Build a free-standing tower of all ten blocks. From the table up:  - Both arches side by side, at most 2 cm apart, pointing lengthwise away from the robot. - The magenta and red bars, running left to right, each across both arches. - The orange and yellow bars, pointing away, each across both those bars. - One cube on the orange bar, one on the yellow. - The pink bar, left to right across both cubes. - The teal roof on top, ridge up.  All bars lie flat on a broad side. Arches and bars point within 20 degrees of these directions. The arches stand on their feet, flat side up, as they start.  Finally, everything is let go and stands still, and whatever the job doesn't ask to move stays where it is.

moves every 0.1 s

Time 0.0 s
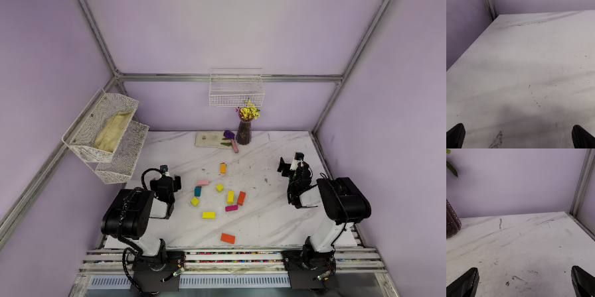C551 R592691389512516598599499488091 L429707371466543584594518529091

L506494498497501499500
L512489497495502498500
L529498477479504497500
L544508460464506495500
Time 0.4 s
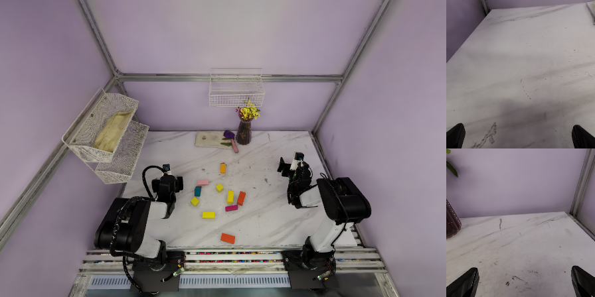C551 R592691389512516598599499488091 L436704368472550582596518522091

L558508455460507494488
L561508454461506493488
L567506459464506494481
L568501465469506494487
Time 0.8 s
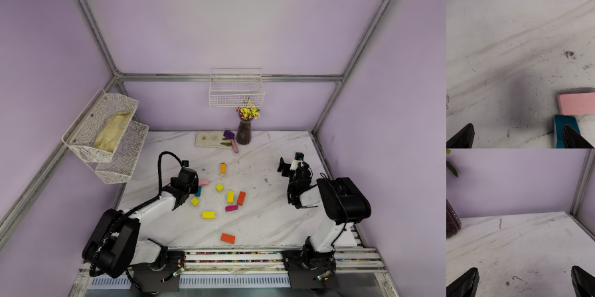C551 R592691389512516598599499488091 L461701361489574566599514502071

L572502468469508495481
L574504468467509495487
L574505466466510497490
L574504464465511499500
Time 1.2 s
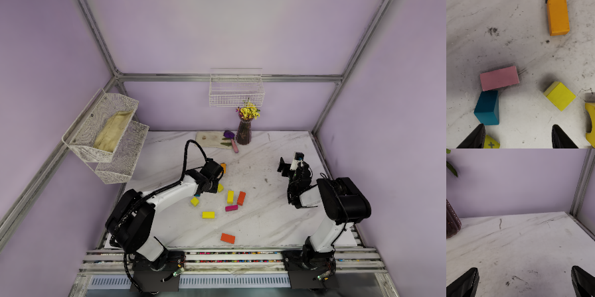C551 R592691389512516598599499488091 L489699356502590544599506484054

L572503461464510502500
L569503459463510505500
L562504463467508506500
L555506466470507507500
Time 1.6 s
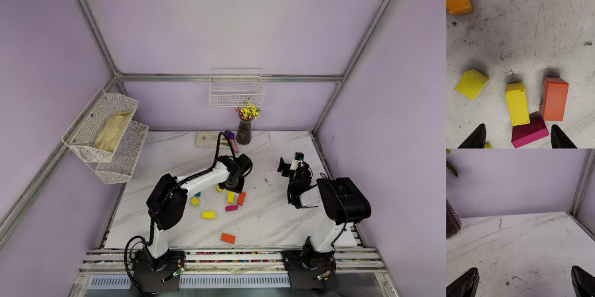C551 R592691389512516598599499488091 L518699350508598517595498469053

L542509479481504504500
L534512491490502500500
L510516491493500502500
L497517490494499504500
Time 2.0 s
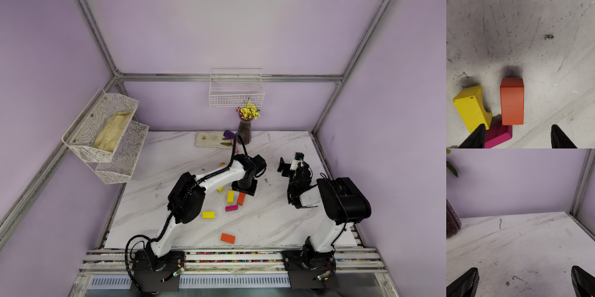C551 R592691389512516598599499488091 L529702348509599507594494465053

L493512492495499504500
L493510493496499504500
L493509494497499504500
L493509494497499504500
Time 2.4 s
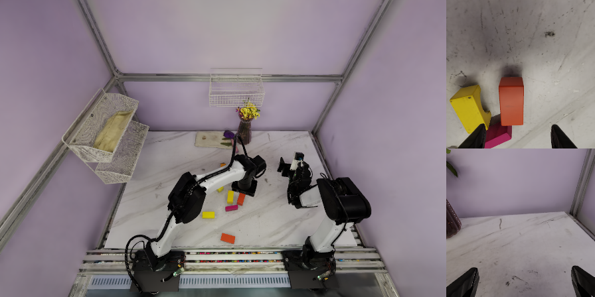C551 R592691389512516598599499488091 L529703347509599506594494465053

L493508495497498504500
L493507495497498504500
L494507495497499504500
L494506496497499504500
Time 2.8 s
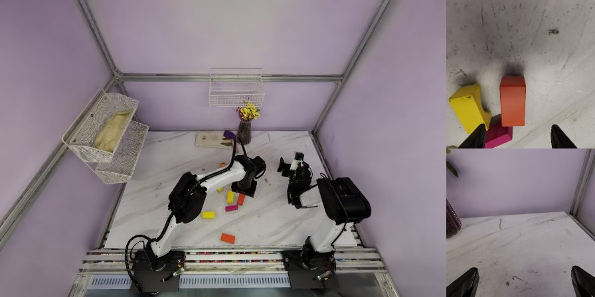C551 R592691389512516598599499488091 L529704347507600504594495466053

L495504497498500503500
L497501498
L500498499
L500498500
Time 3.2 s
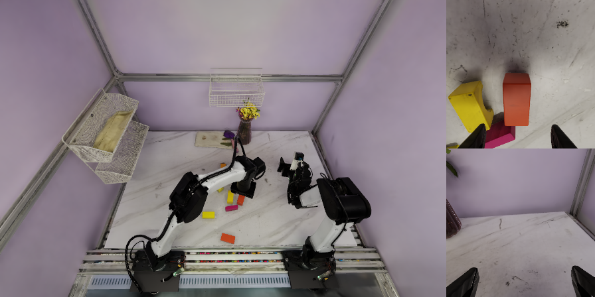C551 R592691389512516598599499488091 L527706346505600503594497467053

L500498501
L501498501
L501498501
L501498501
L500498501
L501498501
L501498501
L501498501
L500498502
L500498501
L501498501
L501498501
L501498501
L500504503500500500495
L499510504500500501495
L499519504499500502500
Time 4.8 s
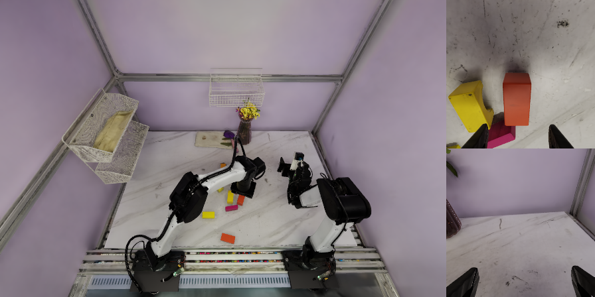C551 R592691389512516598599499488091 L528706346505600503594496467049

L499528503498500503500
L498533503497500504500
L497533501497500504500
L497527500497500504500
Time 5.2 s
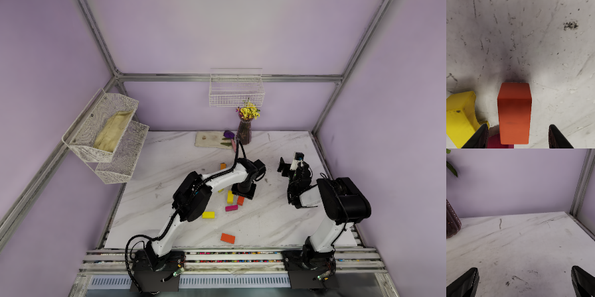C551 R592691389512516598599499488091 L528712346503600501594498467049

L497521499498500503500
L498517499
L498514499
L497513499
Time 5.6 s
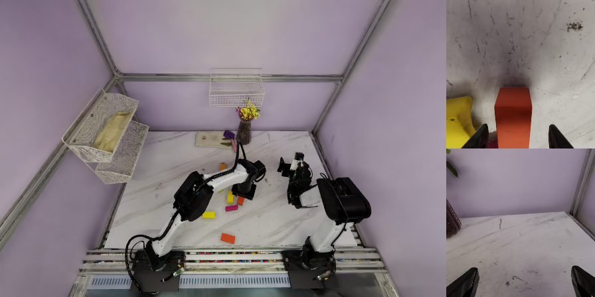C551 R592691389512516598599499488091 L528713346503600501594498467049

L496513498498500503500
L496513498498500503500
L496513498498500503500
L496512498
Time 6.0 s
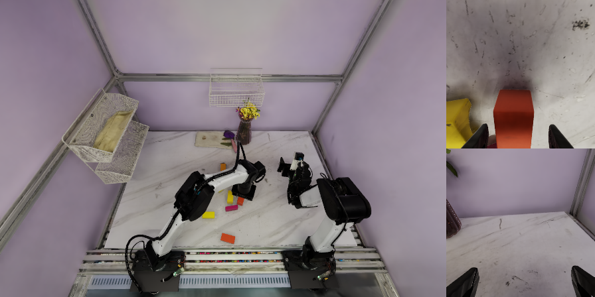C551 R592691389512516598599499488091 L528715346501600500594499467049

L497508499
L498503500
hold
hold
hold
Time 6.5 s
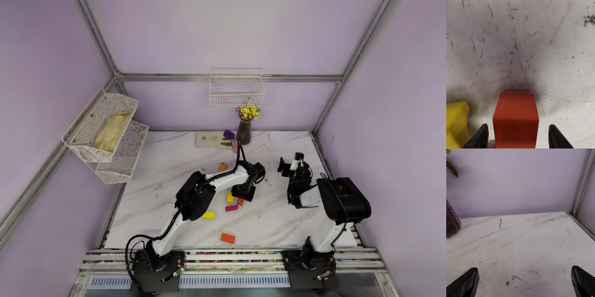C551 R592691389512516598599499488091 L528716346500600499594500467049

L499499501500500500472
L499499500500500500472
L499499500500500500484
L500499500500500500492
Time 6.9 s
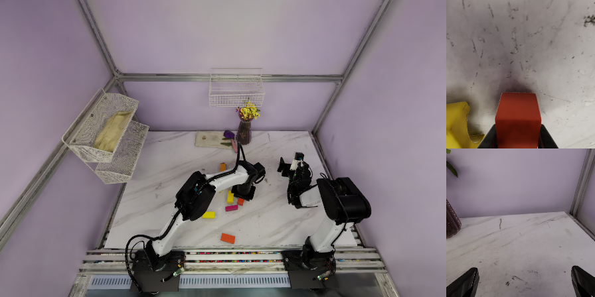C551 R592691389512516598599499488091 L528716346500600500594500467030

L500499500500500500492
L500499500500500500491
L500491500501500499490
L500484500502500498490
L501467501504500495490
L502451502506500492490
L501451502504498494490
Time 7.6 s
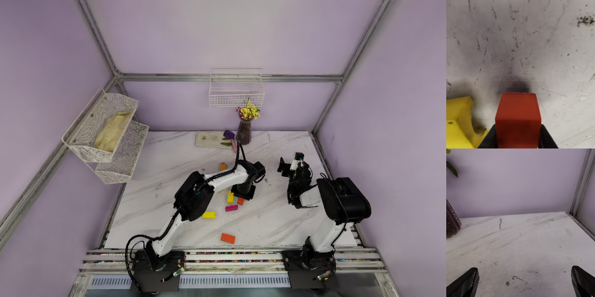C551 R592691389512516598599499488091 L528713346502600501594498467030

L500457501502496497490
L497471502499486500490
L494481501498477501490
L491498500497478502490
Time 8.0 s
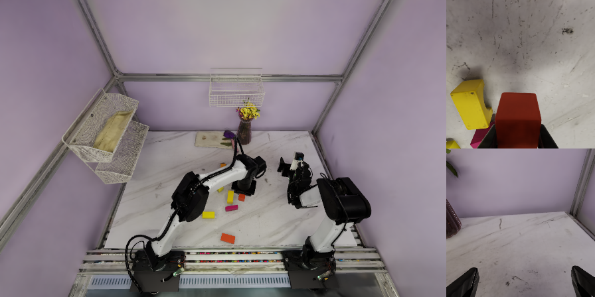C551 R592691389512516598599499488091 L527705347503600502597498477030

L491512499498483502490
L494519500498490501490
L497523500499494501490
L502516503500496499490
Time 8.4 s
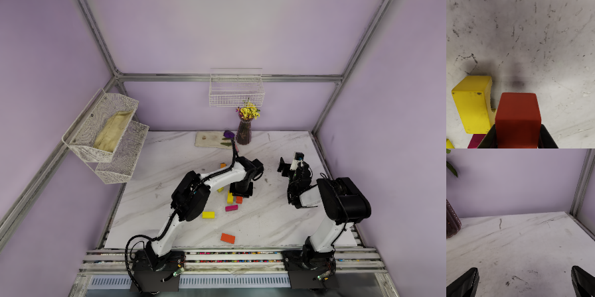C551 R592691389512516598599499488091 L524710346500600499599500486030

L503514504501497499490
L500511503
L497510503
L498507503
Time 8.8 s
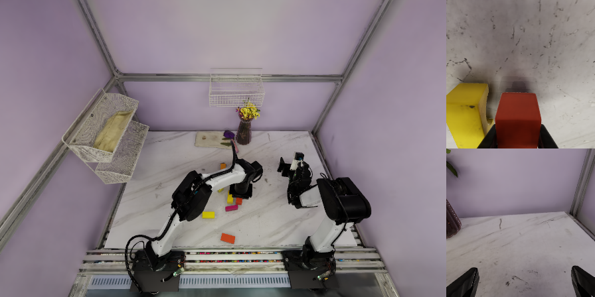C551 R592691389512516598599499488091 L524714346499600499599500487030

L499503503
L501500503
L501500502
L501499502
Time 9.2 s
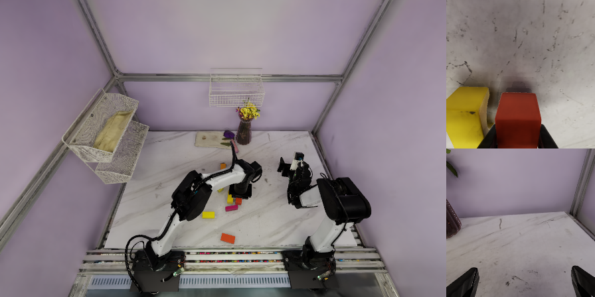C551 R592691389512516598599499488091 L524715346500600499599500487030

L501499502
L501499502
L501499502
hold
hold
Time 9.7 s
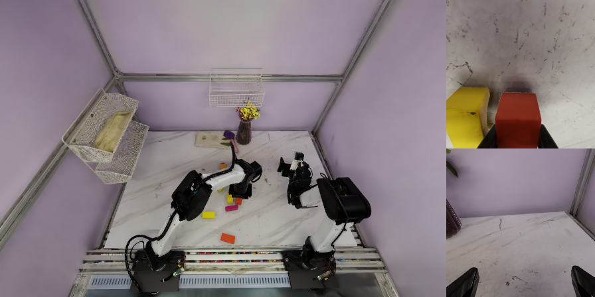C551 R592691389512516598599499488091 L524715346500600500599500488030

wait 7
L501502501
L501505501
L501506501
L500507500
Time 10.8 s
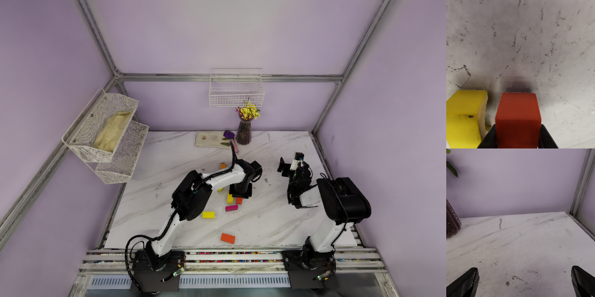C551 R592691389512516598599499488091 L525715347501600500599499488030

L500506499499500501514
L499505499499500501509
L499504499499500501506
L499503499
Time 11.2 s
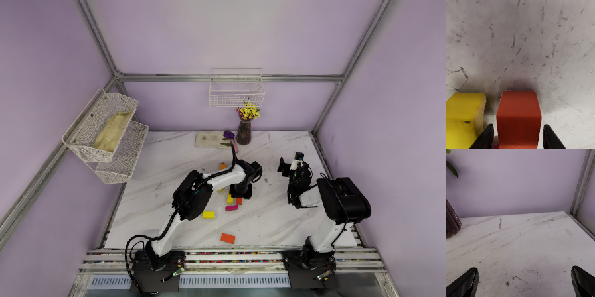C551 R592691389512516598599499488091 L525716347500600500599500488039

L499502499
L499502499
L499502499
L499494499500500499500
L499486499
L499469499503501496500
L500452499505502493500
L496442488504514496500
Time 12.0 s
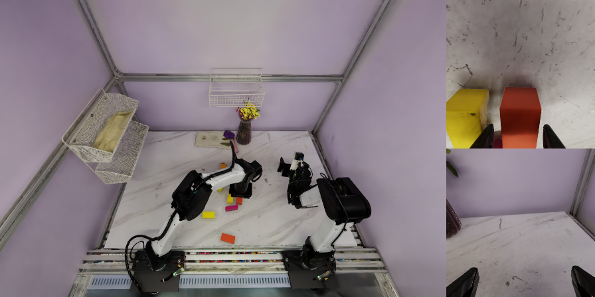C551 R592691389512516598599499488091 L524713347501600501599499488039

L492435479502526500500
L490440465503544501500
L487450454505558502500
L483466442505566503509
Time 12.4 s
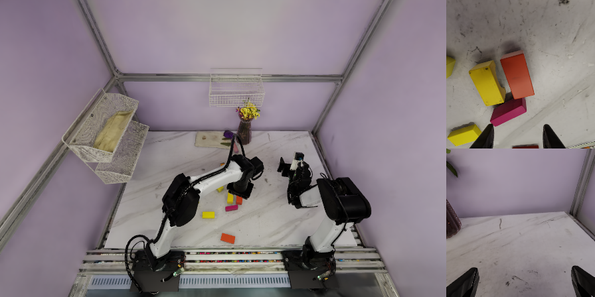C551 R592691389512516598599499488091 L523699342502600503592499460039

L482477440505568503509
L486493445508567499510
L492505450510566493505
L495514452510565491500
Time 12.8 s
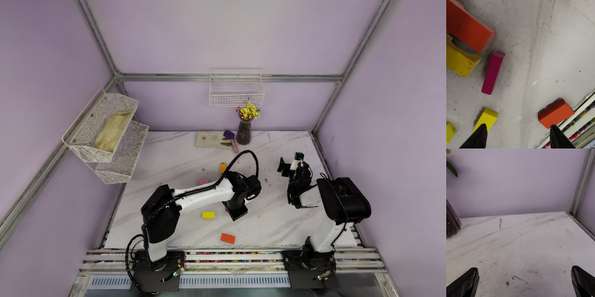C551 R592691389512516598599499488091 L514698320502600504542502409051

L499516453509565491500
L500514456506559492500
L497512456504554494500
L497512467501536496500
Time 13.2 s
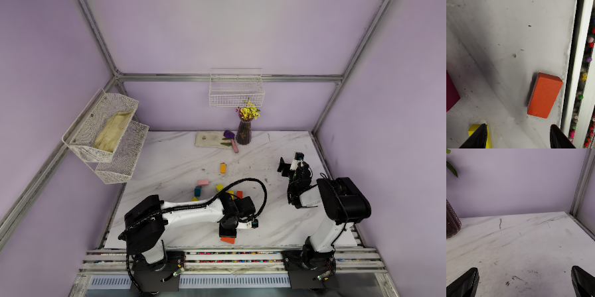C551 R592691389512516598599499488091 L510705306505600504489505401051

L498514475499522498500
L502508486499511498500
L503504490498506497500
L504502492498504497500
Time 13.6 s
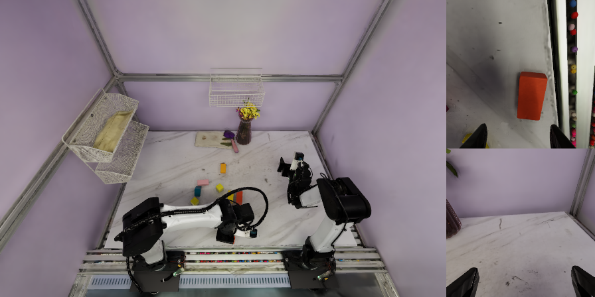C551 R592691389512516598599499488091 L509707303506600504479505402051

L502502492498504497500
L502502491498504498500
L501502491498504498500
L501500492498503498500
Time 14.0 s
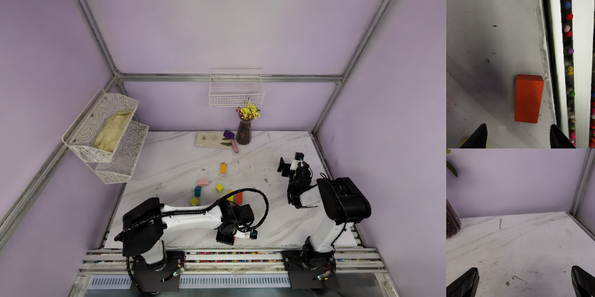C551 R592691389512516598599499488091 L510708302506600503477504403051

L501499495
L501497498
L502497499
L501496500
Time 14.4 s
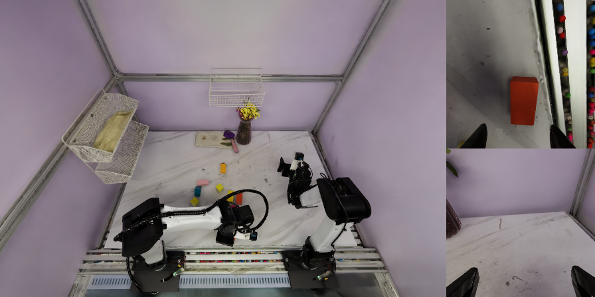C551 R592691389512516598599499488091 L510708301508600502475503403051

L500497500
hold
hold
hold
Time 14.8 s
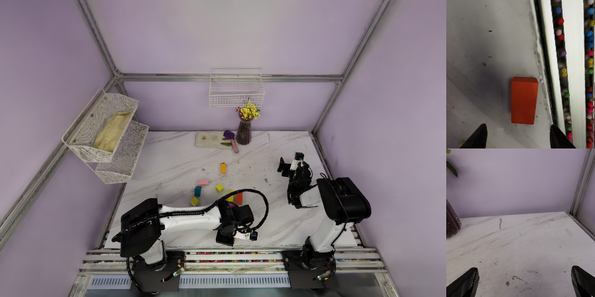C551 R592691389512516598599499488091 L510708301509600502475504403051

hold
L499506499500500502500
L499512499500500504500
L499520498499500506500
L499528499499500507500
L498530500499499508500
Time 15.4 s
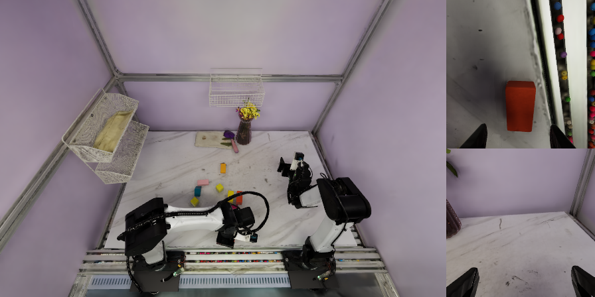C551 R592691389512516598599499488091 L510712300505600501474502403051

L499527501499499507500
L500519502500499505500
L501515502500499503500
L500511502
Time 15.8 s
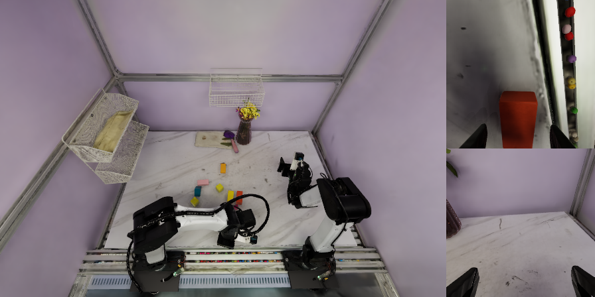C551 R592691389512516598599499488091 L510716300502600500474500403051

L499509502500499503500
L497509501500499504500
L497509501500499504500
L497508501500499503500
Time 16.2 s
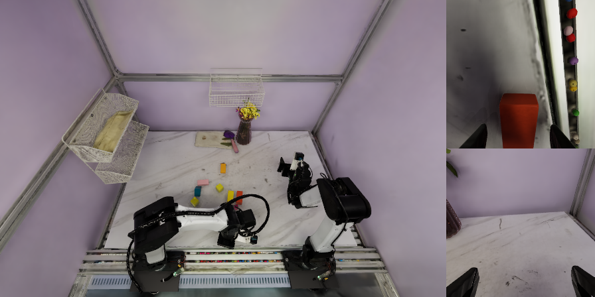C551 R592691389512516598599499488091 L510717300502600500474500403051

L498507501500499503500
L498506501
L499504501
hold
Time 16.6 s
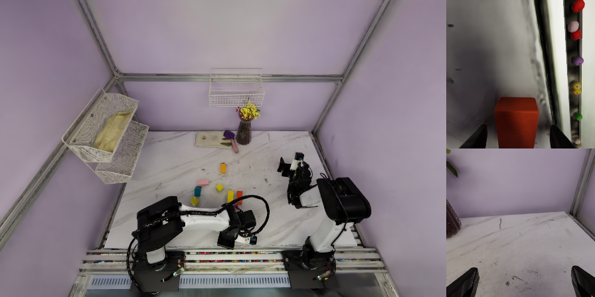C551 R592691389512516598599499488091 L509719300499600499474499403051

hold
hold
hold
L501499501500500500469
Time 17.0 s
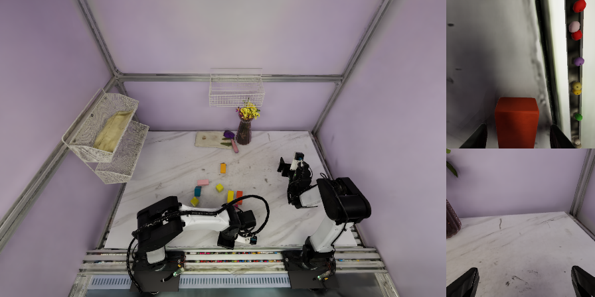C551 R592691389512516598599499488091 L509719300499600499475499403045

L501499501500500500469
L501499501500500500482
L501499501500500500492
L501499501500500500492
L501499501500500500492
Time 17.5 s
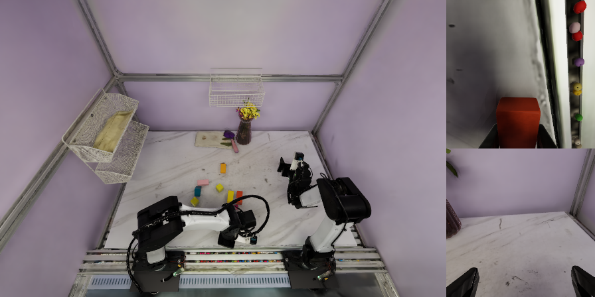C551 R592691389512516598599499488091 L509719300499600499475499403028

L501492502501500498490
L502484503502500496490
L504470514502499495490
L505457525503499494490
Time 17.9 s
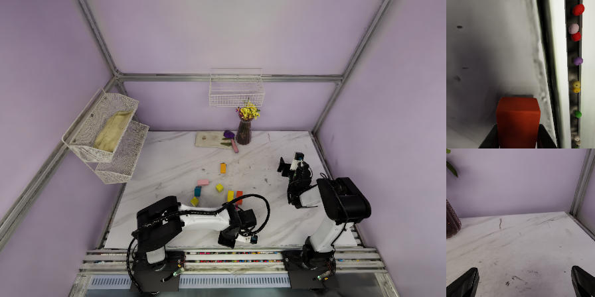C551 R592691389512516598599499488091 L511716302500600500475500403028

L503450543502498497490
L497452553500499502490
L498466562499498504490
L501483564498498505490
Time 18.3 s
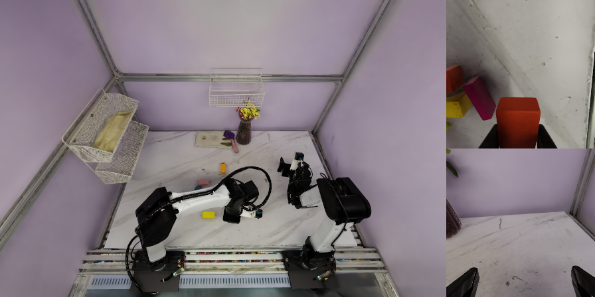C551 R592691389512516598599499488091 L516701321506600503482504402028

L503501565497498506490
L506508566498498504490
L508511562499498502490
L507512558500498501490
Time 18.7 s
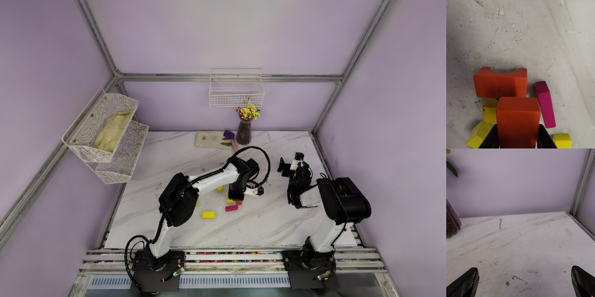C551 R592691389512516598599499488091 L520704344503600502489503401028

L503511540
L500509525
L493510506497502503490
L491511497496502504490
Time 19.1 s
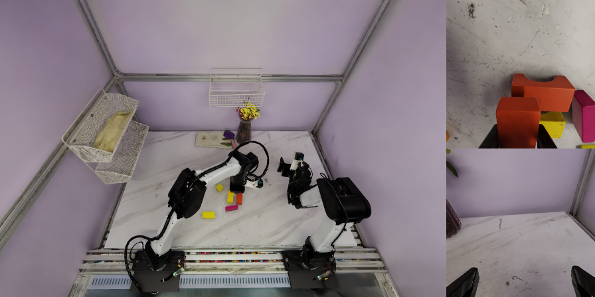C551 R592691389512516598599499488091 L521708353501600502490503401028

L491509496497501503490
L492507497497501502490
L493505497498501502490
L493505497
L493505497
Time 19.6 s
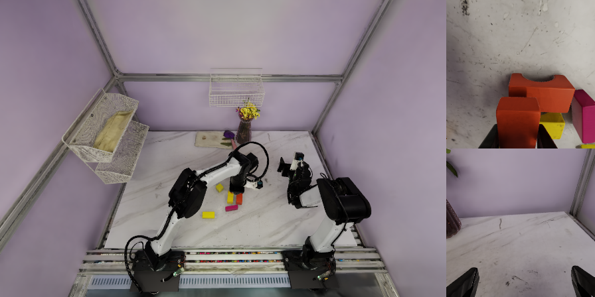C551 R592691389512516598599499488091 L521709352500600501489501401028

L494505497
L495503498
L497501500
L497501500
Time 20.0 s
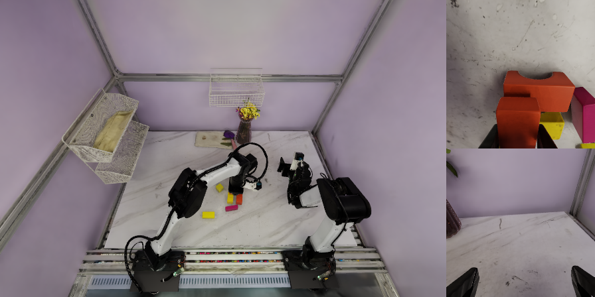C551 R592691389512516598599499488091 L519710352499600500488500401028

hold
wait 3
L501502500
L501504501
L501506501499500500490
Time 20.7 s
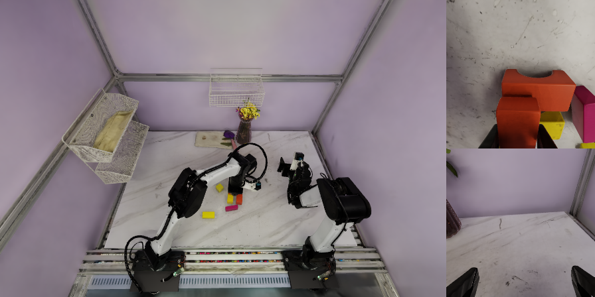C551 R592691389512516598599499488091 L519710352498600500488500401028

L502506501
L502506502499500500521
L503505502500500500521
L503504502500500500516
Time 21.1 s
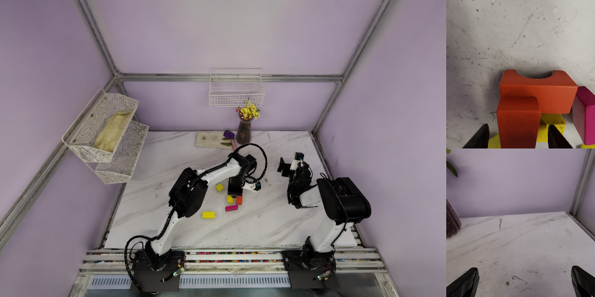C551 R592691389512516598599499488091 L518711351498600499488499401048

L503502502
L503502502
L503501502
L503493502501500498500
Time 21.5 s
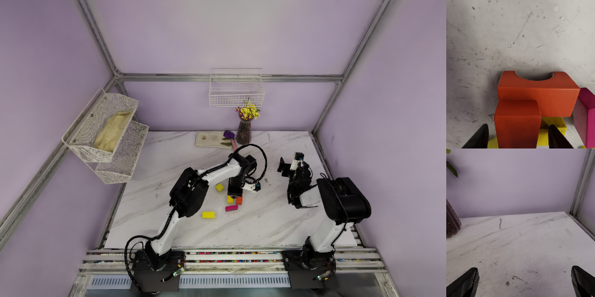C551 R592691389512516598599499488091 L518712351497600498488498401048

L503485502503500497500
L504468503505500494500
L504453502507501492500
L502447496506511496500
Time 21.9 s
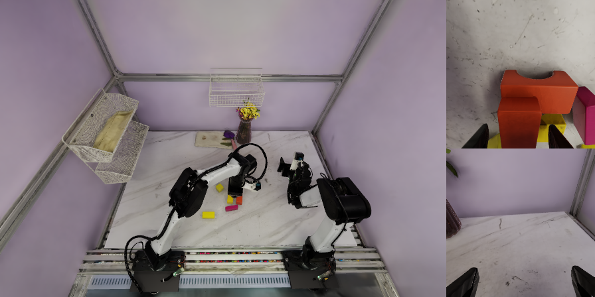C551 R592691389512516598599499488091 L519711352498600499488499401048

L499445490505522501500
L497455483507538507514
L493468475508550513514
L493479470512557513525
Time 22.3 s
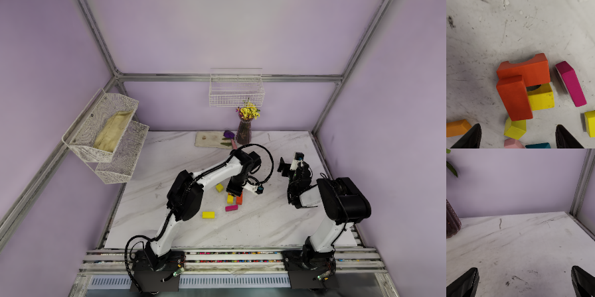C551 R592691389512516598599499488091 L519700349495600506455503411065

L494484470515558511518
L499491476519558506513
L510495484523557499500
L512499486521552497500
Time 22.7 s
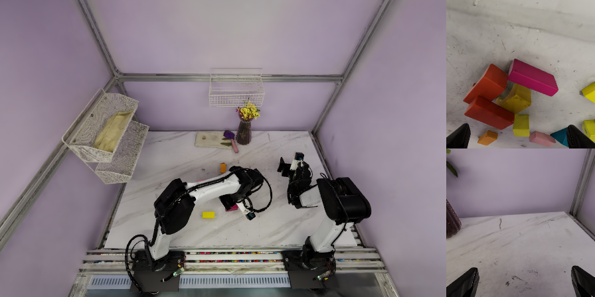C551 R592691389512516598599499488091 L516703337493598521414505450082

L511500487519547497500
L506504490513531499500
L498510491507518502500
L499506496504508501500
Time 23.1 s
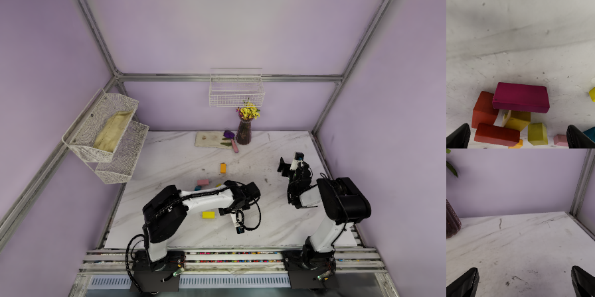C551 R592691389512516598599499488091 L515708332499596529402505479082

L500500498503504500500
L502496499503502499500
L502495499503502499500
L501496498503501499500
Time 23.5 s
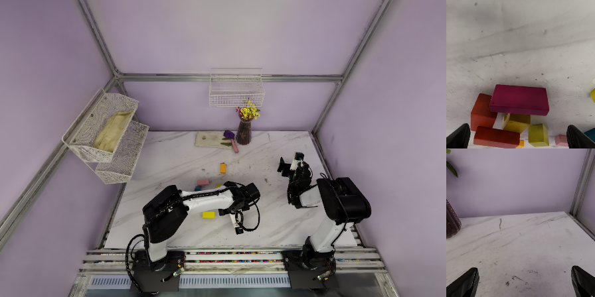C551 R592691389512516598599499488091 L515708333499595530402505481082

L501496498
L500496498
L500495499
L501494500
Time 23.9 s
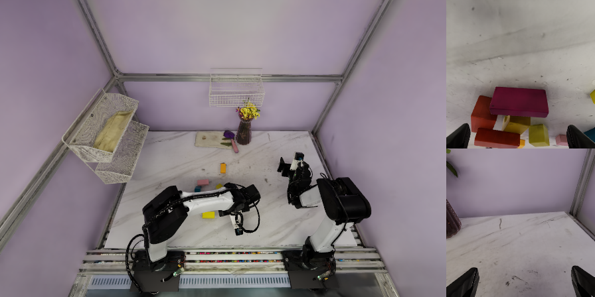C551 R592691389512516598599499488091 L515708332499595531402504482082

L501495500
L500497500
hold
hold
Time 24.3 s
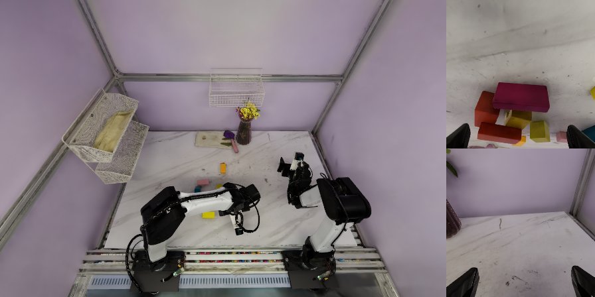C551 R592691389512516598599499488091 L515707332500595533402506482082

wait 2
L499505501499500500500
L499511501498500501500
L499519501497500502500
L501526500496501504500
L501530500495501505500
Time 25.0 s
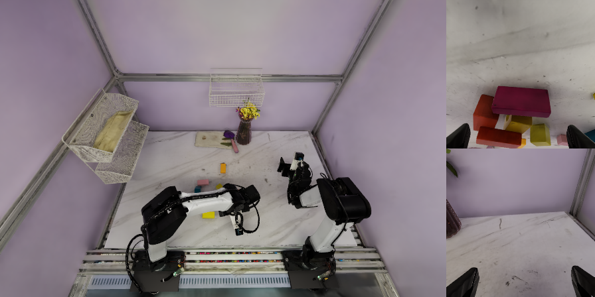C551 R592691389512516598599499488091 L515708332500595533402506482082

L499532499495501505500
L500526498495501504500
L500520497496501503500
L501516498496501503500
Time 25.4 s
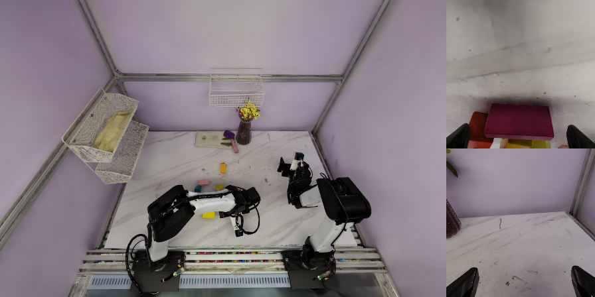C551 R592691389512516598599499488091 L515714332497595531402503482082

L500514498496501502500
L500513498497501502500
L500512498497501502500
L499512497497501502500
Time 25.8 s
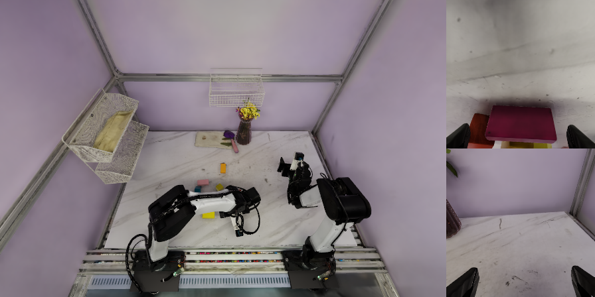C551 R592691389512516598599499488091 L516715332497595531402503482082

L499512497496501503500
L499511497497500503500
L499507498
hold
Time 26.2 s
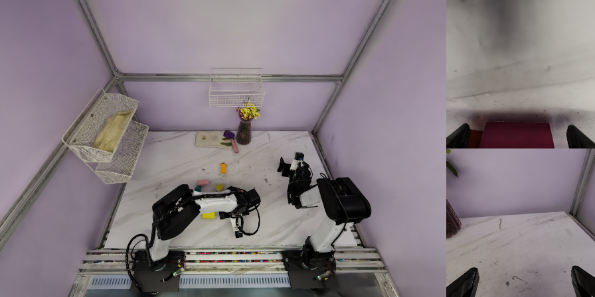C551 R592691389512516598599499488091 L515718331495596528401500483082

L501497500
L501497501
L501497501
L501497501
L501498501
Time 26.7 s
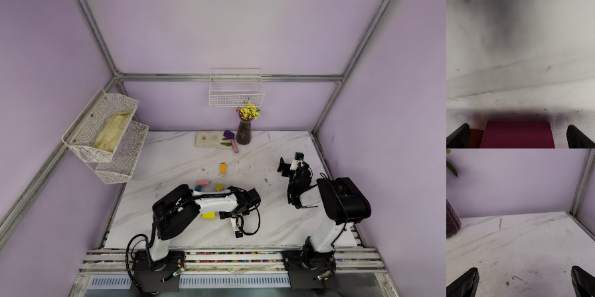C551 R592691389512516598599499488091 L515718331495596528401500483082

hold
hold
hold
L500499500500500499469
L500499500500500499469
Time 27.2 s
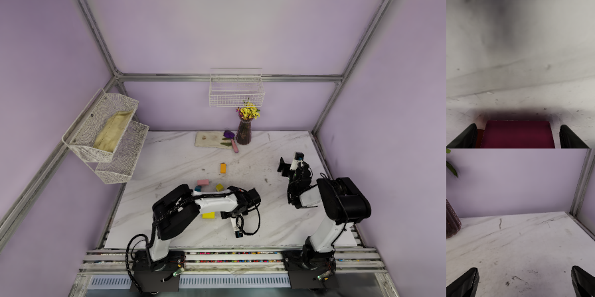C551 R592691389512516598599499488091 L515718331495596528401499483069

L500499500500500499482
L500499501500500499492
L500499501500500499492
L500499500500500499492
L500494501
L500488501501500498490
L501474501503500495490
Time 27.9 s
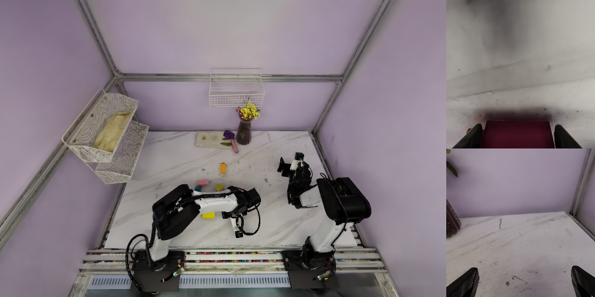C551 R592691389512516598599499488091 L515717331495596528401500483059

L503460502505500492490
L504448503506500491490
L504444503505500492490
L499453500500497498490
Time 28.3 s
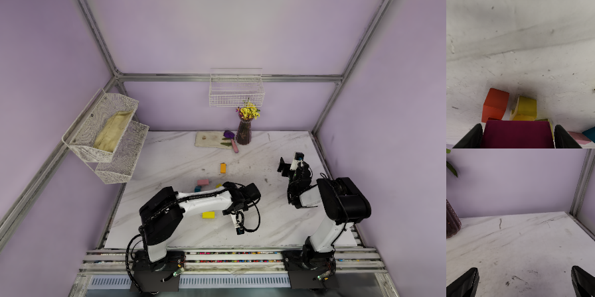C551 R592691389512516598599499488091 L517703332504595532402510483056

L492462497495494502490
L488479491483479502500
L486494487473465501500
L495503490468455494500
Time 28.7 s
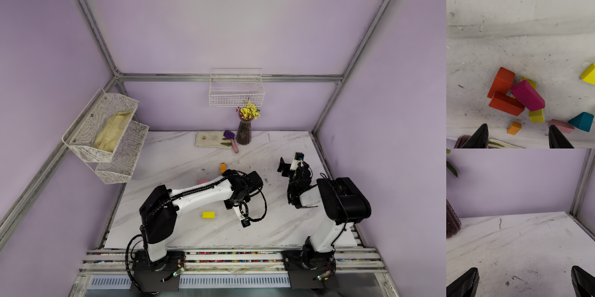C551 R592691389512516598599499488091 L517693333503598522408511463049

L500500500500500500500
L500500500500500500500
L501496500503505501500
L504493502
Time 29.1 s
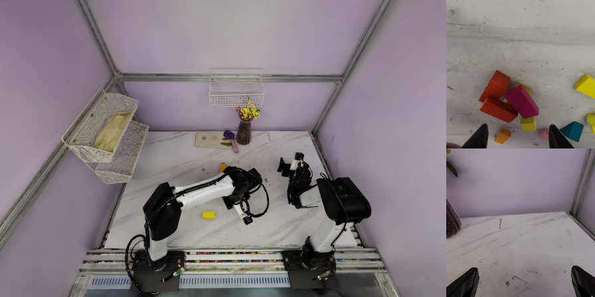C551 R592691389512516598599499488091 L517694333502598518410509458049

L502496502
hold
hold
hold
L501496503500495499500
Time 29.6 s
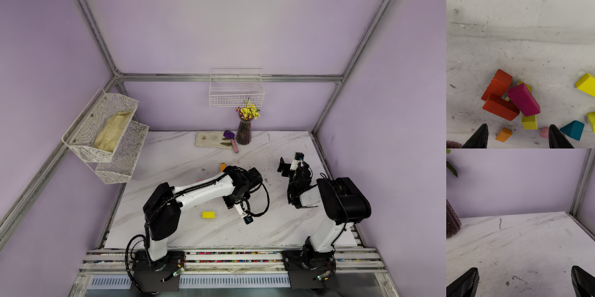C551 R592691389512516598599499488091 L517693333502598518410510458049

L503494505500490498500
L502494507498472496500
L500497507496456496500
L497503507493443496510
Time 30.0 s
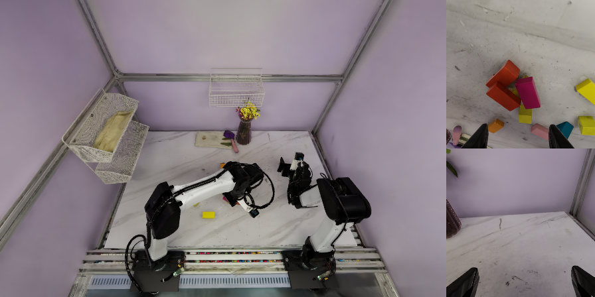C551 R592691389512516598599499488091 L519690336503598518424514436051

L494506506491437497510
L492507505491435496517
L493506505491436496512
L493505504491437495517
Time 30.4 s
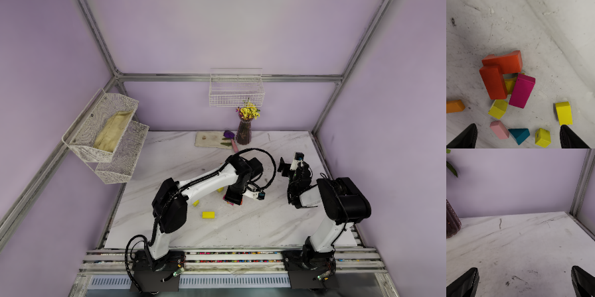C551 R592691389512516598599499488091 L517690339499599512475511404072

L495505504492438494511
L492511502492438495509
L490516500492438495500
L495521504494438492500
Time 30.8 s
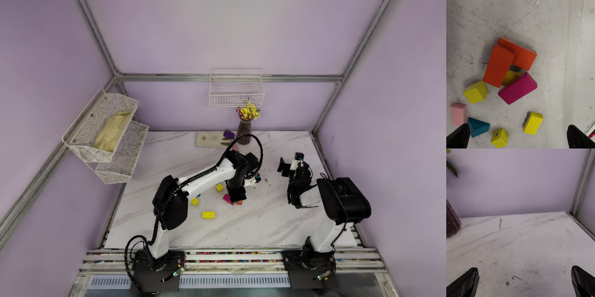C551 R592691389512516598599499488091 L515690341500600506527506404082

L500525508497437490500
L502519510500443489500
L503510510503449489500
L501510507502467493500
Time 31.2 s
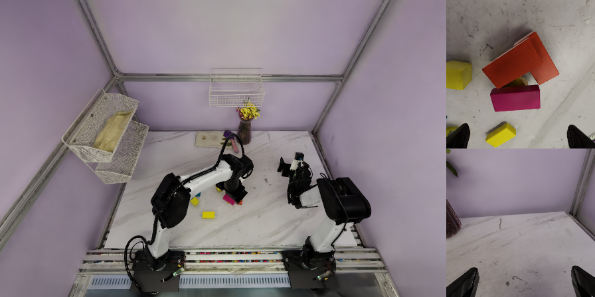C551 R592691389512516598599499488091 L513699342503600502578499437082

L500512504502483497500
L501509503501493498500
L500507501501497499500
L500504501
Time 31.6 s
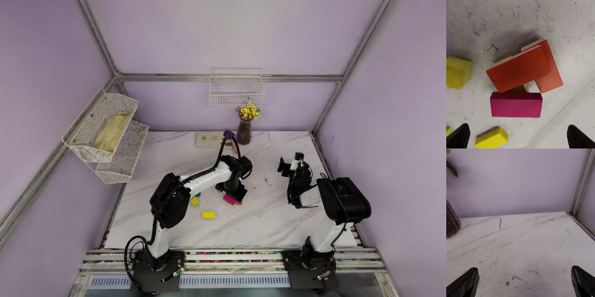C551 R592691389512516598599499488091 L513701343504600503583498445082

L499504500
L499504500
L499504500
L499502500
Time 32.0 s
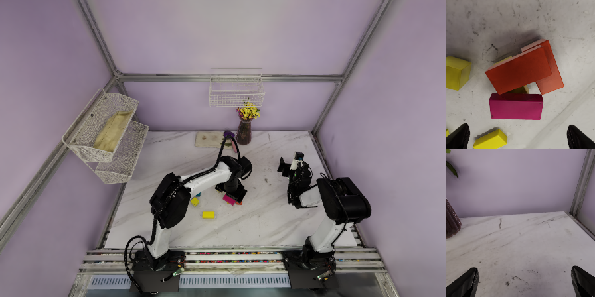C551 R592691389512516598599499488091 L513702343504600503584498445082

hold
hold
hold
hold
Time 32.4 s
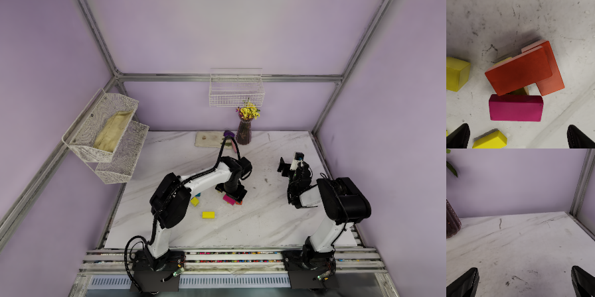C551 R592691389512516598599499488091 L513702343504600503584498446082

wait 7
L498499500
L497501499501501500500
L497510499499501502500
L498519500498502503500
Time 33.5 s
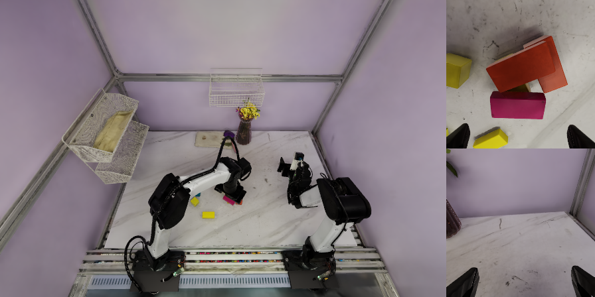C551 R592691389512516598599499488091 L512703342504600503584498446082

L501522501498502503500
L501526501497501504500
L501525501496501505500
L501525501496501505500
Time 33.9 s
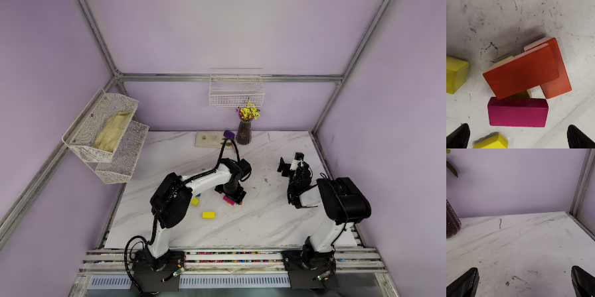C551 R592691389512516598599499488091 L512706342503600502584499446082

L501520501497501504500
L502514501498501503500
L502512501498501502500
L502512501498501502500
L502512501498501502500
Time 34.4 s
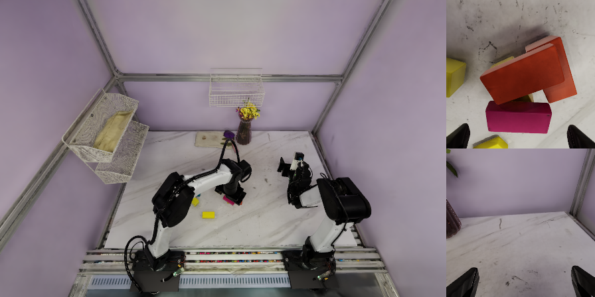C551 R592691389512516598599499488091 L512707342501600502584500446082

L502512501498501502500
L502510501
L502505501
L503500502
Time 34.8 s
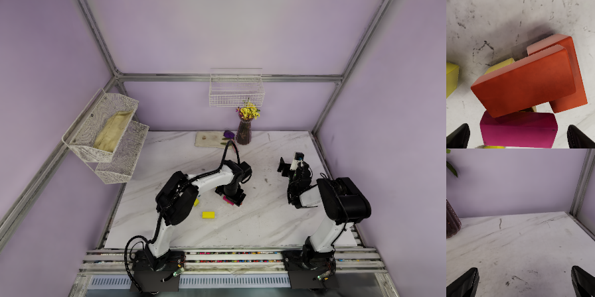C551 R592691389512516598599499488091 L512711342499600500584500445082

L502497501
L501498500
L500500499
hold
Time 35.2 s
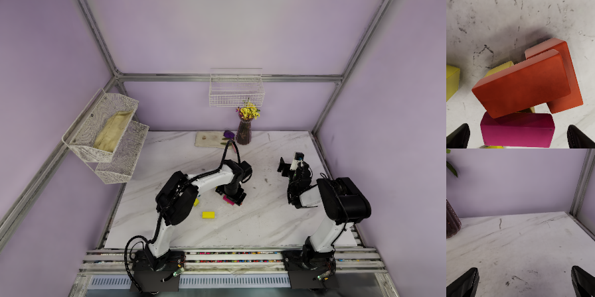C551 R592691389512516598599499488091 L513710343500600500584500445082

L500500499500500500468
L500500499500500500468
L500500499500500500482
L500500499500500500492
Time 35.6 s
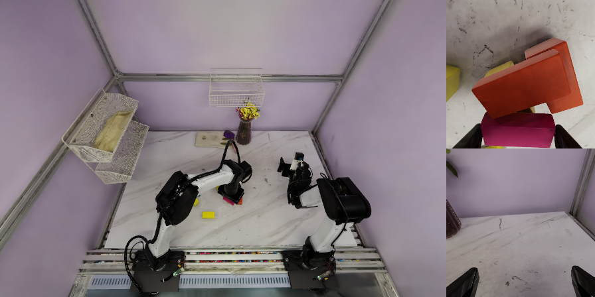C551 R592691389512516598599499488091 L513710343500600500584500445059

L500500499500500500492
L500500499500500500492
L500494499
L499487499501500498490
L500474500503500496490
L502462501505499494490
L505460500503491495490
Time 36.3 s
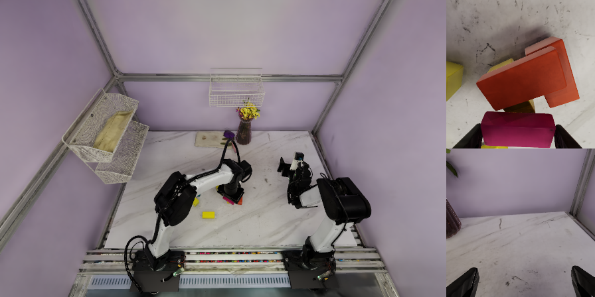C551 R592691389512516598599499488091 L513707343501600502584500446059

L508464500501482497490
L509476497497469499490
L507488492493460502490
L509501490492462503490
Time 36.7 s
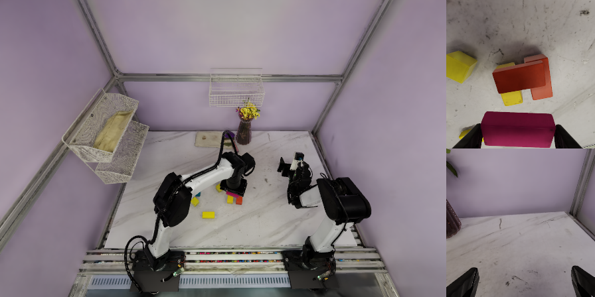C551 R592691389512516598599499488091 L517698345504600504595497469059

L511511491492467503490
L506520490493479503490
L501523491494490503490
L499521493496496502490
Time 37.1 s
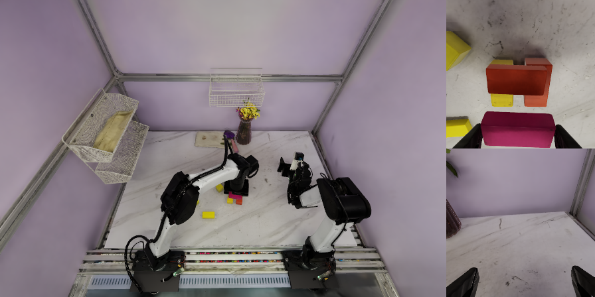C551 R592691389512516598599499488091 L519702344501600501599499488059

L498521494496498502490
L499518498497498502490
L500515501497498501490
L500511501497498501490
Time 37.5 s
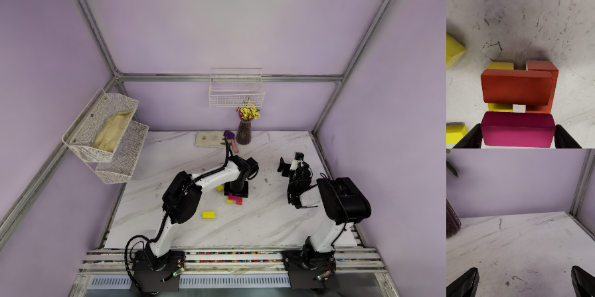C551 R592691389512516598599499488091 L519706344500600500599500488059

L500508499
L500505498
L500503498
L500503498
L500503498
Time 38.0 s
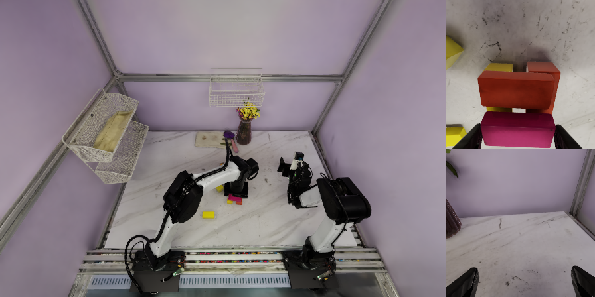C551 R592691389512516598599499488091 L519707344499600499599500488059

L500503499
L500503499
hold
hold
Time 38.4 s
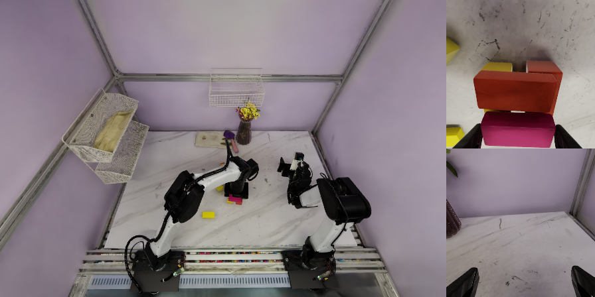C551 R592691389512516598599499488091 L519708343499600497599500489059

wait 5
L498503500499500501490
L497507499499500502490
L497509499
L497510498498500503490
L497508498498500503521
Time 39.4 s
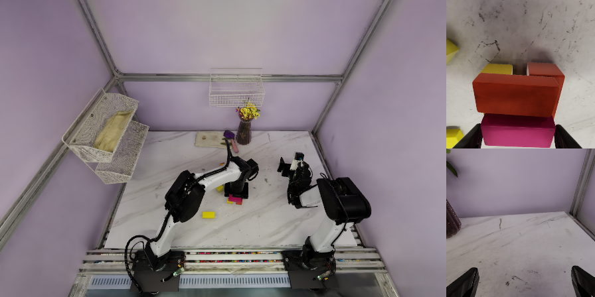C551 R592691389512516598599499488091 L519709343498600496599501490061

L497507498499500502521
L498503499499500501516
L498501500
L498501499
hold
L499493499501501499500
L499484499502501498500
L500468501505501495500
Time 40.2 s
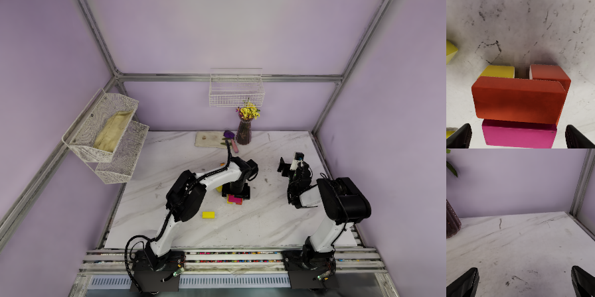C551 R592691389512516598599499488091 L518710343497600495599502490079

L501452503508501492500
L498450518509500493500
L494455533510499495500
L487473558513498497483
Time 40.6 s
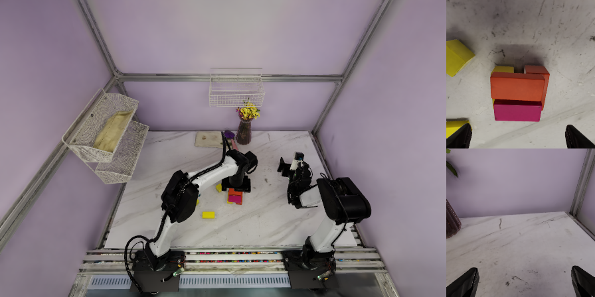C551 R592691389512516598599499488091 L519700347503600501600497491079

L479491573516499499483
L477510587519499501479
L481521596521499500488
L484519592521500500493
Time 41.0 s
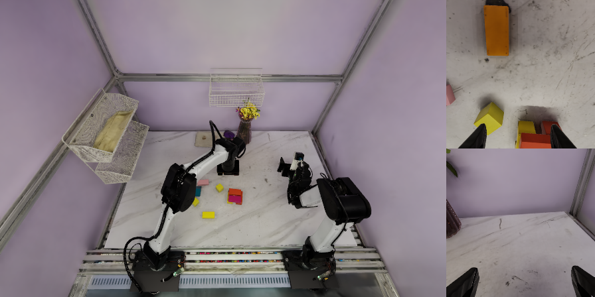C551 R592691389512516598599499488091 L511700371504599514600496497052

L486512585521500499500
L489508559516501501500
L491509538511502502500
L498505521507502502500
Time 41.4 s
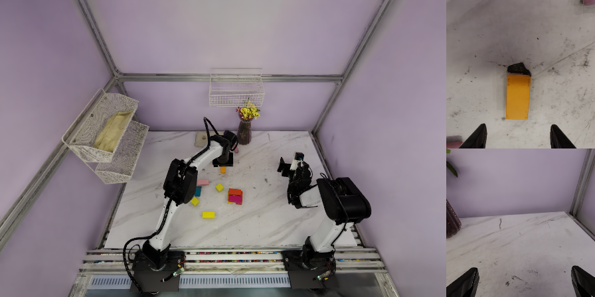C551 R592691389512516598599499488091 L505707390503597525600497500052

L502502513506503502500
L503499511506502501500
L502496511506502501500
L503496510506501500500
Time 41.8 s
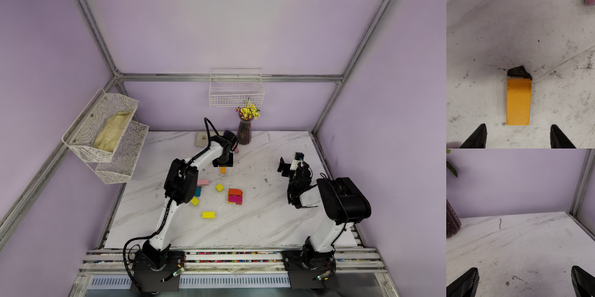C551 R592691389512516598599499488091 L505708390503597525600497499052

L502496510505501500500
L502496508505501500500
L501497505503501500500
L501498503
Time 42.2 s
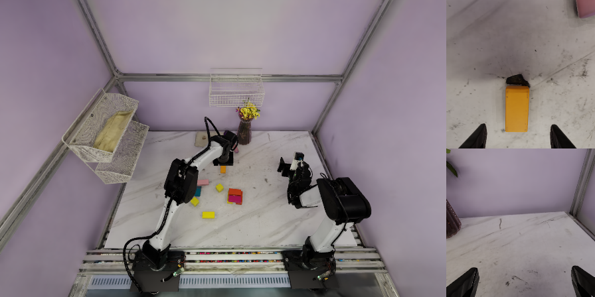C551 R592691389512516598599499488091 L505707393503596529600497498052

hold
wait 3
L500505498
L499511498499500501500
L499520497497500502500
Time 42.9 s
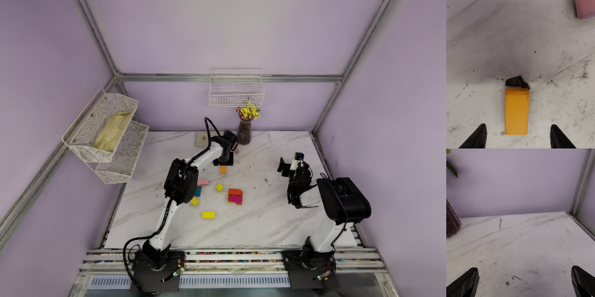C551 R592691389512516598599499488091 L505708393503595530600497498052

L499526497496500502500
L499528498496500502500
L499529497496500502500
L499524497496500502500
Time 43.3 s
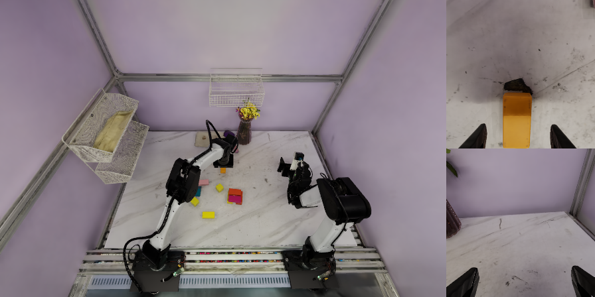C551 R592691389512516598599499488091 L505714393502596528600499498052

L499518497497500502500
L499513498
L499509498
L499508498
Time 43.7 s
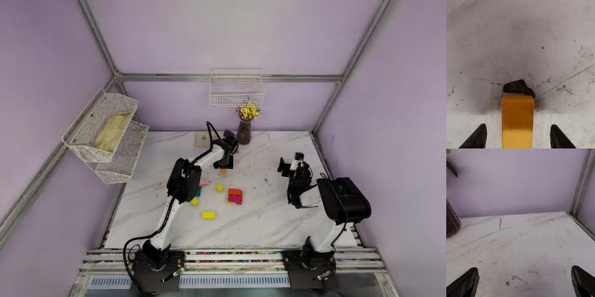C551 R592691389512516598599499488091 L505716393501596527600499498052

L499507498
L499507498
L499507498
L499506498
L500503498
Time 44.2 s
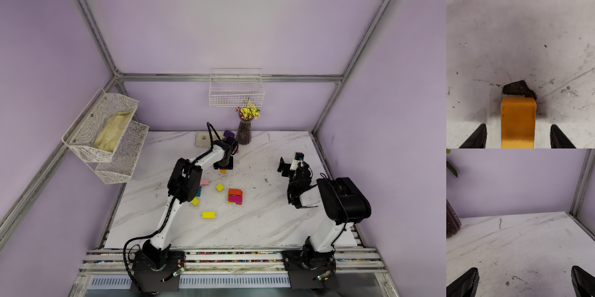C551 R592691389512516598599499488091 L505718392501597526600500498052

hold
hold
hold
L500500499500500500468
L500500499500500500468
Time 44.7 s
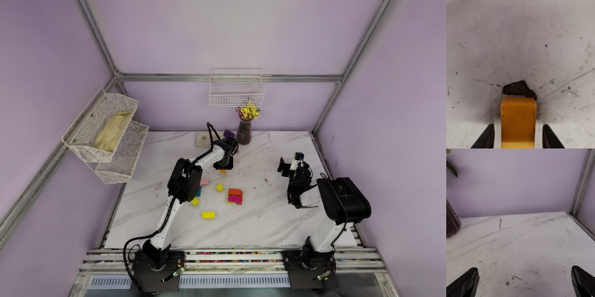C551 R592691389512516598599499488091 L505718392500597526600500498033

L499500499500500500482
L499500499500500500492
L499500499500500500492
L500500499500500500492
L502488495501500499490
L505476491502500498490
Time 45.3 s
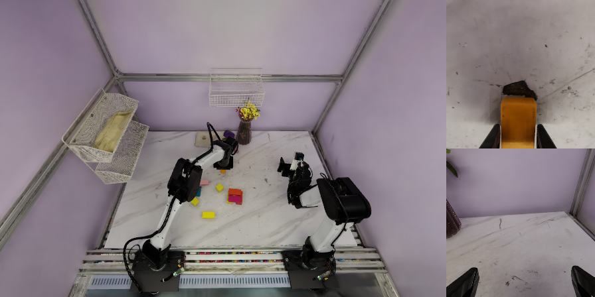C551 R592691389512516598599499488091 L505718392500597526600500498027

L512464474502501498490
L519451459502502498490
L527438442502502498490
L530429434501501497490
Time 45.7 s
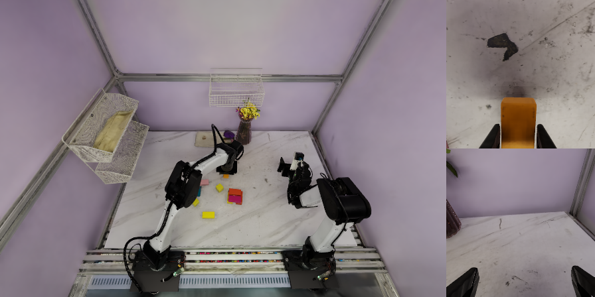C551 R592691389512516598599499488091 L510710379501597524600501493027

L530443433501500497490
L527461433501499497490
L521482437501499498490
L519491442502499497490
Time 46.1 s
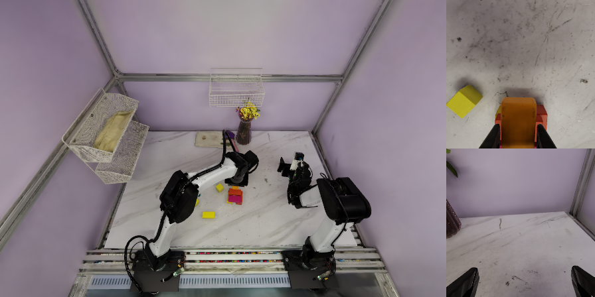C551 R592691389512516598599499488091 L520701356502597524599501488027

L514492461503498496490
L513489479504498494490
L509495495504497495490
L504504503502496498490
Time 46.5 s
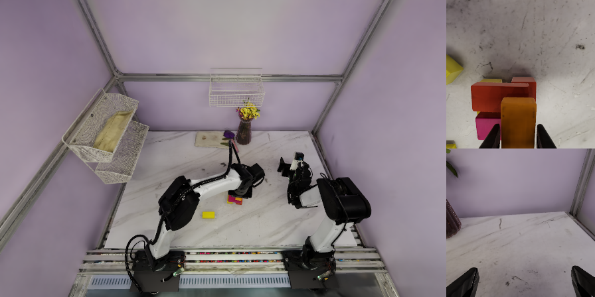C551 R592691389512516598599499488091 L523704347502597523599501486027

L502502504502497499490
L503498504501498498490
L502498503
L502499502
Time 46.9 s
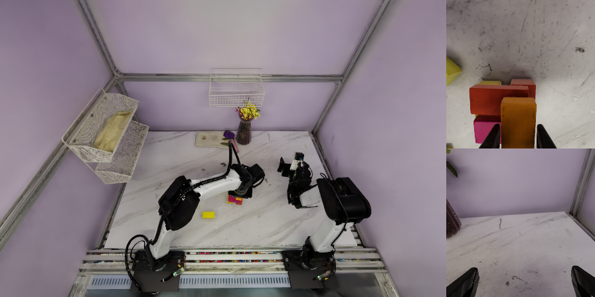C551 R592691389512516598599499488091 L524704347503597525599500487027

L501499501
L501499502
hold
hold
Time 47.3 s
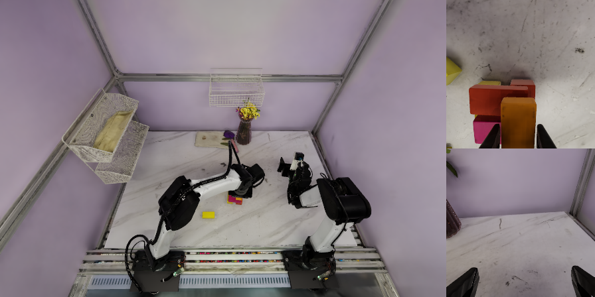C551 R592691389512516598599499488091 L524704347503597525599500488027

hold
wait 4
L501498501
L501498501
L501498500
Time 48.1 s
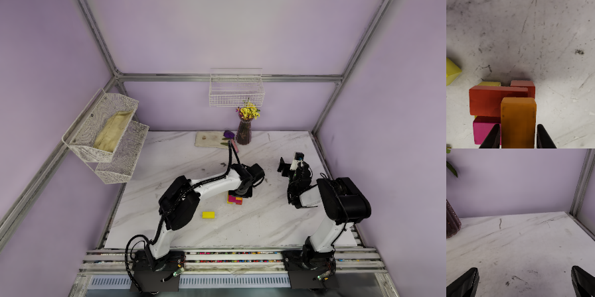C551 R592691389512516598599499488091 L524704347503597525599500488027

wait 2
L500503499500500501490
L500506499499500502490
L500508499
L499508499
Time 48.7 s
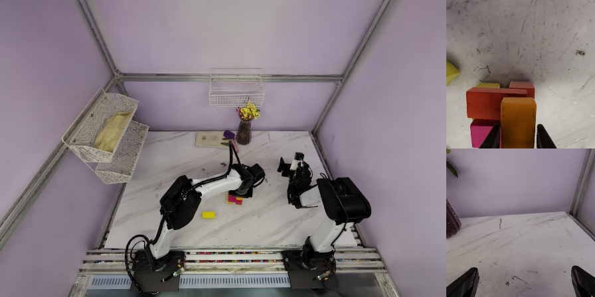C551 R592691389512516598599499488091 L524705348502597524599500489027

L498505498499500502521
L499503498499500501521
L499503498499500501516
L498503498
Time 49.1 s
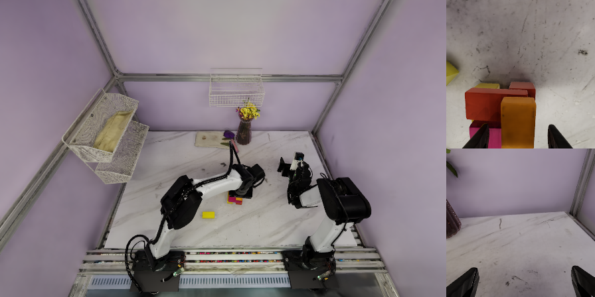C551 R592691389512516598599499488091 L524706348502597524599501489047

L499502498
L499502498
L498492498501500499500
L499482498502500498500
L498466498504500495500
L497449498507500492500
L489447493504500493500
L481453488500499495500
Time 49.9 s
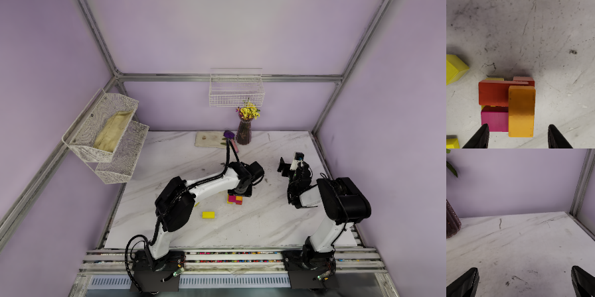C551 R592691389512516598599499488091 L522698347505596526599498489048

L464478478496498496520
L450501469493496495520
L437518460490496496524
L441520461490495495513
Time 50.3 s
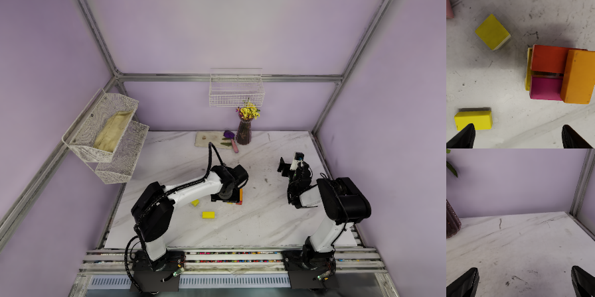C551 R592691389512516598599499488091 L504700337503599517600498495076

L452515468492496493507
L458513471494497492500
L470514478495499494500
L481515484495500496500
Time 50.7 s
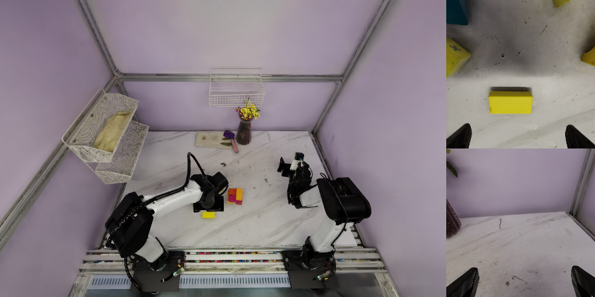C551 R592691389512516598599499488091 L489705328504600509600496502079

L494510492497502497500
L499506495498502498500
L501503497500503498500
L500502497
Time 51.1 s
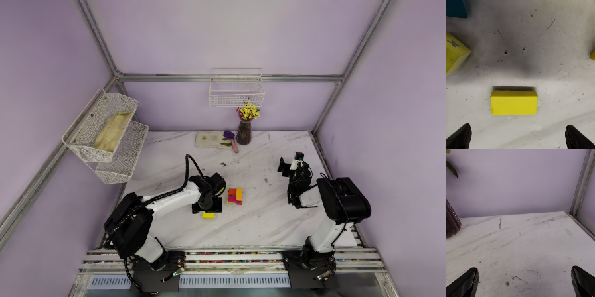C551 R592691389512516598599499488091 L488707327506600507600494502079

L500502496
L499502496
L499501496
L500499498
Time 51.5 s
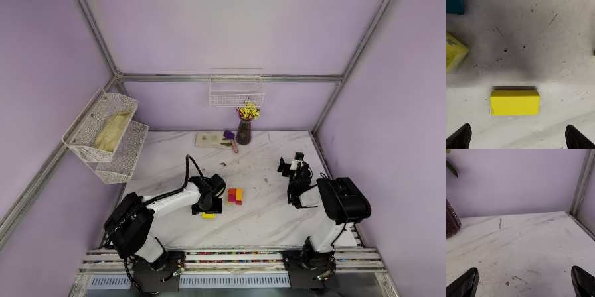C551 R592691389512516598599499488091 L488708327506600506600494501079

L500498499
L501497500
L501498500
hold
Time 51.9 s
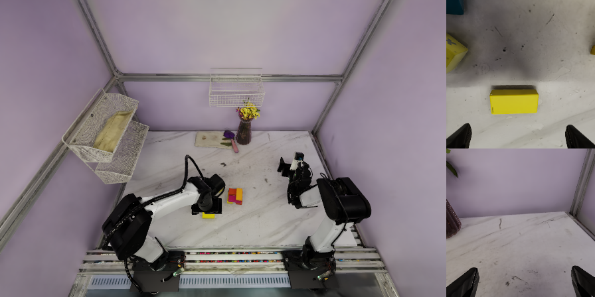C551 R592691389512516598599499488091 L488707326507600507600493500079

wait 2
L499506499498500501500
L498512499497500502500
L498521498496500504500
L498529498494500506500
L498530499494500506500
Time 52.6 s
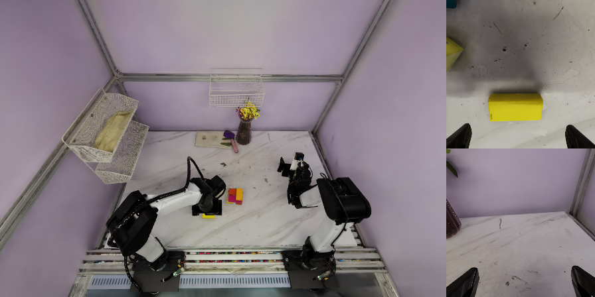C551 R592691389512516598599499488091 L488712326504600503600496500079

L498526500495500505500
L499518500497500503500
L499513500497500503500
L499510500497499503500
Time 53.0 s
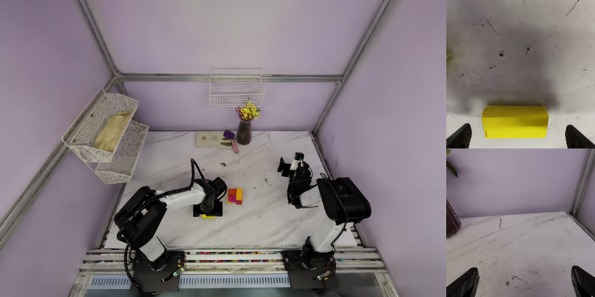C551 R592691389512516598599499488091 L488716326502600501600498500079

L498508499497499503500
L498506500
L499505500
L499505500
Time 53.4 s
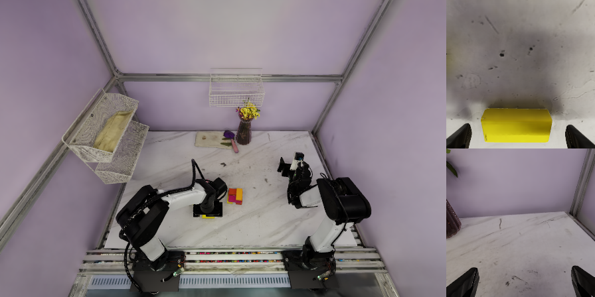C551 R592691389512516598599499488091 L487717326501600500600499500079

L499504500
hold
L501499502
L501498502
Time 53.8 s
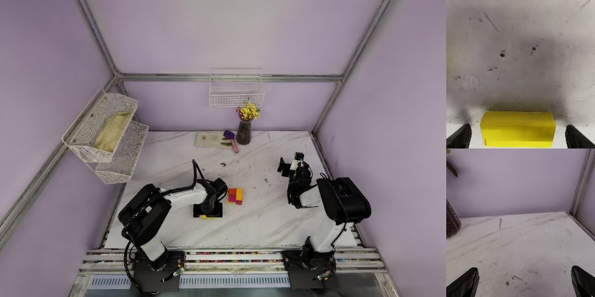C551 R592691389512516598599499488091 L487718326500600499600500500079

L500499502
hold
hold
hold
hold
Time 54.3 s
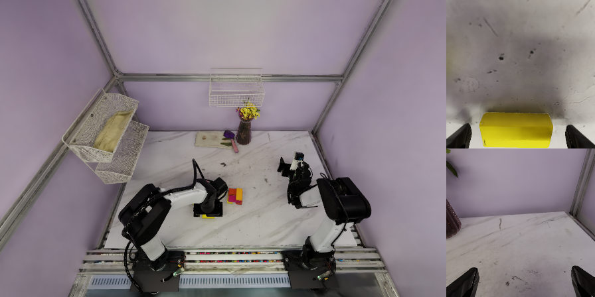C551 R592691389512516598599499488091 L488718326500600499600500500079

L499500499500500500469
L499500499500500500469
L499500499500500500482
L499500499500500500492
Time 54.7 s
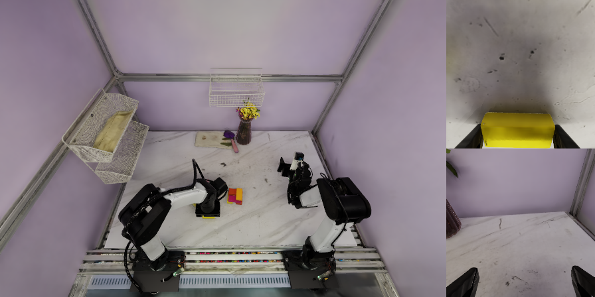C551 R592691389512516598599499488091 L487718326500600499600500500057

L499500499500500500492
L499500499500500500492
L500494500501501499490
L501489501502502498490
L506476505504513497490
L512464511506524496490
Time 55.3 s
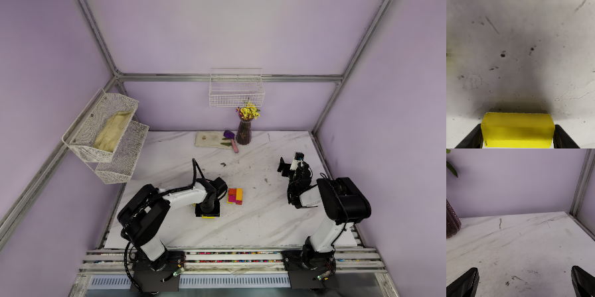C551 R592691389512516598599499488091 L488716326500600499600500496057

L517456515505542497490
L519454516504555500490
L519458514501562503490
L518464513499564506490
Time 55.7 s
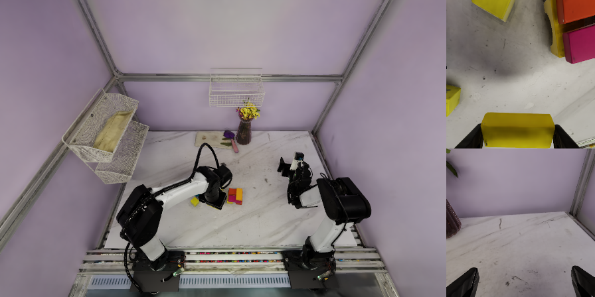C551 R592691389512516598599499488091 L495701334505600504588498453057

L521478516499563507490
L524486518500563506490
L526493518501563505490
L528496519501563504490
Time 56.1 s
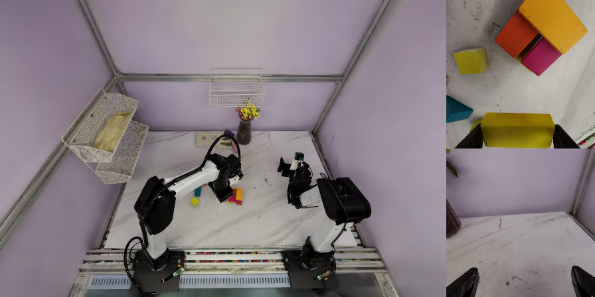C551 R592691389512516598599499488091 L503696342502600502549501413057

L529501519501561503490
L530505521502560502490
L526510517502548501490
L523513514502537501490
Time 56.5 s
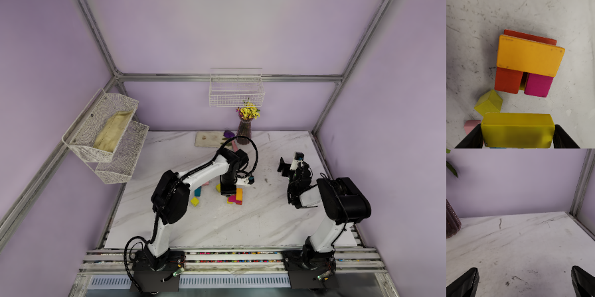C551 R592691389512516598599499488091 L510699349501600501502501400057

L517513507501521500490
L515511504501510499490
L512511499501505500490
L512512496500503500490
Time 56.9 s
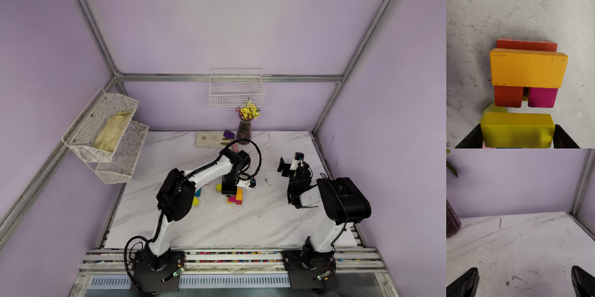C551 R592691389512516598599499488091 L512702349500600500492500400057

L511510496500503500490
L509508497
L507505499
L507504500
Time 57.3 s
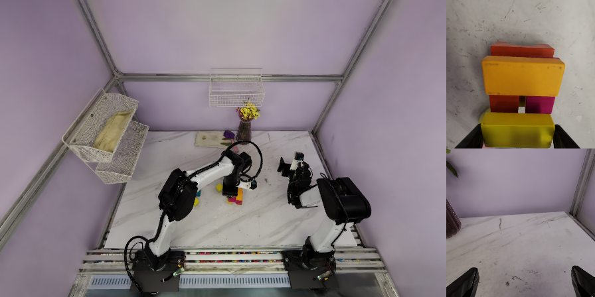C551 R592691389512516598599499488091 L513704349499600499491499400057

L507504499
L506504499
L504503499
L501502500
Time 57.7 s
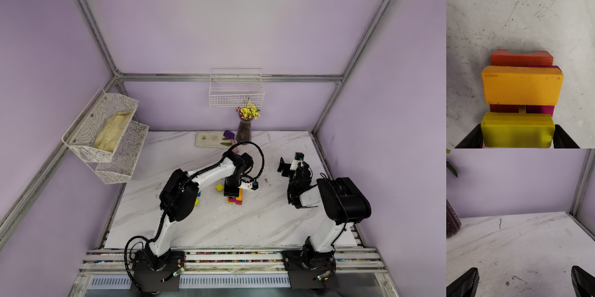C551 R592691389512516598599499488091 L514704348500600500490500401057

hold
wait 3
L499505499499501501490
L499509498498501502490
L499510497498501503490
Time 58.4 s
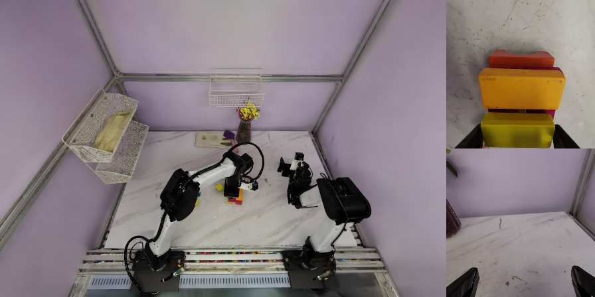C551 R592691389512516598599499488091 L514706348499600499490499401057

L500509497498501502490
L500504498499501501521
L500503498499501501521
L500503498499501501516
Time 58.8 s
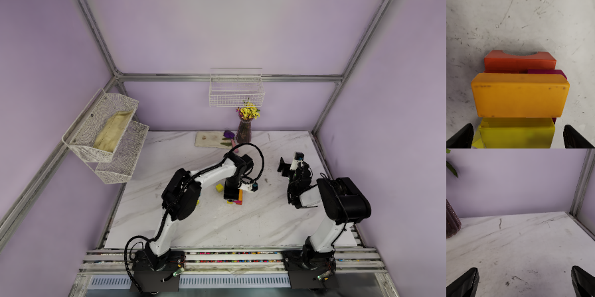C551 R592691389512516598599499488091 L514707348498600498489498401076

L500501498
hold
L501500498
L500490498501501499500
L500480499503500497500
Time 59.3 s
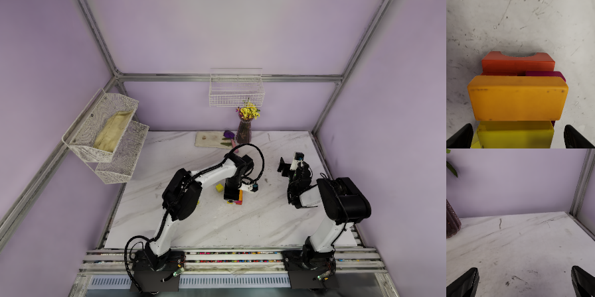C551 R592691389512516598599499488091 L514708348498600498489498401077

L498466501505503495500
L497452504506507492500
L490448510506522491493
L486450516505536490493
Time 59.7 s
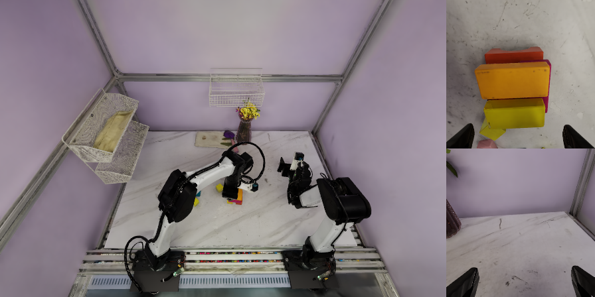C551 R592691389512516598599499488091 L514701348501600500477501403073

L481470521504546487479
L478490523503550484483
L478509521500550484489
L482519522497549484500
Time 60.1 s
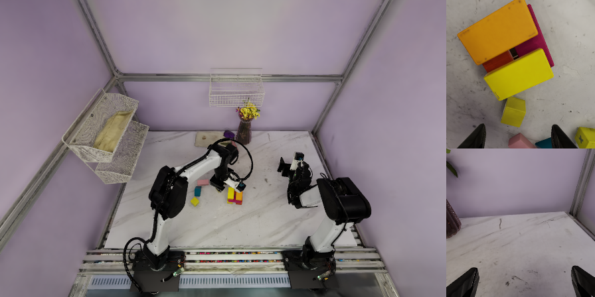C551 R592691389512516598599499488091 L504701355511599495440502420053

L490513524498538486500
L493512523498527488500
L497508512497513492500
L499504502496503494500
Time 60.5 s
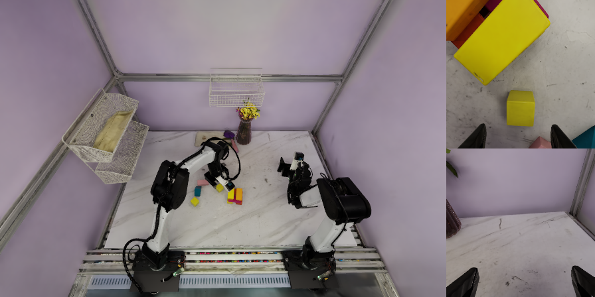C551 R592691389512516598599499488091 L500708360516598487423504436053

L502500499497500496500
L502499499497499496500
L501499499497499497500
L501499499498499497500
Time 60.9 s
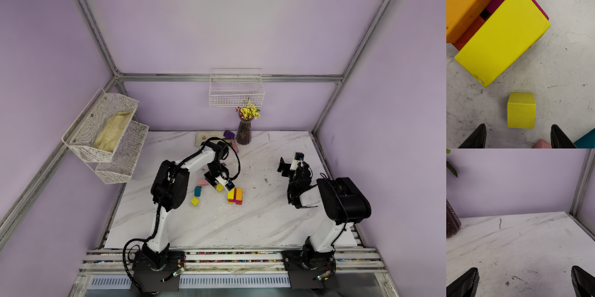C551 R592691389512516598599499488091 L500708360517598486423505437053

L501498500498499497500
L501498500498499497500
L500498500499499498500
hold
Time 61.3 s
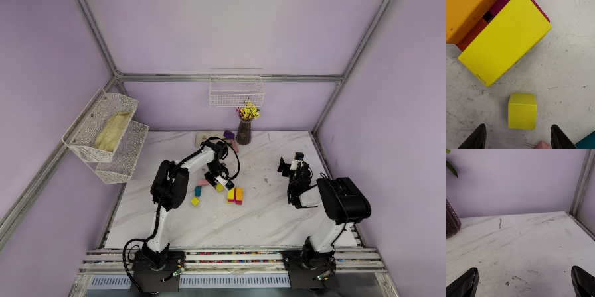C551 R592691389512516598599499488091 L501708360519597485423505436053

hold
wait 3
L500501499499500500500
L500503498
L499511498498500501500
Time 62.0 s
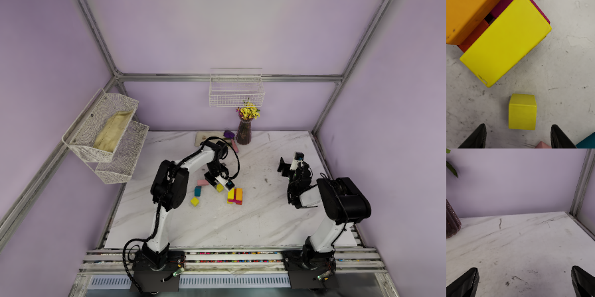C551 R592691389512516598599499488091 L501708360520597485423506436053

L499519498496500502500
L499524498496500502500
L499524498496500502500
L499517500
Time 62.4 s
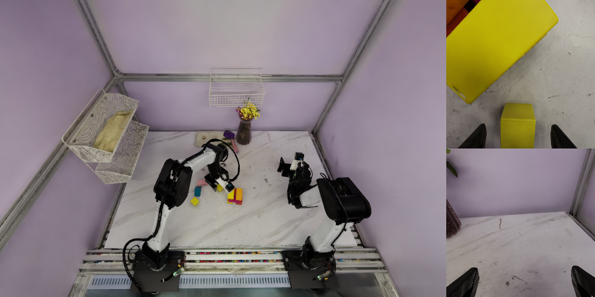C551 R592691389512516598599499488091 L500714359517597481423501436053

L500511501
L500507501
L500506500
L500505499
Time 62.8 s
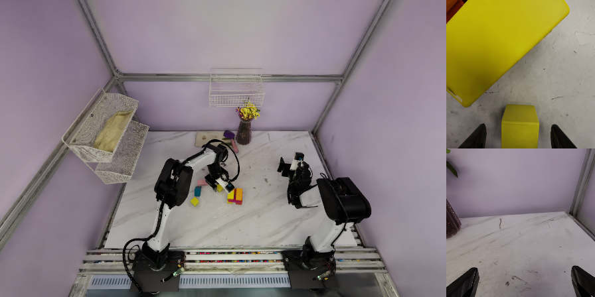C551 R592691389512516598599499488091 L501715360518597481423502436053

L499505499
L499505499
L499505498
L499504499
L500502499
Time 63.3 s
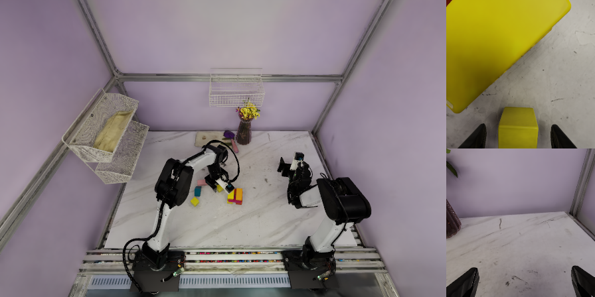C551 R592691389512516598599499488091 L500716360517597481423501436053

hold
hold
hold
L500499500500500501467
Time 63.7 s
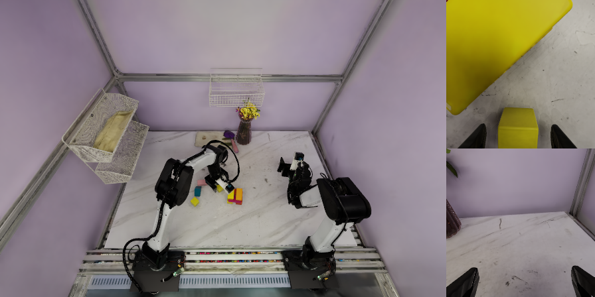C551 R592691389512516598599499488091 L500716360517597481423501436053

L500500500500500501467
L500499500500500501482
L500499500500500501492
L500499500500500501492
L500500500500500501492
L500491500501500500490
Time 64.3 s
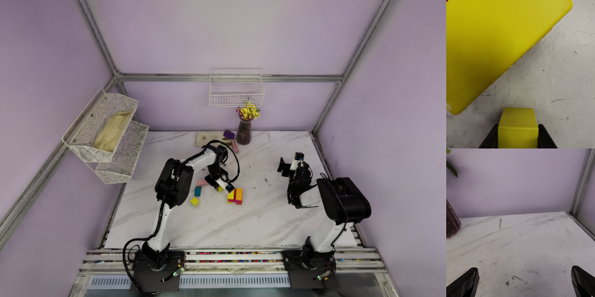C551 R592691389512516598599499488091 L500716360517597480423501436028

L500483501503500499490
L502461504507500496490
L504440507511500493490
L502424501508499495490
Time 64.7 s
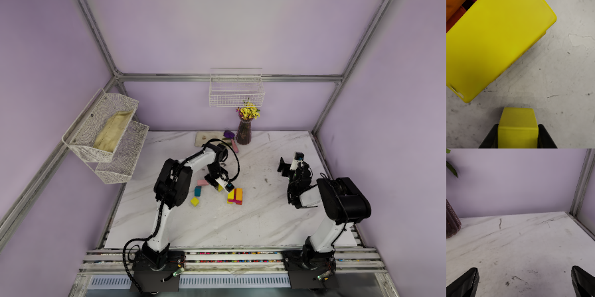C551 R592691389512516598599499488091 L500711360518597482423503436028

L499416493504498498490
L508431489499486500490
L516451484494474501490
L527470479492462500490
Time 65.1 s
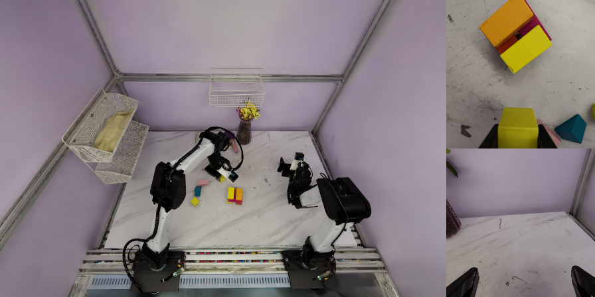C551 R592691389512516598599499488091 L504693360521597486433504426028

L537479477493455499490
L544486479497452495490
L547488483502452491490
L544490487505457491490
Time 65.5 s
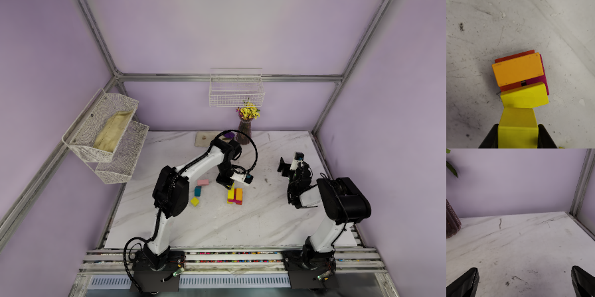C551 R592691389512516598599499488091 L515695350522597487467495406028

L541492492505462492490
L530494498506475494490
L518497501507487496490
L509502505506494497490
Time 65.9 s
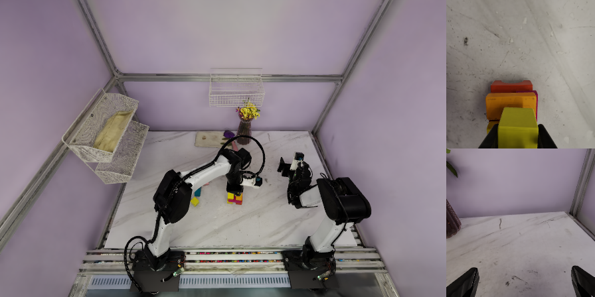C551 R592691389512516598599499488091 L523698345525597492487495401028

L505507507505497499490
L504503508505498498490
L505500508505499498490
L504500506505499498490
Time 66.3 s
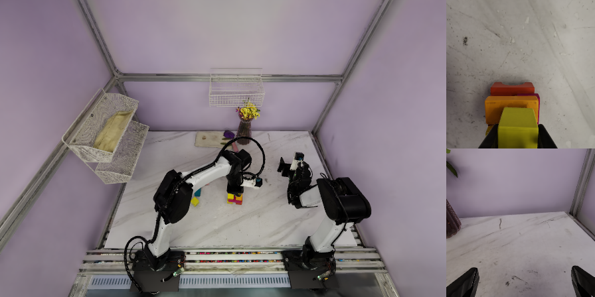C551 R592691389512516598599499488091 L523699345525597493488496401028

L504500506504499499490
L503499506504499499490
L503499506504499499490
L503499506504499498490
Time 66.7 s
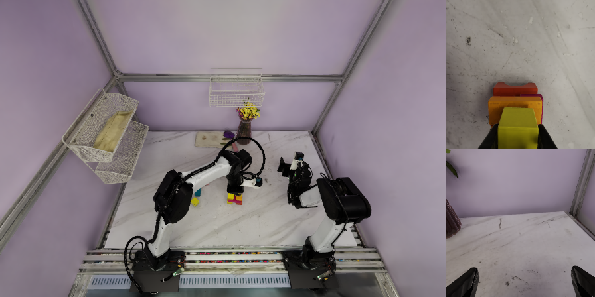C551 R592691389512516598599499488091 L523700346525597495488498401028

L502499504503499499490
L501498502
L501496501
L501496501
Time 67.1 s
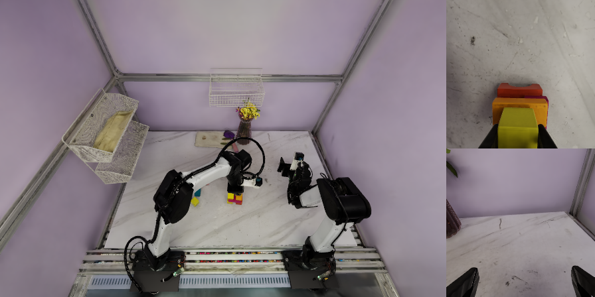C551 R592691389512516598599499488091 L524700347525597497489500401028

L500496500
L500496500
L500496500
L500496500
L500496499
L500496500
L500496500
L500496500
L500496499
L500496500
L500497500
hold
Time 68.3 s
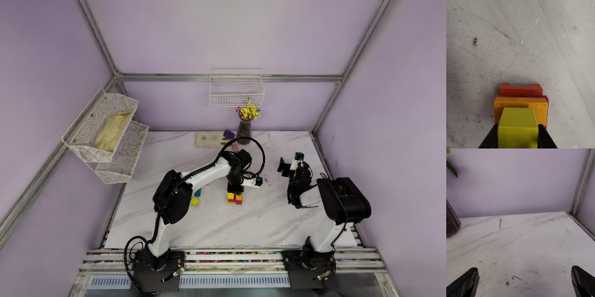C551 R592691389512516598599499488091 L524700348526597497489500401028

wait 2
L501503499
L502506499499501500490
L502507499
L502508499498501501490
L502508499498501501521
L502508499498501501521
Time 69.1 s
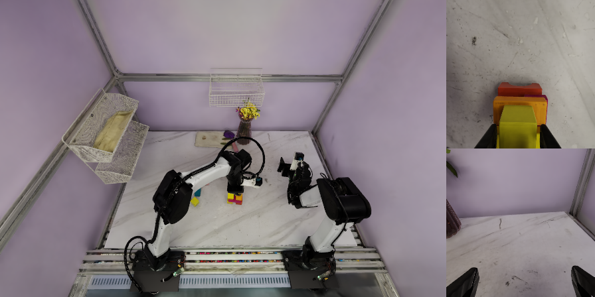C551 R592691389512516598599499488091 L524700347525597497489500401040

L502508499498501501516
L502508499
L502508499
L502509498
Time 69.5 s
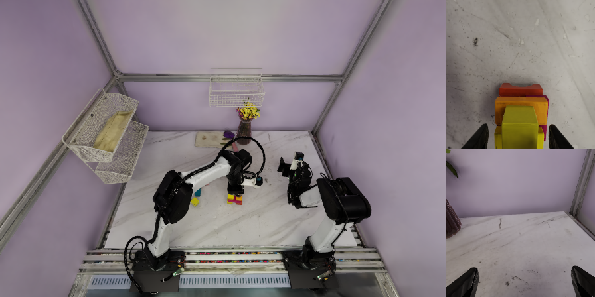C551 R592691389512516598599499488091 L524700348525597497489500401049

L500501497499500500500
L500491497501500498500
L500472498504500495500
L500455499507500491500
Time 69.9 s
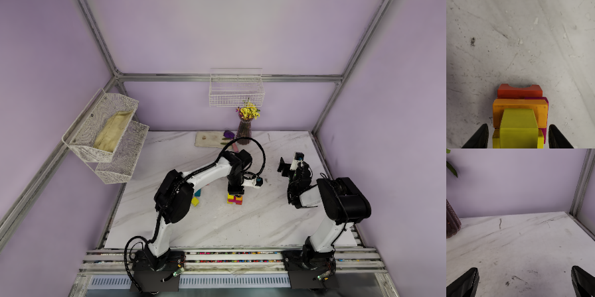C551 R592691389512516598599499488091 L524700347525597497489499401049

L499446500508499491500
L498441502507497491500
L480461500502486498500
L462485495496476504500
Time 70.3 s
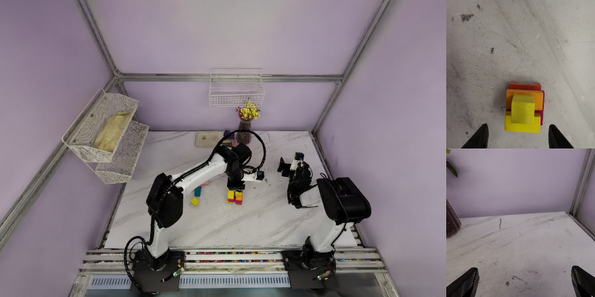C551 R592691389512516598599499488091 L524687347531595503493505400049

L437502490494463506500
L419508492497454506500
L413517497499450507500
L419522504502451507500
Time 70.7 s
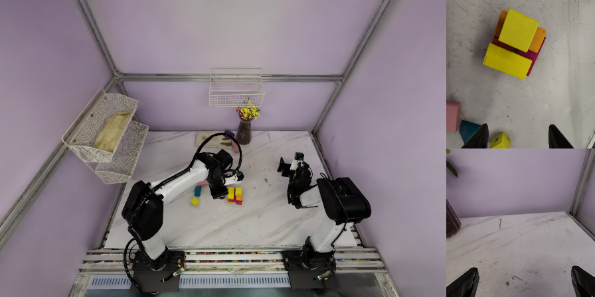C551 R592691389512516598599499488091 L499692341520598504532497405049

L424529507502453507500
L424534506501455508500
L435526506502464507500
L447516507504472505500
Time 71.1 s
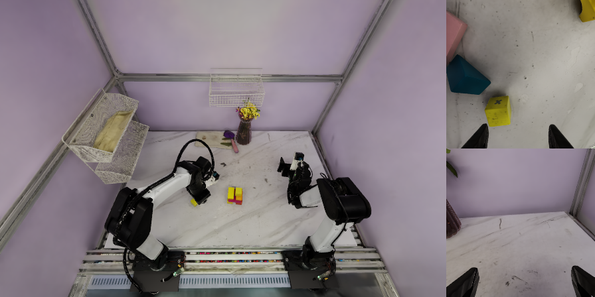C551 R592691389512516598599499488091 L477703341509600505567497426049

L467513507504482504500
L479516504501489504500
L489512502501494503500
L491509502501495503500
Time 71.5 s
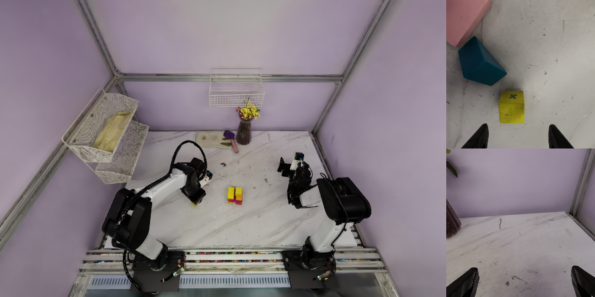C551 R592691389512516598599499488091 L473706341507600506574499432049

L491508501501496503500
L491507500501496503500
L491507500501496503500
L491506500500496503500
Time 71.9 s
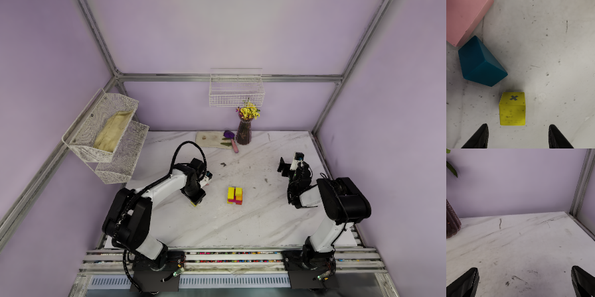C551 R592691389512516598599499488091 L472707341506600506575499434049

L492504500500497503500
L495502501
L497502500
hold
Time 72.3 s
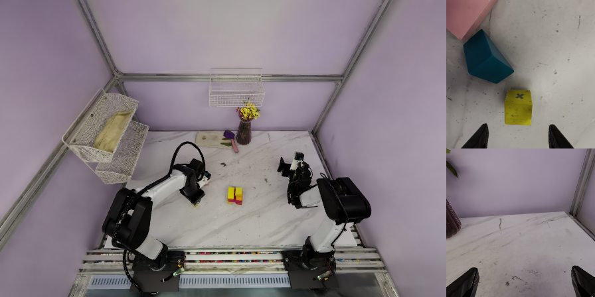C551 R592691389512516598599499488091 L470708342504600507576501435049

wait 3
L500503499
L499506499
L499514499497500501500
L499520499495500502500
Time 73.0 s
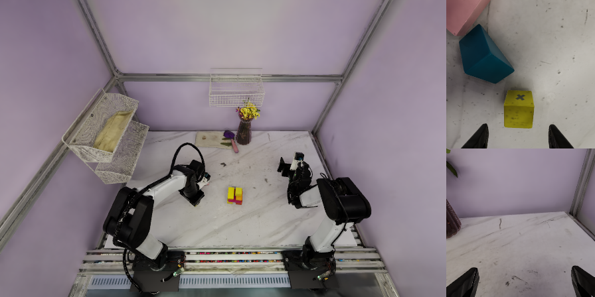C551 R592691389512516598599499488091 L470710341503600505576501436049

L501520501495501502500
L501517500496501502500
L501511501
L501507501
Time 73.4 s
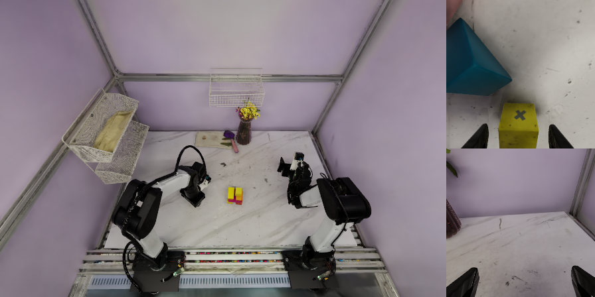C551 R592691389512516598599499488091 L470716341501600500576500436049

L501504500
hold
hold
hold
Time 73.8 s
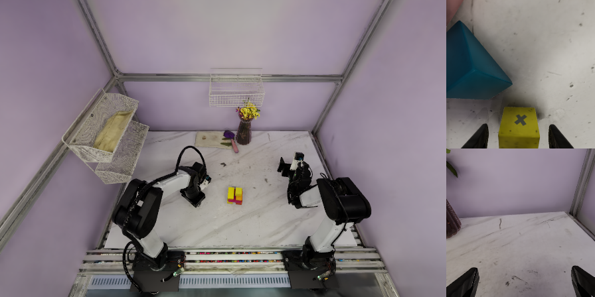C551 R592691389512516598599499488091 L470717342501600501576500436049

hold
hold
L500500499499501500471
L500500499499501500471
L500500499499501500484
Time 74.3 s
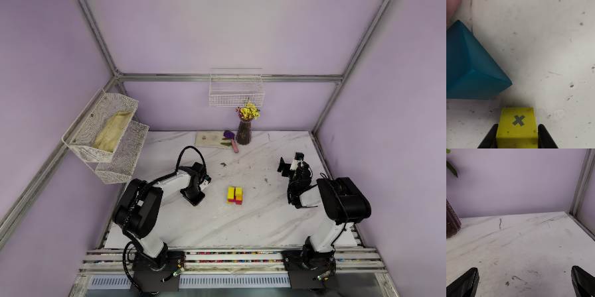C551 R592691389512516598599499488091 L470717342501600501576500436029

L500500499499501500491
L500500499499500500491
L500500499499500500491
L501492500501500499490
L501485500503500498490
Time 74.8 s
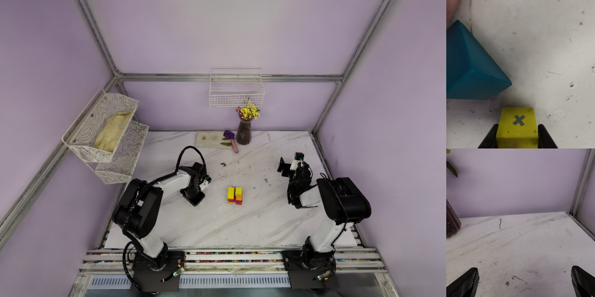C551 R592691389512516598599499488091 L470717342501600501576500435029

L503469503507501496490
L505453506512501494490
L513443502507509497490
L519440497499516501490
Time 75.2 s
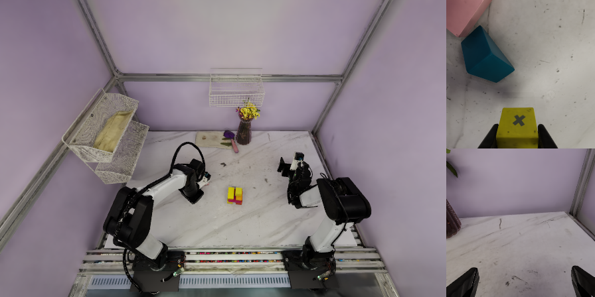C551 R592691389512516598599499488091 L471706342503600506574502433029

L536447499495530503490
L547457499495541504490
L557474502496547504490
L561482506498549502490
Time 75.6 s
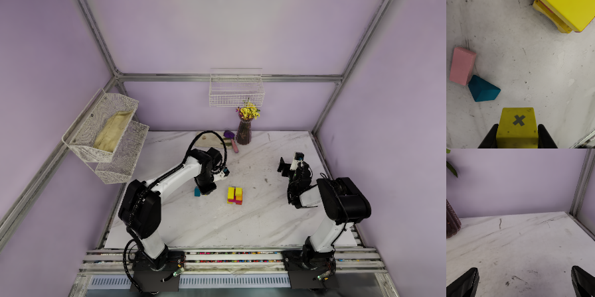C551 R592691389512516598599499488091 L488693345502600503542502409029

L563492510500548501490
L564498513501547500490
L555505510501538499490
L546508508501530499490
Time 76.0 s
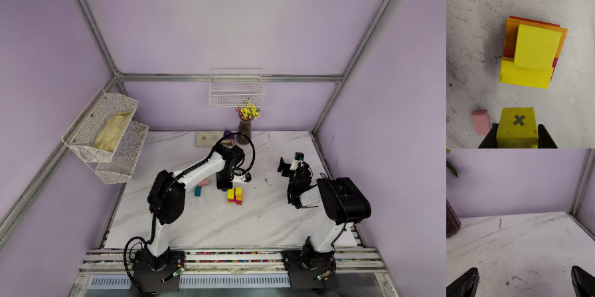C551 R592691389512516598599499488091 L507695350501600502499502400029

L528507502500517498490
L518504501501508498490
L511504497500503498490
L511506495499501499490
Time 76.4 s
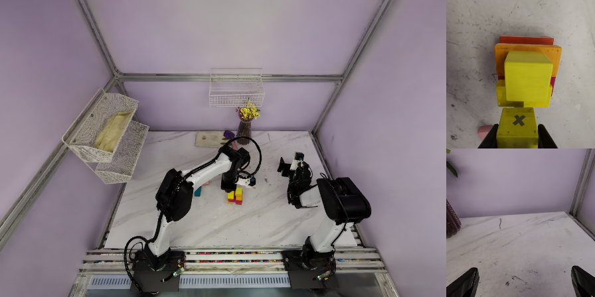C551 R592691389512516598599499488091 L511698350500600500490500401029

L510506495
L508504497
L507499499
L507497499501500497490
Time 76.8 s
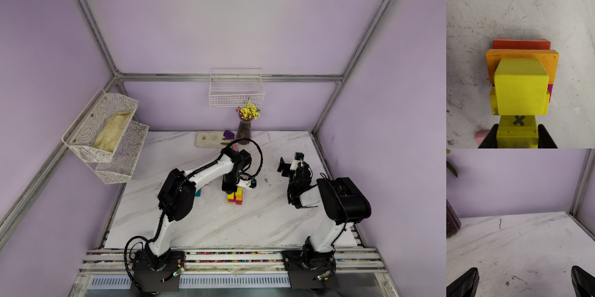C551 R592691389512516598599499488091 L512700349499600499489499401029

L507497499501500497490
L507497499501500497490
L506497499
L504497499
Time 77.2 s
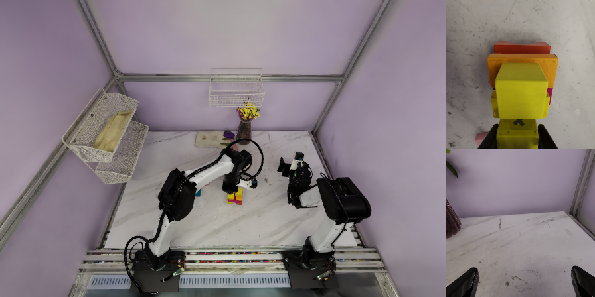C551 R592691389512516598599499488091 L513700349500600500488500401029

L503497499
L501497500
L500497500
L500497500
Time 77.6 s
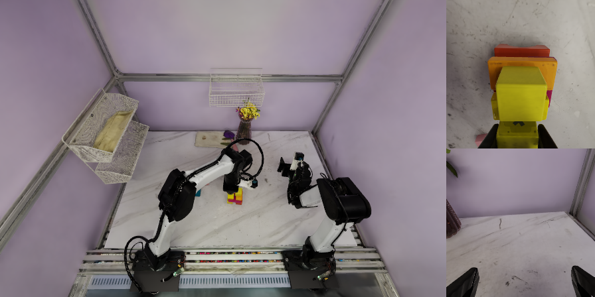C551 R592691389512516598599499488091 L513700349501600499489500401029

L500498500
L500498500
L500498500
L499498500
L500498500
L500498500
L500498500
L500498500
L499498500
L500498500
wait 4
L500503499
L501506499499500501490
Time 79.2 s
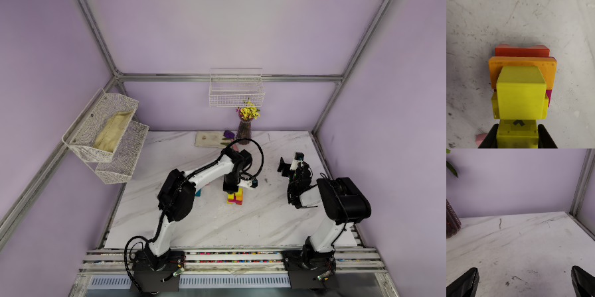C551 R592691389512516598599499488091 L513700349501600500489500401029

L501507499
L501507499498500502490
L501507500498500502521
L501507500498500501521
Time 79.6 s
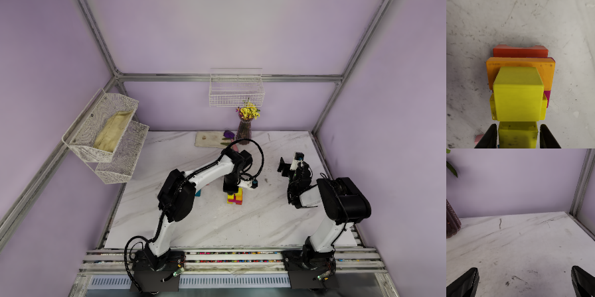C551 R592691389512516598599499488091 L514700348501600500488500401033

L501507500498500501516
L501507500
L500507500
L500507500
L500501500500500501500
L499494500501500500500
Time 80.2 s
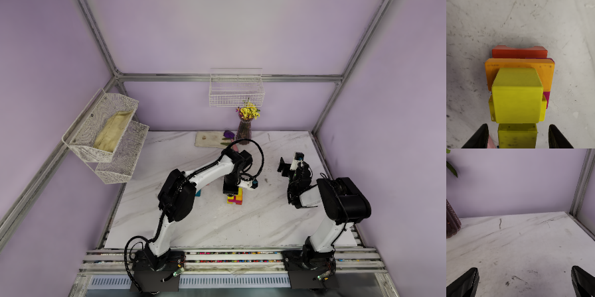C551 R592691389512516598599499488091 L514701348501600499488499401049

L500478500504500497500
L500463501507500494500
L501452503508498492500
L501444506508496491500
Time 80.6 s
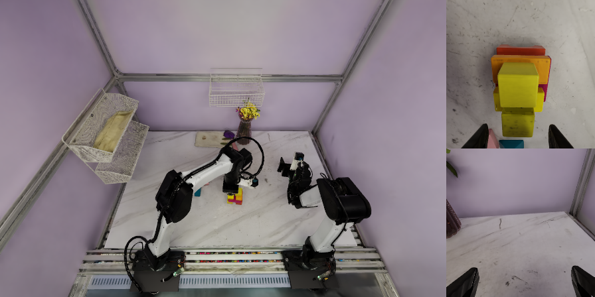C551 R592691389512516598599499488091 L514695349504600502489503401049

L491458509503481492500
L480479509497467495500
L467493514494450493512
L461495521495439490512
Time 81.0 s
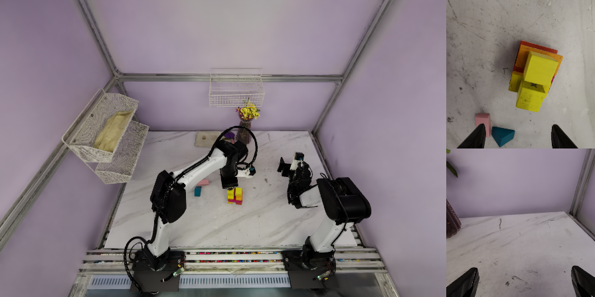C551 R592691389512516598599499488091 L509689352509600503520501402057

L460495526501435484519
L466491532508434480513
L470502536512435480517
L474513543512435482510
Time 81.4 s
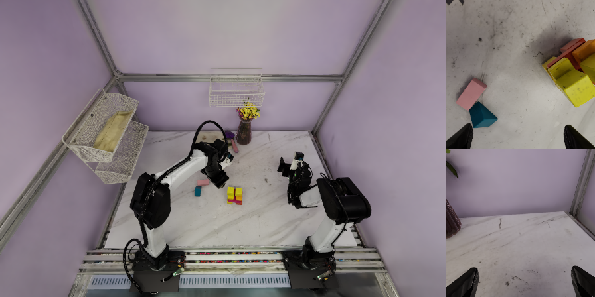C551 R592691389512516598599499488091 L497691357515598510569497428077

L470522544512435485505
L465524544513434488500
L461517537513439493500
L460507532514445497500
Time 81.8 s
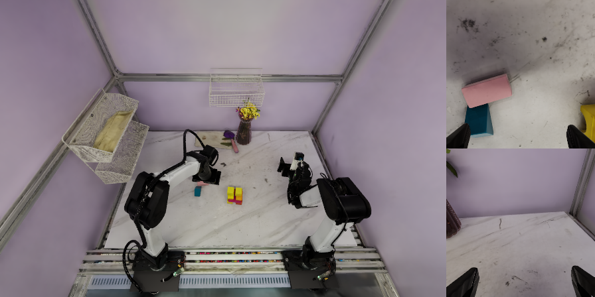C551 R592691389512516598599499488091 L485705365510597522599493487082

L469506525512463501500
L476511517508479504500
L484508512505490504500
L488505509504494503500
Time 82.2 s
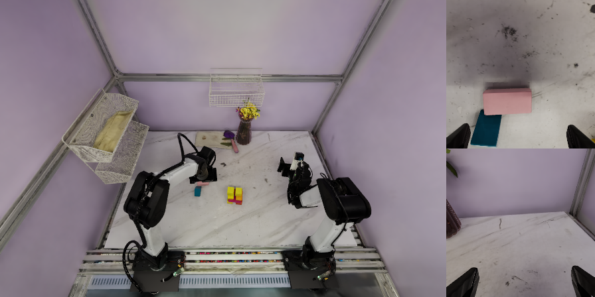C551 R592691389512516598599499488091 L481707368504596528600494508082

L490504508504496503500
L490504507503497503500
L490504506503497503500
L490504505502497503500
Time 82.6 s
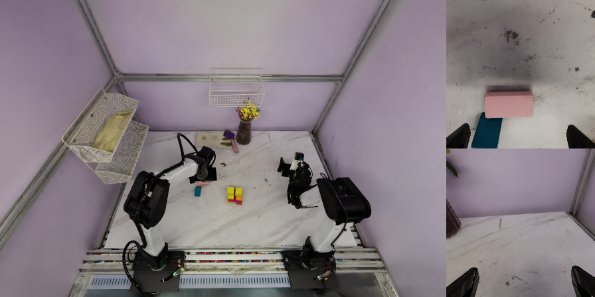C551 R592691389512516598599499488091 L480707369503596529599494509082

L492504504502497503500
L495502503502498502500
L498501502
hold
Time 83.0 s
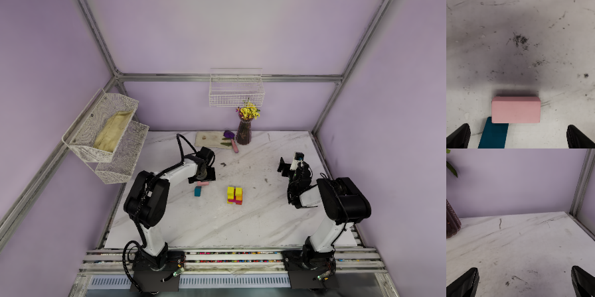C551 R592691389512516598599499488091 L478708370500595531599496511082

hold
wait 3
L500505499498501500500
L500509499
L500518499496501501500
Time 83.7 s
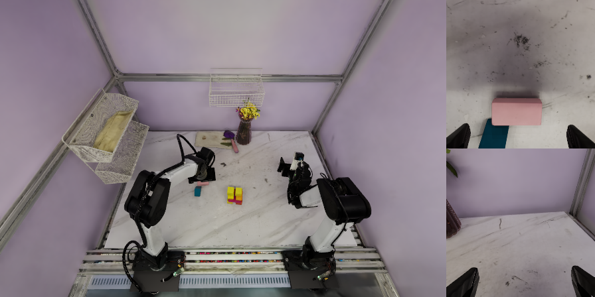C551 R592691389512516598599499488091 L478709370500595531599497511082

L500523499495501501500
L500523499495501501500
L500520499496501501500
L501513499
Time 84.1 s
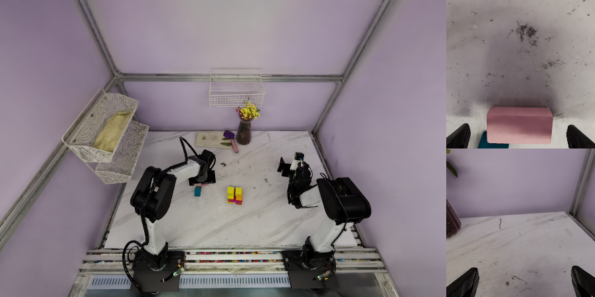C551 R592691389512516598599499488091 L478716370497597526599500512082

L502509499
L501505499
L501503499
L501502499
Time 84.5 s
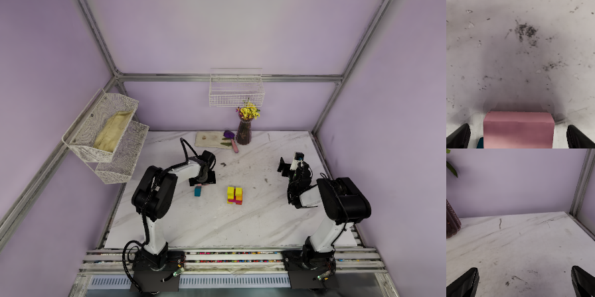C551 R592691389512516598599499488091 L478718370497596526599500512082

L501502498
L501502498
L501502497
L501502498
L501501498
hold
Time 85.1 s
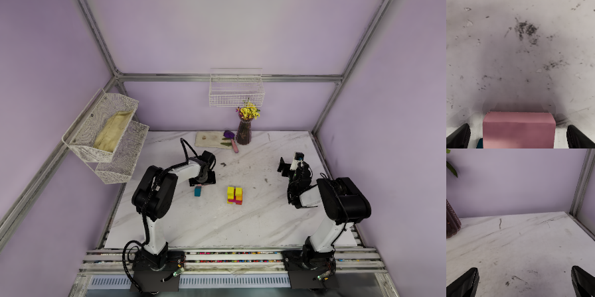C551 R592691389512516598599499488091 L478718370497597526599500511082

hold
hold
hold
hold
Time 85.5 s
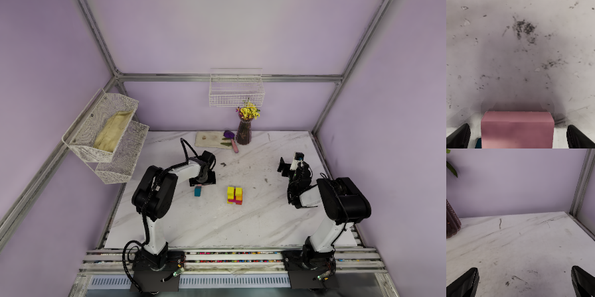C551 R592691389512516598599499488091 L478718369498597525599499511082

L500500499499500500468
L500500500499500500468
L500500500500500500483
L499499500500500501493
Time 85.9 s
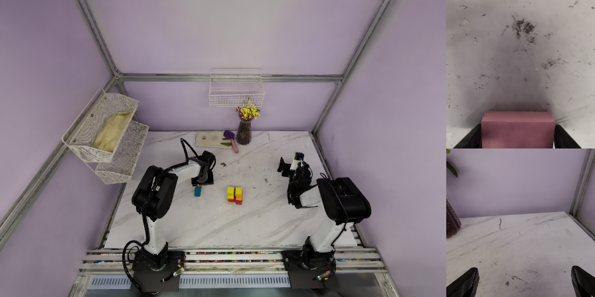C551 R592691389512516598599499488091 L478718369498597525599499511058

L499499500500500501493
L499500500500500501493
L499491500501500500490
L500482501503500499490
L502461503507500497490
L504441505510500496490
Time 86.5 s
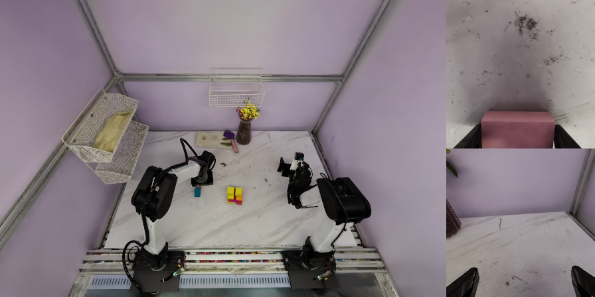C551 R592691389512516598599499488091 L478718369498597524599500511058

L510431493505502498490
L516430479498503502490
L531436468495505503490
L544442459493507504490
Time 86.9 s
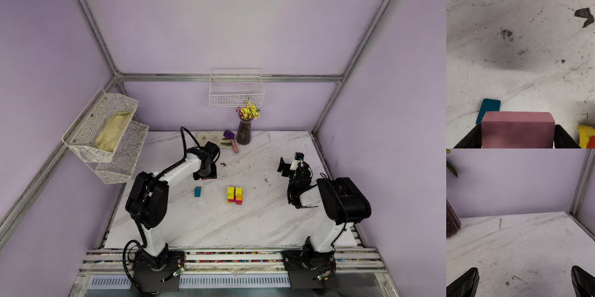C551 R592691389512516598599499488091 L485697365500597525600499505058

L554452461497507502490
L558461468501506500490
L559484471501506500490
L559500474501505501490
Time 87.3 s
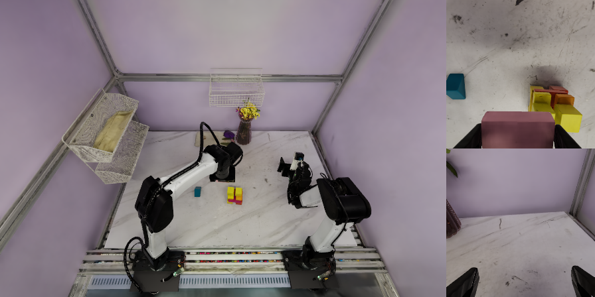C551 R592691389512516598599499488091 L504685356505597525600497494058

L550509480502504501490
L542509485503502499490
L523508493503500499490
L512507499504498499490
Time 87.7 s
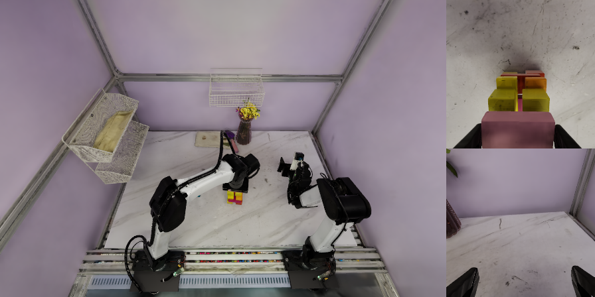C551 R592691389512516598599499488091 L518691347504598522599499486058

L505506504504497499490
L502508502503498500490
L501506502503498500490
L501503502503498500490
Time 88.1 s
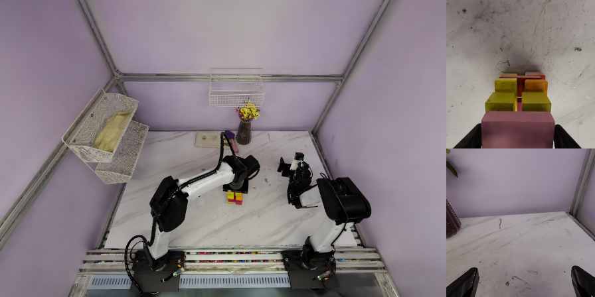C551 R592691389512516598599499488091 L518693348504597522599499487058

L502501502503498500490
L502500502503498500490
L502500502503499500490
L502500502503499500490
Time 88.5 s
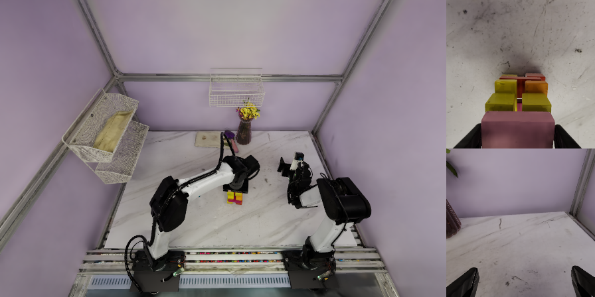C551 R592691389512516598599499488091 L518694348504597523599499488058

L501500502
hold
hold
hold
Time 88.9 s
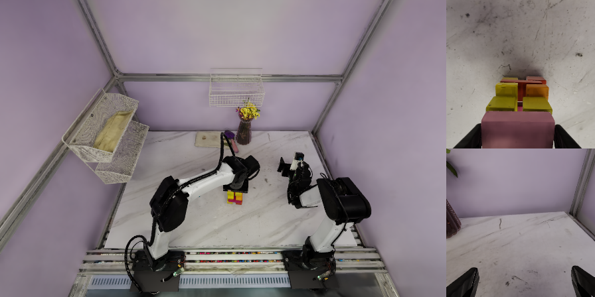C551 R592691389512516598599499488091 L518694349503597525599500489058

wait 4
L500502499499500501490
L501506499
L501507498498500502490
L501508498
L500507499498500502522
L500505499499500501522
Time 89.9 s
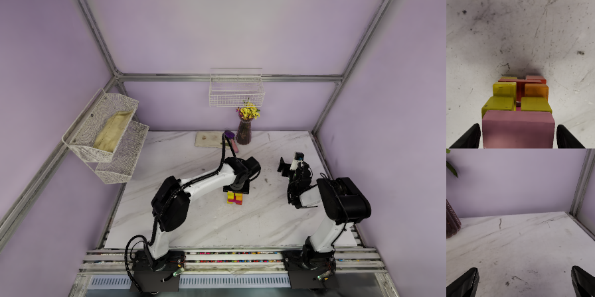C551 R592691389512516598599499488091 L518695348502597524599501488071

L500503500499500501516
L500503500
L500503500
L500503500
L499493499501500499500
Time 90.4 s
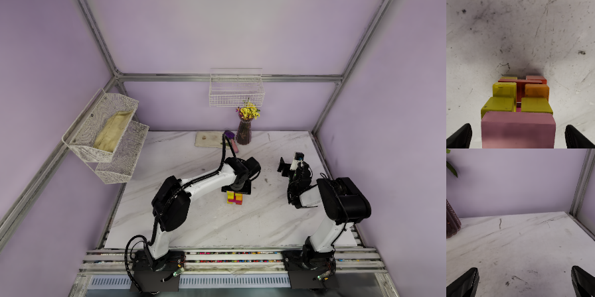C551 R592691389512516598599499488091 L518696348502597524599501488079

L499482499502500497500
L498466499505500494500
L497450500508500490500
L486447503507500492500
L476450507505499495500
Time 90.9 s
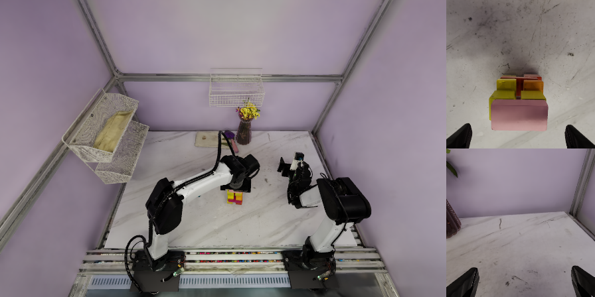C551 R592691389512516598599499488091 L518689348506596527599497488079

L457468511504500498487
L440482516505500500487
L430499518507501499479
L433507521509503496486
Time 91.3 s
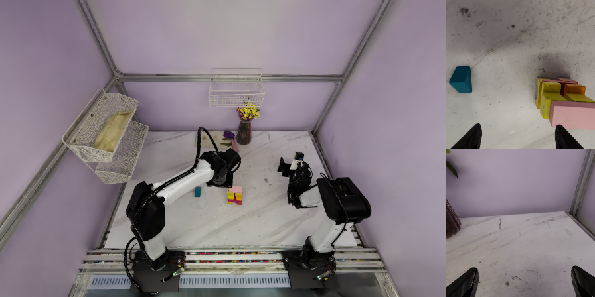C551 R592691389512516598599499488091 L501686351503596528600499492061

L441518528511504494492
L447526534512505494500
L458526528511504494500
L467523522509503494500
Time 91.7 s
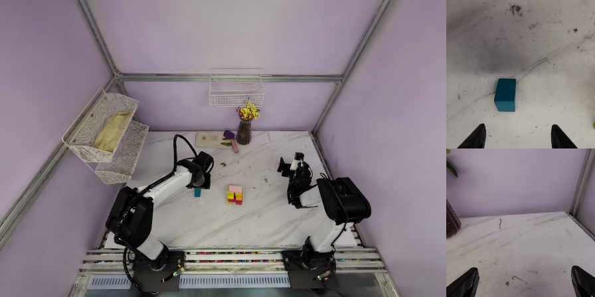C551 R592691389512516598599499488091 L475700356501595531600501496053

L484514513507503494500
L494510508504503495500
L503507506503503496500
L504509505501503496500
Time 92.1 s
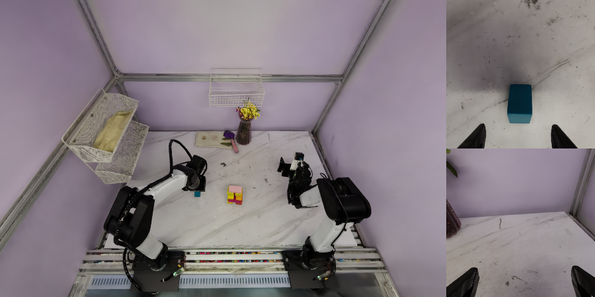C551 R592691389512516598599499488091 L471706357502595531600500495053

L503507505501502497500
L503506504500502497500
L502501504501501497500
L503499504501501497500
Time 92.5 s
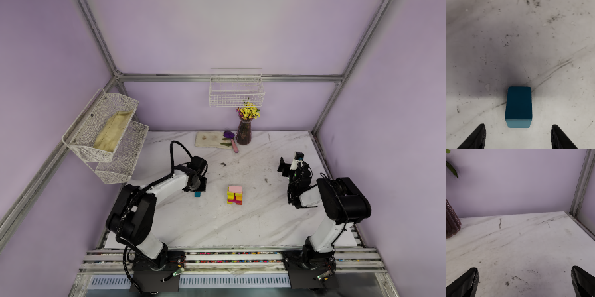C551 R592691389512516598599499488091 L472708357502595531600500495053

L502499503501501497500
L502499503501501497500
L502499503501501497500
L501499502
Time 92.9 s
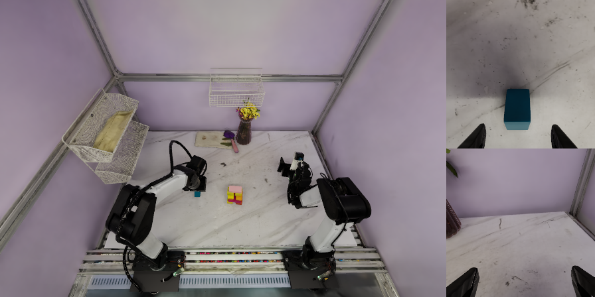C551 R592691389512516598599499488091 L472708358504595531600498494053

hold
hold
hold
hold
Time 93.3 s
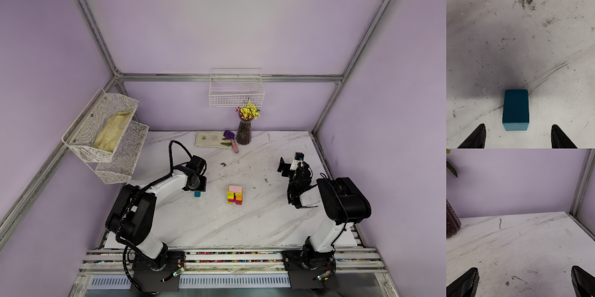C551 R592691389512516598599499488091 L472708358505595531600497494053

hold
L499502499
L498506498499500501500
L498514498497500502500
L499520499496500503500
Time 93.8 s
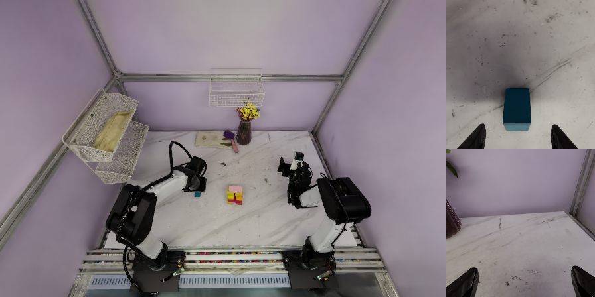C551 R592691389512516598599499488091 L472710358505595530600497493053

L499523500495499503500
L499523499495499503500
L499516500497500502500
L500511501
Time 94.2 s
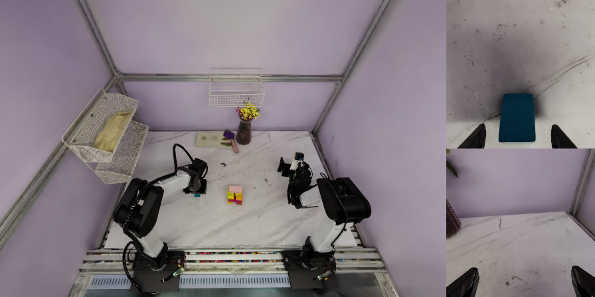C551 R592691389512516598599499488091 L472716357503597526600499493053

L500507501
L499505500
L499504499
L499504499
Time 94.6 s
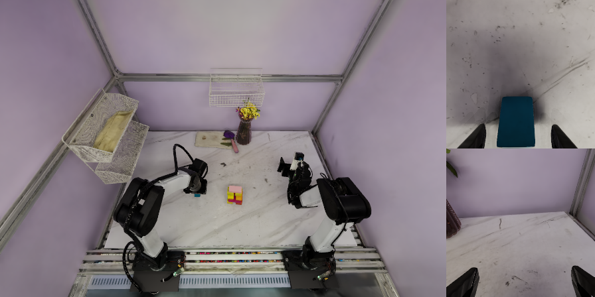C551 R592691389512516598599499488091 L472716358503596526600499493053

L499504499
L499504499
L499503499
L499502499
hold
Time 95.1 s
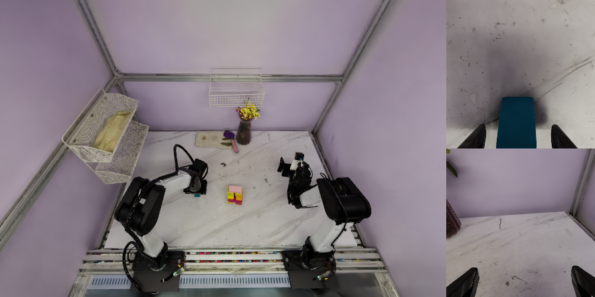C551 R592691389512516598599499488091 L472717357502597525600499493053

hold
L499500500500499501467
L499500500500499501467
L499500500500500501482
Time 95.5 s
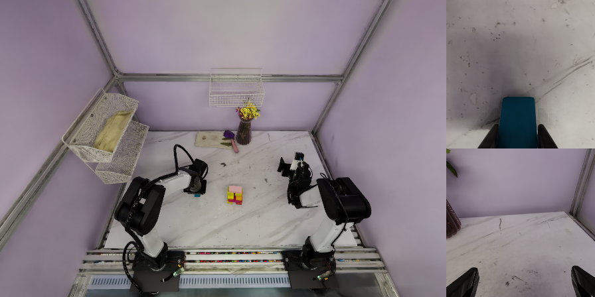C551 R592691389512516598599499488091 L472717357502597525600499493029

L499500500500500500492
L499500500500500500492
L499500500500500500492
L501491501502500500490
L502481501504501499490
L510465499505512499490
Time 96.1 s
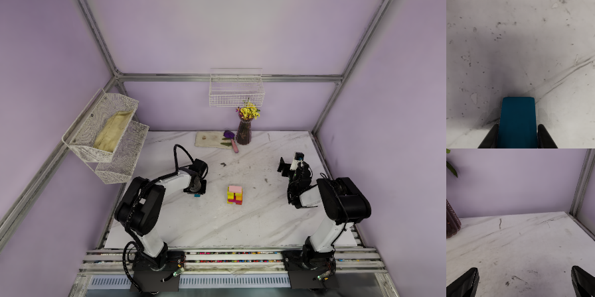C551 R592691389512516598599499488091 L472717357502597525600500493029

L519450497506522500490
L531436489502540501490
L541431479497554503490
L548431474494561503490
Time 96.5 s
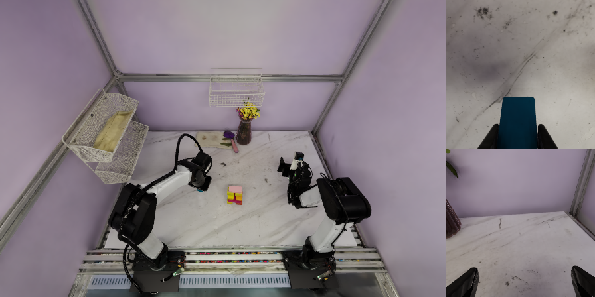C551 R592691389512516598599499488091 L479703357507596528594503466029

L549435471493563503490
L552446474495563502490
L555461478496562501490
L557483480497562501490
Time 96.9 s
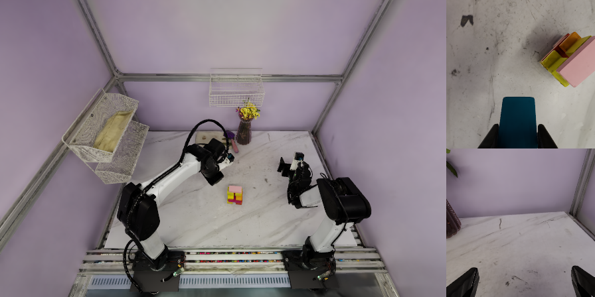C551 R592691389512516598599499488091 L498682354520596518552506415029

L560494484499562499490
L557503485500557498490
L554506486500552497490
L540505487498535496490
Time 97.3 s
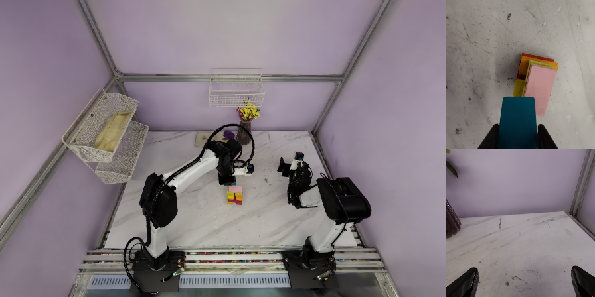C551 R592691389512516598599499488091 L514686352524597506502505400029

L529502488497520495490
L514503487495510496490
L507505487495505498490
L505503489495504498490
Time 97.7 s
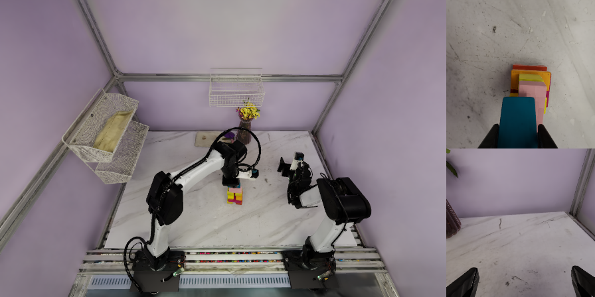C551 R592691389512516598599499488091 L518688351524597502492504400029

L504503490495503498490
L505502490495503498490
L505501490495503497490
L505500490496502497490
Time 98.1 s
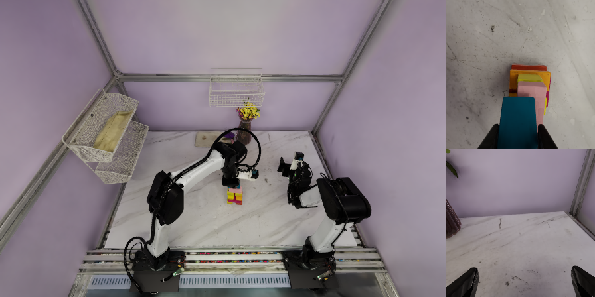C551 R592691389512516598599499488091 L518689351524597501491503400029

L505500490496502497490
L504500491496502498490
L503498494498502498490
L502498496
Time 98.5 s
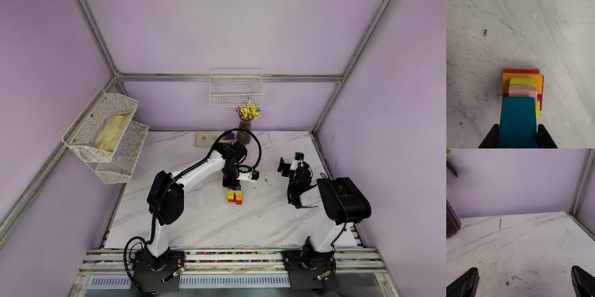C551 R592691389512516598599499488091 L519689349526597497489500401029

L501498498
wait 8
L500498501
hold
hold
hold
hold
hold
hold
L499501501500499501490
L499504500499500501490
L499505500
L499507500499500502490
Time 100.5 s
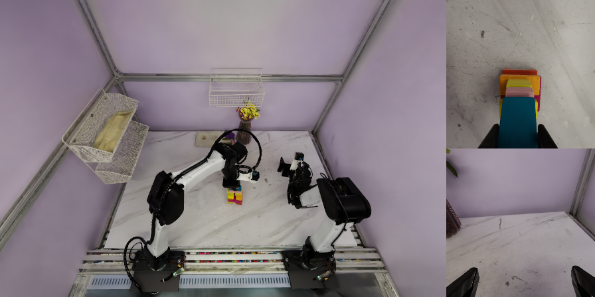C551 R592691389512516598599499488091 L519689348526597496489499401029

L500507500499500502521
L499506500499500502521
L499506501499499502516
L499506501
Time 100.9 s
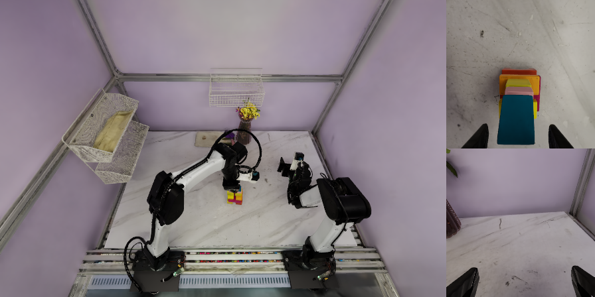C551 R592691389512516598599499488091 L519689348526597496489499401049

L500506501
L500506501
L500498500500500500500
L499491500501500498500
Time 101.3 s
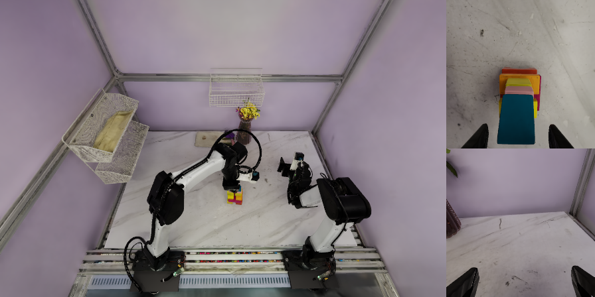C551 R592691389512516598599499488091 L518689348525597496489499401049

L499474500505500494500
L500457500508500491500
L499449501508500491500
L498446503507500491500
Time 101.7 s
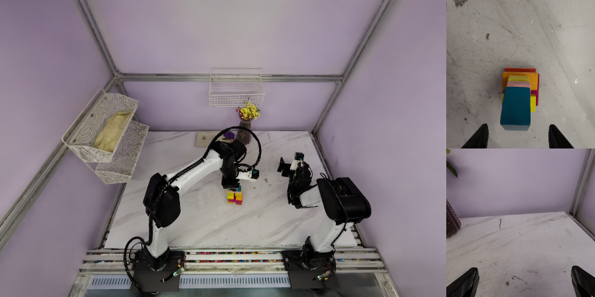C551 R592691389512516598599499488091 L518682348529596500489504401049

L484464503503500495500
L470484500498501498500
L448498496499503498500
L436503494501504495500
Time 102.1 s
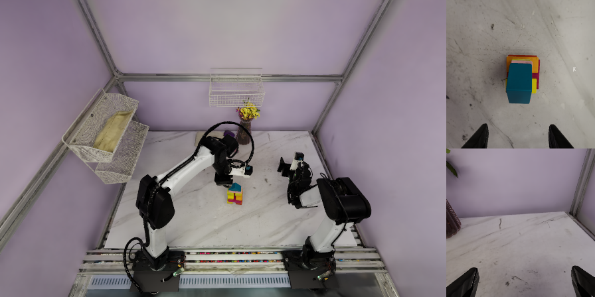C551 R592691389512516598599499488091 L508680348528596499489502401049

L437503494502505494500
L449499500504505491500
L470505505502504492500
L483515504498502495500
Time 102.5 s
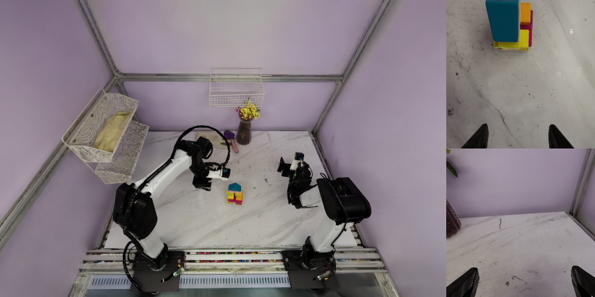C551 R592691389512516598599499488091 L489683347530595498489501401049

L496510503498502496500
L502504502499501496500
L504502502499501496500
L503502502499500496500
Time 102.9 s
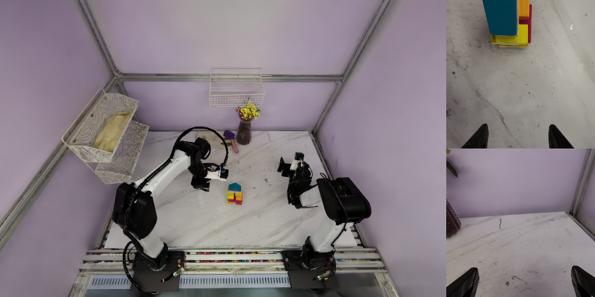C551 R592691389512516598599499488091 L489684347530595497488500401049

L503502502499500496500
L503502502499500496500
L502503501499500497500
L501502501
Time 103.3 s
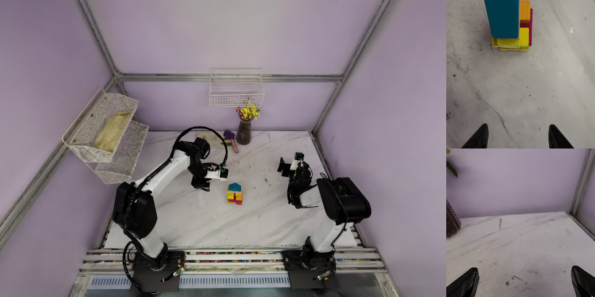C551 R592691389512516598599499488091 L489685347533594496488500401049

hold
hold
hold
hold
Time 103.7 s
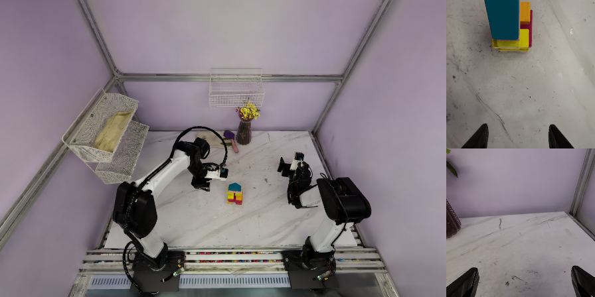C551 R592691389512516598599499488091 L489685347534594496488500401049

hold
hold
hold
hold
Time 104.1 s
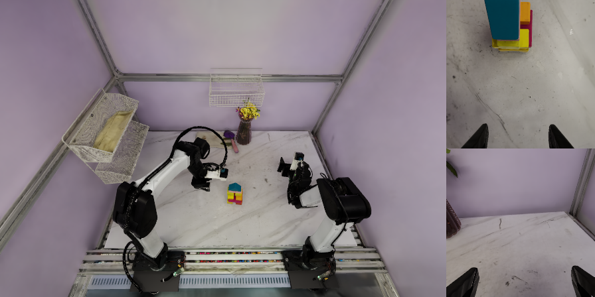C551 R592691389512516598599499488091 L489685347534594496488500401049

hold
hold
hold
hold
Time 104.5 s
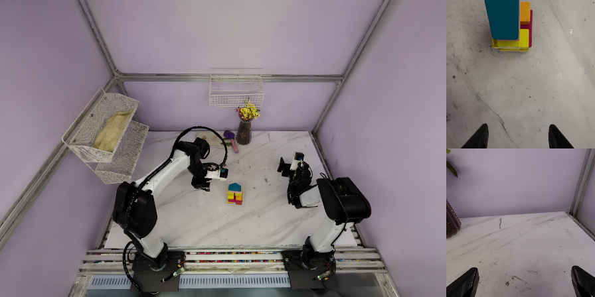C551 R592691389512516598599499488091 L489685347534594496488500401049

hold
hold
hold
hold
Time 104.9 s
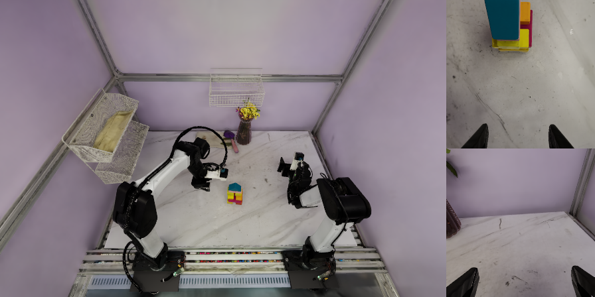C551 R592691389512516598599499488091 L489685347534594496488500401049

done
